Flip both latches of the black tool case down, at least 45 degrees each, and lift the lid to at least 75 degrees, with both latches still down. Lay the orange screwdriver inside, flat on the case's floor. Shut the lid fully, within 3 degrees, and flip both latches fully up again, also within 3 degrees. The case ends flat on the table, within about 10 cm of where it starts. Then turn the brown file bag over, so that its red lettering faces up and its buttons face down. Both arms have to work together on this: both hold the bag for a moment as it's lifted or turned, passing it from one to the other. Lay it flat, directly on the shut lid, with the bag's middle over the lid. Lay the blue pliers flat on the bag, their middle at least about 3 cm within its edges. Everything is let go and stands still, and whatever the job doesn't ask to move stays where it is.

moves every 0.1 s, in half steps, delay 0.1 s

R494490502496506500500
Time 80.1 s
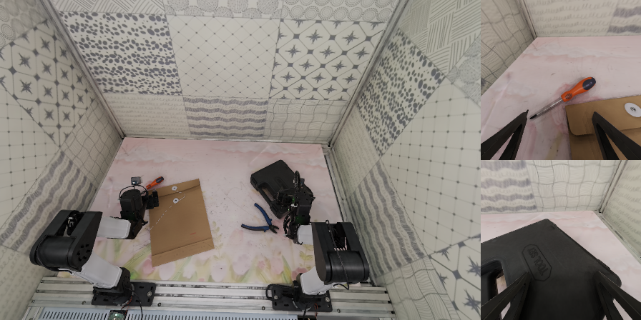C552 R561704374513540591599499487094 L396713374478547586598512518093

R486478503492514503500
R480466507490520505500
R479456509490522507500
R482464507486526507478
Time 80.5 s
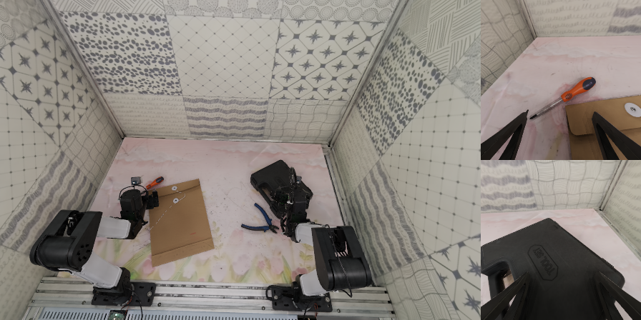C552 R557702374515544588599499484094 L396713374478547586598512518093

R482476501483528509478
R476482500479530511463
R474484498479530511474
R472482496479532513486
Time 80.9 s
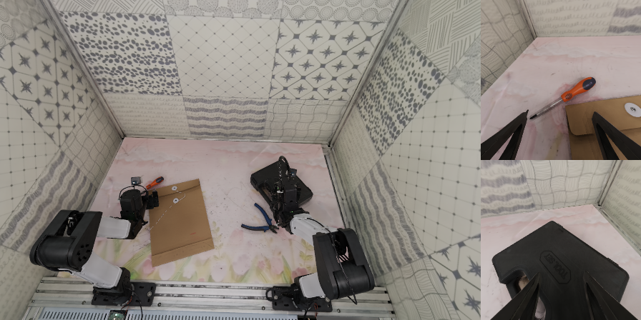C552 R552698376520551584597501476061 L396713374478547586598512518093

R468490494477532514500
R463500492473532514500
R459506493471532514500
R455510491471534514500
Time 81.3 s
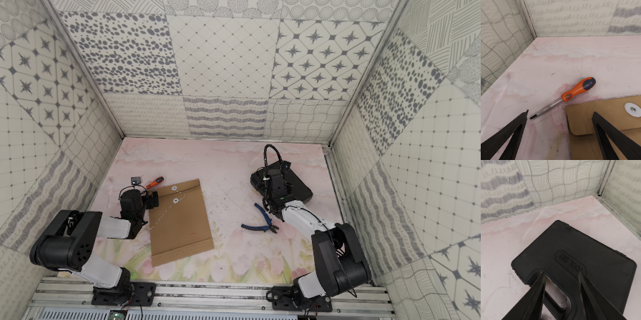C552 R544694378525561575593507464048 L396713374478547586598512518093

R453508491471536514500
R449512489471538514500
R447514487471540514500
R447518487471544512500
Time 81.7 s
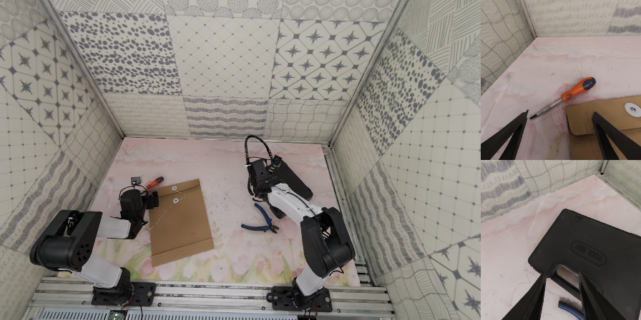C552 R533695380527572563587510451048 L396713374478547586598512518093

R447522485471546512500
R449528485471548510500
R453534483470548508500
R473528480476536504500
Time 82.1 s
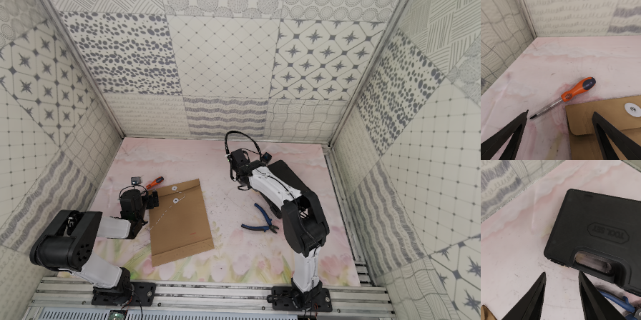C552 R521698383531582549575511435048 L396713374478547586598512518093

R483532479474534506500
R489532481474532506500
R483528491476530506500
R493534490476526504500
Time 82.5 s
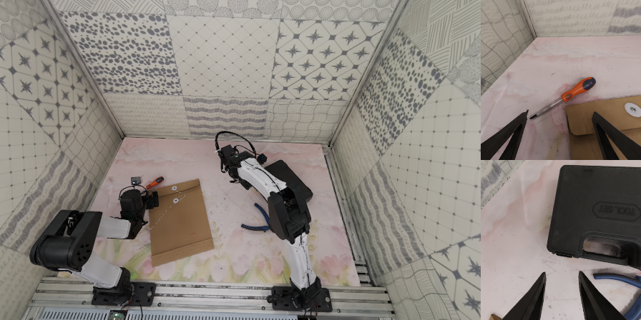C552 R516701384533587538564509424048 L396713374478547586598512518093

R503532486476522502500
R509526485478518501500
R511522487480514501500
R515520491482512501500
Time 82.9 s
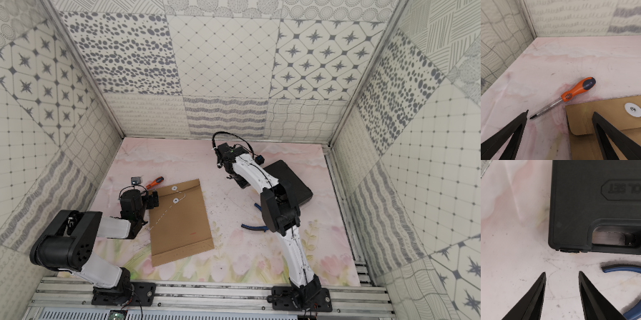C552 R512706385532591527555506417048 L396713374478547586598512518093

R514520493482512499500
R512520493484510499500
R509518491486508499500
R511514485486506497500
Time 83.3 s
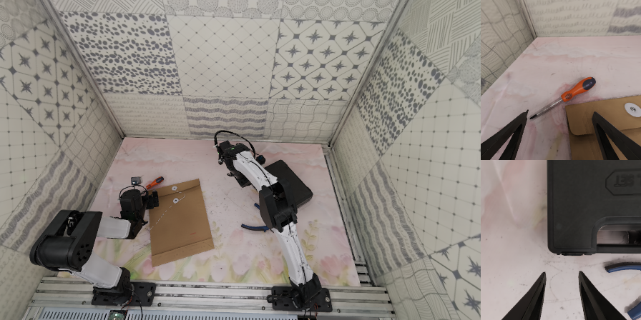C552 R513708387530593522552504414048 L396713374478547586598512518093

R511508485490504497500
R511504487492504495500
R511504487492504495500
R511506487492502495500
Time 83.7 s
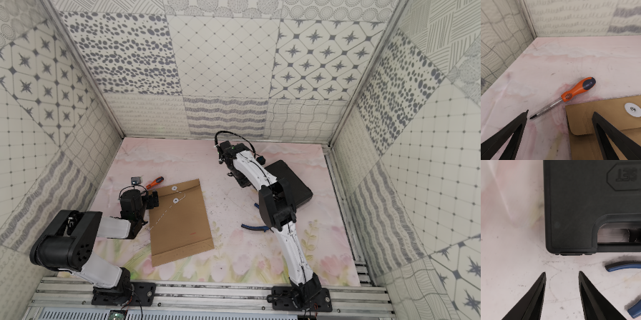C552 R513710386530593520550502414048 L396713374478547586598512518093

R509504489494502494500
R509504491496502496500
R506502496
hold
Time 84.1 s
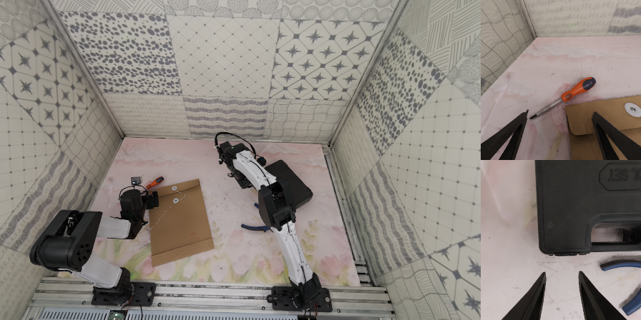C552 R514710384532593516549499413048 L396713374478547586598512518093

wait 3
R508512503
R514522503
R514522503
R514518505502496500500
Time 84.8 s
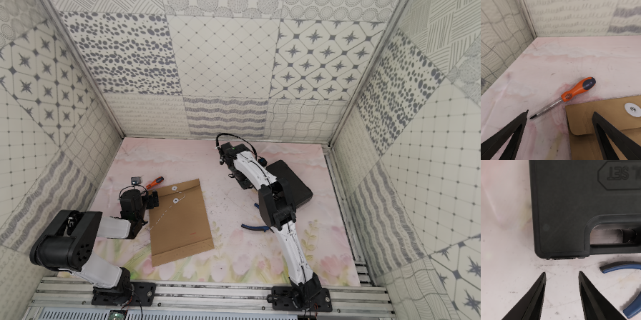C552 R516712384533593515548497412048 L396713374478547586598512518093

R509510509504496502500
R509510507504494502500
R505500508504494502500
R507494512506494502500
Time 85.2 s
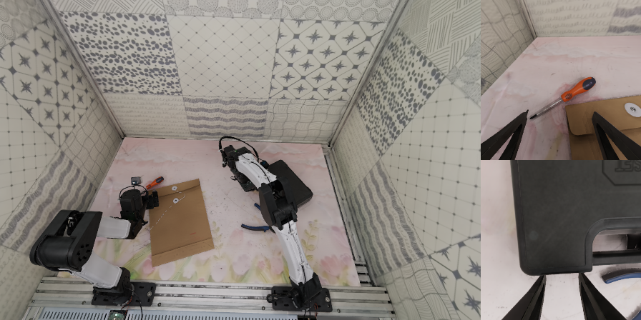C552 R518717384533593513548495412048 L396713374478547586598512518093

R509486515506494502500
R509484513506496502500
R511482511504496502500
R509482509504496502500
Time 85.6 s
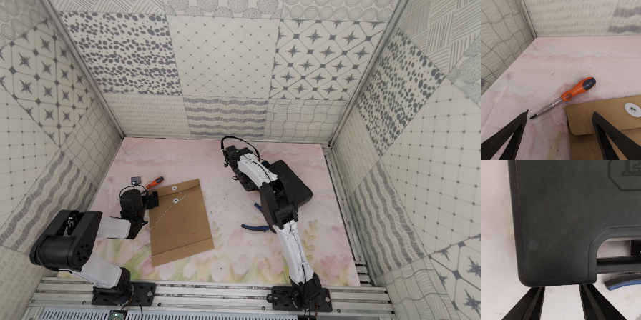C552 R519718385533593514548496412048 L396713374478547586598512518093

R505482508504494502500
R505482508504496502500
R505482508506496502500
R503482508506498502500
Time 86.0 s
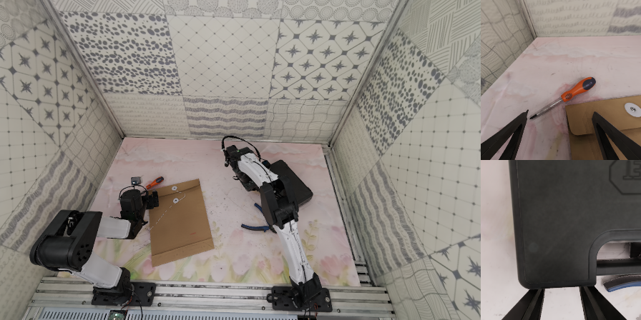C552 R520718385533593514549495413048 L396713374478547586598512518093

R503482508506498502500
R503482508506498502500
R503482508506498502500
R502482506
R502482506
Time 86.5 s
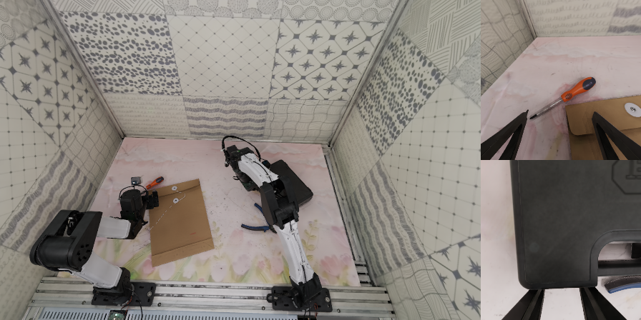C552 R520718386533593514549496413048 L396713374478547586598512518093

R502484504
R500490502
hold
hold
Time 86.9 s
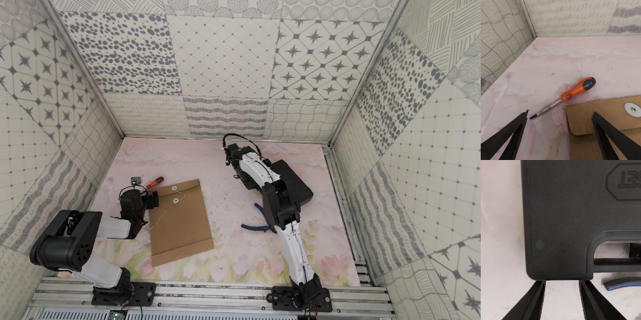C552 R520715386531593517550499413048 L396713374478547586598512518093

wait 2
R502502500498500498491
R502502500498500498491
R502502500500500498488
R502502502500500500492
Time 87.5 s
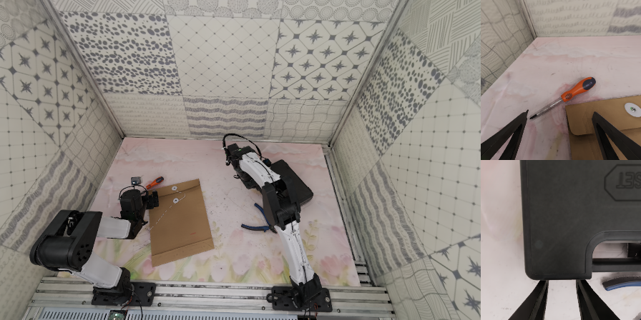C552 R520715386532593516550498413038 L396713374478547586598512518093

R502502500500500500489
R504502500498500500491
R504502500498500500492
R504502500498500500492
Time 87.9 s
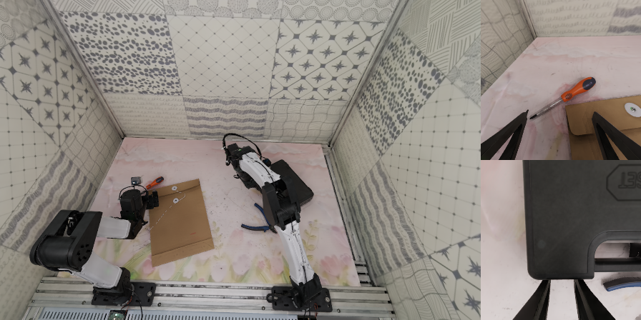C552 R520715387532593517550499413034 L396713374478547586598512518093

R504502500
hold
hold
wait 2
R498502496
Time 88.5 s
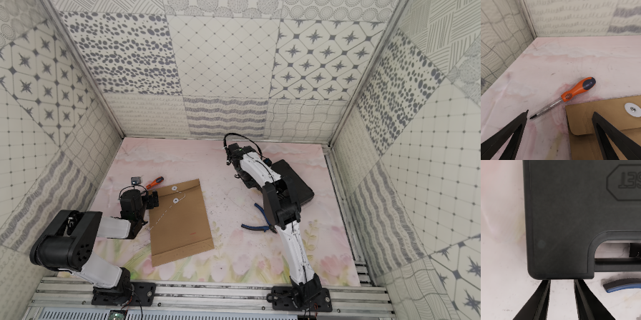C552 R521715387532593517549499413034 L396713374478547586598512518093

R498502498
R498502498
R498502498
R498504498
R498504498
R498504498
R500504498502498494490
R504506496507496487490
R507508491514494475490
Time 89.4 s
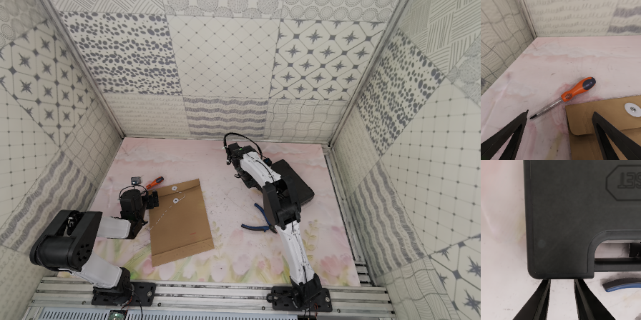C552 R521715387532593517549499413034 L396713374478547586598512518093

R513506489522494462490
R517506487527494456490
R519506485529494454490
R523506484529496454490
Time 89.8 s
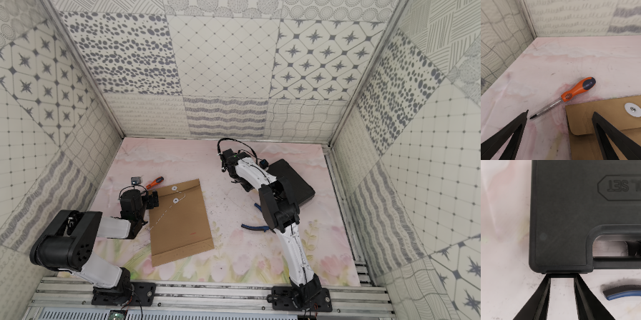C552 R521715386545585527553499415034 L396713374478547586598512518093

R525506484529498456490
R525508484529498456490
R523508482531498456490
R525508484531500456490
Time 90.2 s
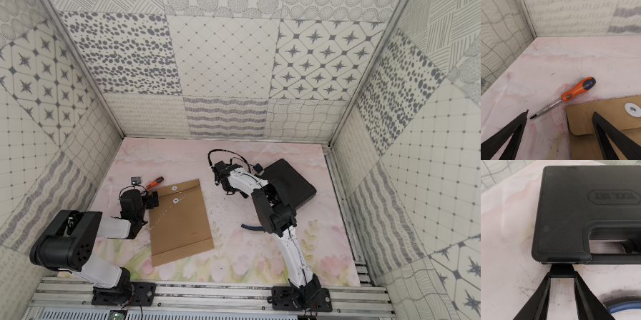C552 R521716384558571540557499418034 L396713374478547586598512518093

R525508484531500456490
R523510486533500454490
R521510489537500451490
R517508491533500456490
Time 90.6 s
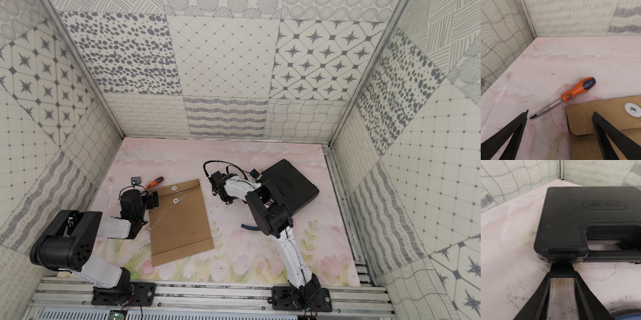C552 R523716382570551550558500419034 L396713374478547586598512518093

R515508491528500462490
R513506491518500475490
R511502491513500483490
R510502493507500489490
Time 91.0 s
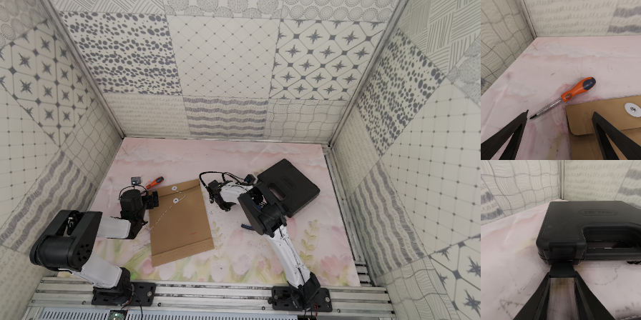C552 R523717382576534555559500419034 L396713374478547586598512518093

R509502491505500490490
R509502491505500490490
R509502491505500490490
R510502493505500492517
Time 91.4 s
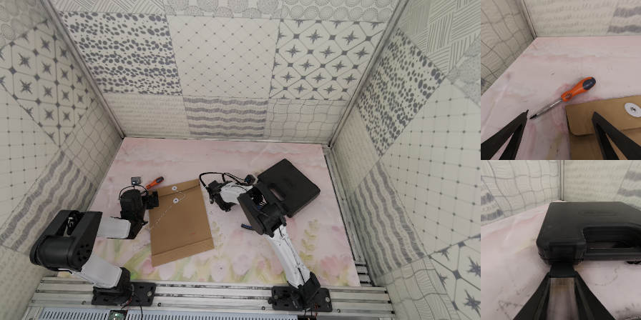C552 R524717381576533556559500419034 L396713374478547586598512518093

R506500496504500494517
R502502498502500498513
R498506500
R498510500
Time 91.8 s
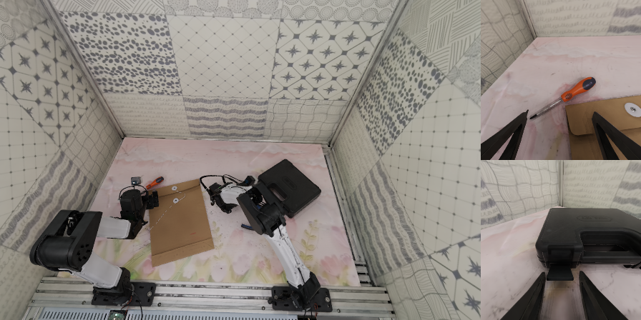C552 R525716381578527557559499419049 L396713374478547586598512518093

R498510500
R492482495
R485456491
R498446470491502515500
R505440456484502527500
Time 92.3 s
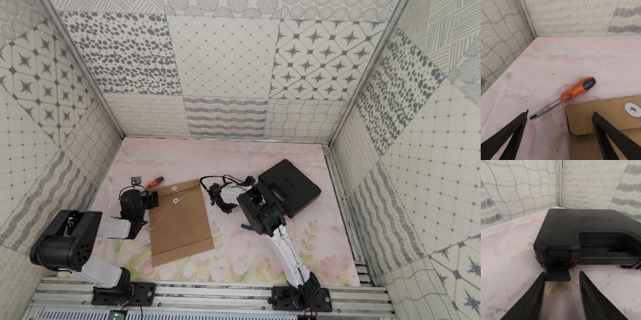C552 R525715380578527556559497419050 L396713374478547586598512518093

R520450439477504540500
R530460434473504546500
R534480436469502548500
R532498440465500550500
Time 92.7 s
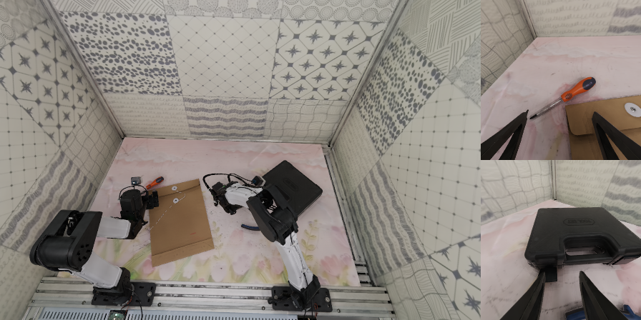C552 R530708370575542551557497418050 L396713374478547586598512518093

R532506444465500552500
R526506446468498554500
R523504446470496554500
R517504451471494552500
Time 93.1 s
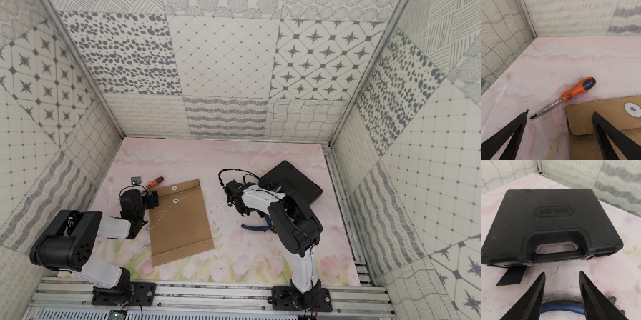C552 R540709360566564539555494416050 L396713374478547586598512518093

R502502468479492541500
R498504474481490539500
R499506478482490537500
R501502478484492537500
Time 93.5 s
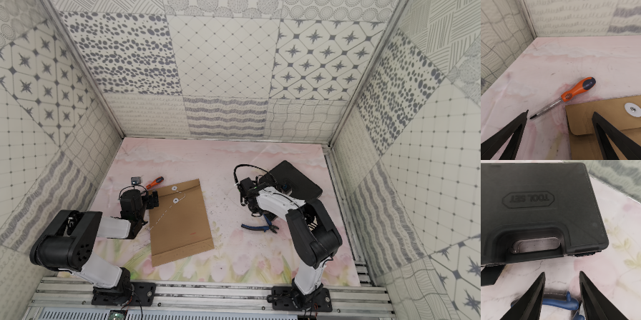C552 R545711353555579529555493417050 L396713374478547586598512518093

R497496488490492533500
R492494495494492530500
R490496497494490528500
R494496498494492528500
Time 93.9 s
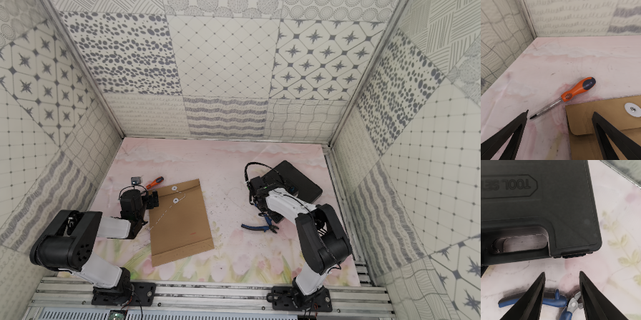C552 R548713350546586523555492417050 L396713374478547586598512518093

R494494500496492528500
R494492502498492528500
R492492503498492526500
R486488507501492522500
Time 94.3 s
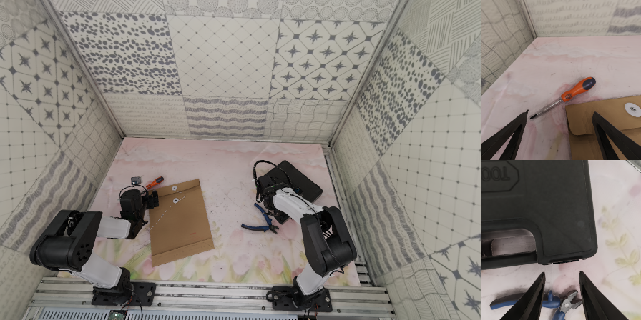C552 R551714348539591517555492417050 L396713374478547586598512518093

R480488507503492518500
R479486509505492516500
R481484509507492514500
R483484511509494511500
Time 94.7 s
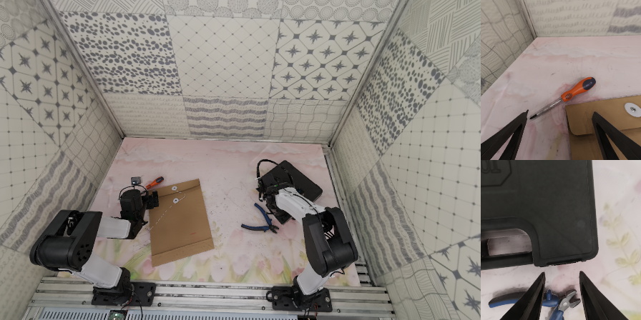C552 R551715348535592515556492418050 L396713374478547586598512518093

R485484511509494511500
R487486511507496510500
R490492507504496506500
R496498502
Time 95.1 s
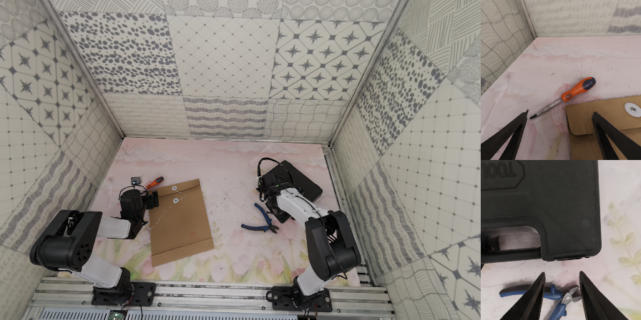C552 R549713349531593519558497419050 L396713374478547586598512518093

hold
hold
hold
hold
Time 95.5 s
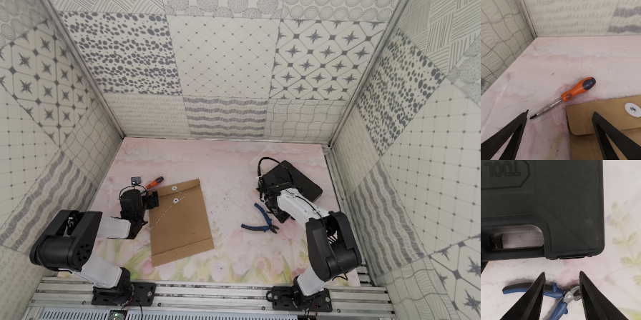C552 R548713349530593520559498419050 L396713374478547586598512518093

hold
R512504499500498500496
R522508499500494500500
R526508498500492500500
R522506503500490500500
R512504505500490500500
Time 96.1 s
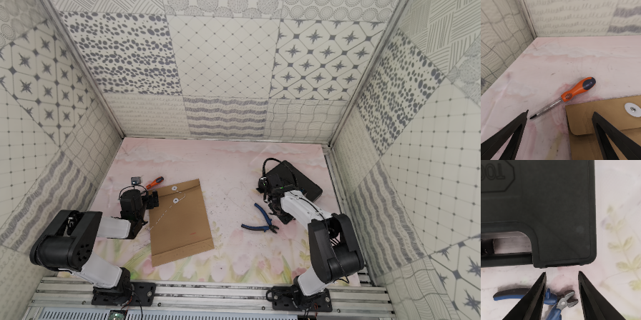C552 R552714348530594519559497420047 L396713374478547586598512518093

R509504509502492500500
R509502513
R507500514
R507500514
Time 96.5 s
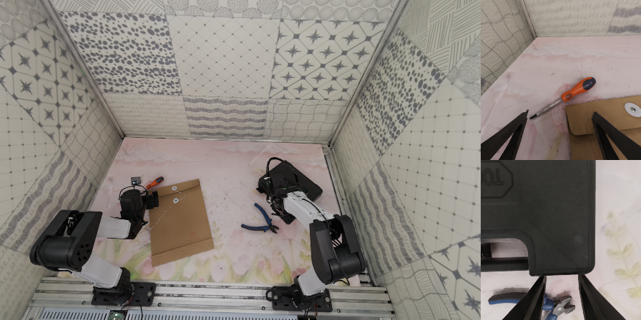C552 R554715349529593520562497422047 L396713374478547586598512518093

R505500512
R503500512
R501500510
R501498510
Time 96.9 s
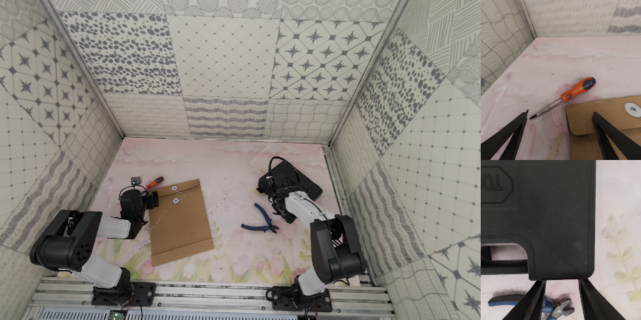C552 R555715349529594520563498422047 L396713374478547586598512518093

R501498510
R501498510
R501498510
R501498510
R501498510
R501498510
R501498510
R499500508
R498500506
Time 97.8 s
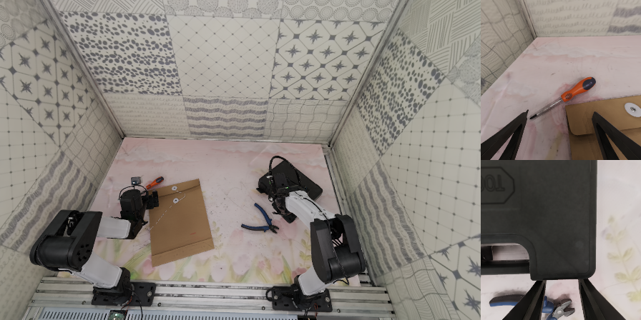C552 R555715350529594521563498422047 L396713374478547586598512518093

hold
hold
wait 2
R500500502500500500492
R502500502500500500492
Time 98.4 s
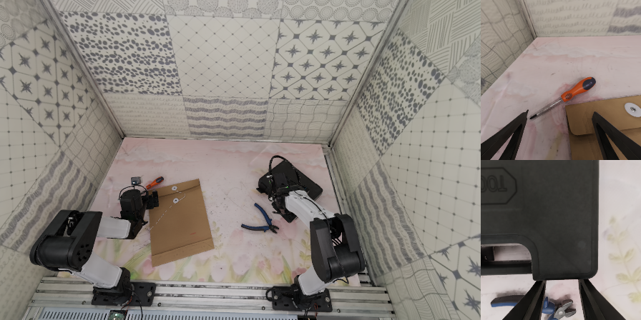C552 R555715351528594521563498422045 L396713374478547586598512518093

R502500500500500500488
R502500500500500500492
R502500500500500500490
R502500500500500500491
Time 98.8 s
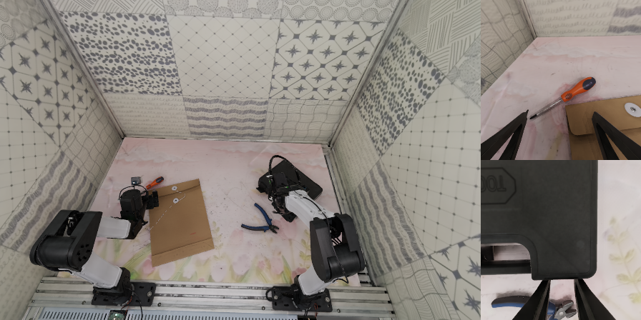C552 R555715351529593521563498422034 L396713374478547586598512518093

R502500500500500500492
R502500500498500500492
hold
hold
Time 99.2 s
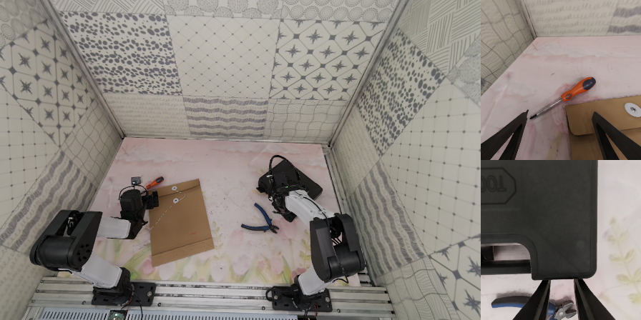C552 R555715351529593521563498423034 L396713374478547586598512518093

hold
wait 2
R500500498504502496490 L504492500494508502500
R498500496509502489490 L508484501486514505500
R494502494519504479490 L512476505480520507500
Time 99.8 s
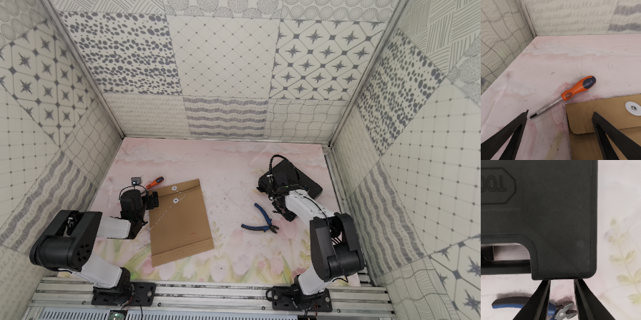C552 R556715351529593521563498423034 L396713374479549585598513517093

R493502492526506466490 L513468511479524509500
R493504490532506462490 L511480507473526510500
R495504490533506460490 L510494501467526510500
R499504488533506458490 L512500499463528510500
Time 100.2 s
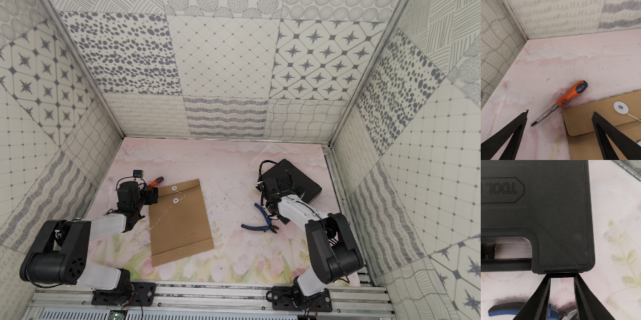C552 R554715351540587530562498422034 L398708377485553583598516507093

R499504490533506458490 L512496501461528511500
R501504490533506458490 L510496505461528511474
R503504490533506456490 L510498505459528511474
R505506488535506456490 L510510503455530511478
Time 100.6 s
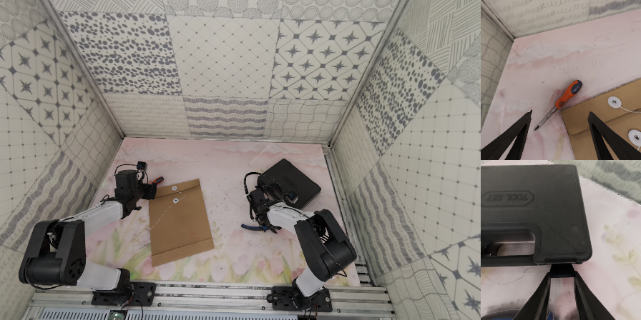C552 R551715351555572542561499421034 L400705380492565576598521493082

R507506487535506454490 L510520499449530511492
R509506485533506454490 L508522497449530511495
R509506483533506456490 L508520497449530511500
R511504483528504462490 L508522497449532509500
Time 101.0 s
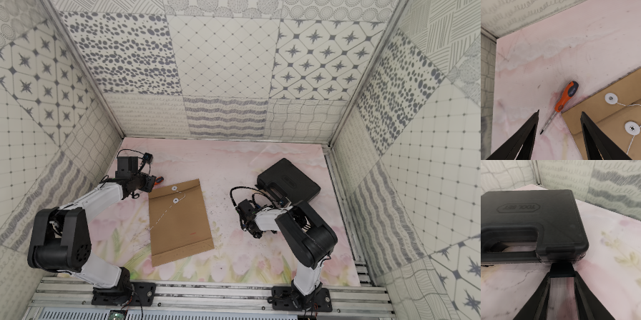C552 R550716351569551552560500420034 L401703384497577563594523476060

R513502483522504468490 L508522495449532509500
R513498485513502481490 L508522493449532509500
R511498485507502487490 L507518491449532509500
R511498485501502492490 L507516489448534507500
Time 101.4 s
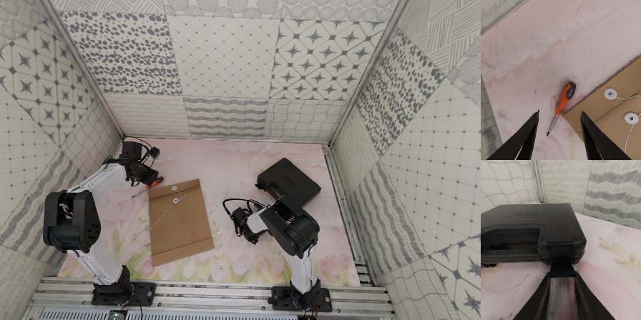C552 R549716351576532557560501420034 L403703389500588547588522458060

R511498485501502492490 L509514487448534507500
R511498485502500494490 L511514483448534507500
R511498485502500494490 L511514481448534505500
R511498485502500494517 L511514479450534505500
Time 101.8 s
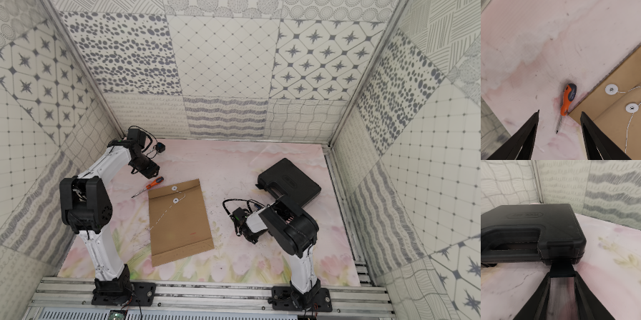C552 R549716351576532556559501419034 L403703394501596529580517443060

R511500487500500494517 L511512477450532507500
R503480488498500494513 L512512469454530505500
R493464490 L512512465460524505500
R487452491 L507512459466520504500
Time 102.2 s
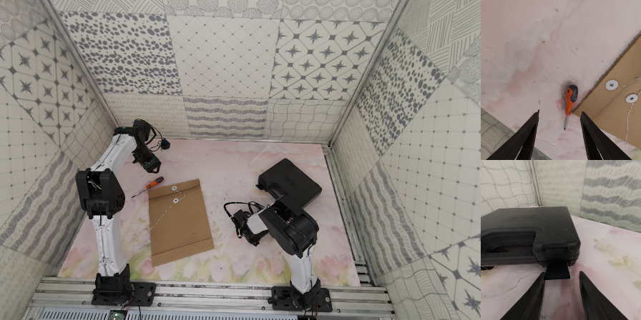C552 R551715349578529556558501419050 L404703399501599513570508429060

R486450495 L503510462470516504500
R490454497504488500500 L504510468476512504500
R494462496506478498500 L504510472482508503500
R498474496506472496535 L504510472484506503500
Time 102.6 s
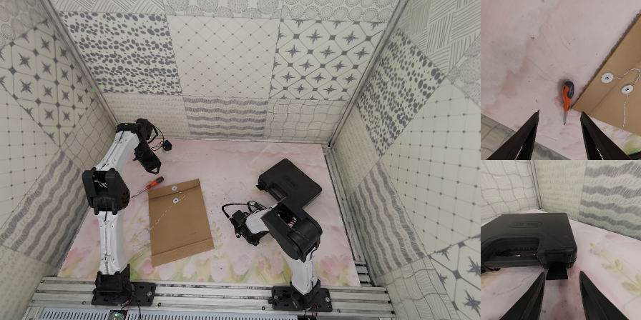C552 R550711347578528557559500419050 L405703398500600505566504425060

R492482507508472493535 L502510476486504501500
R483488519510474493528 L503510478488504501500
R480486525512476493510 L503508484490504501500
R476482534516478495505 L501506490494502500500
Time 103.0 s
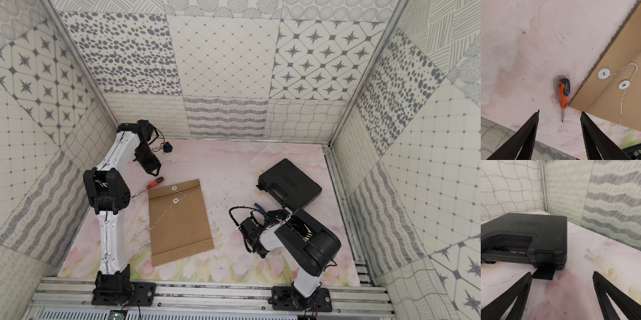C552 R554710343571523566569495428091 L405704395500600500565500424060

R477474540518482497500 L502504496
R477472546518486499500
R479472545516486499500
R480468537514490503500
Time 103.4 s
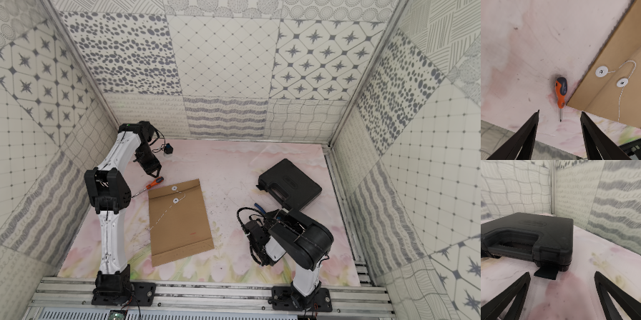C552 R553711345567518572574493433093 L405705394500600498564498423060

R480468531514490505500
R480470525513492507500
R485480519507492508500
R487486515504494506500
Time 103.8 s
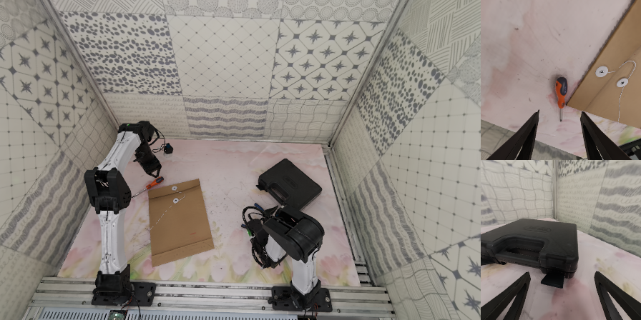C552 R552709348566514574575495434093 L405705394500600498564499423060

R489488515504494506500
R487488513504492506500
R489490513504494506500
R491494509502494506500
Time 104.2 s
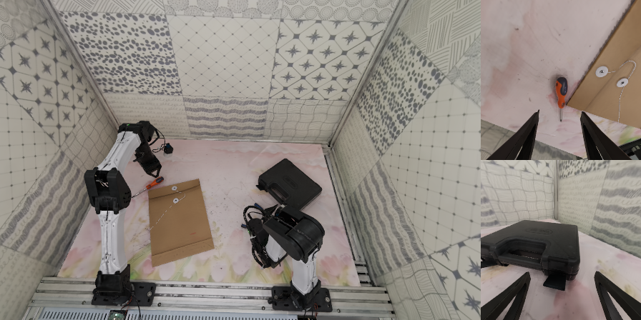C552 R552708348565513575576495435093 L405705394500600498564499423060

R494496504
R496498502
hold
R502506500
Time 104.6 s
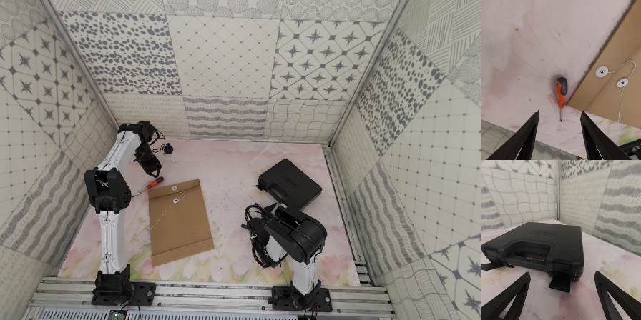C552 R551707350563514576577498436093 L405705394500600498564499423060

R502506498
R502504498
R502504498
R502504498
hold
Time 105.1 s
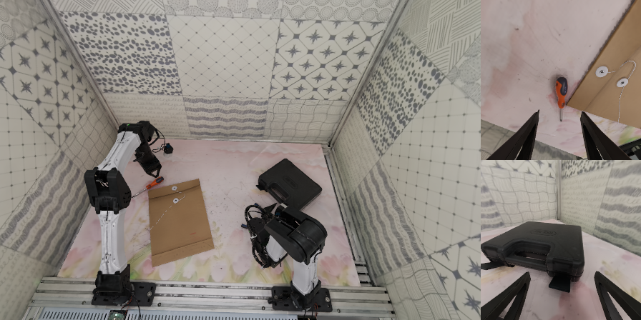C552 R551707350563514576577498437093 L405705394500600498564499423060

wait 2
R504504502 L502528500500500500493
R508504505 L504554500500500500493
R513502511 L504574498500500500491
R511498513 L504570502502502500494
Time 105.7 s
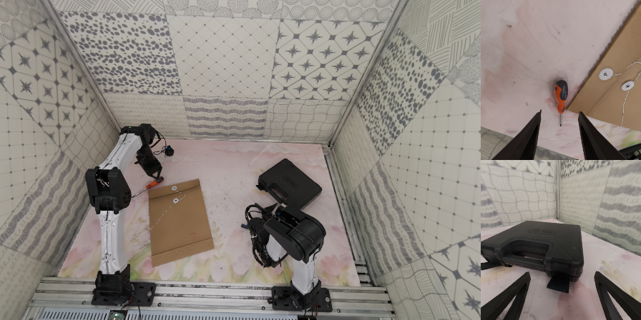C552 R552708350564514576577497436093 L405710393499600496564497423053

R505496512 L503538510508500499500
R503496514 L503524514508500499500
R507498516 L503524508506500500500
R511498517500496500500 L502530502
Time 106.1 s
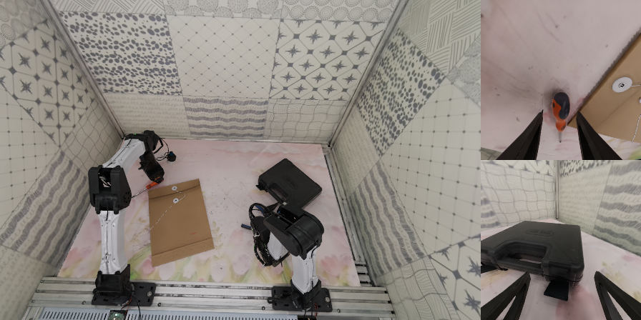C552 R554708351564515575576498436093 L405718394500600497564498423048

R511496517 L502538496
R503494514502494500500 L502526498
R503496516502494500500 L502516498
R505496516502494500500 L502512496
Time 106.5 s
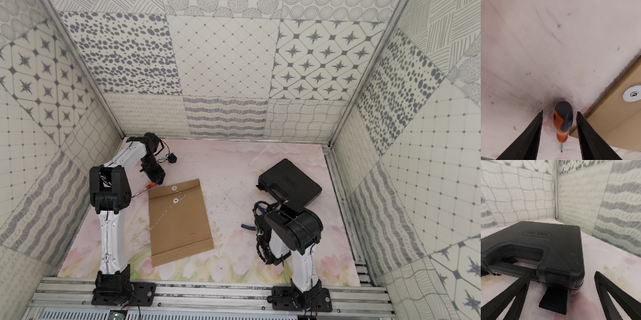C552 R556709353564515575577497436093 L406722395500600499564499423048

R505494514 L501510492
R505494514 L501510490
R505494514 L501510488
R505496514 L499508490
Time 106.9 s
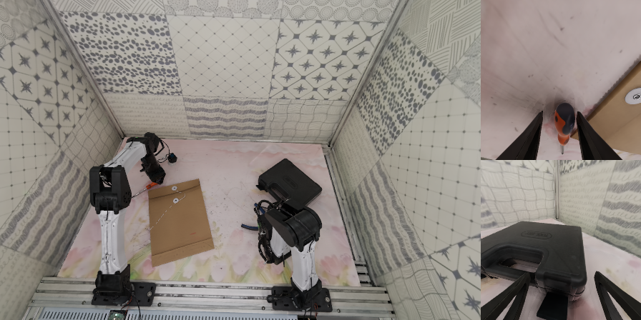C552 R557709355563515576577497436093 L406722395500600499564500423048

R505496514 L500504494
R507496516
R505496514
R503498512
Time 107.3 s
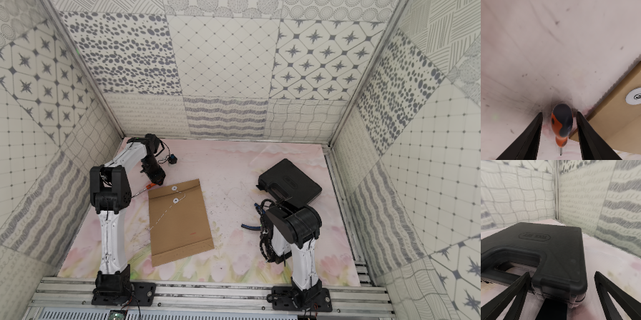C552 R559709356563515576577499436093 L406723394500600498564499423048

R497498508
R497498508
R497498508
R496498506
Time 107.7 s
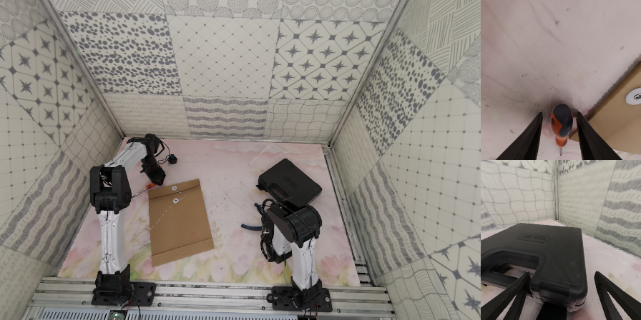C552 R560709356563515576577499436093 L406723394500600498564499423048

R496498506
R496500504500498498462
R498500504500498498462
R502500500500500498476
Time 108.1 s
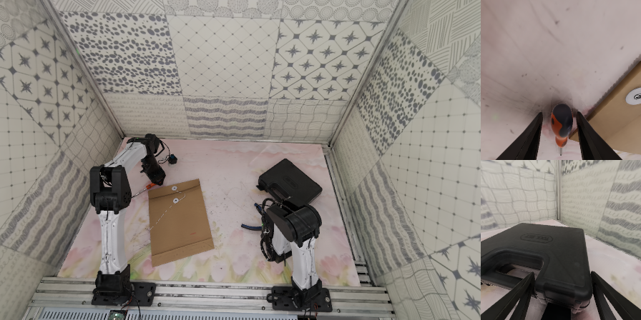C552 R559709357562515577578498438080 L406723394500600498564499423048

R502500500500500500476
R500500498500500500476
hold
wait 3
R502498500498500500490 L500500498500500500463
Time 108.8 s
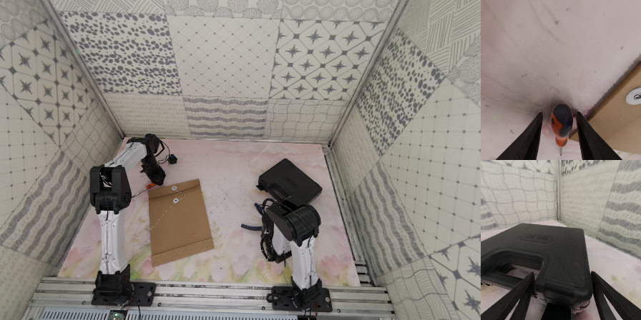C552 R559709357562514577578498438080 L406723394500600498564499423048

R502494500496500502490 L500500498500500500463
R502488500494500506490 L500500500500500500480
R504482502491500509490 L500498500502500500488
R502482500491502511490 L500486500502500500488
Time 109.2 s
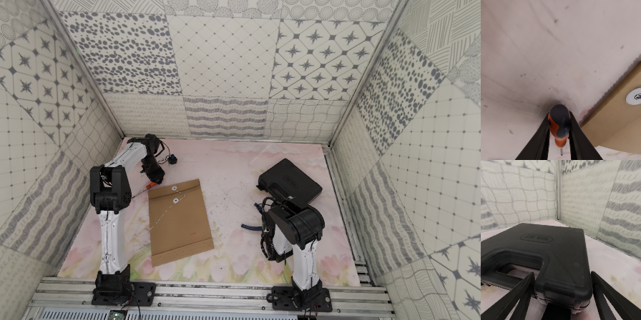C552 R559708358562516577578498438080 L406723394500600498564499423025

R500482500491506513490 L500476500500500500488
R498486502493508513490 L506446498500498498490
R498486502493510513490 L512416497500496494490
R500490500493510511490 L514400499501494490490
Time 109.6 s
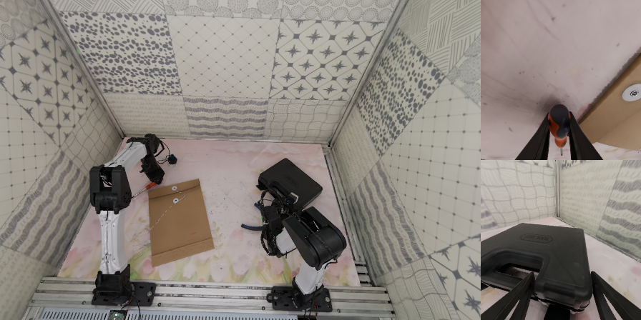C552 R559705358561523575578499437080 L406721393500600497564498423025

R500486498493510511490 L537404488497486478490
R502482496493512511490 L560416470492480466490
R502486496495510508490 L554438470490482471490
R502484494495512508490 L566440468490480469490
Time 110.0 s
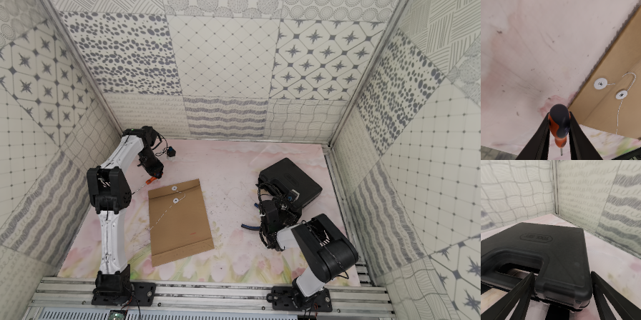C552 R559703359562529573576501435080 L410712393508600495568491427025

R502482494495514508490 L578432473492480466490
R502480494495514508490 L575434477496480468490
R504478494497514508490 L582428474496480466490
R503476492497516510490 L586424474494480464490
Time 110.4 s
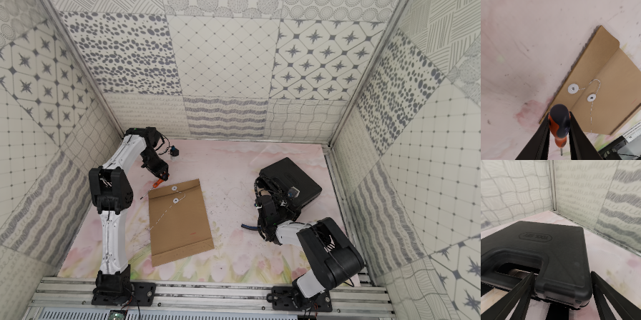C552 R558702359564535569573501432080 L419709389521597489571477434025

R503476492497516510490 L584428472494480466490
R503472492499516510490 L590432468490480465490
R503470492499518510490 L594432466488480465490
R503468492499518510490 L590432468488480465490
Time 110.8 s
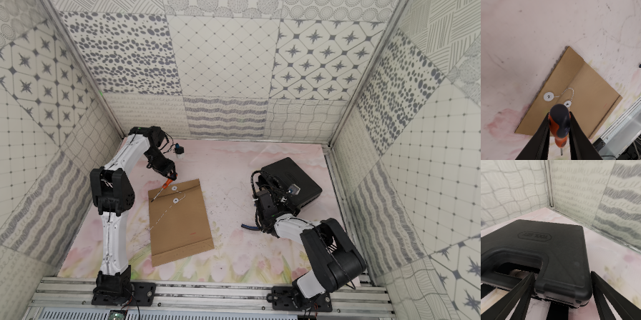C552 R558701360565541564569501428080 L430704385535593486573464442025

R503466492499520512490 L592430466488480465490
R505466492501520512490 L594430466488480463490
R505466492501522512490 L594428470488480465490
R508466493501524512490 L597428476490480463490
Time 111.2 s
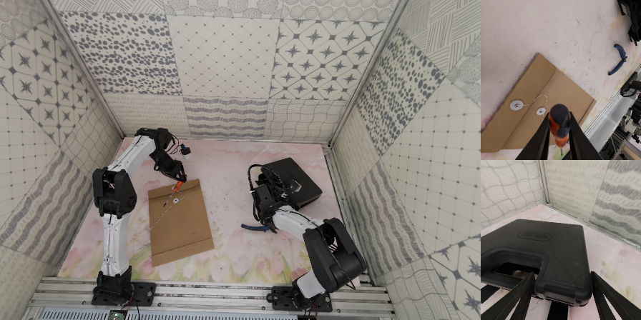C552 R557698360566547559565502424080 L441701380547587482572451451025

R506464496501524512490 L599426477490480463490
R508466495501524512490 L597428478490480463490
R510464495501526514490 L597424480489480461490
R512462495501528514490 L599422481489482461490
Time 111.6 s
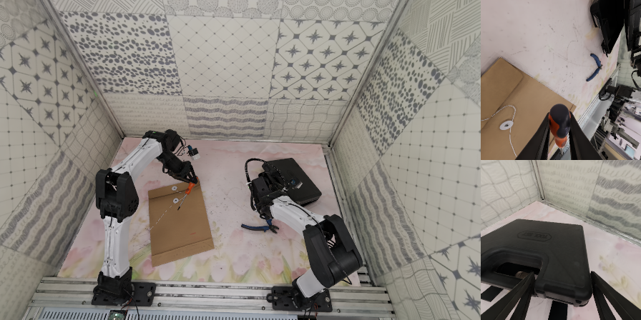C552 R556695361567554551559504419080 L456696375560577478568436463025

R512462495501530516490 L595422484489482461490
R514460493501532516490 L597420484487484459490
R516458493501532518490 L597418482485484459490
R517458491501532520490 L593416484487486459490
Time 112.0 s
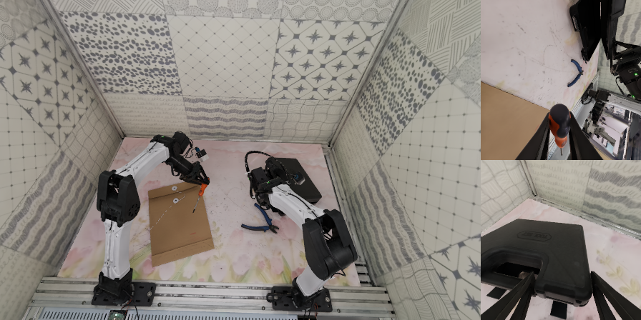C552 R556692361567562541549506413080 L470692371571566477561425475025

R519456491501532522490 L593412484485488459490
R519454491502534524490 L595408484485490457490
R520456493503532522490 L587410486487492459490
R526452492502532528490 L585412484485496459490
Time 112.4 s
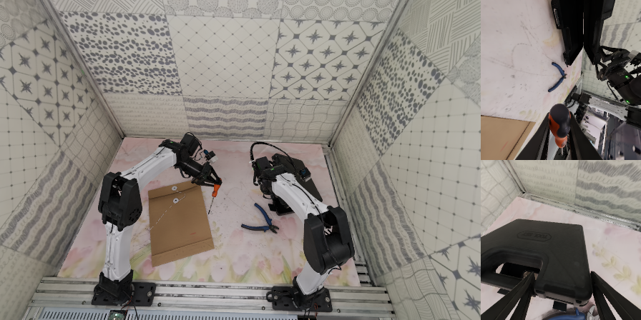C552 R558688362563571531537508407080 L483688367581554475552416488025

R533448490502532534490 L581410485485496461490
R547444491503526544490 L558418492492498466490
R556444492503518548490 L534426496498500474490
R560448492501510552490 L516432503505500480490
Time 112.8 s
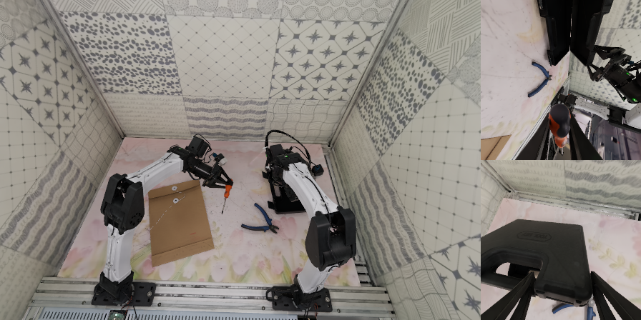C552 R562683362555581522523511403080 L493685365586543473544410498025

R559452490502504554490 L508438501509502481490
R558458492500500554490 L506440502509502483490
R551466491499496550490 L504442500509502485490
R532476492499494538490 L504448500509502487490
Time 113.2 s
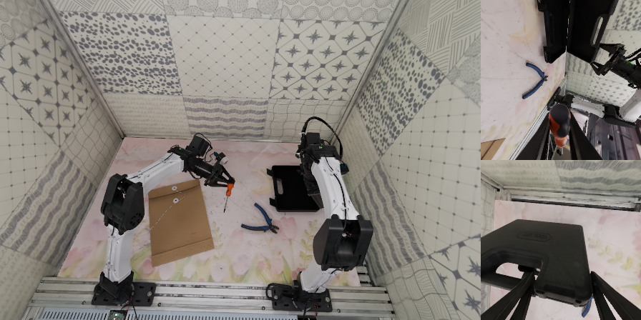C552 R575677362533592520512517402080 L495683365588539473541409500025

R520484497498492532490 L502462500507502489490
R516488499498492528490 L502480504506500494490
R516488499498494528490 L502494504
R516490499500496526490
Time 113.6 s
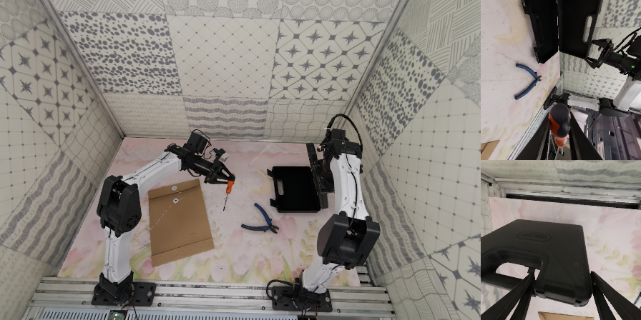C552 R583675361514597519509518402080 L495676365590535473535406496025

R508492497500496524490
R504494498499496520490
R504494498499498518490
R504496500499498518490
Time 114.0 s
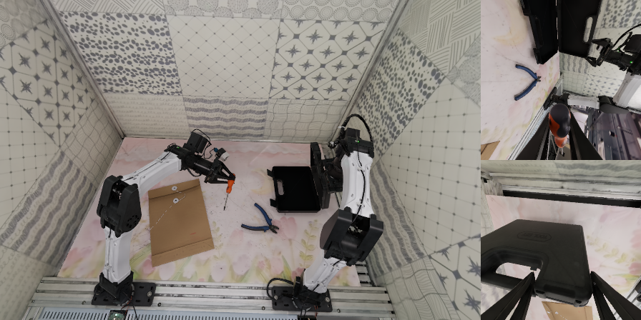C552 R587675362505598519508518402080 L495676365590535473535406496025

R504496500499498518490
R500496498499498516490
R494498498501498512490
R490498499501498510490
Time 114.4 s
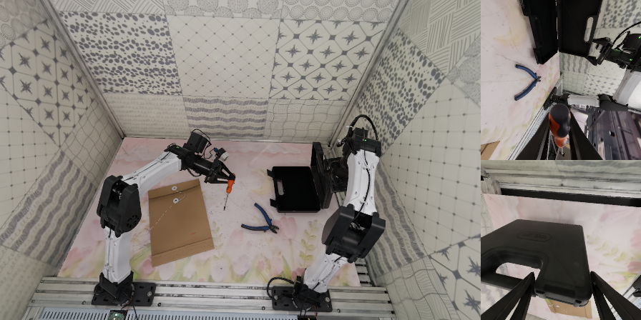C552 R589675362500598519507519402080 L495676365590535473535406496025

R488498499501498508490
R488498499501498508490
R488498499501500508490
R488498499501500508490
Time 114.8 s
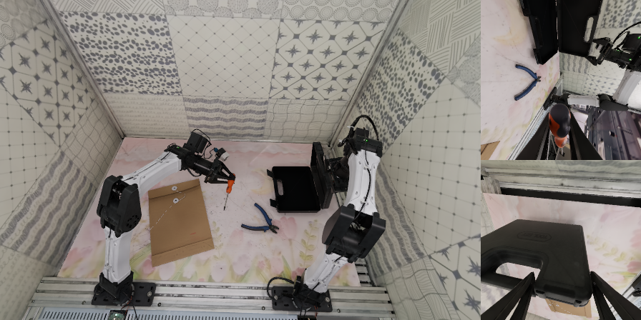C552 R589674362499598519507519402080 L495676365590535473535406496025

R488498499501500508490
R488498499500500506490
R488498501500500506490
R490498501
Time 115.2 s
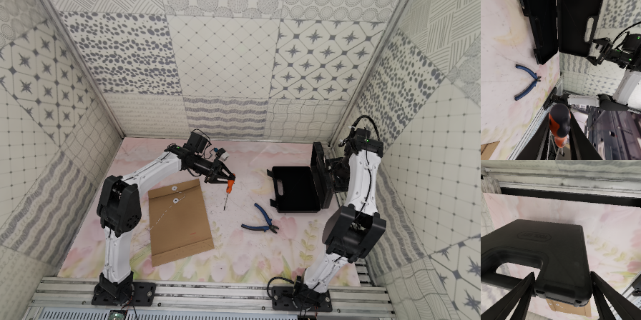C552 R589674361498598519507519402080 L495676365590535474535406496025

R490498501
R494498500
R496498500
hold
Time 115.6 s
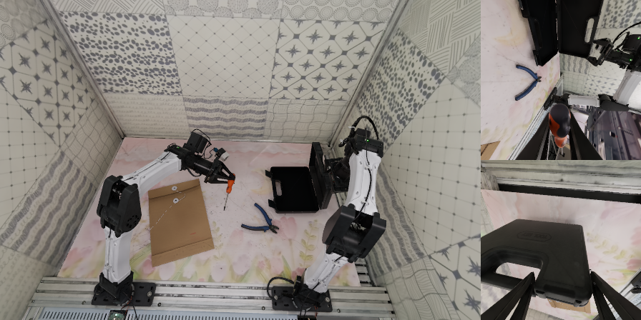C552 R588674361496598519507519402080 L495676365590535474535407496025

hold
hold
hold
R504498502500500498515
R504498502500500498515
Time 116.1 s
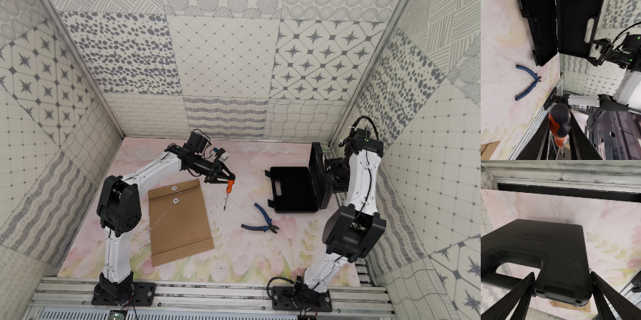C552 R588674361495598519506519402080 L495676365590535474535407496025

R506498502500500498513
R514500497498500494500
R516488497497500492500
R518474495499500492500
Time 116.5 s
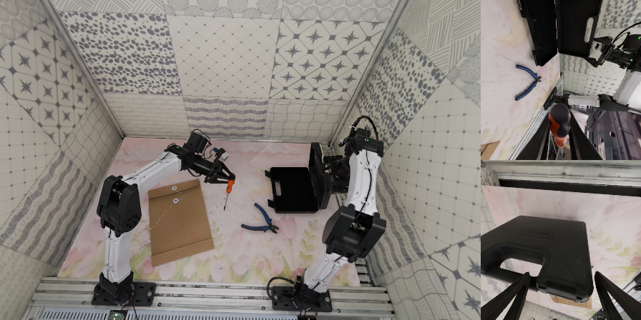C552 R586674362492598521506521402093 L495676365590535474535407496025

R516458495501500490500
R511452491499502492500
R499446486506496494500
R485444481510490495500
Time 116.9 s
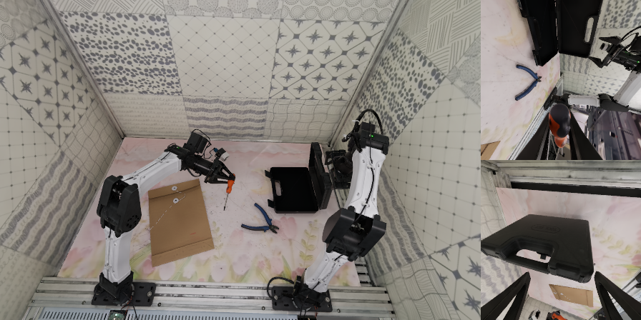C552 R586666363492596526506526404093 L495676365590535474535407496025

R464454474512478501500
R448450471520468505500
R436454472525460508500
R430472473525456510500
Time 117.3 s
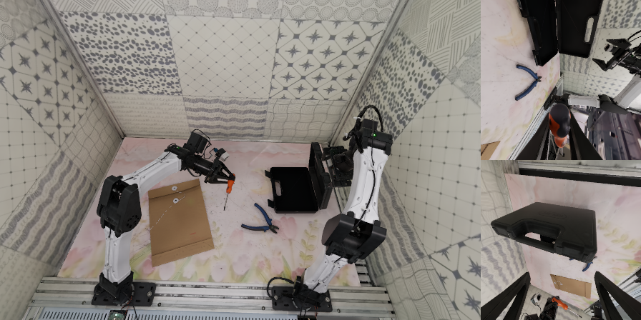C552 R579660362484594531512533407093 L495676365590535474535407496025

R427492483525454512500
R427504493527454514500
R428506499531456514500
R426504501533456514500
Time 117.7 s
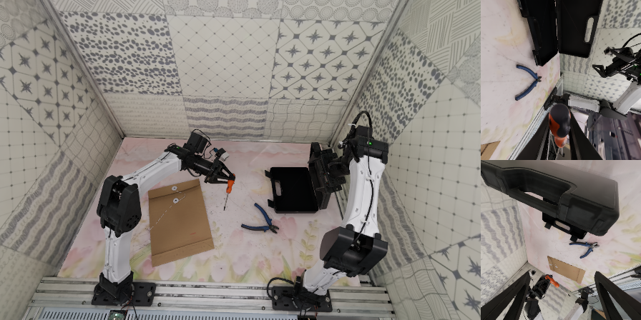C552 R566659359465587535525544414093 L495676365590535474535407496025

R424504499537456512473
R422506501539456513473
R422510499539458513479
R422510501541458513493
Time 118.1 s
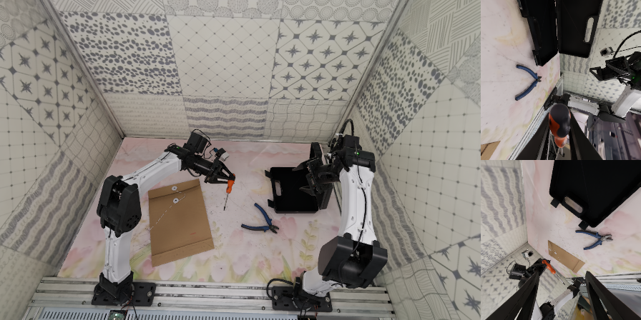C552 R553662357449579535533556424067 L495676365590535474535407496025

R422510501543458513500
R422508501545460515500
R420508501545460515500
R420506501545460515500
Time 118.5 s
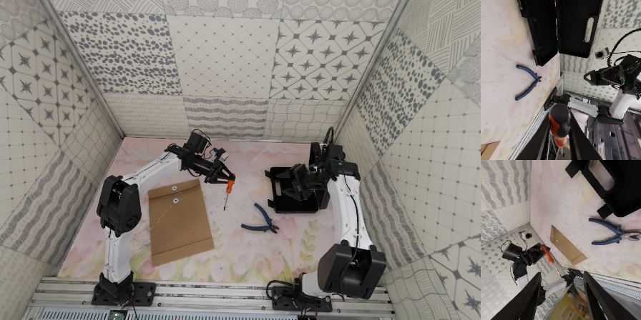C552 R537666355431565532539571441061 L495676365590535474535407496025

R420504503547460515500
R422504503547462515500
R448498507541474509500
R454496507539476509500
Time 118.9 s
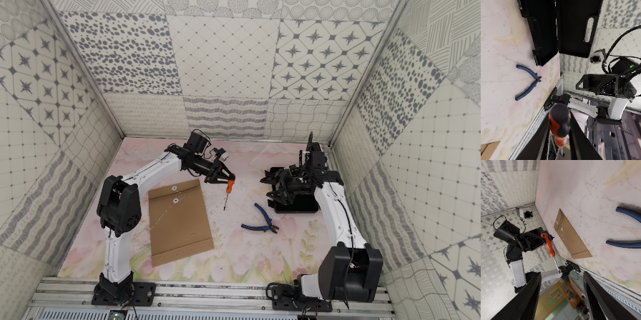C552 R522670354419553525540582459061 L495676365590535474535407496025

R460494509539478509500
R456500503537478508500
R470500504530484504500
R478500507528488504500
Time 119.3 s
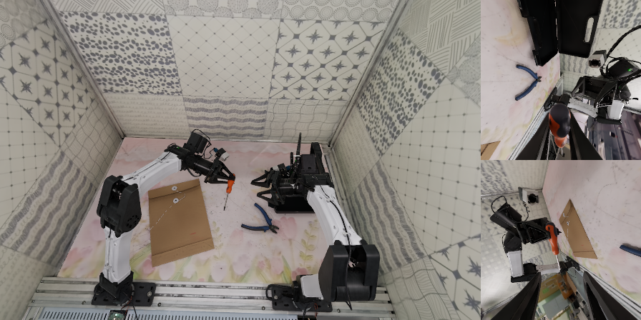C552 R514670353413544520538588472061 L495676365590535474535407496025

R482500507526488504500
R480504505524488502500
R482506505522490503500
R484510507520490501500
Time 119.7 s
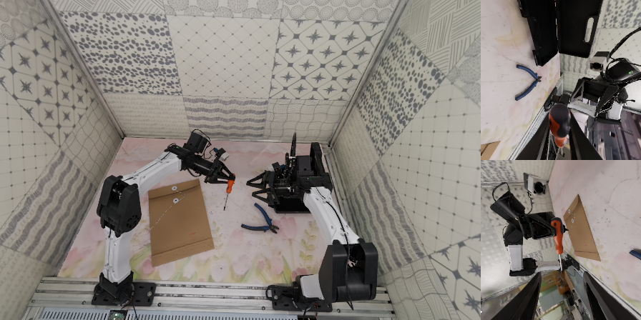C552 R510669353410539517536591480061 L495676365590535474535407496025

R486514507518492501500
R486514507518492501500
R488514507516494501500
R495512508514496499500
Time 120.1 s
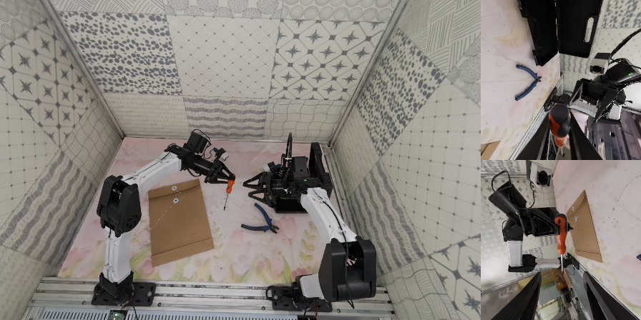C552 R507670352408536514534593485061 L495676365590535474535407496025

R501510510514498497500
R503510510512500497500
R505510510512500497500
R505510510512500495500
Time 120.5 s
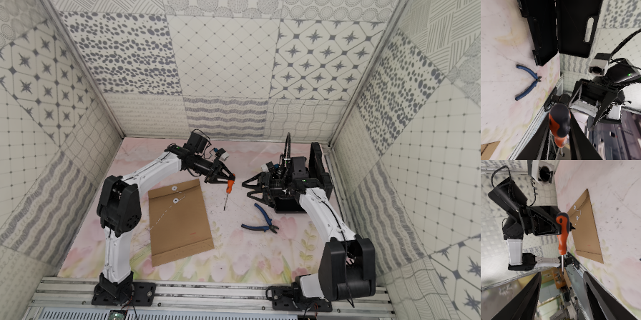C552 R506670352407534514533594487061 L495676365590535474535407496025

R505510508508500495500
R504510506506502496500
R504508506
R504506504
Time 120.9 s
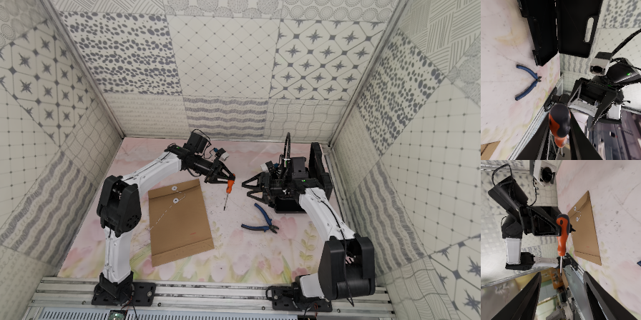C552 R506671353407534514533594491061 L495676365590535474535407496025

R504502504
R504500504
R502500502
hold
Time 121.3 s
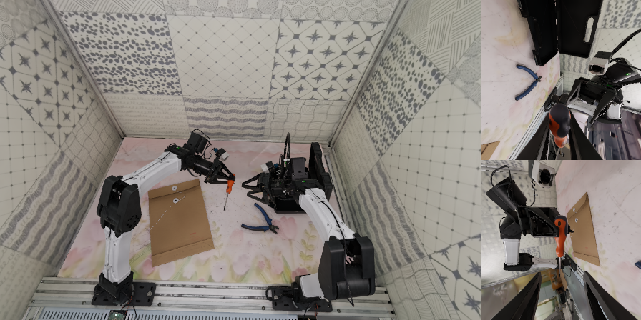C552 R506671353408535515534594491061 L495676365590535474535407496025

hold
hold
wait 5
R474504506496500502491
R453510509494502502491
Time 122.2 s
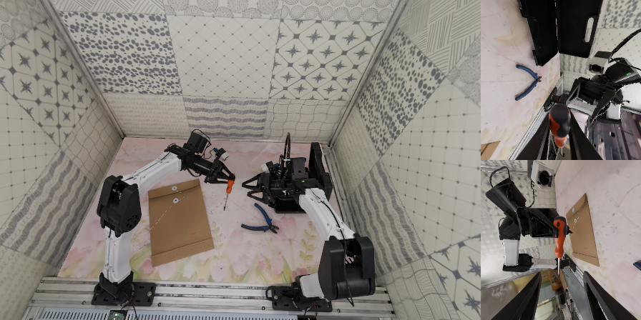C552 R506672354408536515535593491059 L495676365590535474535407496025

R445514512494502502495
R447516516494504502494
R459514523494506502494
R464518524494506500500
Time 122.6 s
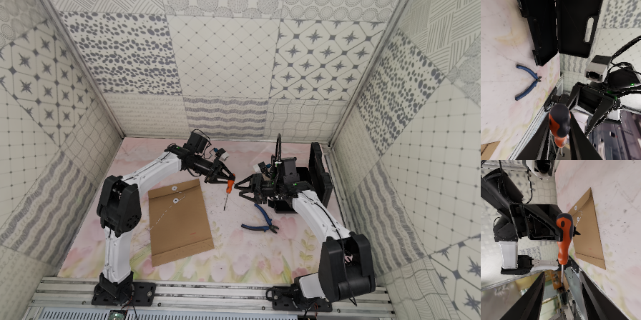C552 R499672353407535514534593490050 L495676365590535474535407496025

R469520520494504500500
R475520518496504500500
R481516513
R481518511
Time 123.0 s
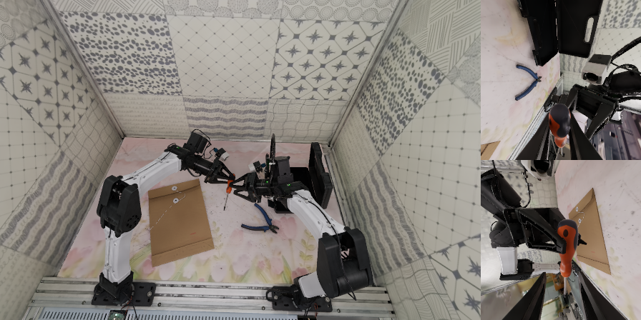C552 R494673356407535515533594488047 L495676365590535474535407496025

R481518509
R479522509
R481522509
R486520507
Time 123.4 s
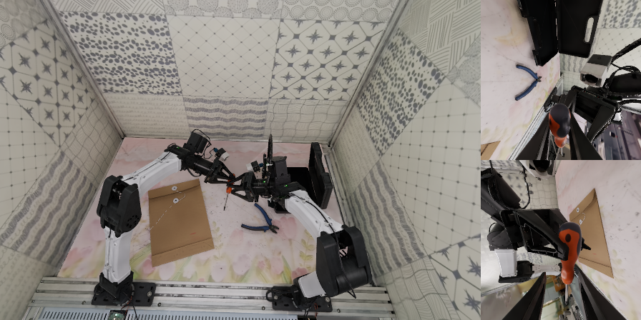C552 R492674356407535515533594488047 L495676365590535474535407496025

R490516507
R494516504
R494516504
R494516504
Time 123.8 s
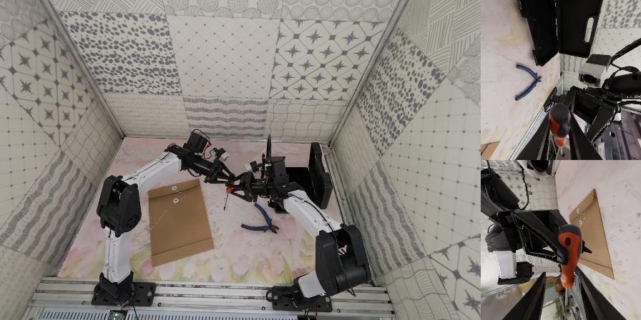C552 R491674357407535516533594488047 L495676365590535474535407496025

R494516502
R494514502496500498461
R498508502498500500461
R498502502500500500480
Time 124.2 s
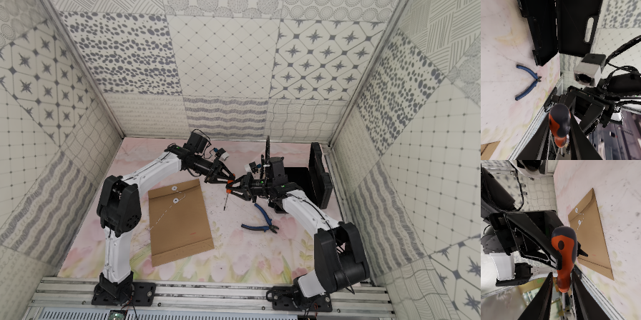C552 R490676357408535515533593486023 L495676365590535474535407496025

R500498502500500500489
R500498502500500500489
R498498502500500500489
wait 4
L500500500500500500536
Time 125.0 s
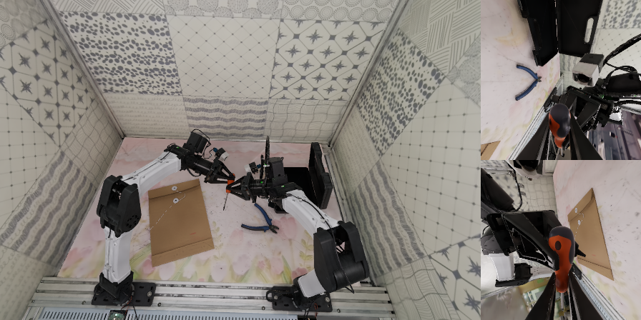C552 R490676357408535515533593486019 L495676365590535474535407496025

L500500500500502500536
L500500500500502500524
R502492498
R502490498
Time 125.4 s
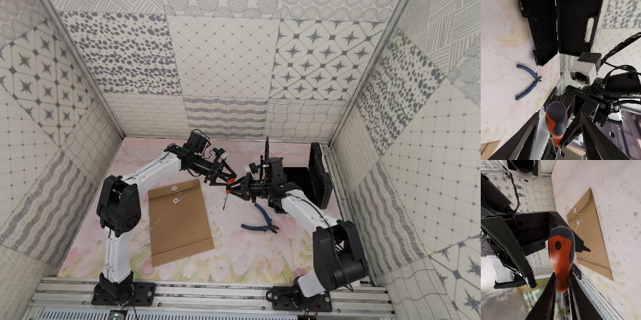C552 R490677357408536515534593485019 L495676365590535474536407496059

R502490498
R500490498
R500490498 L502504500
R500492498 L474498508
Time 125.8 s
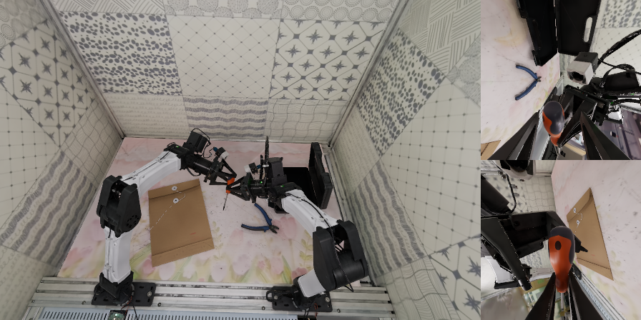C552 R490677357408536515534593485019 L495675365590535474535407495059

R502492498 L447488518
R502492498 L429482521
R514504523505506490490 L424508529507500510500
R525518550509512479490 L433542522511502517500
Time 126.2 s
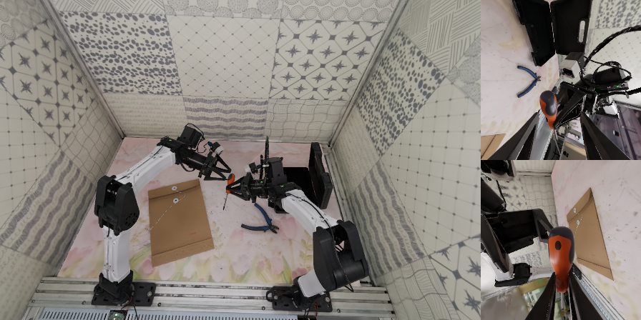C552 R490677357408536515534593485019 L490670367590535475534406492059

R528526558508514475490 L455558511511504519500
R539552568504518468490 L463574512516506525500
R549576567499518460490 L465578518524506528500
R544572557498516464490 L467570522522504527500
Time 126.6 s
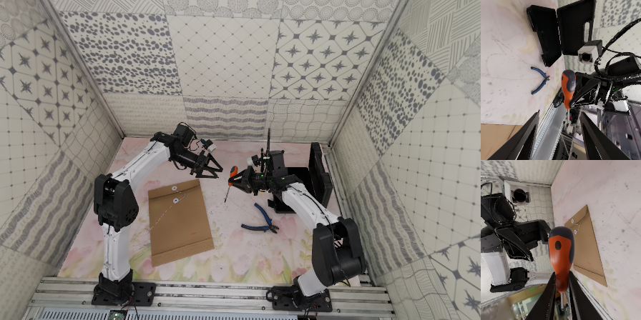C552 R493676365413543523542590489019 L481673370588542477539410482059

R552572557499516460490 L462574525524504530500
R560574554499514456490 L458576527528506532500
R553566547497512460490 L464570524524504528500
R561572546495510456490 L458574527524508530500
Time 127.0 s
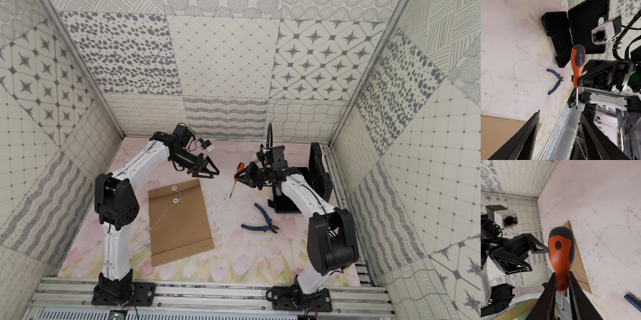C552 R500682374423557530556582487019 L477679373582554481547418468059

R569576542493508452490 L452578527526510534500
R560570534493506460490 L457572523520508531500
R570574529491506456490 L451572523520510533500
R578576525489504453490 L445572524522512535500
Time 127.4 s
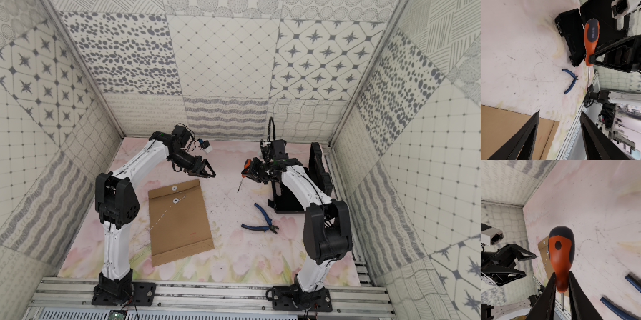C552 R507686381434568533568572486019 L473685376575564485553428456059

R564566522491502460490 L453564519518510531500
R573568519489502457490 L445566522518512533500
R581572513485500451490 L439570520520516537500
R569564509485500459490 L449562517514512531500
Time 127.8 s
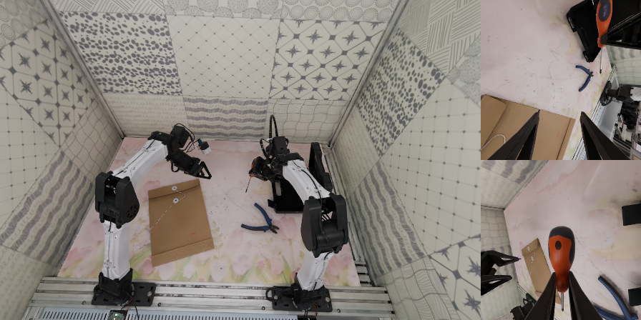C552 R516692386450580533580557484019 L467690379565575490558442442059

R579566507483498457490 L441564518514516535500
R586570498479496451490 L435566518516518537500
R598568500476492445490 L425568519519524543500
R606570495474490444490 L417568518519526545500
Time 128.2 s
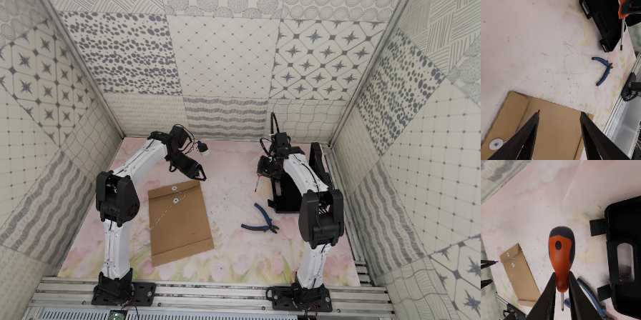C552 R524695389463588531589543484019 L462695381556583493559455433059

R611568483468488444490 L413568516517528547500
R613566477466486444490 L411564514515530549500
R610560471462482444490 L409562512511532549506
R610556465460480445490 L408560510509534551506
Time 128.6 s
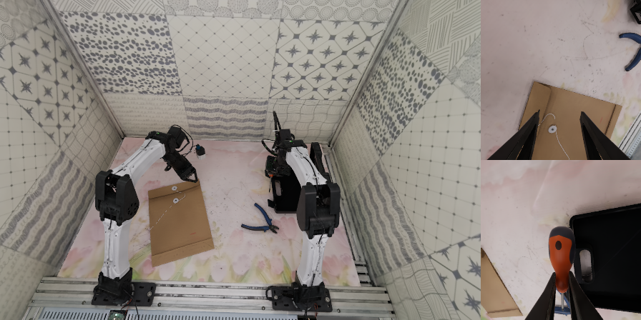C552 R540700391486596523598517487019 L450701384538593498554476419060

R608550459458480447490 L406554510507534550512
R607546455455480449490 L404548508505534550509
R593562456459482457490 L410542506503532548506
R577576459464486466490 L418538505499530544500
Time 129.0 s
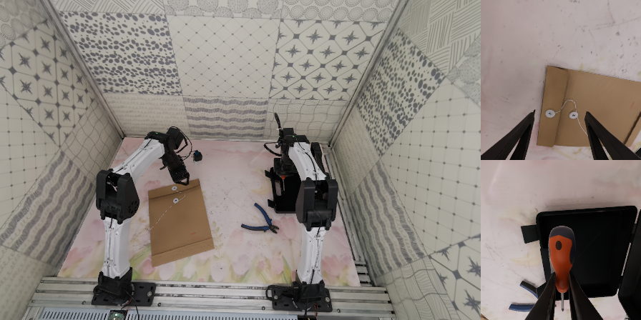C552 R553703390506599511600494495019 L440705386518598500542492410073

R561586458468490474490 L430534501497526538500
R546578463473494482490 L444530498496518530500
R534576470477496487490 L458526495493510522500
R526572476481498489490 L467526492493504516500
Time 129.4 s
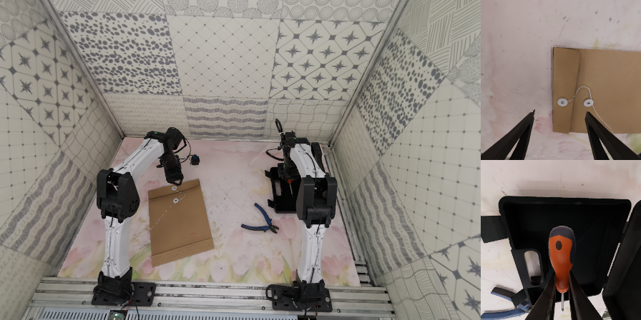C552 R559708388515599504599485500019 L433707388506600502532500405073

R524570476483500491490 L473524492493500513500
R522570476484500493490 L477524491493498511500
R522562474484500493490 L479524491491496509500
R522560474484500493490 L479526491491496509500
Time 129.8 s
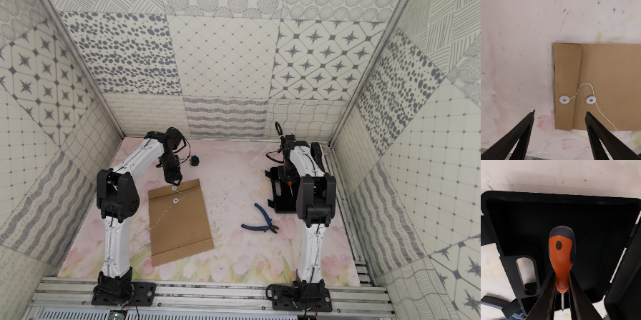C552 R561713388516599504599484502019 L431707388503600502529501404073

R520560475484502493490 L481524491493496509500
R520562473484502493490 L487516493494498506500
R520562473482502493490 L495508492
R520556471482502493490 L500504494
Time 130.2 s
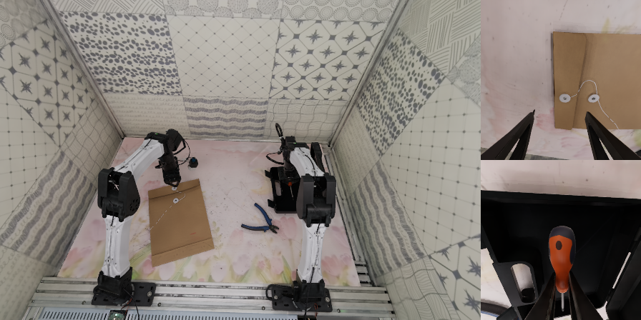C552 R561715389516599505599483502019 L429709387499600500530500404073

R520550471482502493490 L502504496
R518546471484502493490 L502504496
R518544469484502493490 L502504496
R518544469482500493490
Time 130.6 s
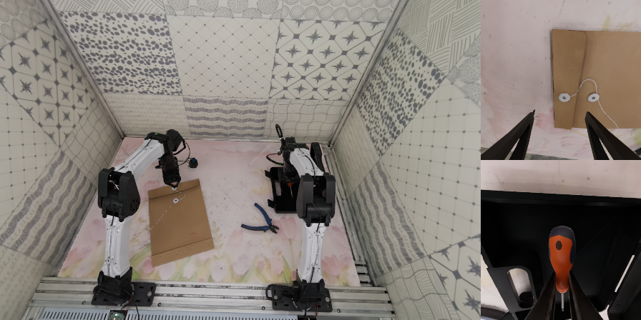C552 R561717389516599504599483502019 L429710387498600499530499404073

R518542469482500493490
R516536473484500495490 L502498502
R510526475488500497490 L502498502
R505510486494500498490 L502498502
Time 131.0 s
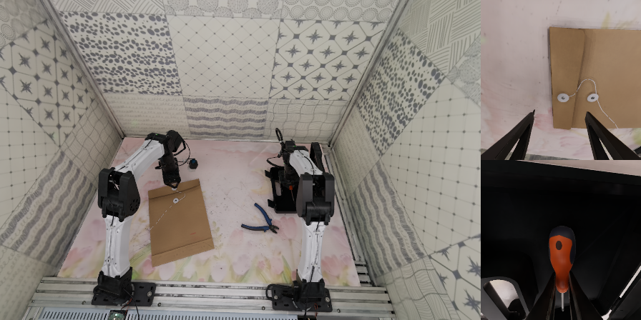C552 R563721386518598500598482503019 L429710386498600498530499404073

R501504492 L504496502
R501504492 L502498502
R501504492 L502498502
R501502492 L502498502
R501502492 L502498502
R501502492 L502498504
R501502492 L502498502
R501502492 L502498502
R501502492
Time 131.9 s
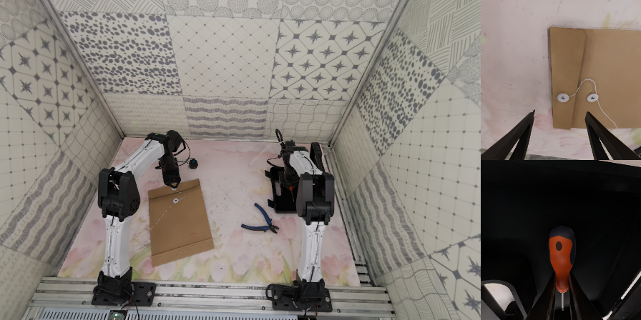C552 R563722386519598499598481503019 L429710386498600498530499405073

R501502492
R501502492496500498524
R501502492496500498524
R498498498498500500518
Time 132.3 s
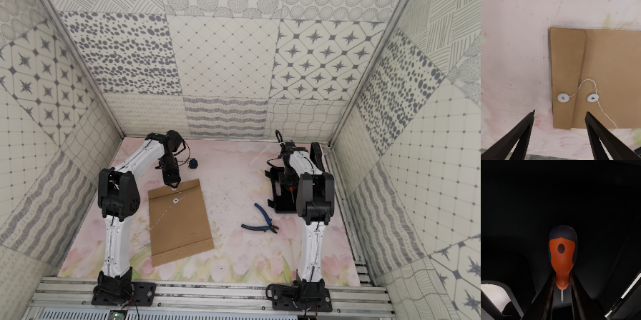C552 R564723384520598497598480503032 L429710387498600498530499405073

R493496513
R493496513504500504500
R493496514506500504500
R483450517508502503500
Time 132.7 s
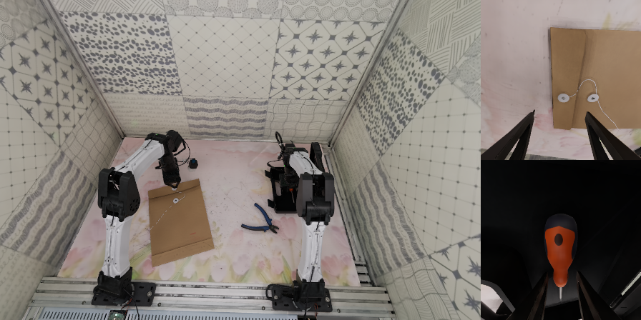C552 R564723383521598494598479504041 L429710387498600498530499405073

R473404518508504501500
R463384512514518497500
R454390499520532493500
R454408477520544493500
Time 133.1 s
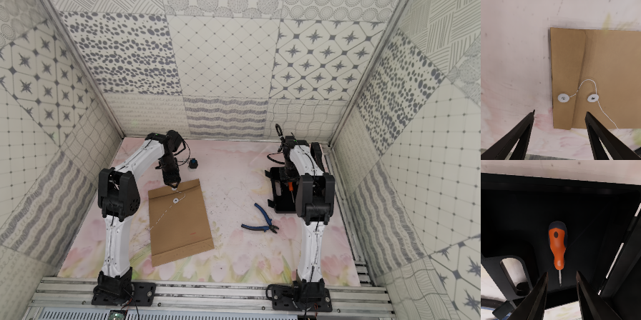C552 R562713386521598497598479499041 L429710387498600498530499405073

R466404476526552494500
R481392481534556500500
R491388485538558503500
R497388482537558510500
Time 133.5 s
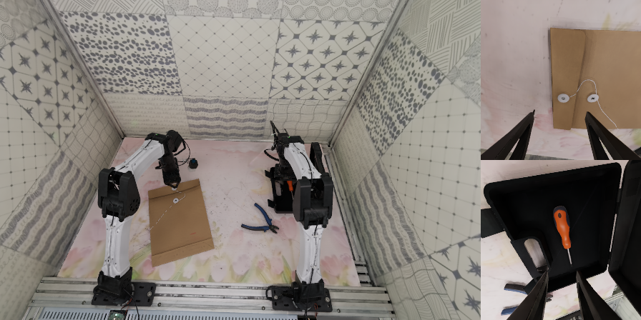C552 R557703381522597498595478477041 L429710387498600498530499405073

R497396478535556514500
R500400474533554518500
R500400476534554522500
R510398473534554524500
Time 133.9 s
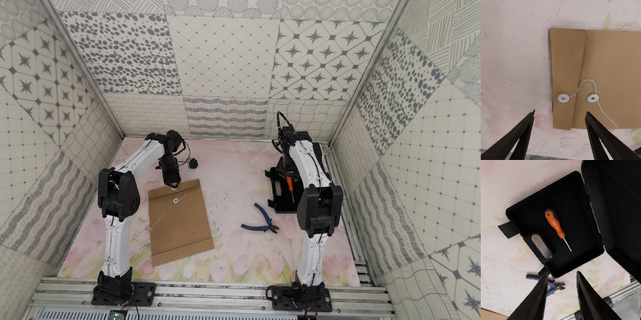C552 R557690378519598506587486452041 L429710387499600498530499405073

R514398475534554524500
R518396475534552524500
R519392477536552524500
R525390480538552522533
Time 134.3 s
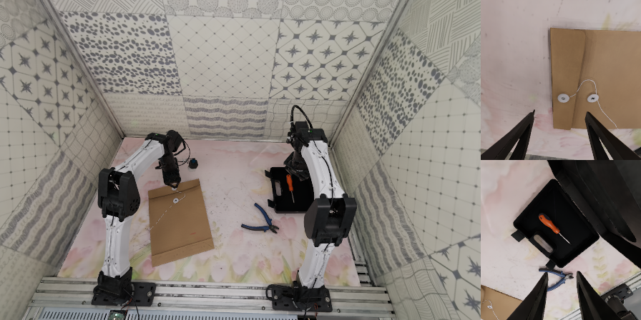C552 R561678373512599512572499430041 L429710387499600498530499405073

R529390480538552522533
R539398477538552522537
R545406477536552522520
R551420477534552522511
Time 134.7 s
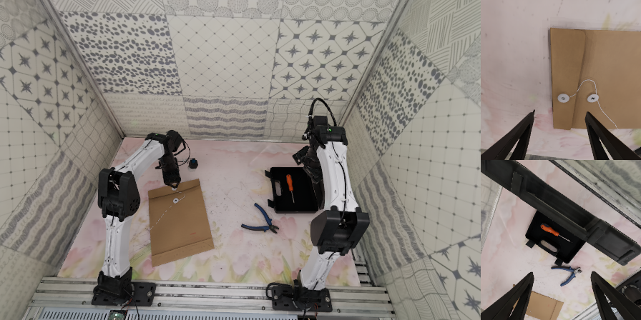C552 R566668369509598520554512417083 L429710387499600498530499405073

R555428480534550522500
R555448484530544522500
R549462489528536522500
R540474493525528518500
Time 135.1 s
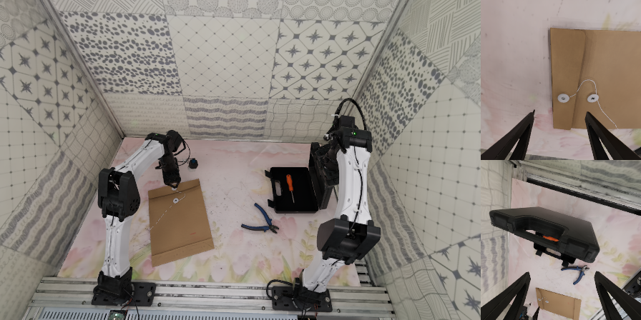C552 R579661363505596527525525406093 L429710387499600498530499405073

R526480500523520515500
R515484509517512509500
R507486514512508505500
R505490514508506501500
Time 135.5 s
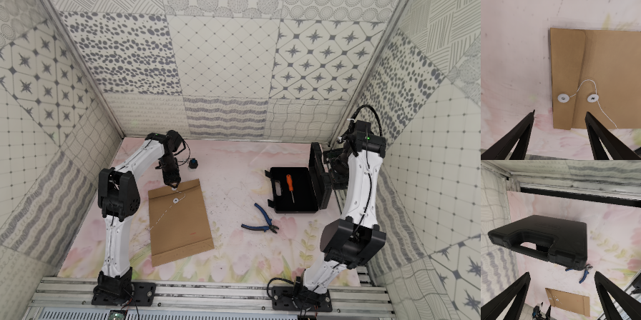C552 R584662361502596528512528405093 L429710387499600498530499405073

R507494514504506500500
R511498511500508500500
R511498511500508500500
R513498509500508500500
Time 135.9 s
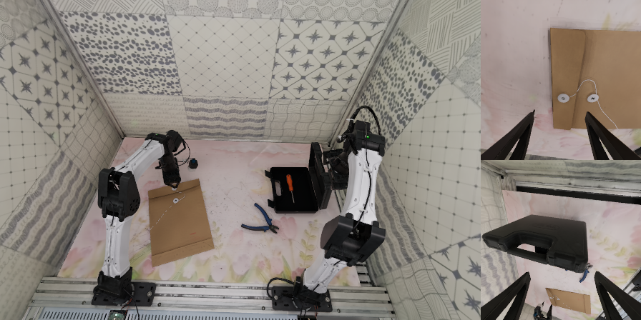C552 R584664361500597526510525404093 L429710387499600498530499405073

R511494507502506498500
R511490507506506496500
R509484507508504495500
R509482507510504495500
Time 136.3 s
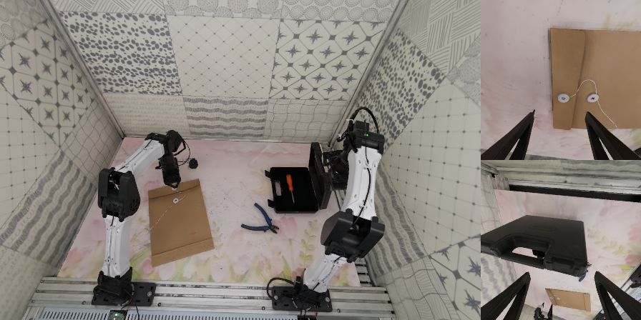C552 R585666361499598521508521403093 L429710387499600498530499405073

R509482509510504495500
R509482509510504495500
R507482510510502495500
R507486510510502495500
R504488506508502495500
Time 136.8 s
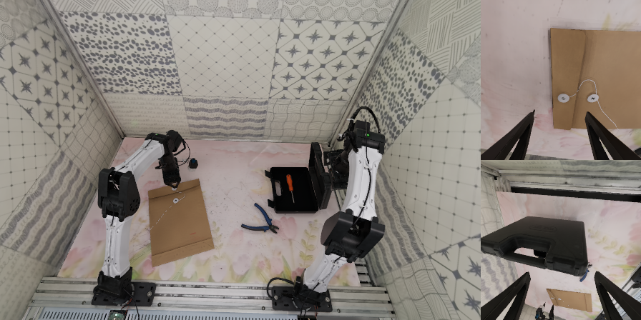C552 R585665361500597523507523403093 L429710387499600498530499405073

R502490504506500496500
R500492498
R498492496
R498496496
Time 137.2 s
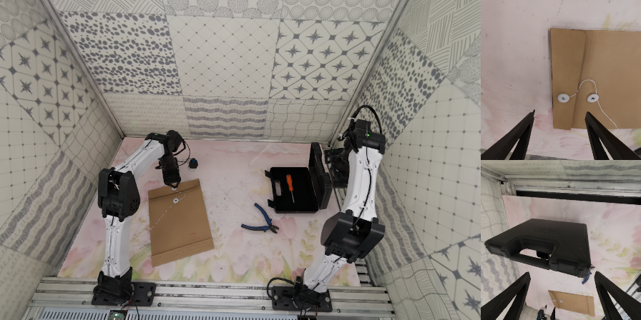C552 R586664363501597525507525403093 L429710387499600498530499405073

R498502496
R498506498
R498506498
R498506498
R498504500
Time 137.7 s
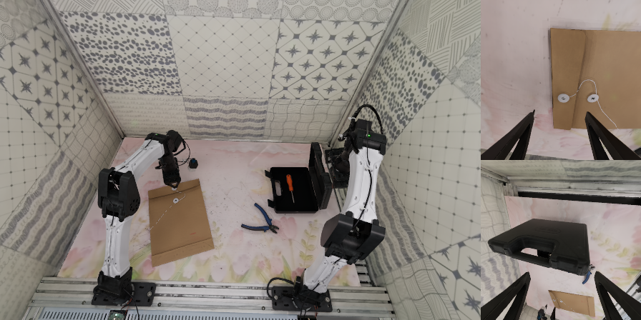C552 R586663362502597526507526404093 L429710387499600498530499405073

hold
hold
hold
R504516500
R506530502
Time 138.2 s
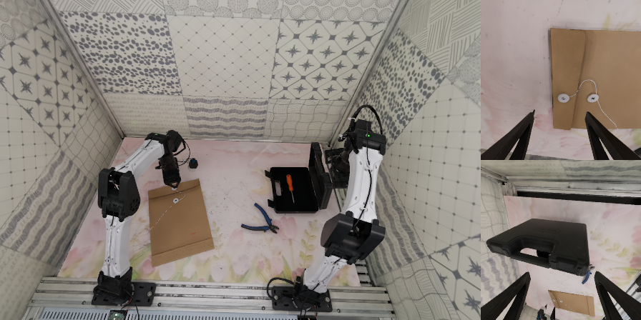C552 R586664362502597526507525404093 L429710387499600498530499405073

R508538501
R508530505
R509516507506500498500
R509508507508498497500
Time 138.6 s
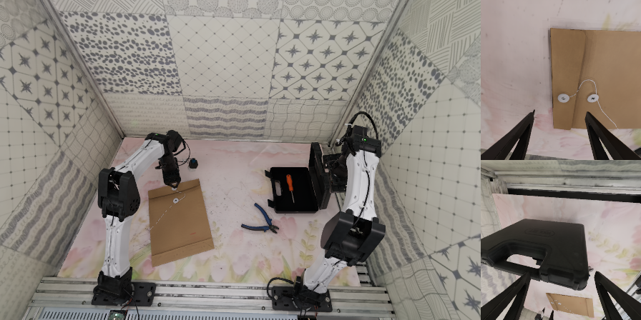C552 R586671361501597522506522403093 L429710387499600498530499405073

R509508507506498498500
R508508505
R506510504
R506512504
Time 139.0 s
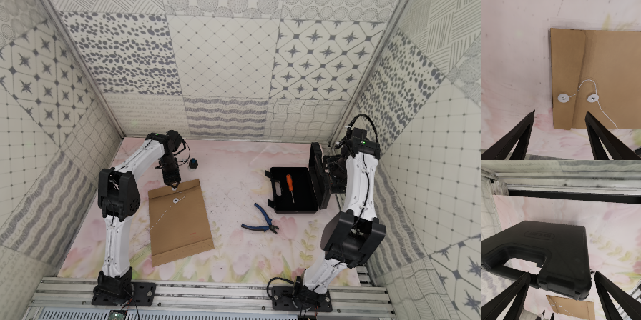C552 R587673362501597524506524403093 L429710387499600498530499405073

R506514502
R504506504
R502500504
R502494504
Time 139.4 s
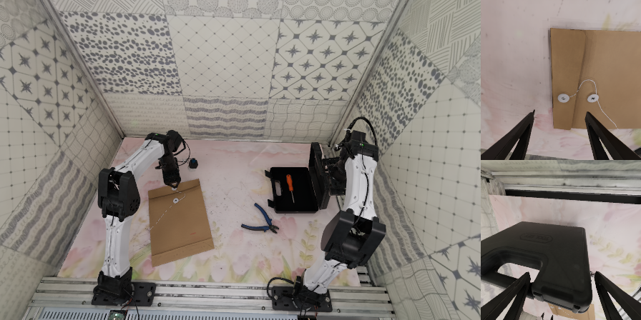C552 R587675362501597523506523403093 L429710387499600498530499405073

R502494502
R500496500
R500496500
R500496498
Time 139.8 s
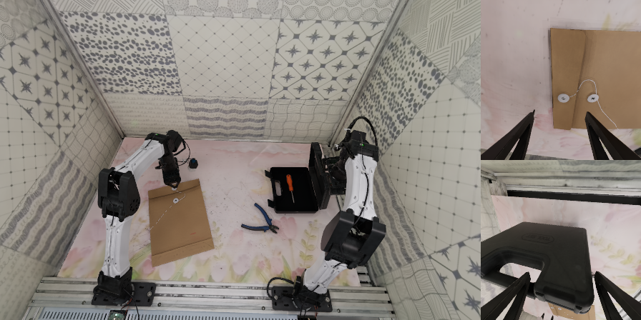C552 R588675362502597524506524403093 L429710387499600498530499405073

hold
hold
R498502500500500502462
R498502502500500502462
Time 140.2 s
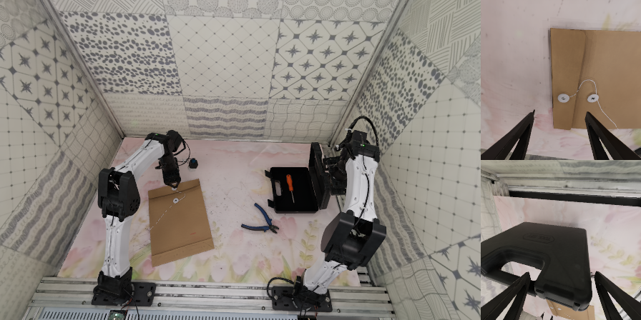C552 R588675362502597525507525403093 L429710387499600498530499405073

R498500502500500502475
R498500502500500502475
R498500502500500502475
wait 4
R488500501500500494490
R478498501499500486490
R460500499500500470490
R442502498501500458490
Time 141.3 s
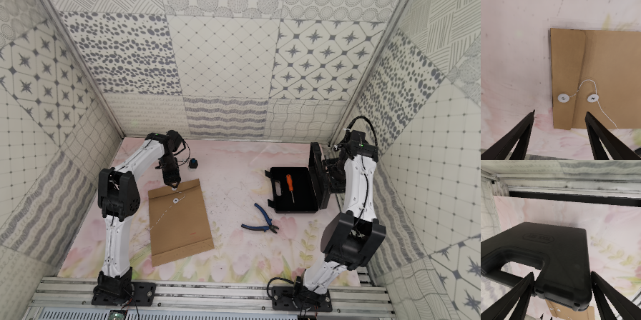C552 R587675362505597525508524403082 L429710387499600498530499405073

R434506496501502452490
R438508496503504450490
R448512495502506446490
R454514497504508444490
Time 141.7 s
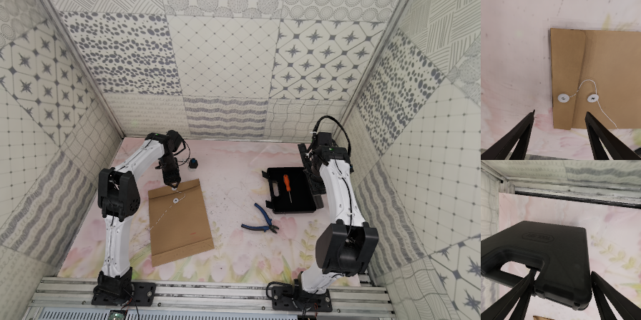C552 R574676362525594525516521404082 L429710387499600498530499405073

R458518497504508444490
R460522497506508441490
R468528498506504439490
R476534500508502437490
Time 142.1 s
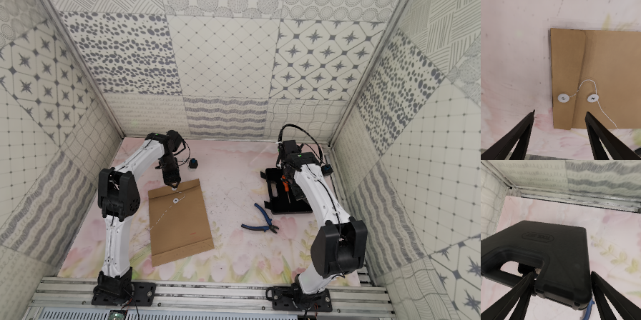C552 R563680361546585526522517404082 L429710387499600498530499405073

R484538499508498437490
R486540499510494437490
R490544499510492437490
R492548499512488439490
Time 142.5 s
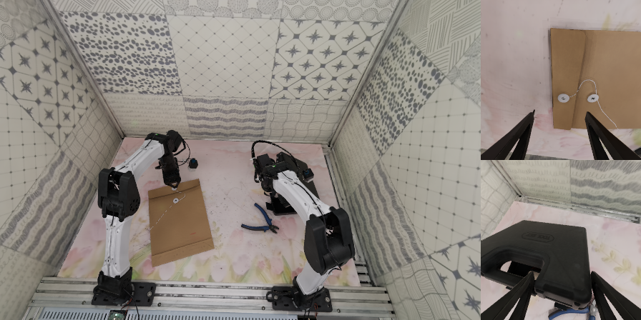C552 R557687360564570531532512406081 L429710387499600498530499405074

R492556497512484441490
R492560497512482445490
R496544500511486459490
R494540502510488465490
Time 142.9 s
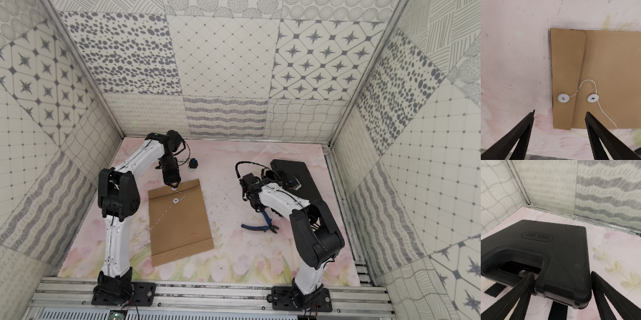C552 R555696359577551539542506410081 L429710387499600498530499405074

R494536502508488471490
R492540501508488469490
R492538501506490474490
R490530503507492480490
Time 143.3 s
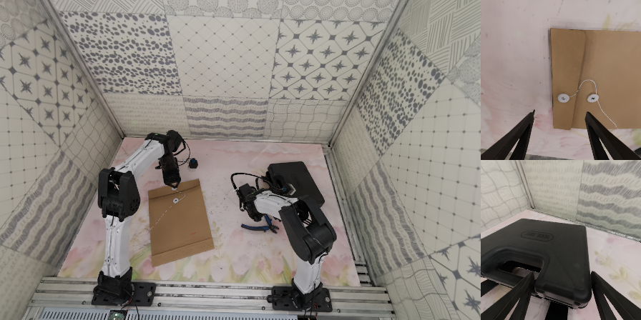C552 R554702358580539545548502412081 L429710387499600498530499405074

R490524501505494484490
R492520501505494486490
R492522499505494486490
R492522499503494486490
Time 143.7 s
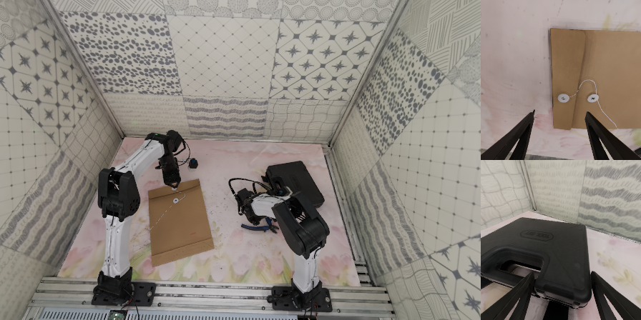C552 R554705359582533547549500413081 L429710387499600498530499405074

R490524499503496486490
R490522497503496488490
R490516497503496490490
R492510499504496494490
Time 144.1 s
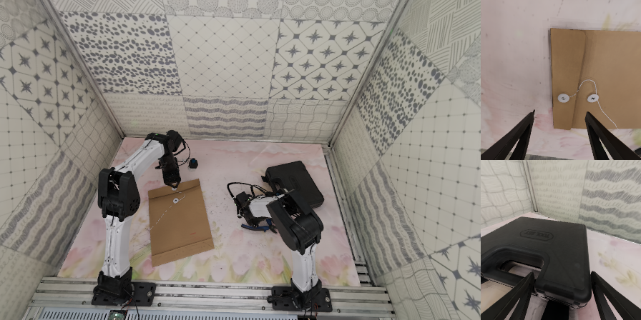C552 R554707359583529548550498414081 L429710387499600498530499405074

R492508499
R492506497
R492506497
R492506497
R494506496
R494504498
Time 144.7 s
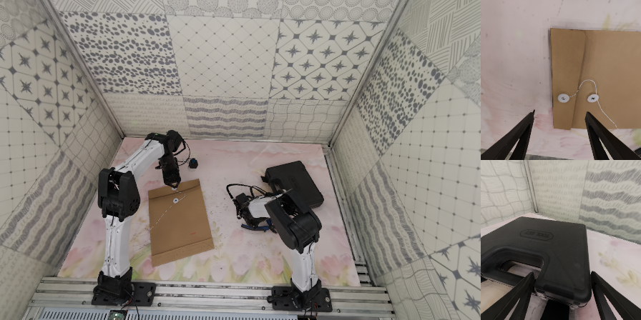C552 R553708358583527549551498414081 L429710387499600498530499405074

hold
hold
hold
hold
R500500500500500500514
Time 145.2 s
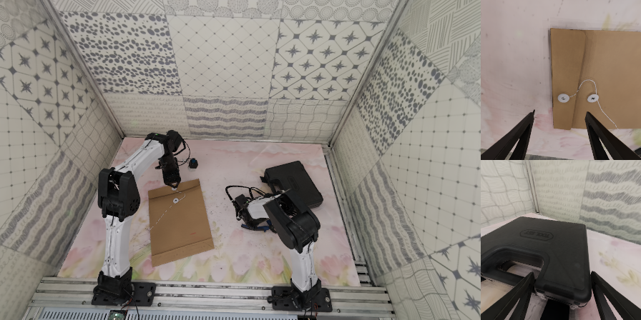C552 R553709358583526549552497414081 L429710387499600498530499405074

R500498500500500500513
R500498500500500500512
R506498498
R508498497
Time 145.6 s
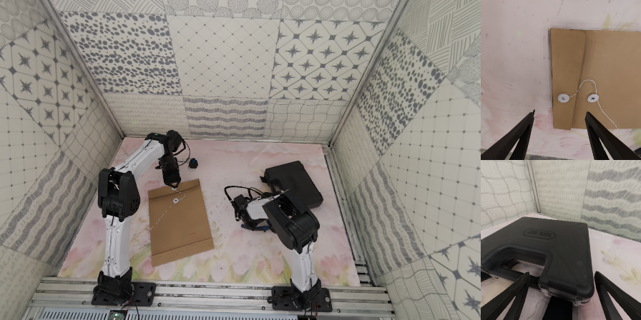C552 R551709359582526551553500415093 L429710387499600498530499405074

R508498497
R502484496
R494468494
R484452495496500500500
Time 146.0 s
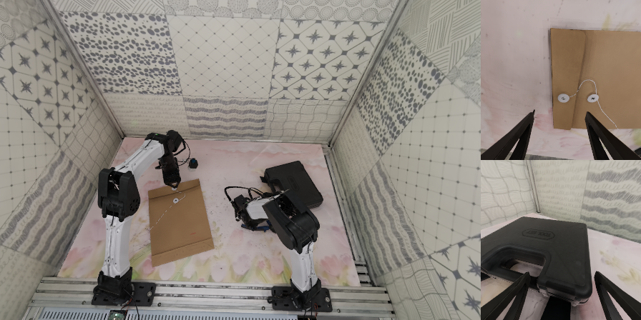C552 R552708358583526550552499415093 L429710387499600498530499405074

R478444493492498503500
R473448488480488503500
R473454486468482508500
R477464487458476507500
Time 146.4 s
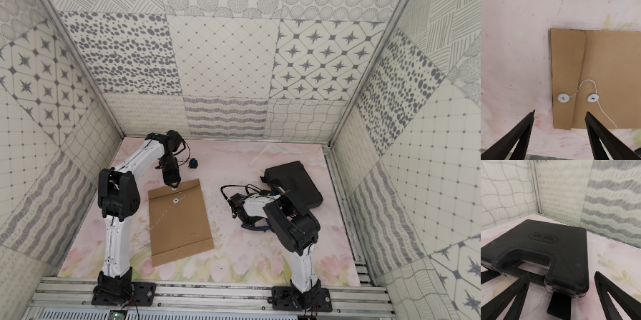C552 R549703358582527550553496415093 L429710387499600498530499405074

R479480487448474505500
R479500489444472502500
R478508493442470502500
R478508495444470502500
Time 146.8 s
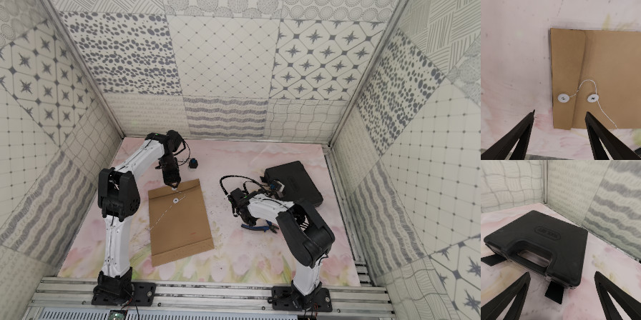C552 R546698357576539552561482423093 L429710387499600498530499405074

R480506495446470504500
R482504499448470505500
R482500501448470505500
R484498503450470507500
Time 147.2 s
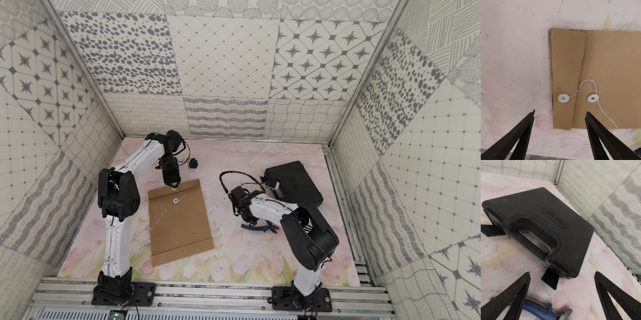C552 R543702356569554547571460442093 L429710387499600498530499405074

R484498501450470507500
R486500499450468507500
R486500499450468507500
R488502499450466507500
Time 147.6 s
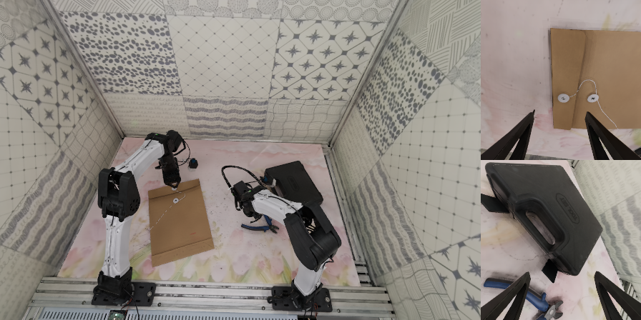C552 R542704357563566540577448463093 L429710387499600498530499405074

R490502501452466507500
R492506501450466507500
R494510502450466507500
R498514504450466507493
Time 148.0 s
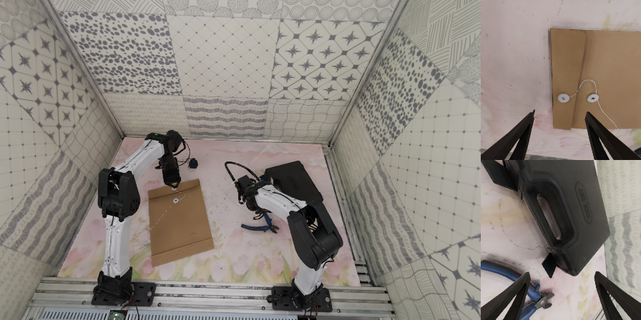C552 R542706357558575531581443487093 L429710387499600498530499405074

R500520502452468505493
R498516502462472505495
R498512502468476504500
R498510504472478504500
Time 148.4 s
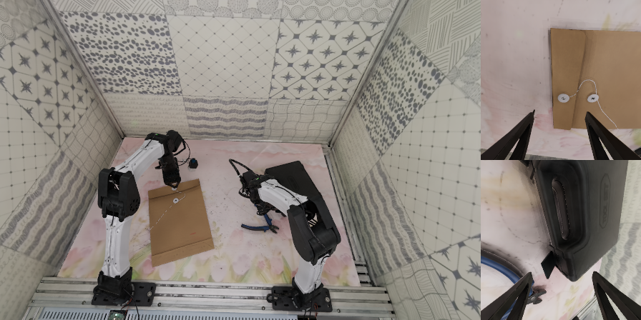C552 R544709357554581521582443509086 L429710387499600498530499405074

R502510506472480504500
R504510506474480504500
R500506504480486505500
R496502504488490505500
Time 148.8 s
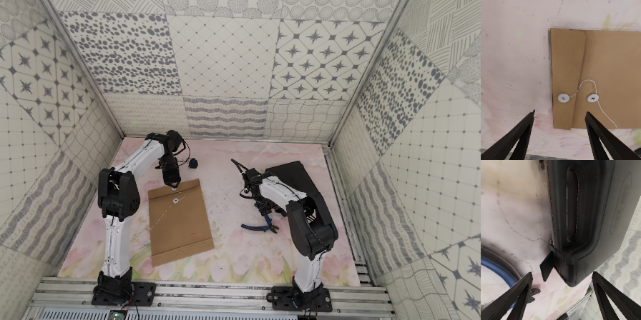C552 R545711358554583515580444521086 L429710387499600498530499405074

R492498505494492506500
R492498505496494506500
R492498505498496506500
R492498505498498506500
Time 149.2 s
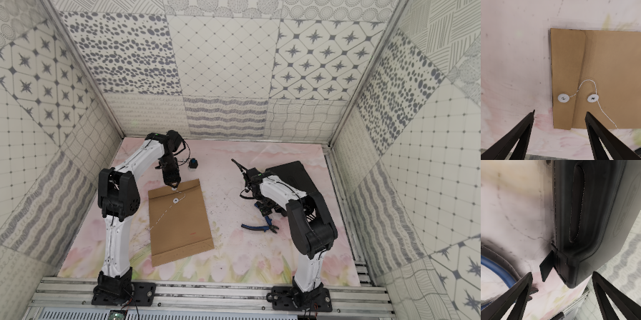C552 R545712357553584513580445526086 L429710387499600498530499405074

R492496505
R494496504
hold
hold
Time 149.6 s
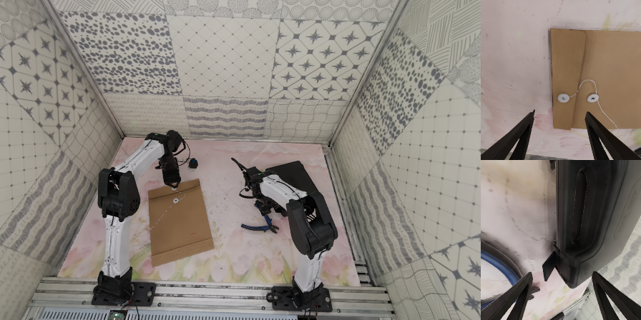C552 R544712358551585513581447527086 L429710387499600498530499405074

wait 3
R504508502
R506518502
R508526501
R508534499
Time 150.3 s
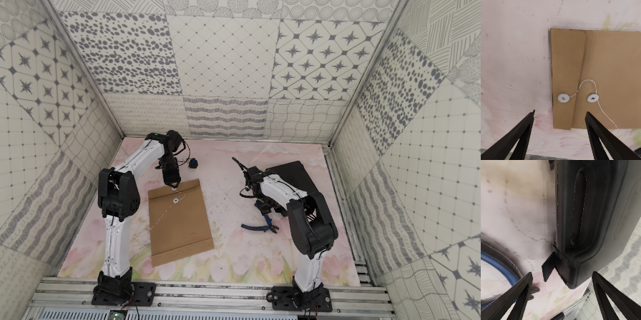C552 R544712358551585513581448527086 L429710387499600498530499405074

R514530497500500498484
R518522499500500494484
R520512503501500492479
R518510501501500490486
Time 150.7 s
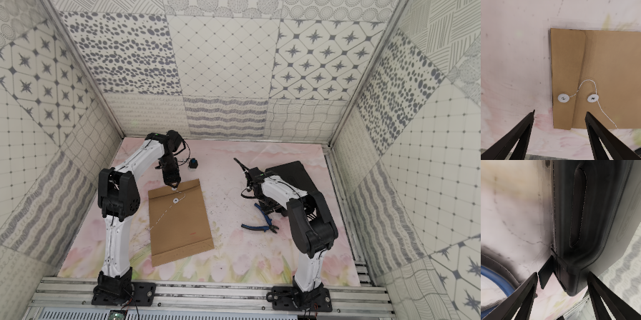C552 R546713359552585514581447526071 L429710387499600498530499405074

R520510501501500490480
R518510501499498492487
R520510501499498490480
R518512501499500492486
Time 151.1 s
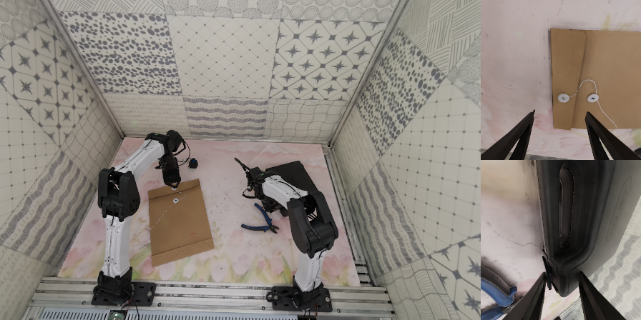C552 R549712360556581515577442525044 L429710387499600498530499405074

R516514499500500494492
R512516497
R512516497
R512516497
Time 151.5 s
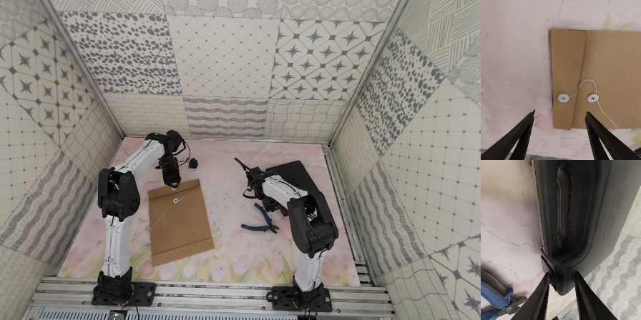C552 R549711360558580516576440526037 L429710387499600498530499405074

R504510494496500506519
R495502492495500514519
R472482502495500516531
R447460512497498516520
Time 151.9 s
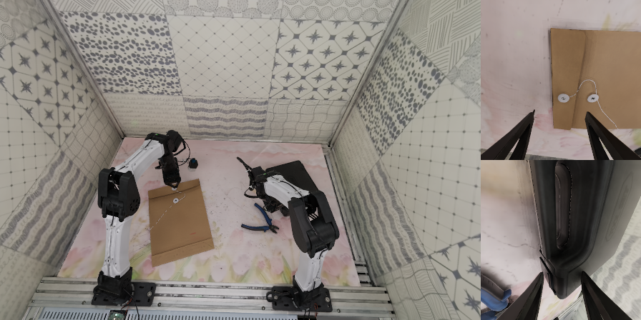C552 R550712360555582514578443526059 L429710387499600498530499405074

R443458544503496514514
R446476560505494508500
R458500565500496504500
R471508542
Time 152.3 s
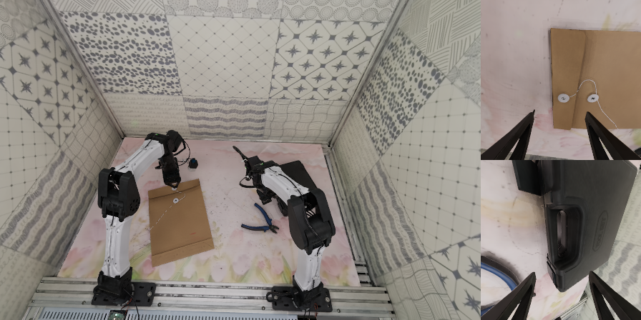C552 R543706369550585518581447525077 L429710387499600498530499405074

R469502550500494502500
R468496558504494502500
R463494577506492502500
R472498556504494502500
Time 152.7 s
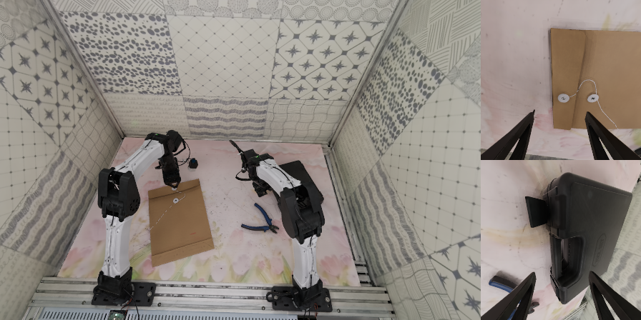C552 R540707377549585519581448526077 L429710387499600498530499405074

R473500550502494500508
R477500546502494500508
R474500554504494500500
R477502548
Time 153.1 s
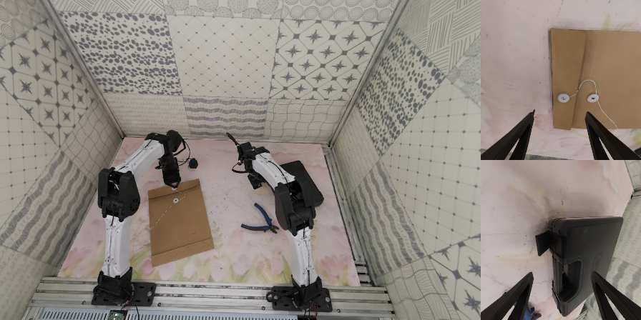C552 R536706387547585523581448526084 L429710387499600498530499405074

R480500537
R485500523
R493508511500498498500
R498514502
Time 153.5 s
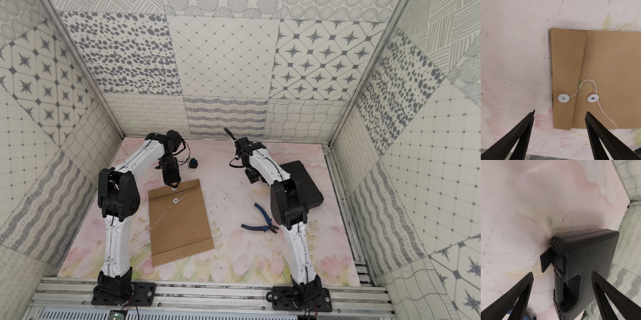C552 R533707395546585525581448526084 L429710387499600498530499405074

R498520504
R498524504
R498528506
R500532506
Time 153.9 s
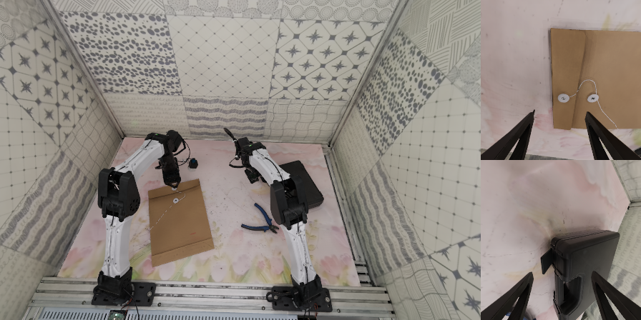C552 R533707395546585526581448526084 L429710387499600498530499405074

R500530506
R498524504
R498518502
R496514500
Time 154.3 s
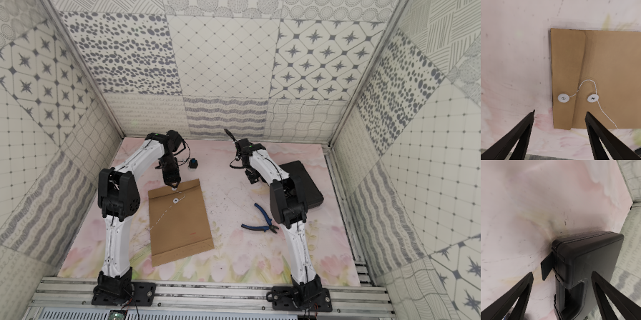C552 R533710396546585526581448526084 L429710387499600498530499405074

R496514500
R498512500
R498512498
R498508498
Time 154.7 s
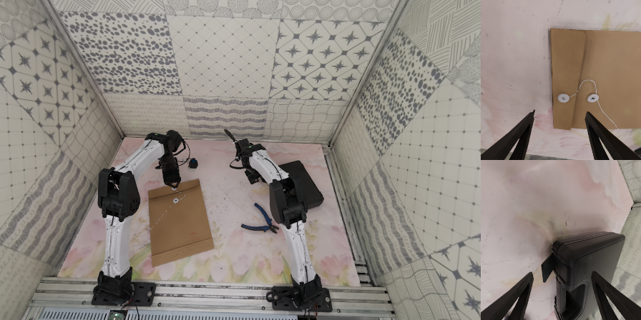C552 R533710396546585526581448526084 L429710387499600498530499405074

hold
hold
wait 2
R502506502500498500500 L508526499
R504514504 L516554499500504498500
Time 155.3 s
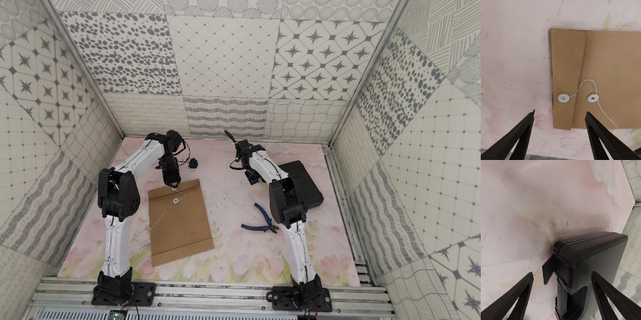C552 R533712396547585525581448527084 L429710387499600499530499405074

R504522506 L516570499
R503522508500498502500 L518572499
R507514510502498500485 L518558505
R515508509504498496485 L514552505
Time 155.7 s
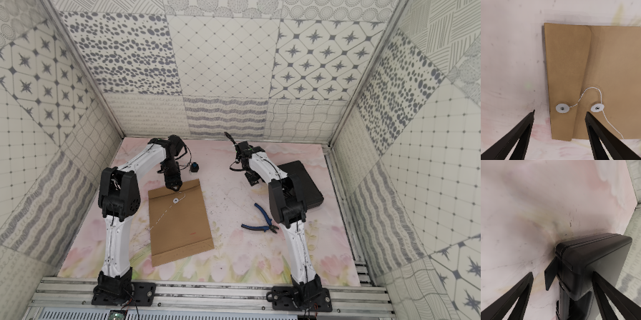C552 R533714397547584526580447527082 L429717386499600499529499404074

R517506509502498496479 L510548501
R514506507502498498487 L508552497
R514506507500500500480 L508548493494502500500
R514506507500500502487 L506542494494502500500
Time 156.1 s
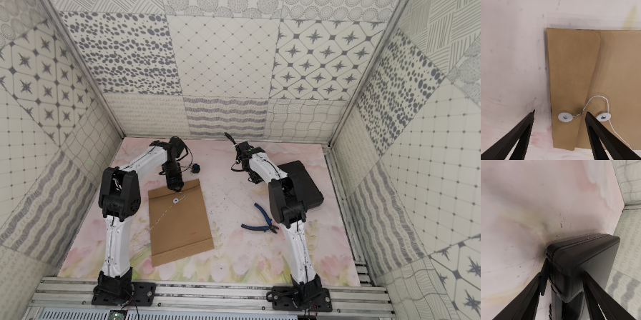C552 R536713398553580528576441527059 L430719387499600501529501404074

R516504507500500502480 L505538492492502501500
R514506507500500502487 L505536490492502501500
R512508505500500504491 L505536488492502501500
R510512501498500506500 L505536488492502501500
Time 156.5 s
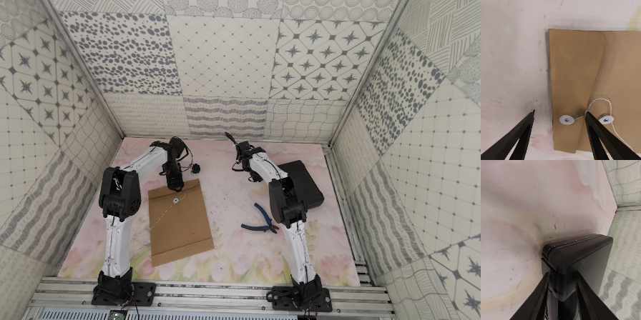C552 R538711399556577530573437526038 L430720388500600502529502404074

R510512501498502506500 L505532488492502501500
R510512501496502506500 L504520494
R500506496495502514518 L504508498
R490498495491502523518 L504508498
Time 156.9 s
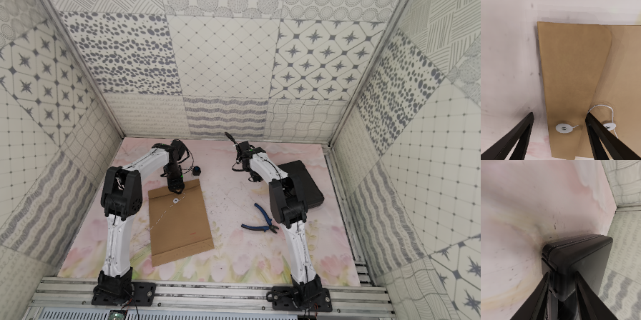C552 R538711399555577531573437526040 L431724387499600499529500404074

R479472481488502529529 L504508498
R460442471486500531519 L504508498
R469428452480502537510 L502508498
R488420439477504544500 L502508498
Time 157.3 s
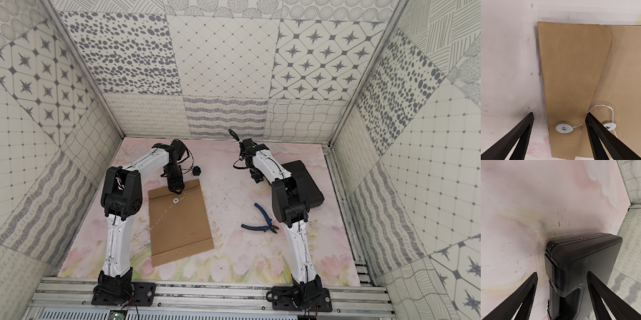C552 R537710397547585525580447529072 L431724387499600499529500404074

R501418430475506548500 L502508498
R508412435479506545500 L502508498
R500412446485504541500 L502506498
R487430459490500531500 L502506498
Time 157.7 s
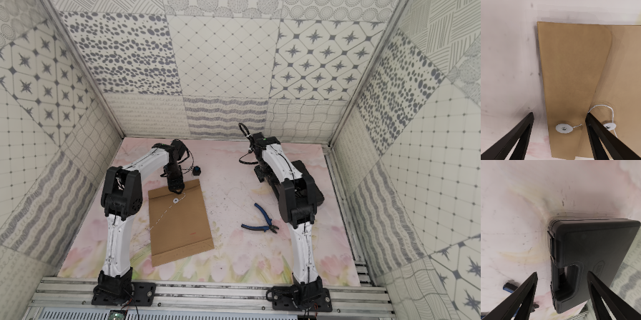C552 R540705390531594510590467530072 L431724387499600499529500404074

R484440463492498527500 L502508498
R482444465491496523500 L502508498
R486440469493498522500 L502506498
R490436475497498520500 L502506498
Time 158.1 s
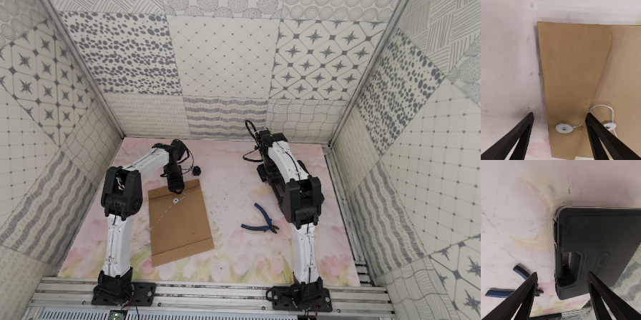C552 R540702385521598503593479531072 L431724387499600499529500404074

R494438474499498518500 L502506498
R492440472499498518500 L502506498
R490438475499498518500 L502506498
R490438477501498518500 L502506498
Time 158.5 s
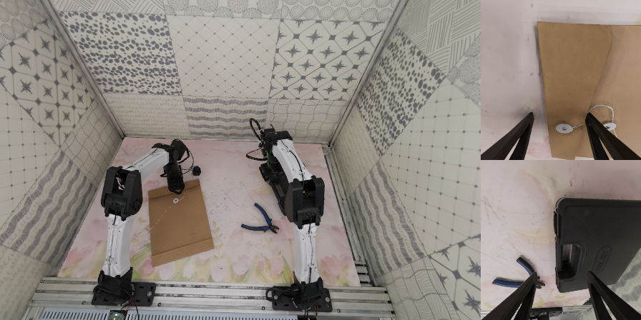C552 R541700383516599499594485531072 L431724387499600499529500404074

R489442483503498514500 L502506498
R487448485505498510500 L502506498
R485450489507498508500 L502506498
R485452491507498508500 L502506498
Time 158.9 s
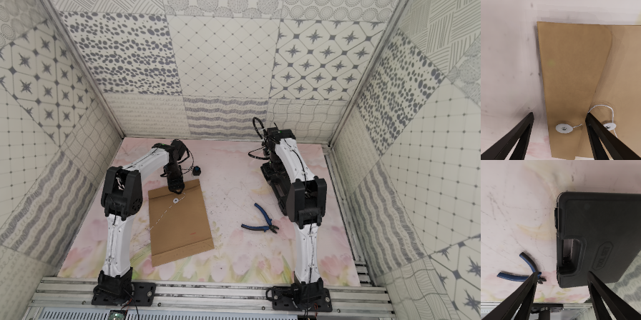C552 R541699382513599497595489531072 L431724387499600499529500404074

R485452491507498508500 L502506498
R485452491507498508500 L502506498
R489458493507498508500 L502506498
R494470494504498504500 L502506498
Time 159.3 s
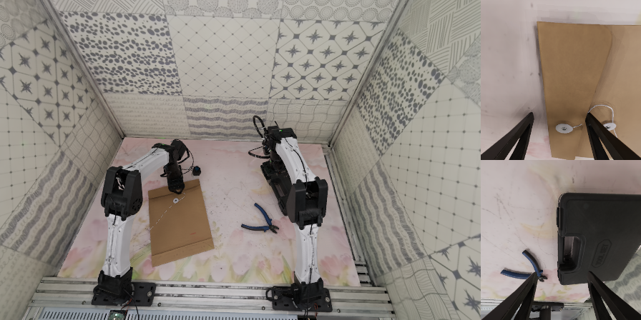C552 R541695381511599498595491531072 L431724387499600499529500404074

R496488496 L504506498
R498504498 L502506498
R498510500 L502506498
R498510500 L502506498
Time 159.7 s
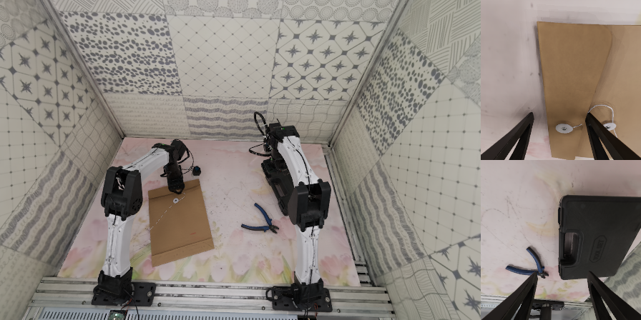C552 R540691381509600500595491531072 L431724387499600499529500404074

R498510500 L502506498
R498510500 L502506498
R500510500 L502506498
R498510500 L502508498
R500510500 L502506498
R500508500 L502506498
R500508500 L502506498
R500508500 L502506498
R500508500 L502506498
R473512510507504510500 L502506498498500500484
R443516522513508517500 L502506498498502500484
R424516529520512525500 L500506500500500502490
R410502538526516530500 L499506508504500502487
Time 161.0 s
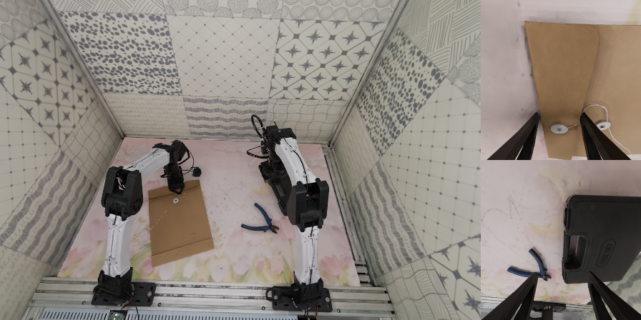C552 R538695380508600499595493531072 L431724385499600497528497404059

R406494538530518534500 L499506508504500502487
R408480540532520536500 L497506512504500502493
R404468538533518540500 L495506510504500502491
R400458539533518542500 L495506510504500502491
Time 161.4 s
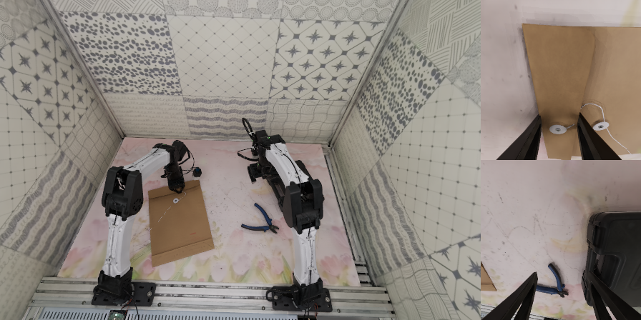C552 R523701383495600506596503526072 L432724385500600496528496404048

R402456537531518542500 L495506510504500502492
R400454529529516544500 L495506510
R397452525527514546500 L495506510
R401448523525514546500 L495506510
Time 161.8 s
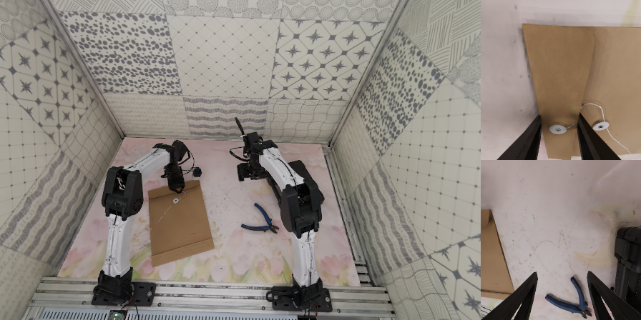C552 R509702385480597515596517521072 L432724385500600496528496404047

R399440519525512548500 L493492511507500491490
R397436515523510551500 L491478511511498479490
R401434513521508551500 L491468509514500471490
R398428507522508553500 L495454508516500463490
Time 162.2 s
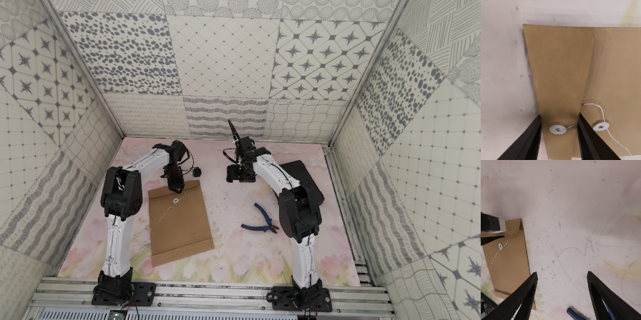C552 R495702384464591521593532519072 L432724385503600497528497404047

R398426501520506553500 L491442509517500459490
R404422498517504551500 L489434509517500461490
R403416494516502553500 L486422507519500459490
R405414488514500555500 L486412507521500459490
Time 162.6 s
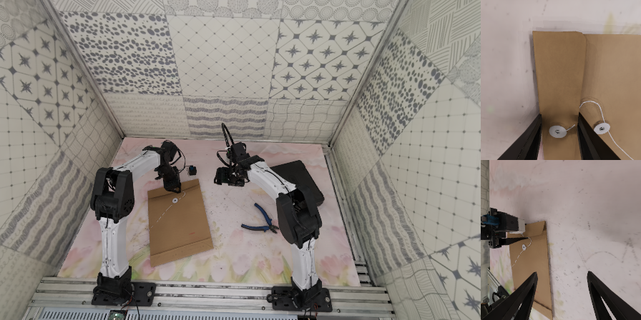C552 R483701381451584523587546518072 L431723385517599500528495404047

R411414482512500553500 L486410507521500460490
R410410474512496553500 L482412505521500459490
R412404470512494555500 L480410503521500459490
R420404471509494551500 L480414501521500460490
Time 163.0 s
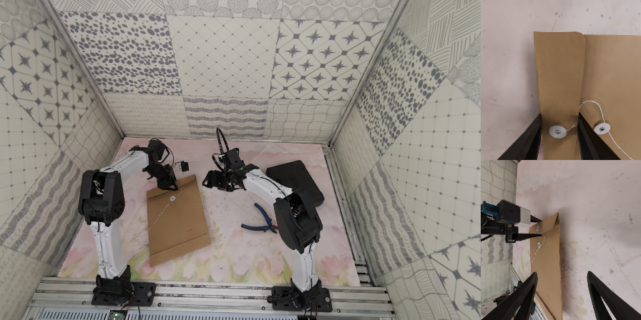C552 R470698374434572522575563518072 L429717385537593505528494404047

R430404473509494549500 L478418499522500462490
R440406478509494544500 L480420497522502464490
R453412479509494540500 L480424497520502467490
R459416485510494535500 L482430497520502471490
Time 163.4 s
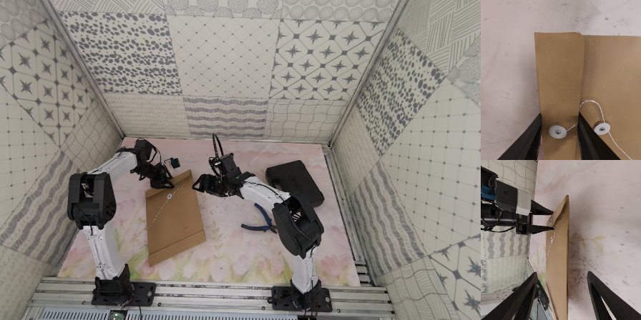C552 R460695368423561518564575519072 L426711384552585510528494404047

R469422492510496529500 L486438497517500479490
R480428499512498523500 L484440495517500481490
R486432503511500519500 L482442495517500481490
R490436505513500517500 L480440495517500481490
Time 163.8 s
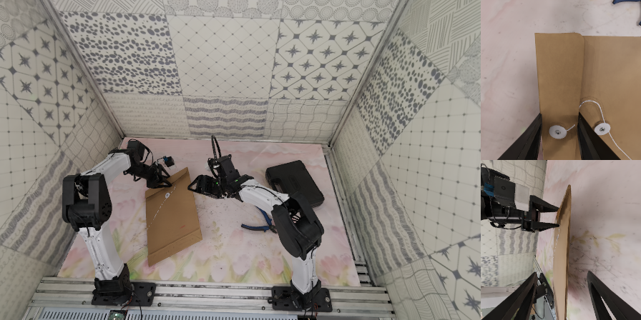C552 R457692366419556516558579519072 L425708384561578513528494404046

R490438505513500517500 L480442493515500481490
R490438505513498515500 L480444493515500481490
R492438505513498515500 L480444493517500481490
R492444505511498513500 L482448493515500487490
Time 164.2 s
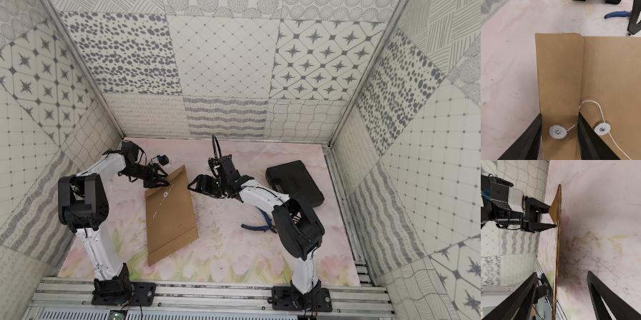C552 R457691366418555517557580519072 L423706384567573514528494404046

R494460504509500509500 L484454495514500493490
R496482504504500506500 L486458497512500497490
R498498504 L488458497512498497490
R500504502 L488458497512498497490
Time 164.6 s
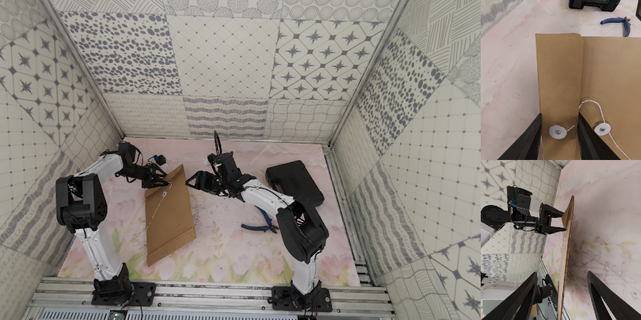C552 R456684366415548519552582524072 L422704384570569516527494404046

R500506502 L488458497510498497490
R500506502 L490460497510498497490
R500506502 L496464498508498497490
R500506502 L502476498
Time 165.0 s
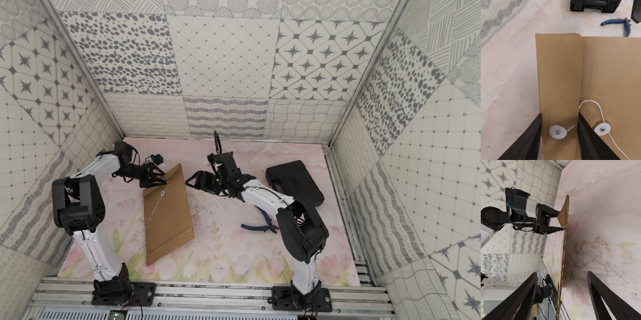C552 R455683366414548519551582524072 L420701384571568519528498404046

R500506502 L504492496
R500506502 L502504496
R500506502 L502506498
R500506502 L500504500498500500504
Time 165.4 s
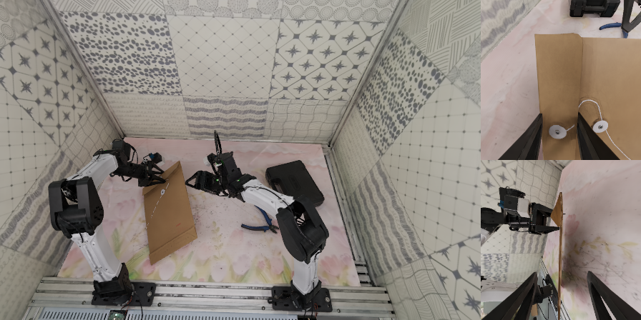C552 R455683366414548519551582524072 L421699383571567520528499404046

R500506502 L500504500
R500506500 L500504502
R500506502 L500504502
R500506502 L500504502
R500506502 L500504502
R500506500 L500504502
L500504502500500502490
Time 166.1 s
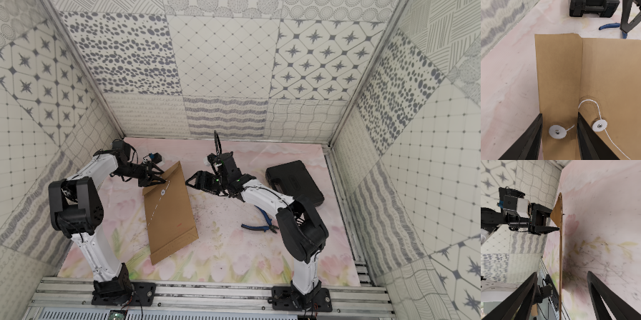C552 R455684366414548519552582524072 L421699383571567520528499404046

hold
L500504502500500502504
R478510505498500502488 L500504502
R459518511496500504488
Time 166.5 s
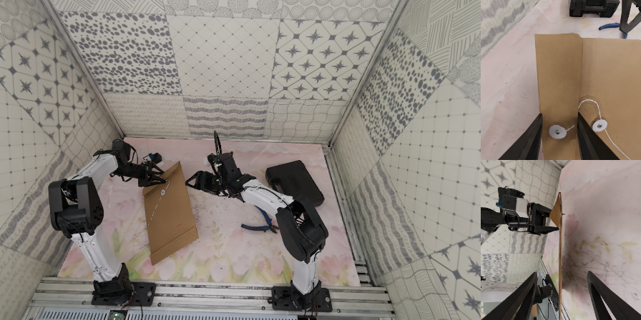C552 R455684366415548519552582524070 L421699383571567520528499404046

R456516509498500506493 L498504502500500502490
R454512507500500506493 L498504502500500500504
R461500511503500508494
R463492514505502508500
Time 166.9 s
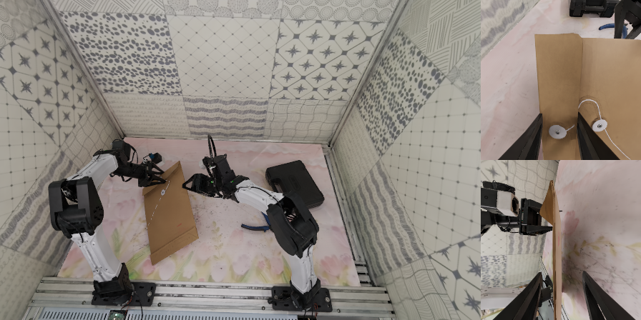C552 R450690367414549516551583521057 L421699383571567520528499404046

R467496514504502506500 L500504500498500500490
R471496510
R473498510 L500502500498500500504
R483496509
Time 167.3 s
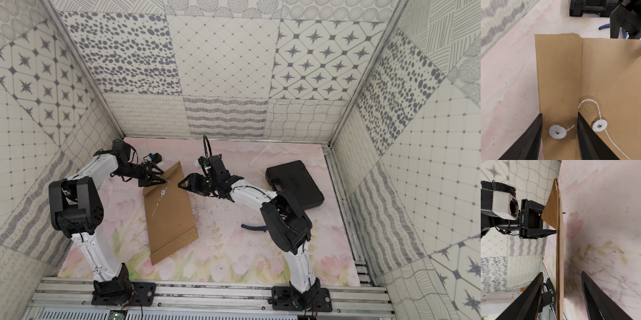C552 R445691368413547516549584522055 L421699383571567520528498404046

R485496509
R483496509
R479496509
R476498508
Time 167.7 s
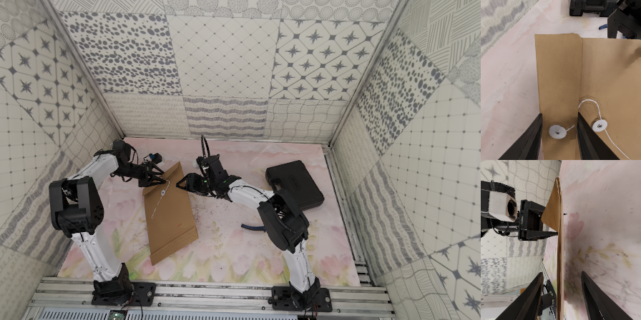C552 R443691369413547516549584522055 L421699383571567519528498404046

R484496507
R490494507
R494492506
R494492506
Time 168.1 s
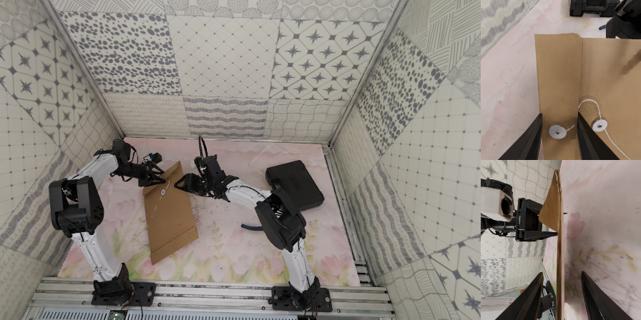C552 R441692369413547516549584522055 L421699384571567520528499404046

R494492506
R494492506 L500500500500500500490
R494492504 L498502498500500500504
R496494502 L500502498
L500502498
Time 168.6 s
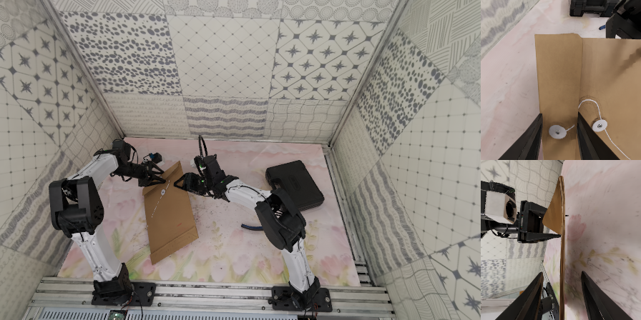C552 R441691369413546517549584522055 L421699384571567520528499404046

L500500498500500500490
L500500500500500500504
R500502500500500500460
R500502500500500500460
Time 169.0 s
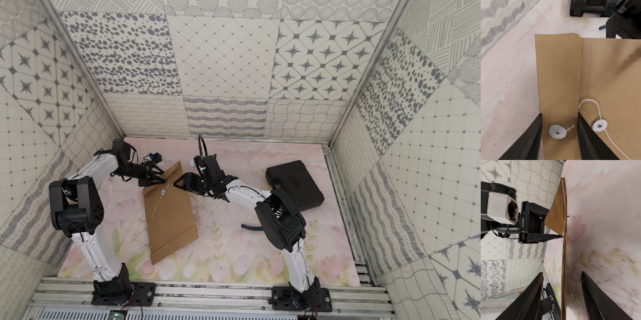C552 R440691370413546518549584523046 L421699384571567520528499404046

R500502500500500500464 L500502498500500500490
R500502500500500500484
L500500498500500500504
R498488496 L504498498
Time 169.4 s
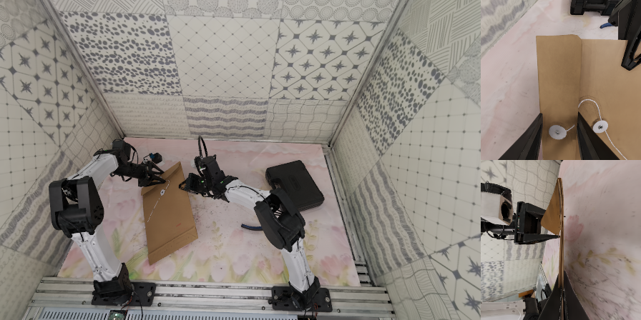C552 R441693370414547518550584521002 L420699384571568520528499404045

R498488496
R498488496
R498488496
R498488496
R498488496
R498488496
R498474496502498502499 L504484500
R498460498502498498499 L504470500502500494500
R500444498504498496499 L504458500503500492500
R500432498504498494499 L506446502503500490500
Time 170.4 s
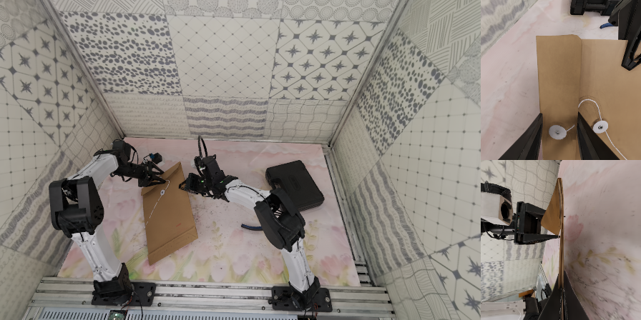C552 R441692370414548518551583521002 L420699383571568520528498404045

R500424498508498493499 L508436501505502488500
R502418498510498493499 L510428501507502487500
R502432494510498495499 L508440499507502489500
R501446492508498497499 L508452497505502492500
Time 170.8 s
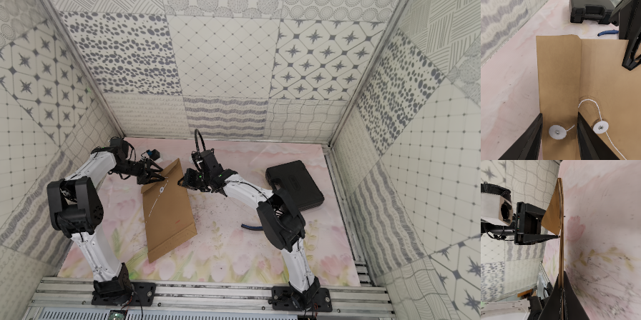C552 R441687371416552517554581521002 L420694384573565520529497404046

R501456492506498500499 L508464497506502494500
R500460494506498502499 L506468500506502496500
R500462496508498501499 L506468500506502496500
R500462496508498501499 L504468502506502496500
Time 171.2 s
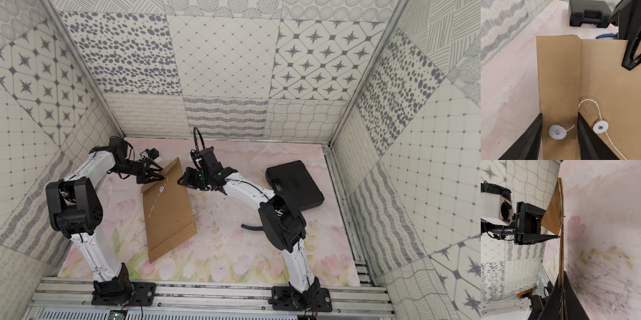C552 R441685370417553517555581521002 L421693384574564520529496404046

R500464496506498502499 L504470502506502498500
R498472496 L504478502506502498500
R498482496 L502490500
R496492496
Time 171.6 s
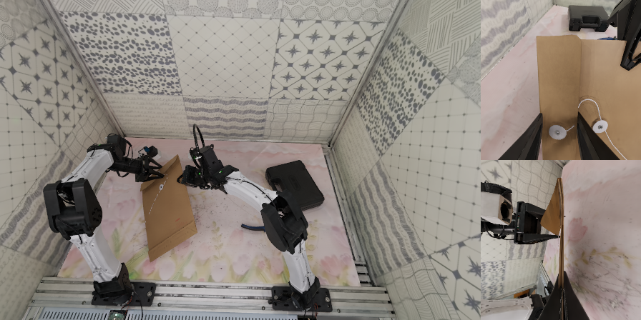C552 R441681370417552518556580523002 L421689384575563521529498404046

R496496498 L500504502
R496496498 L500504502
R496496498 L500504502
R496496498 L500506502
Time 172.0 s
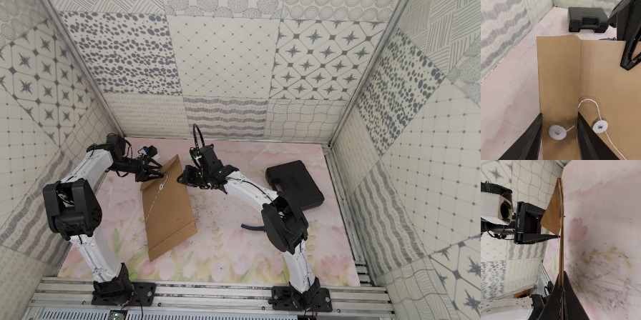C552 R441681370417552519556580523002 L421688384575562521529498404046

R496496498 L498506502
R496498498 L498506502
R496498498 L500506502
R496498498 L500506502
R496498498 L500506500
R498498498 L500506500
R498498498 L500506500498500502525
R496498498 L500506500498500502525
L498506500498498502516
L496508500
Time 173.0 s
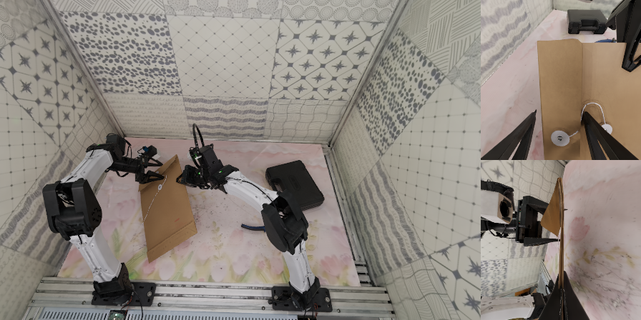C552 R441681370416552517554581524002 L421688384576561522528499404069

L496510498
L498508498496498502500
L473490492
L451472485
L445462484
R531488514506520502499 L428450477
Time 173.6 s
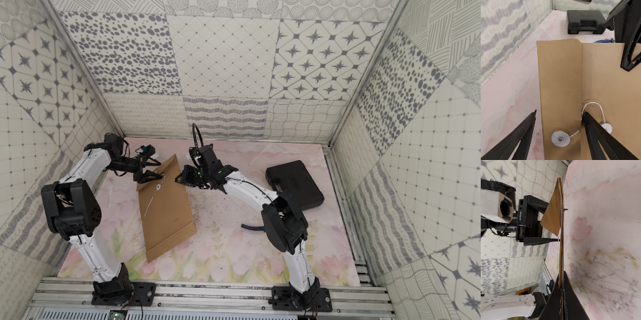C552 R439678369414549516552582526002 L419685384576561522528500404069

R568484526510538499499 L422446469
R592478534514550499499 L444462470492502501500
R599466544518554501499 L468478474492502501500
R581482547514546499499 L492496476492504499500
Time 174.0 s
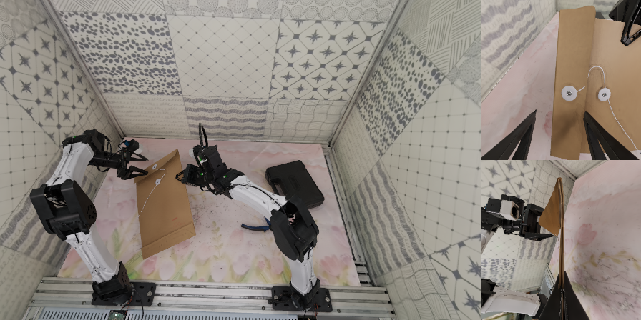C552 R444669368413541527548583529002 L408678382575562524530502404069

R584494553518546497499 L499502484492502499500
R586500554520544497499 L497502490
R582500557522544495499 L497502490494500500500
R589474566534546496499 L497502490494500500500
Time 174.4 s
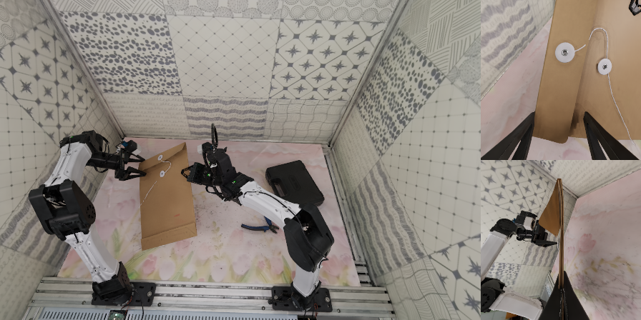C552 R450663368414534538546583532002 L407677381575561523528501404069

R595454576546548497499 L499502492494500500500
R604438581558550496499 L499504492494500500500
R608420587566552496499 L500506494494500500500
R603416579570548493499 L500506496
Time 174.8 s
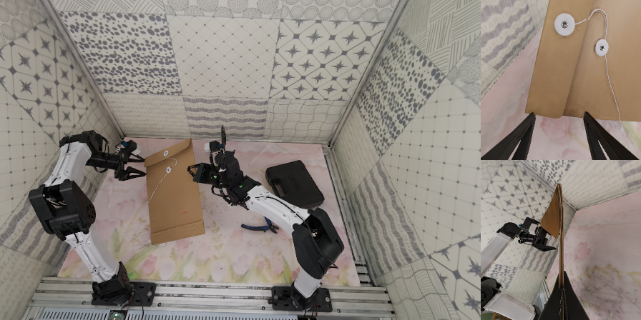C552 R457656371417525550548577542002 L408677380576562521528499404069

R586450554561538484499
R573488543550534475499 L498496506
R567508540544532469499 L498496506
R565514538542532467499 L498496506
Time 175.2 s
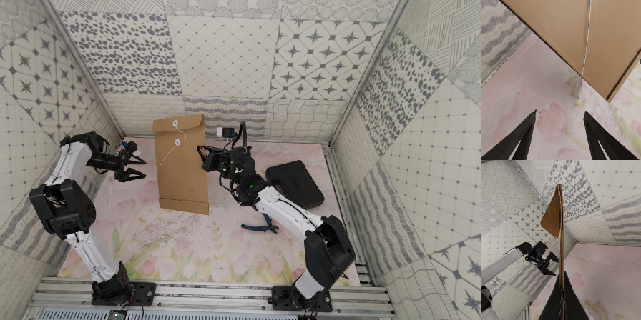C552 R467638376423502564553559561002 L408678379576562519528496404069

R569510538542532467499 L498496506
R568508536542534465499 L500496506
R567510536542534463499 L500496504
R562516534540536461499 L500496502
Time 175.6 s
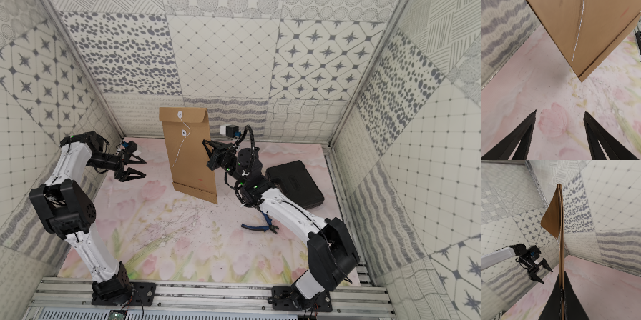C552 R472631377428491568562536570002 L407678380575563520528498404069

R562522534537536459499 L500496500
R560530534535538458499 L502496500
R563534536533540458499 L502496500
R563536536531540458499 L502496500
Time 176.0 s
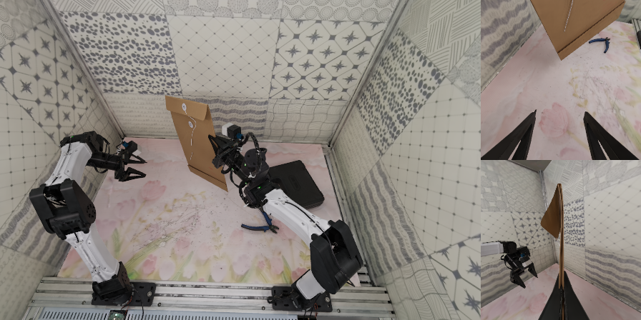C552 R477625377432482571570509570002 L407678380575563521528498404069

R561538536529542456499 L502496500
R562542534527544456499 L502496498
R560544534527544454499 L502496498
R562552534525546454499 L502496498
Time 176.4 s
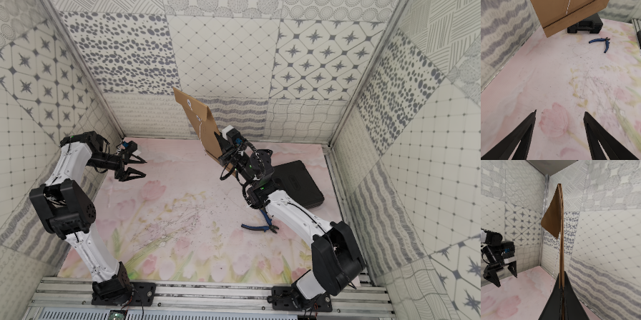C552 R481622377436475573577482561002 L407678380575563521528498404069

R565554536523546452499 L502496500
R565560536519548453499 L502496500
R565562536517550451499 L500496500
R567566536515550451499
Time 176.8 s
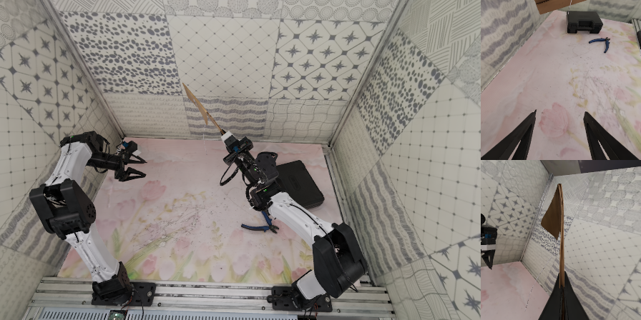C552 R486622378441471576579458545002 L407678380575562521528498404069

R568572536513552449499
R570578535509552449499
R572584535507554449499
R574588533505554448499
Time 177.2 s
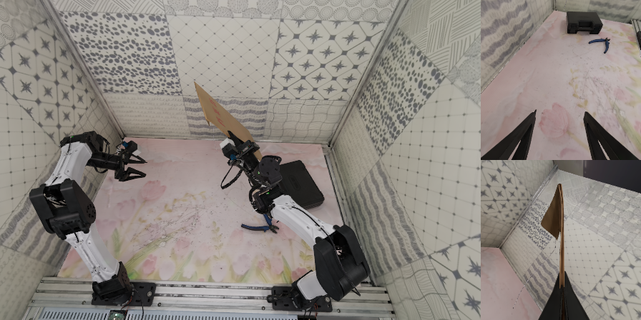C552 R490623378447470579575439527002 L407678380575562521528498404069

R576594533501556448499
R580602531496556446499
R582606529494556446499
R586614524490558447499
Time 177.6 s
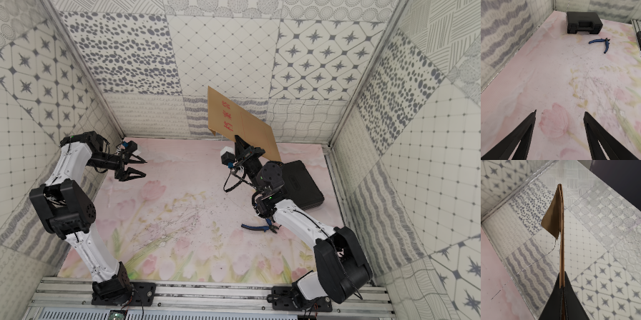C552 R496629379455473585563423509002 L407678380576562521528499404069

R590620522486558447499
R592624520481558449499
R589620516479554453499
R583610515479550461499
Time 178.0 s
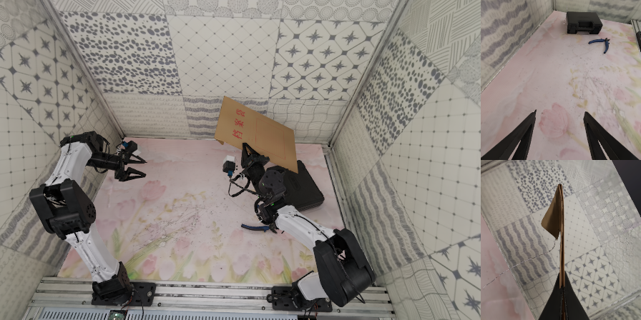C552 R504641380467480592543410496002 L407678380576562521528498404069

R575604511478544467499
R571596509478540471499
R567590508478536475499
R563584508479532479499
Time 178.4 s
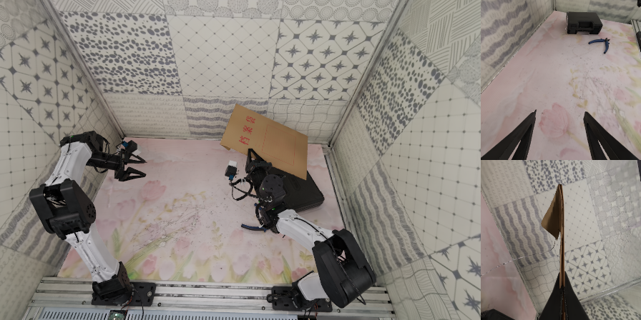C552 R509648380477486596531405494002 L407678380576562521528498404069

R559580506479530481499
R555578506479528483499
R554578504479528483499
R552578505479528483499
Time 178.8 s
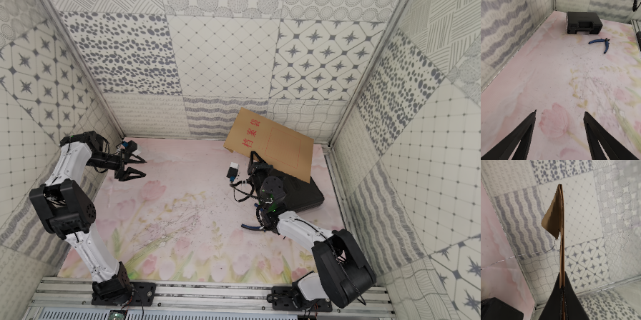C552 R511651380481488597526404494002 L407678380576562521528498404069

R552578503479528485499
R550574503479524487499
R546570503481522487499
R542566503481520489499
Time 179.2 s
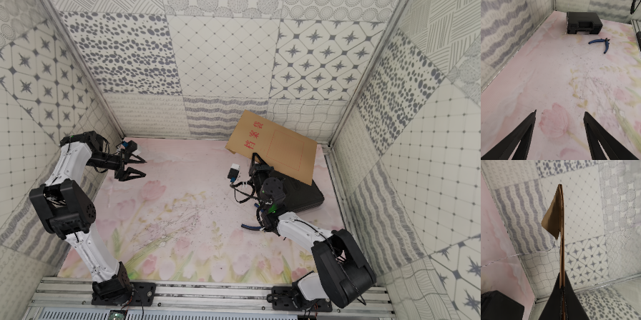C552 R513653380484490598523403494002 L407678380576562521528498404069

R542562505481520489499
R542562505481520489499
R542562505481520489499
R536556504483518491499
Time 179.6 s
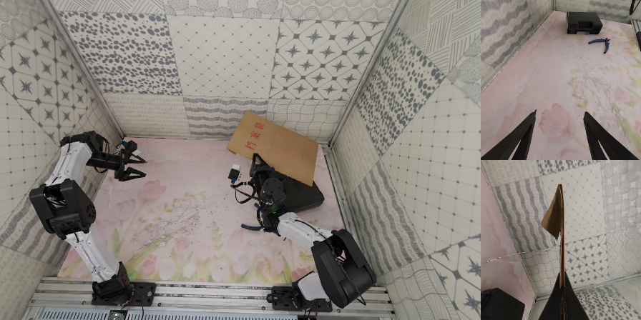C552 R515655380486492599522403495002 L407678380576562521528498404069

R522544503486512493499
R512528503492508495499
R504514502496504498499
R502510502
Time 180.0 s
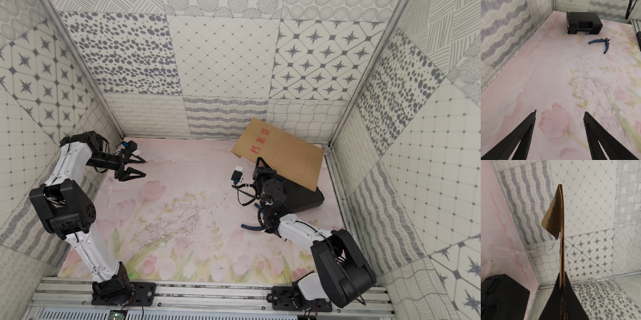C552 R518660381492497600519402499002 L407678380576562521528498404069

R498508502
R496506502
R496504502
R496504502
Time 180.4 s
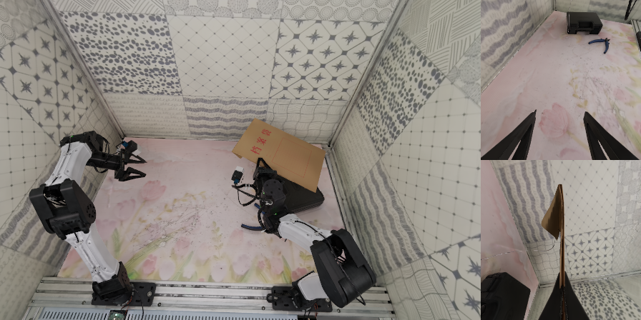C552 R519661381493498600518402499002 L407678380576562521528498404069

hold
hold
R498496498
R498494498
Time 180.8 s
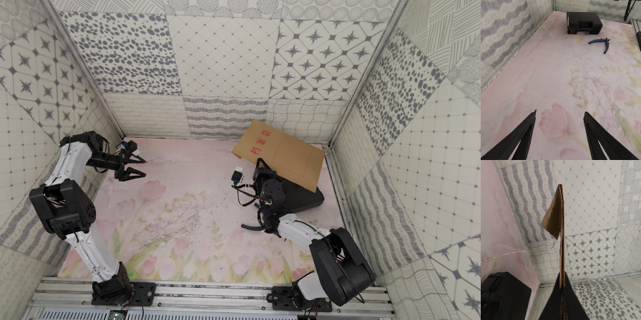C552 R519662381493499600518402500002 L407678380576562521528498404069

R498494498
R498494498
R500494500
R500494500
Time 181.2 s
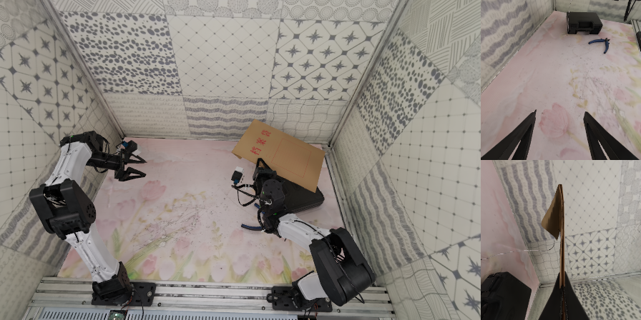C552 R519662381493499600518402500002 L407678380576562521528498404069

R500494500
R500494500
R500496500
R500496500
hold
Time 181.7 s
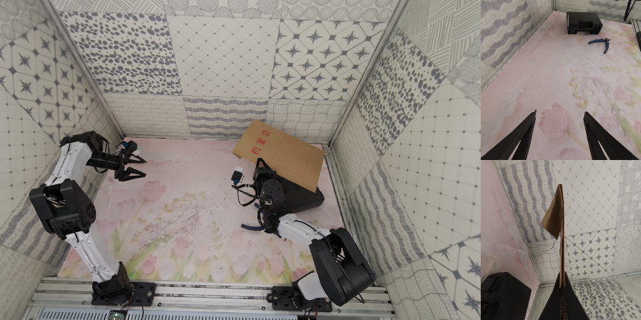C552 R519662381493499600518402500002 L407678380576562521528499404069

R516524495494508494499
R531550490487518487499
R539566487483522485499
R547576487481528483499
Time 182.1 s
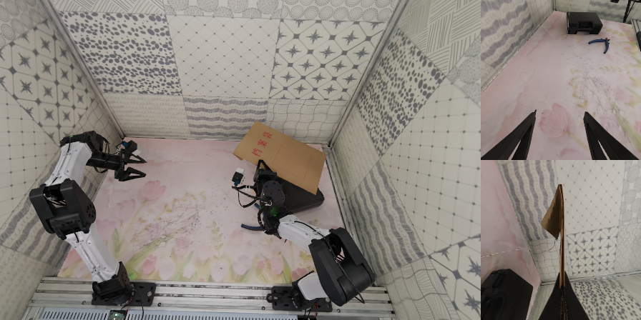C552 R520665380496501600517401502002 L407678380576562521528499404069

R551582487479530483499
R551592487475532484499
R551596489475534488499
R549596491476536494499
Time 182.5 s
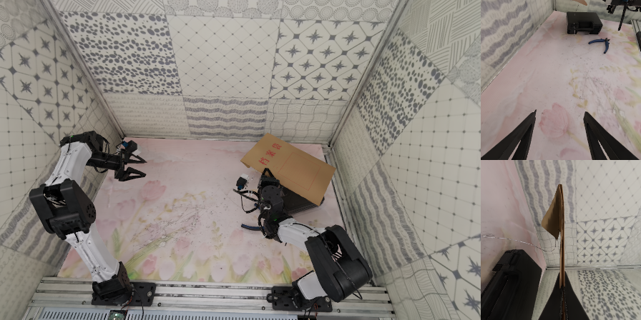C552 R527676378510510599512401509002 L407678380576562521528499404069

R545592489476534498499
R531578488486524497499
R519564489494516494499
R509556491500508494499
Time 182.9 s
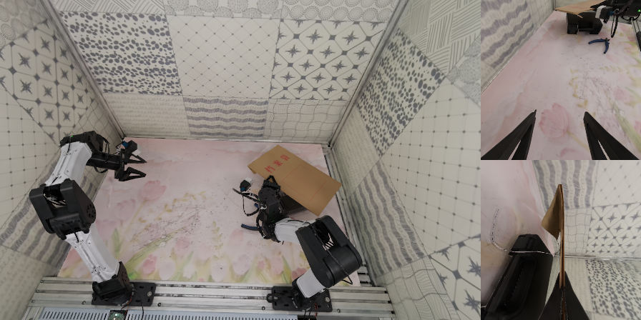C552 R533688378524519595512402516002 L407678380576562521528499404069

R504544494506504494499
R500532496510502493499
R498528498511502491499
R498516498510502493499
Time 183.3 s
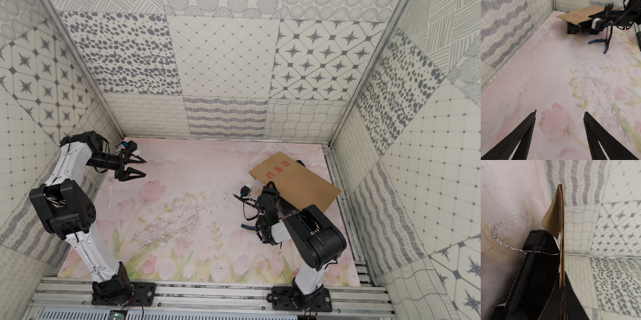C552 R534697377526518595510402515002 L407678380576562521528499404069

R500516496507502491499
R500518494503500492499
R500522494503500492499
R500520494501500492499
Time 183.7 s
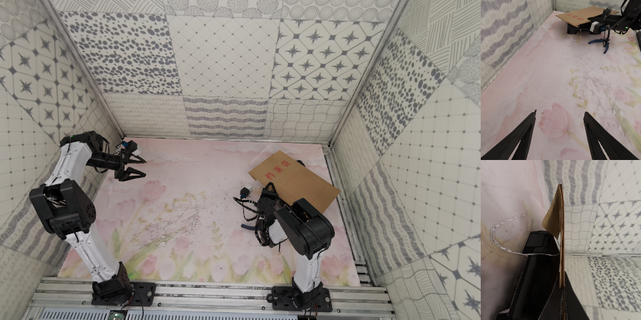C552 R534699377527513596509401510002 L407678380576562521528499404069

R498520494499500492499
R498524494497500492499
R500528494495502492499
R500528494495500492499
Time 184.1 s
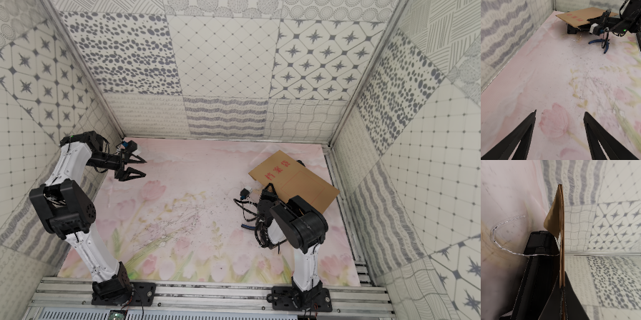C552 R534700377527510596508401508002 L407678380576562521528499404069

R500524494494500494499
R500524494494500494499
R500522494492500495499
R500522494492500495499
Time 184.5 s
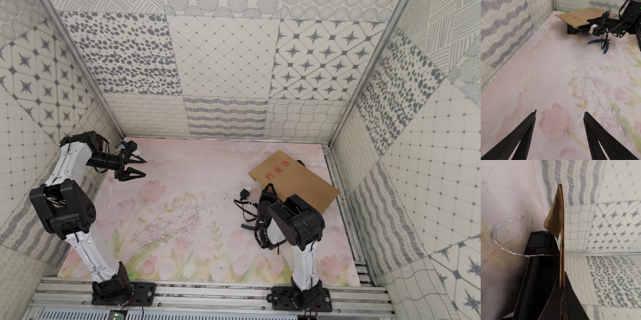C552 R534701377527508596508401506002 L407678380576562521528499404069

R500522494492500495499
R500522494492500495499
R500520496492500495499
R500520496492500497499
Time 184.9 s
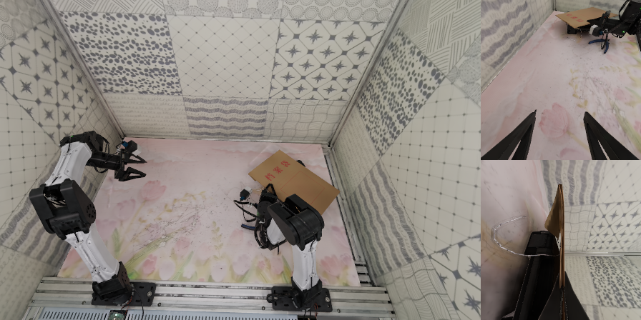C552 R534701377527508596507401507002 L407678380576562521528499404069

R500518496494500496499
R502518496494500496499
R502516498494500496499
R502514498494500498499
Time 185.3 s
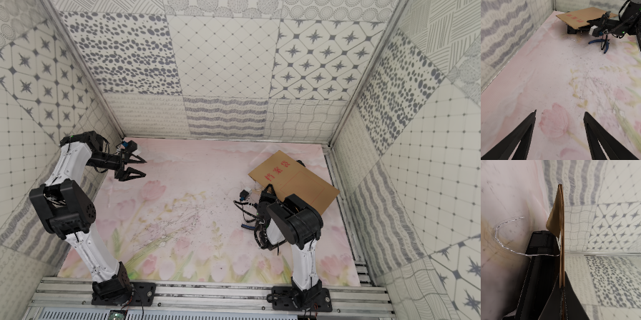C552 R534702377527509596507400507002 L407678380576562521528499404069

R502514498494500498499
R502514498494500498499
R502514498494500498499
R502512498494500498499
R502512498494500498499
R502510498
R500508498
R500508498
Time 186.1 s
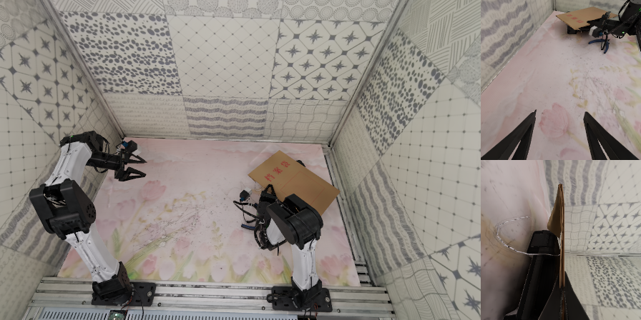C552 R534702377527509596506400508002 L407678380576562521528499404069

R500506500
R500504500
hold
hold
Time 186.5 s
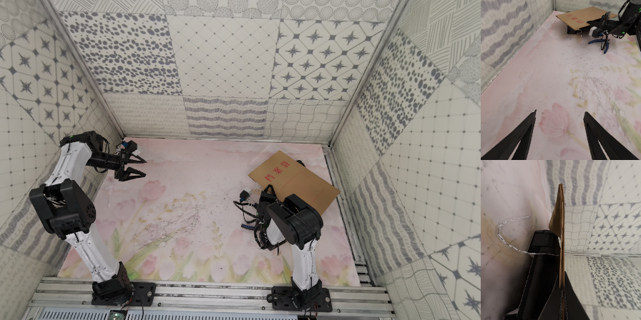C552 R534703377527510596506401509002 L407678380576562521528499404069

hold
hold
hold
hold
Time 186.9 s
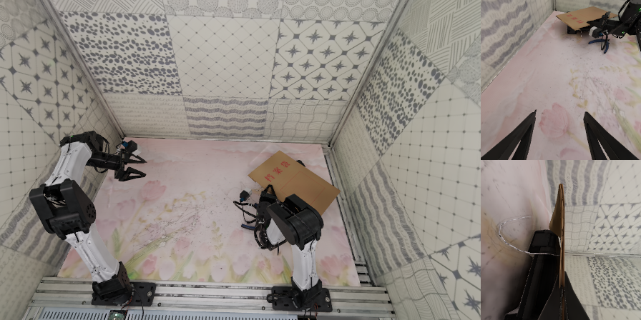C552 R534703377527510596505401509003 L407678380576562521528499404069

hold
R500502500500500500535
R500502500500500500535
R498484504508500501523
R493448514522500507500
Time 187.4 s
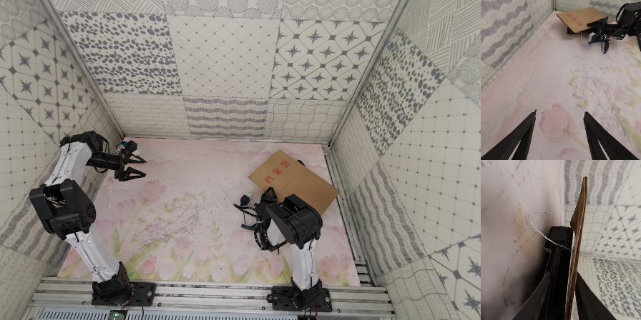C552 R535711375528520594503402520036 L407678380576562521528499404069

R493442516524500506500
R493444516524500506500
R493446514524500506500
R487446483522500507500
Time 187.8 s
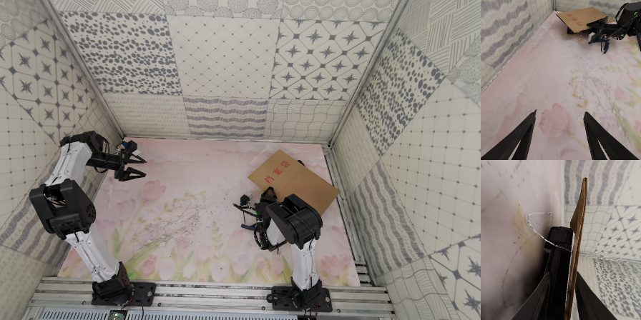C552 R535710375528519594502402519036 L407678380576562521528499404069

R481448449518500507500
R484458443514500507500
R490456435514504507500
R494456432515506509500
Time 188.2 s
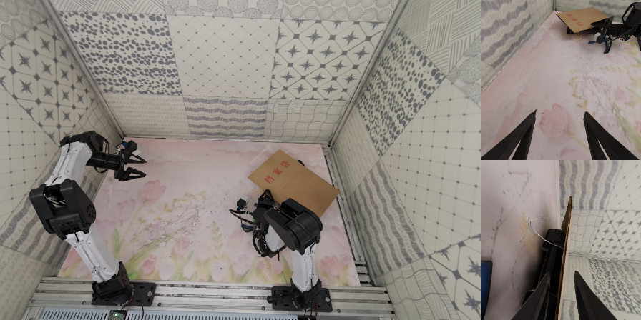C552 R530706369525516596501401516036 L407678380576562521528499404069

R496464438513506507500
R501466452505508512500
R508472467499510516500
R510482475489508519500
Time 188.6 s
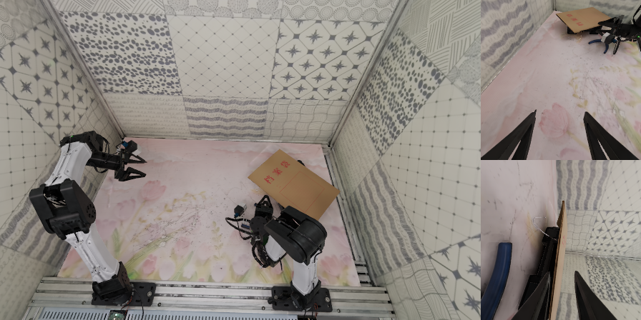C552 R528702361525514596502401514036 L407678380576562521528499404069

R513500479481506515500
R513520483473506512500
R509526487469504512500
R503524490469502514500
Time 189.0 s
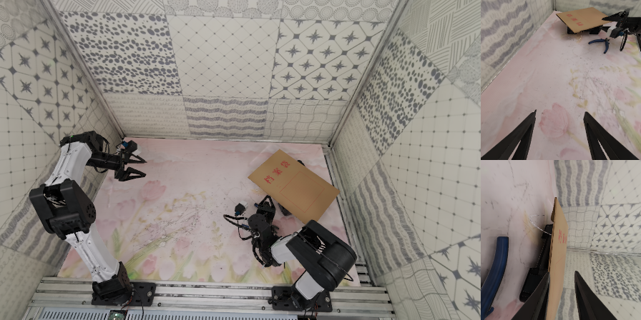C552 R529699358526520594509402519036 L407678380576562521528499404069

R503524490467502516500
R501524488463502516500
R503524486461502517500
R503524482459504519500
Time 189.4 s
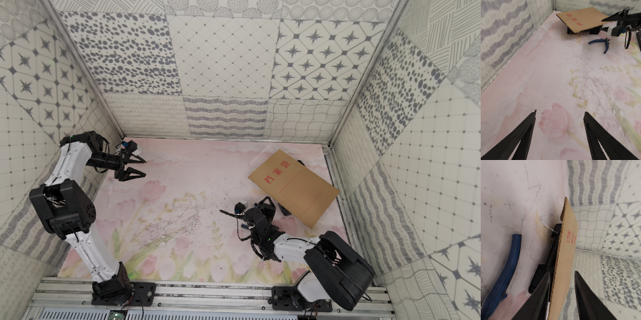C552 R528701358525538589515407535036 L407678380576562521528499404069

R505524478457504521500
R504524476455506521500
R504520474453506521500
R502518470449508523500
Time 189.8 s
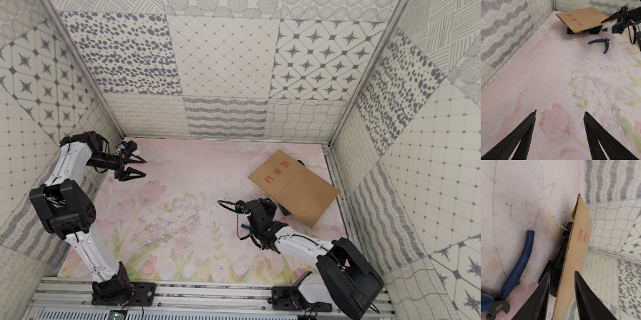C552 R528702356523556579522417552036 L407678380576562521528499404069

R502518466447510524500
R501516462445510524500
R501522458441510524500
R501526454439510522500
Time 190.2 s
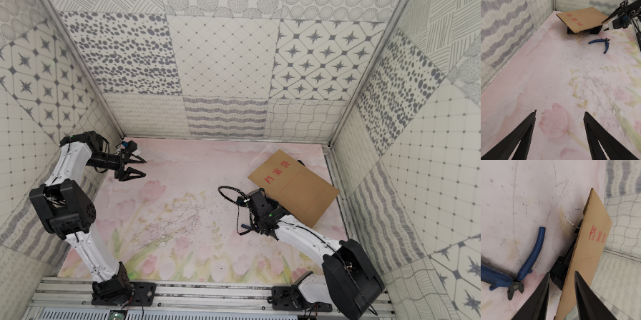C552 R528702354520574564532433567036 L407678380576562521528499404069

R499526452437512522500
R495522452439512522531
R495518452439512524531
R495514450441512524540
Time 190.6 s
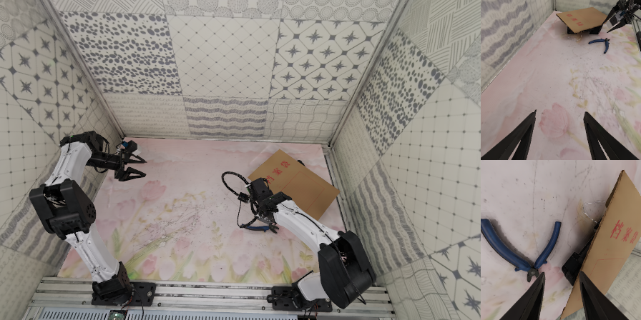C552 R529704351516589543540454579050 L407678380576562521528499404069

R495512450441512522528
R493510456453508519516
R491508456455508517500
R493506454453510519500
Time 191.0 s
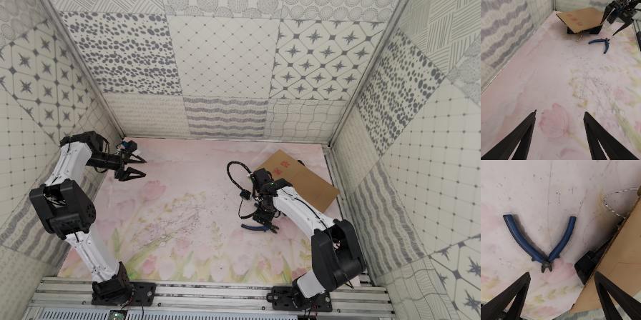C552 R529705347510598518548480585093 L407678380576562521528499404069

R492504464459508517500
R494504470471506512500
R494502472481504509500
R497500478486502507500
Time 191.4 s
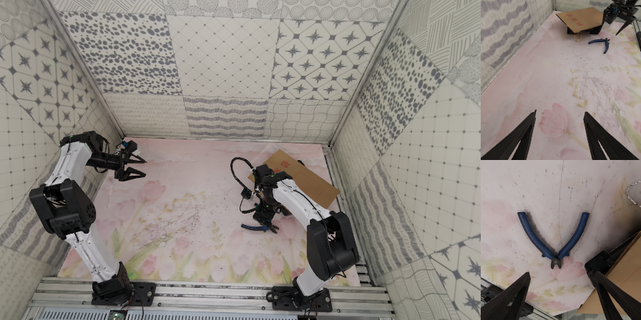C552 R528706344505600503552495585093 L407678380576562521528499404069

R495500484490502507500
R495500490492502505500
R498500494494502504500
hold
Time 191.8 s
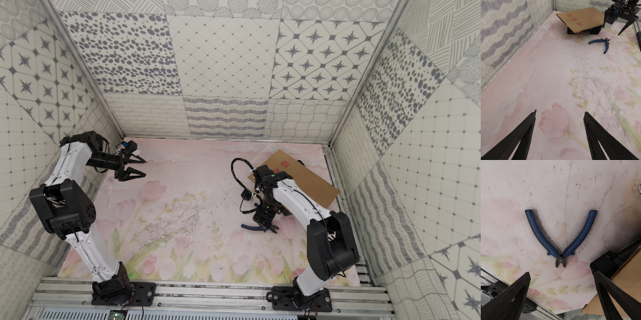C552 R528706342503600499552499585093 L407678380576562521528499404069

hold
hold
hold
hold
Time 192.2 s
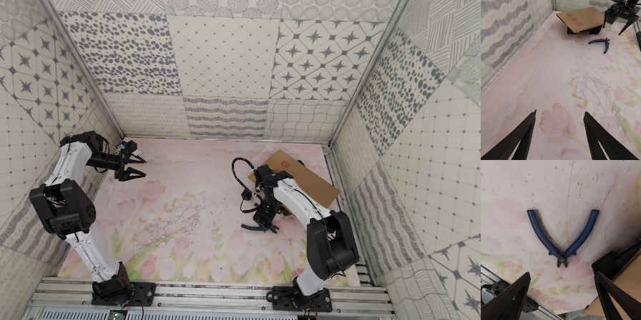C552 R528706342502600498553501585093 L407678380576562521528499404069

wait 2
R500530500
R500554500
R502558498
R502560500
R500550504
R500550504
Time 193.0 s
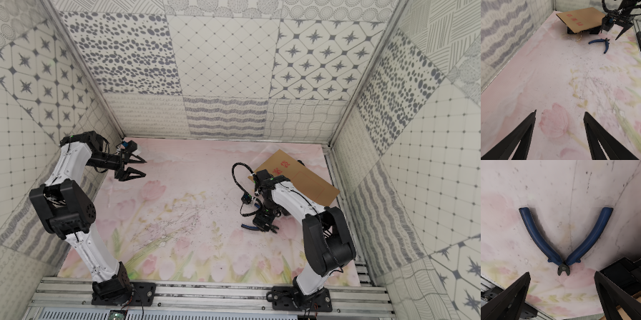C552 R528713341502600496553502585093 L407678380576562521528499404069

R502538502
R502534502
R502530502
R502530498
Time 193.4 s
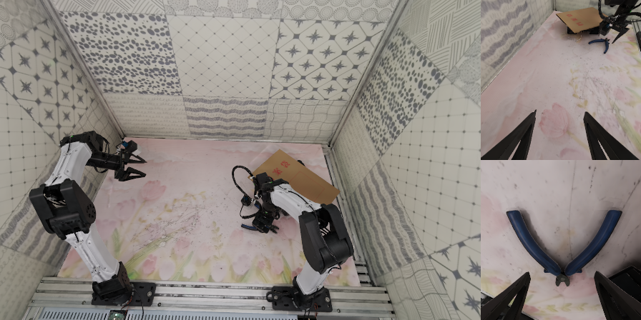C552 R528718342502600497553501585093 L407678380576562521528499404069

R502526496
R504524496
R504524494
R503528492
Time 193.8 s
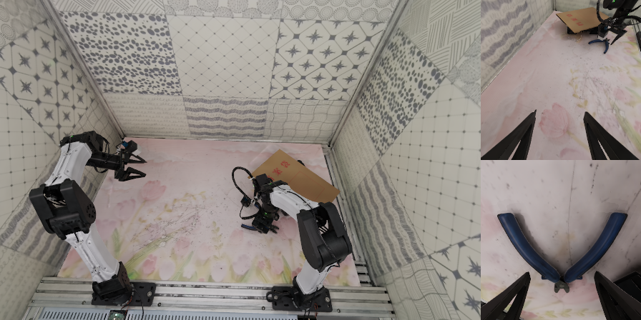C552 R527721342501600498553501585093 L407678380576562521528499404069

R503528492
R503522492
R504516494
R504512494
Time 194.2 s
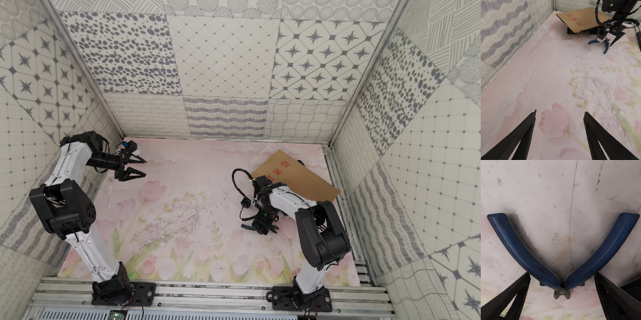C552 R528723342501600498553501585093 L407678380576562521528499404069

R503512492
R503512490
R505512490
R503510492
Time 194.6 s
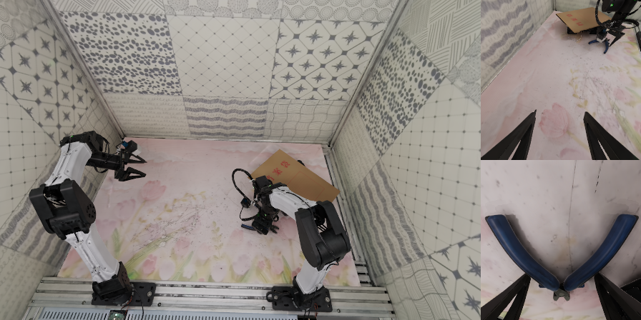C552 R527724342501600498553501585093 L407678380576562521528499404069

R502504496
hold
hold
hold
R502500500500500498468
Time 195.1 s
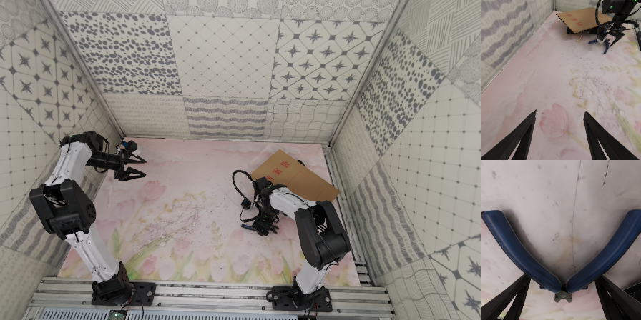C552 R528724341502600498553501585093 L407678380576562521528499404069

R502500500500500498468
R500500500500500498482
hold
hold
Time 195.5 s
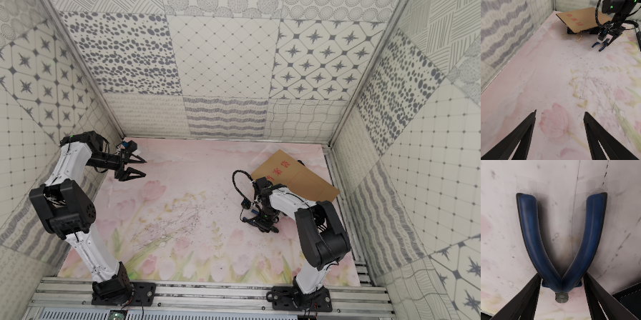C552 R528724341502600498553501585062 L407678380576562521528499404069

hold
R502500502500502500469
R502500502500502500469
R500498502500500500478
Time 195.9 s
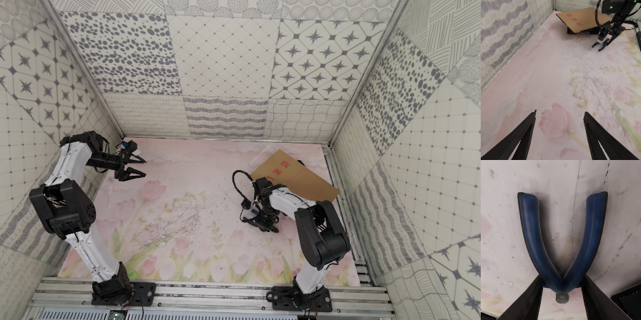C552 R528725341502600497553501585053 L407678380576562521528499404069

R500498502500500500478
R500498502500500500478
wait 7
R500456502
R502414504502502502490
R514384523504510506490
R529368540509520507490
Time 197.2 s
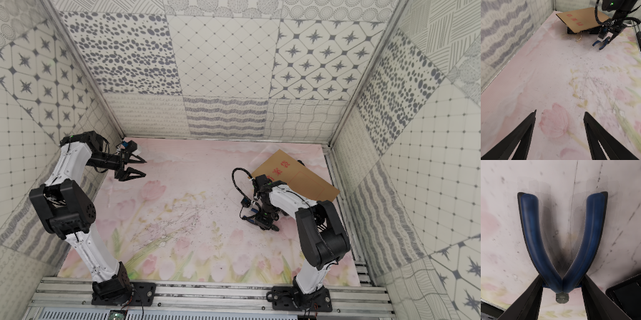C552 R528722342502600496553502585053 L407678380576562521528499404069

R547378551498526506490
R554396555488528503490
R553428547482524501490
R553458537478522499490
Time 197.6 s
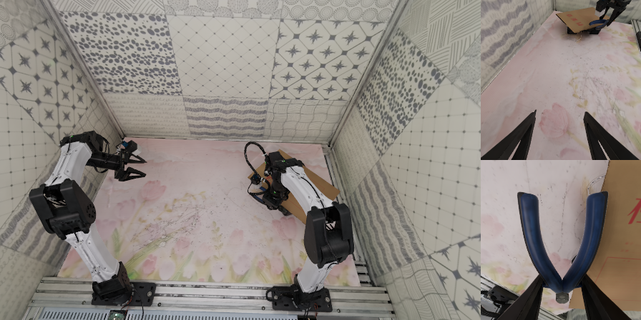C552 R535702355500600502564499577053 L407678380576562521528499404069

R548472523478520499490
R550474529486520499490
R553474537494522500490
R555478538498522498490
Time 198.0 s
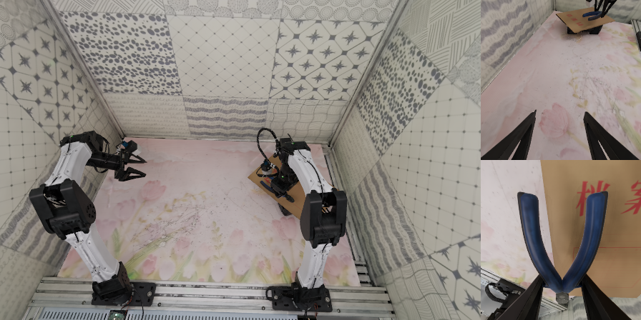C552 R545697366501600494574503568053 L407678380576562521528499404069

R559484544502526498490
R559490548506526498490
R559492548508528497490
R555506546506528500490
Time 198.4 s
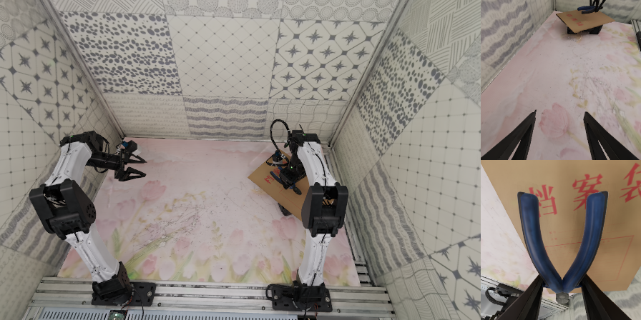C552 R555695375501600495582501557053 L407678380576562521528499404069

R545516541504526500490
R534524534500524502490
R520516523500516502490
R507514514502510502490
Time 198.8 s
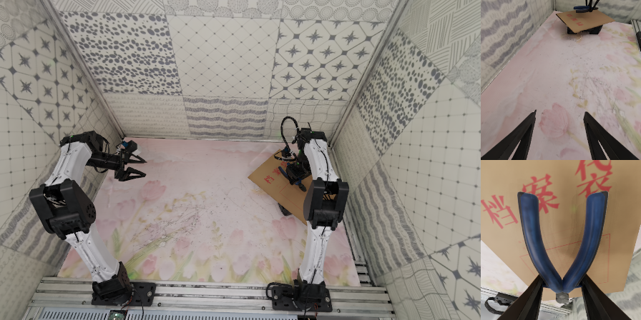C552 R563699381501600496589501547053 L407678380576562521528499404069

R500514506504506502490
R496516504504504502490
R496520502
R498516502
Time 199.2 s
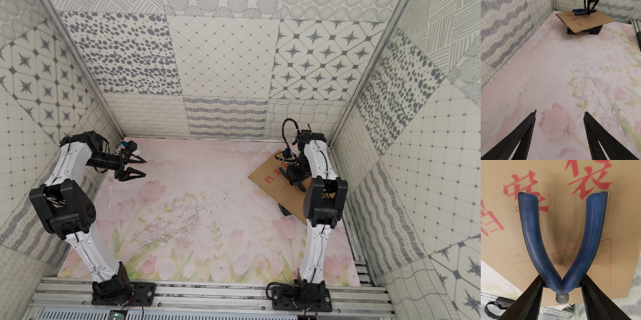C552 R564703382501600495590501544053 L407678380576562521528499404069

R498510504506502502490
R496510504
R496508504506502502490
R498508504506502502490
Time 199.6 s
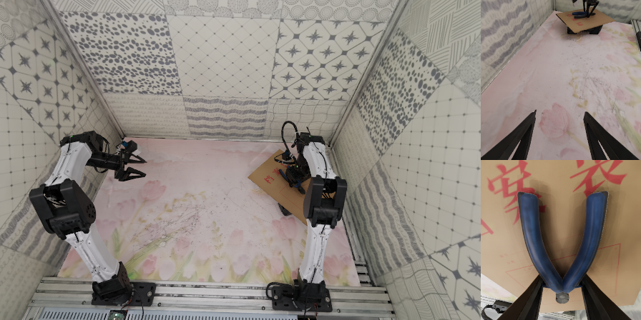C552 R564706382501600494590501544053 L407678380576562521528499404069

R496502502
hold
hold
hold
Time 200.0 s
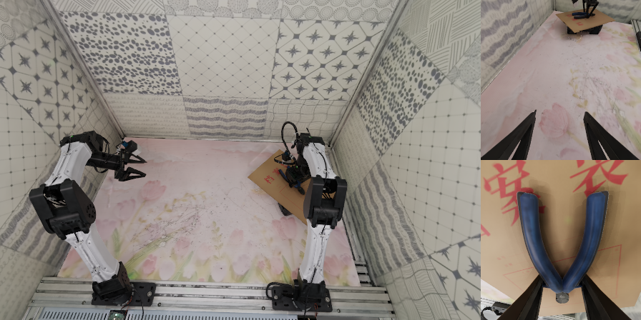C552 R564707382501600495590501544053 L407678380576562521528499404069

hold
hold
R498500500502502502528
R498500500500500502528
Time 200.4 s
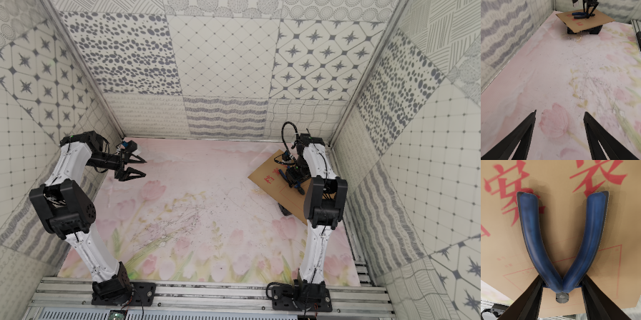C552 R564707382501600496590501544053 L407678380576562521528499404069

R498498500500500500522
R498496500
R498494500
R500496502
R500496502
R500496502
R500472502
R500448502
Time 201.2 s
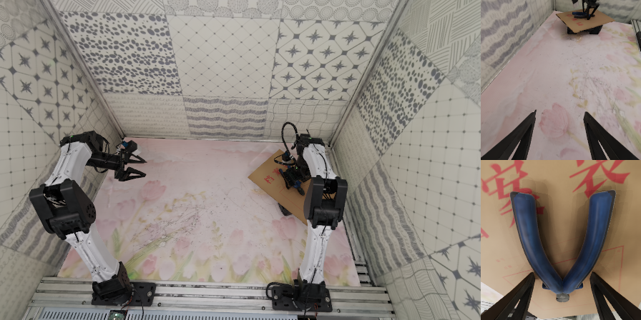C552 R564708382501600496590501543079 L407678380576562521528499404069

R499428492
R498424476
R494432438492500501500
R492428412494500500500
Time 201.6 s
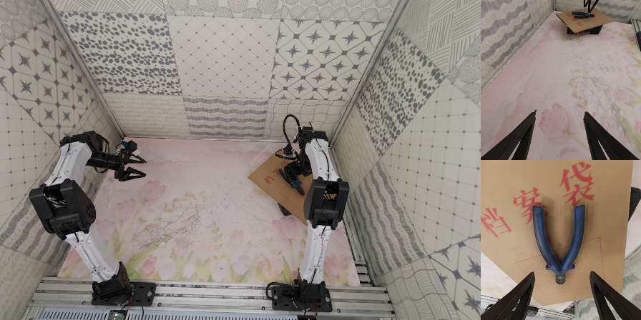C552 R564698383501600499590500543080 L407678380576562521528499404069

R491422394
R491422390
R493452426
R497482458
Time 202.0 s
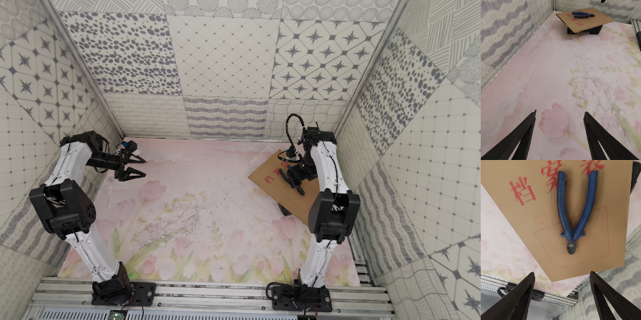C552 R562685369501600499590499543080 L407678380576562521528499404069

R499506482492500501500
R499514490492500501500
R499514492494500500500
R499514492494500500500
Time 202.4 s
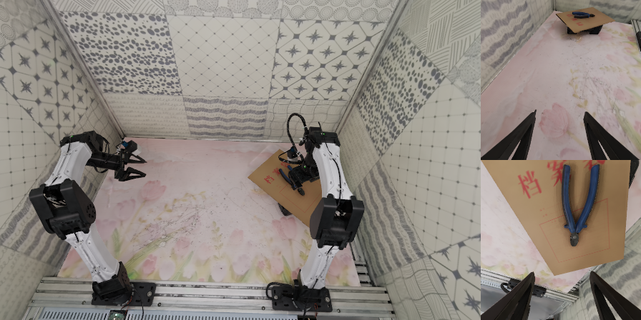C552 R562683366501600500590499543080 L407678380576562521528499404069

R500512494494500500500
R500506498
R500504498
R500504500
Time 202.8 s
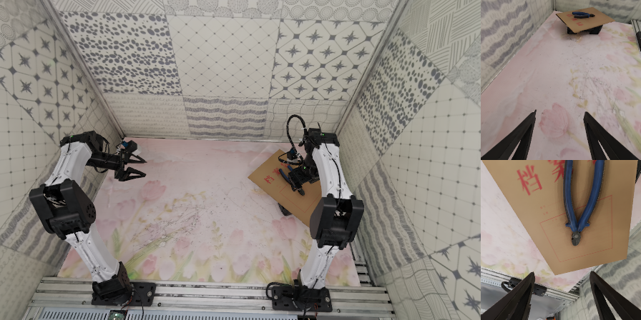C552 R562684365501600498590500543080 L407678380576562521528499404069

R500504500
hold
hold
hold
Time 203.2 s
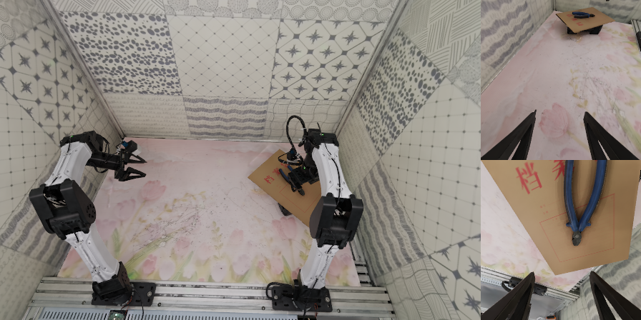C552 R562684365501600497590501543080 L407678380576562521528499404069

hold
hold
hold
hold
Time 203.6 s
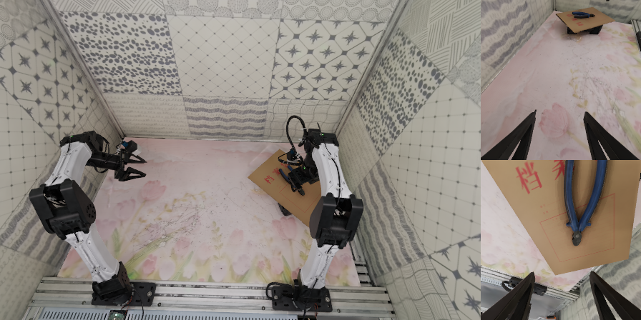C552 R562684365501600497590501543080 L407678380576562521528499404069

hold
hold
hold
hold
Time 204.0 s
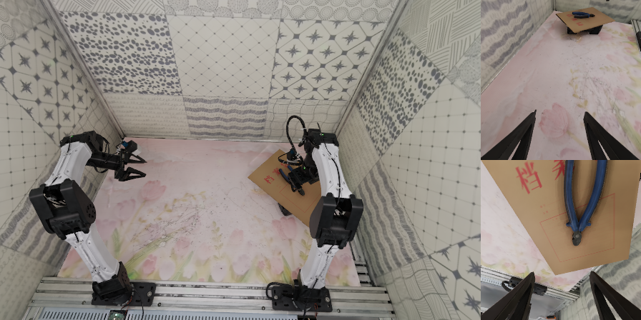C552 R562684365501600497590501543080 L407678380576562521528499404069

hold
hold
hold
hold
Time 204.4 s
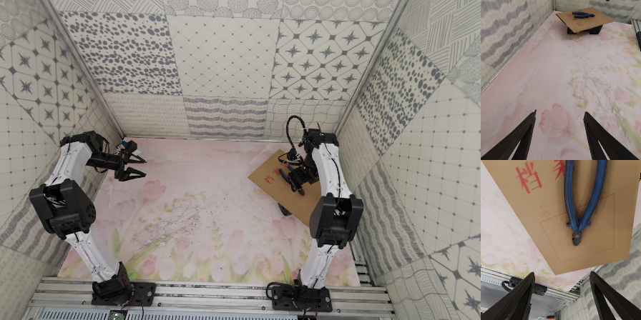C552 R562684365501600497590501543080 L407678380576562521528499404069

done
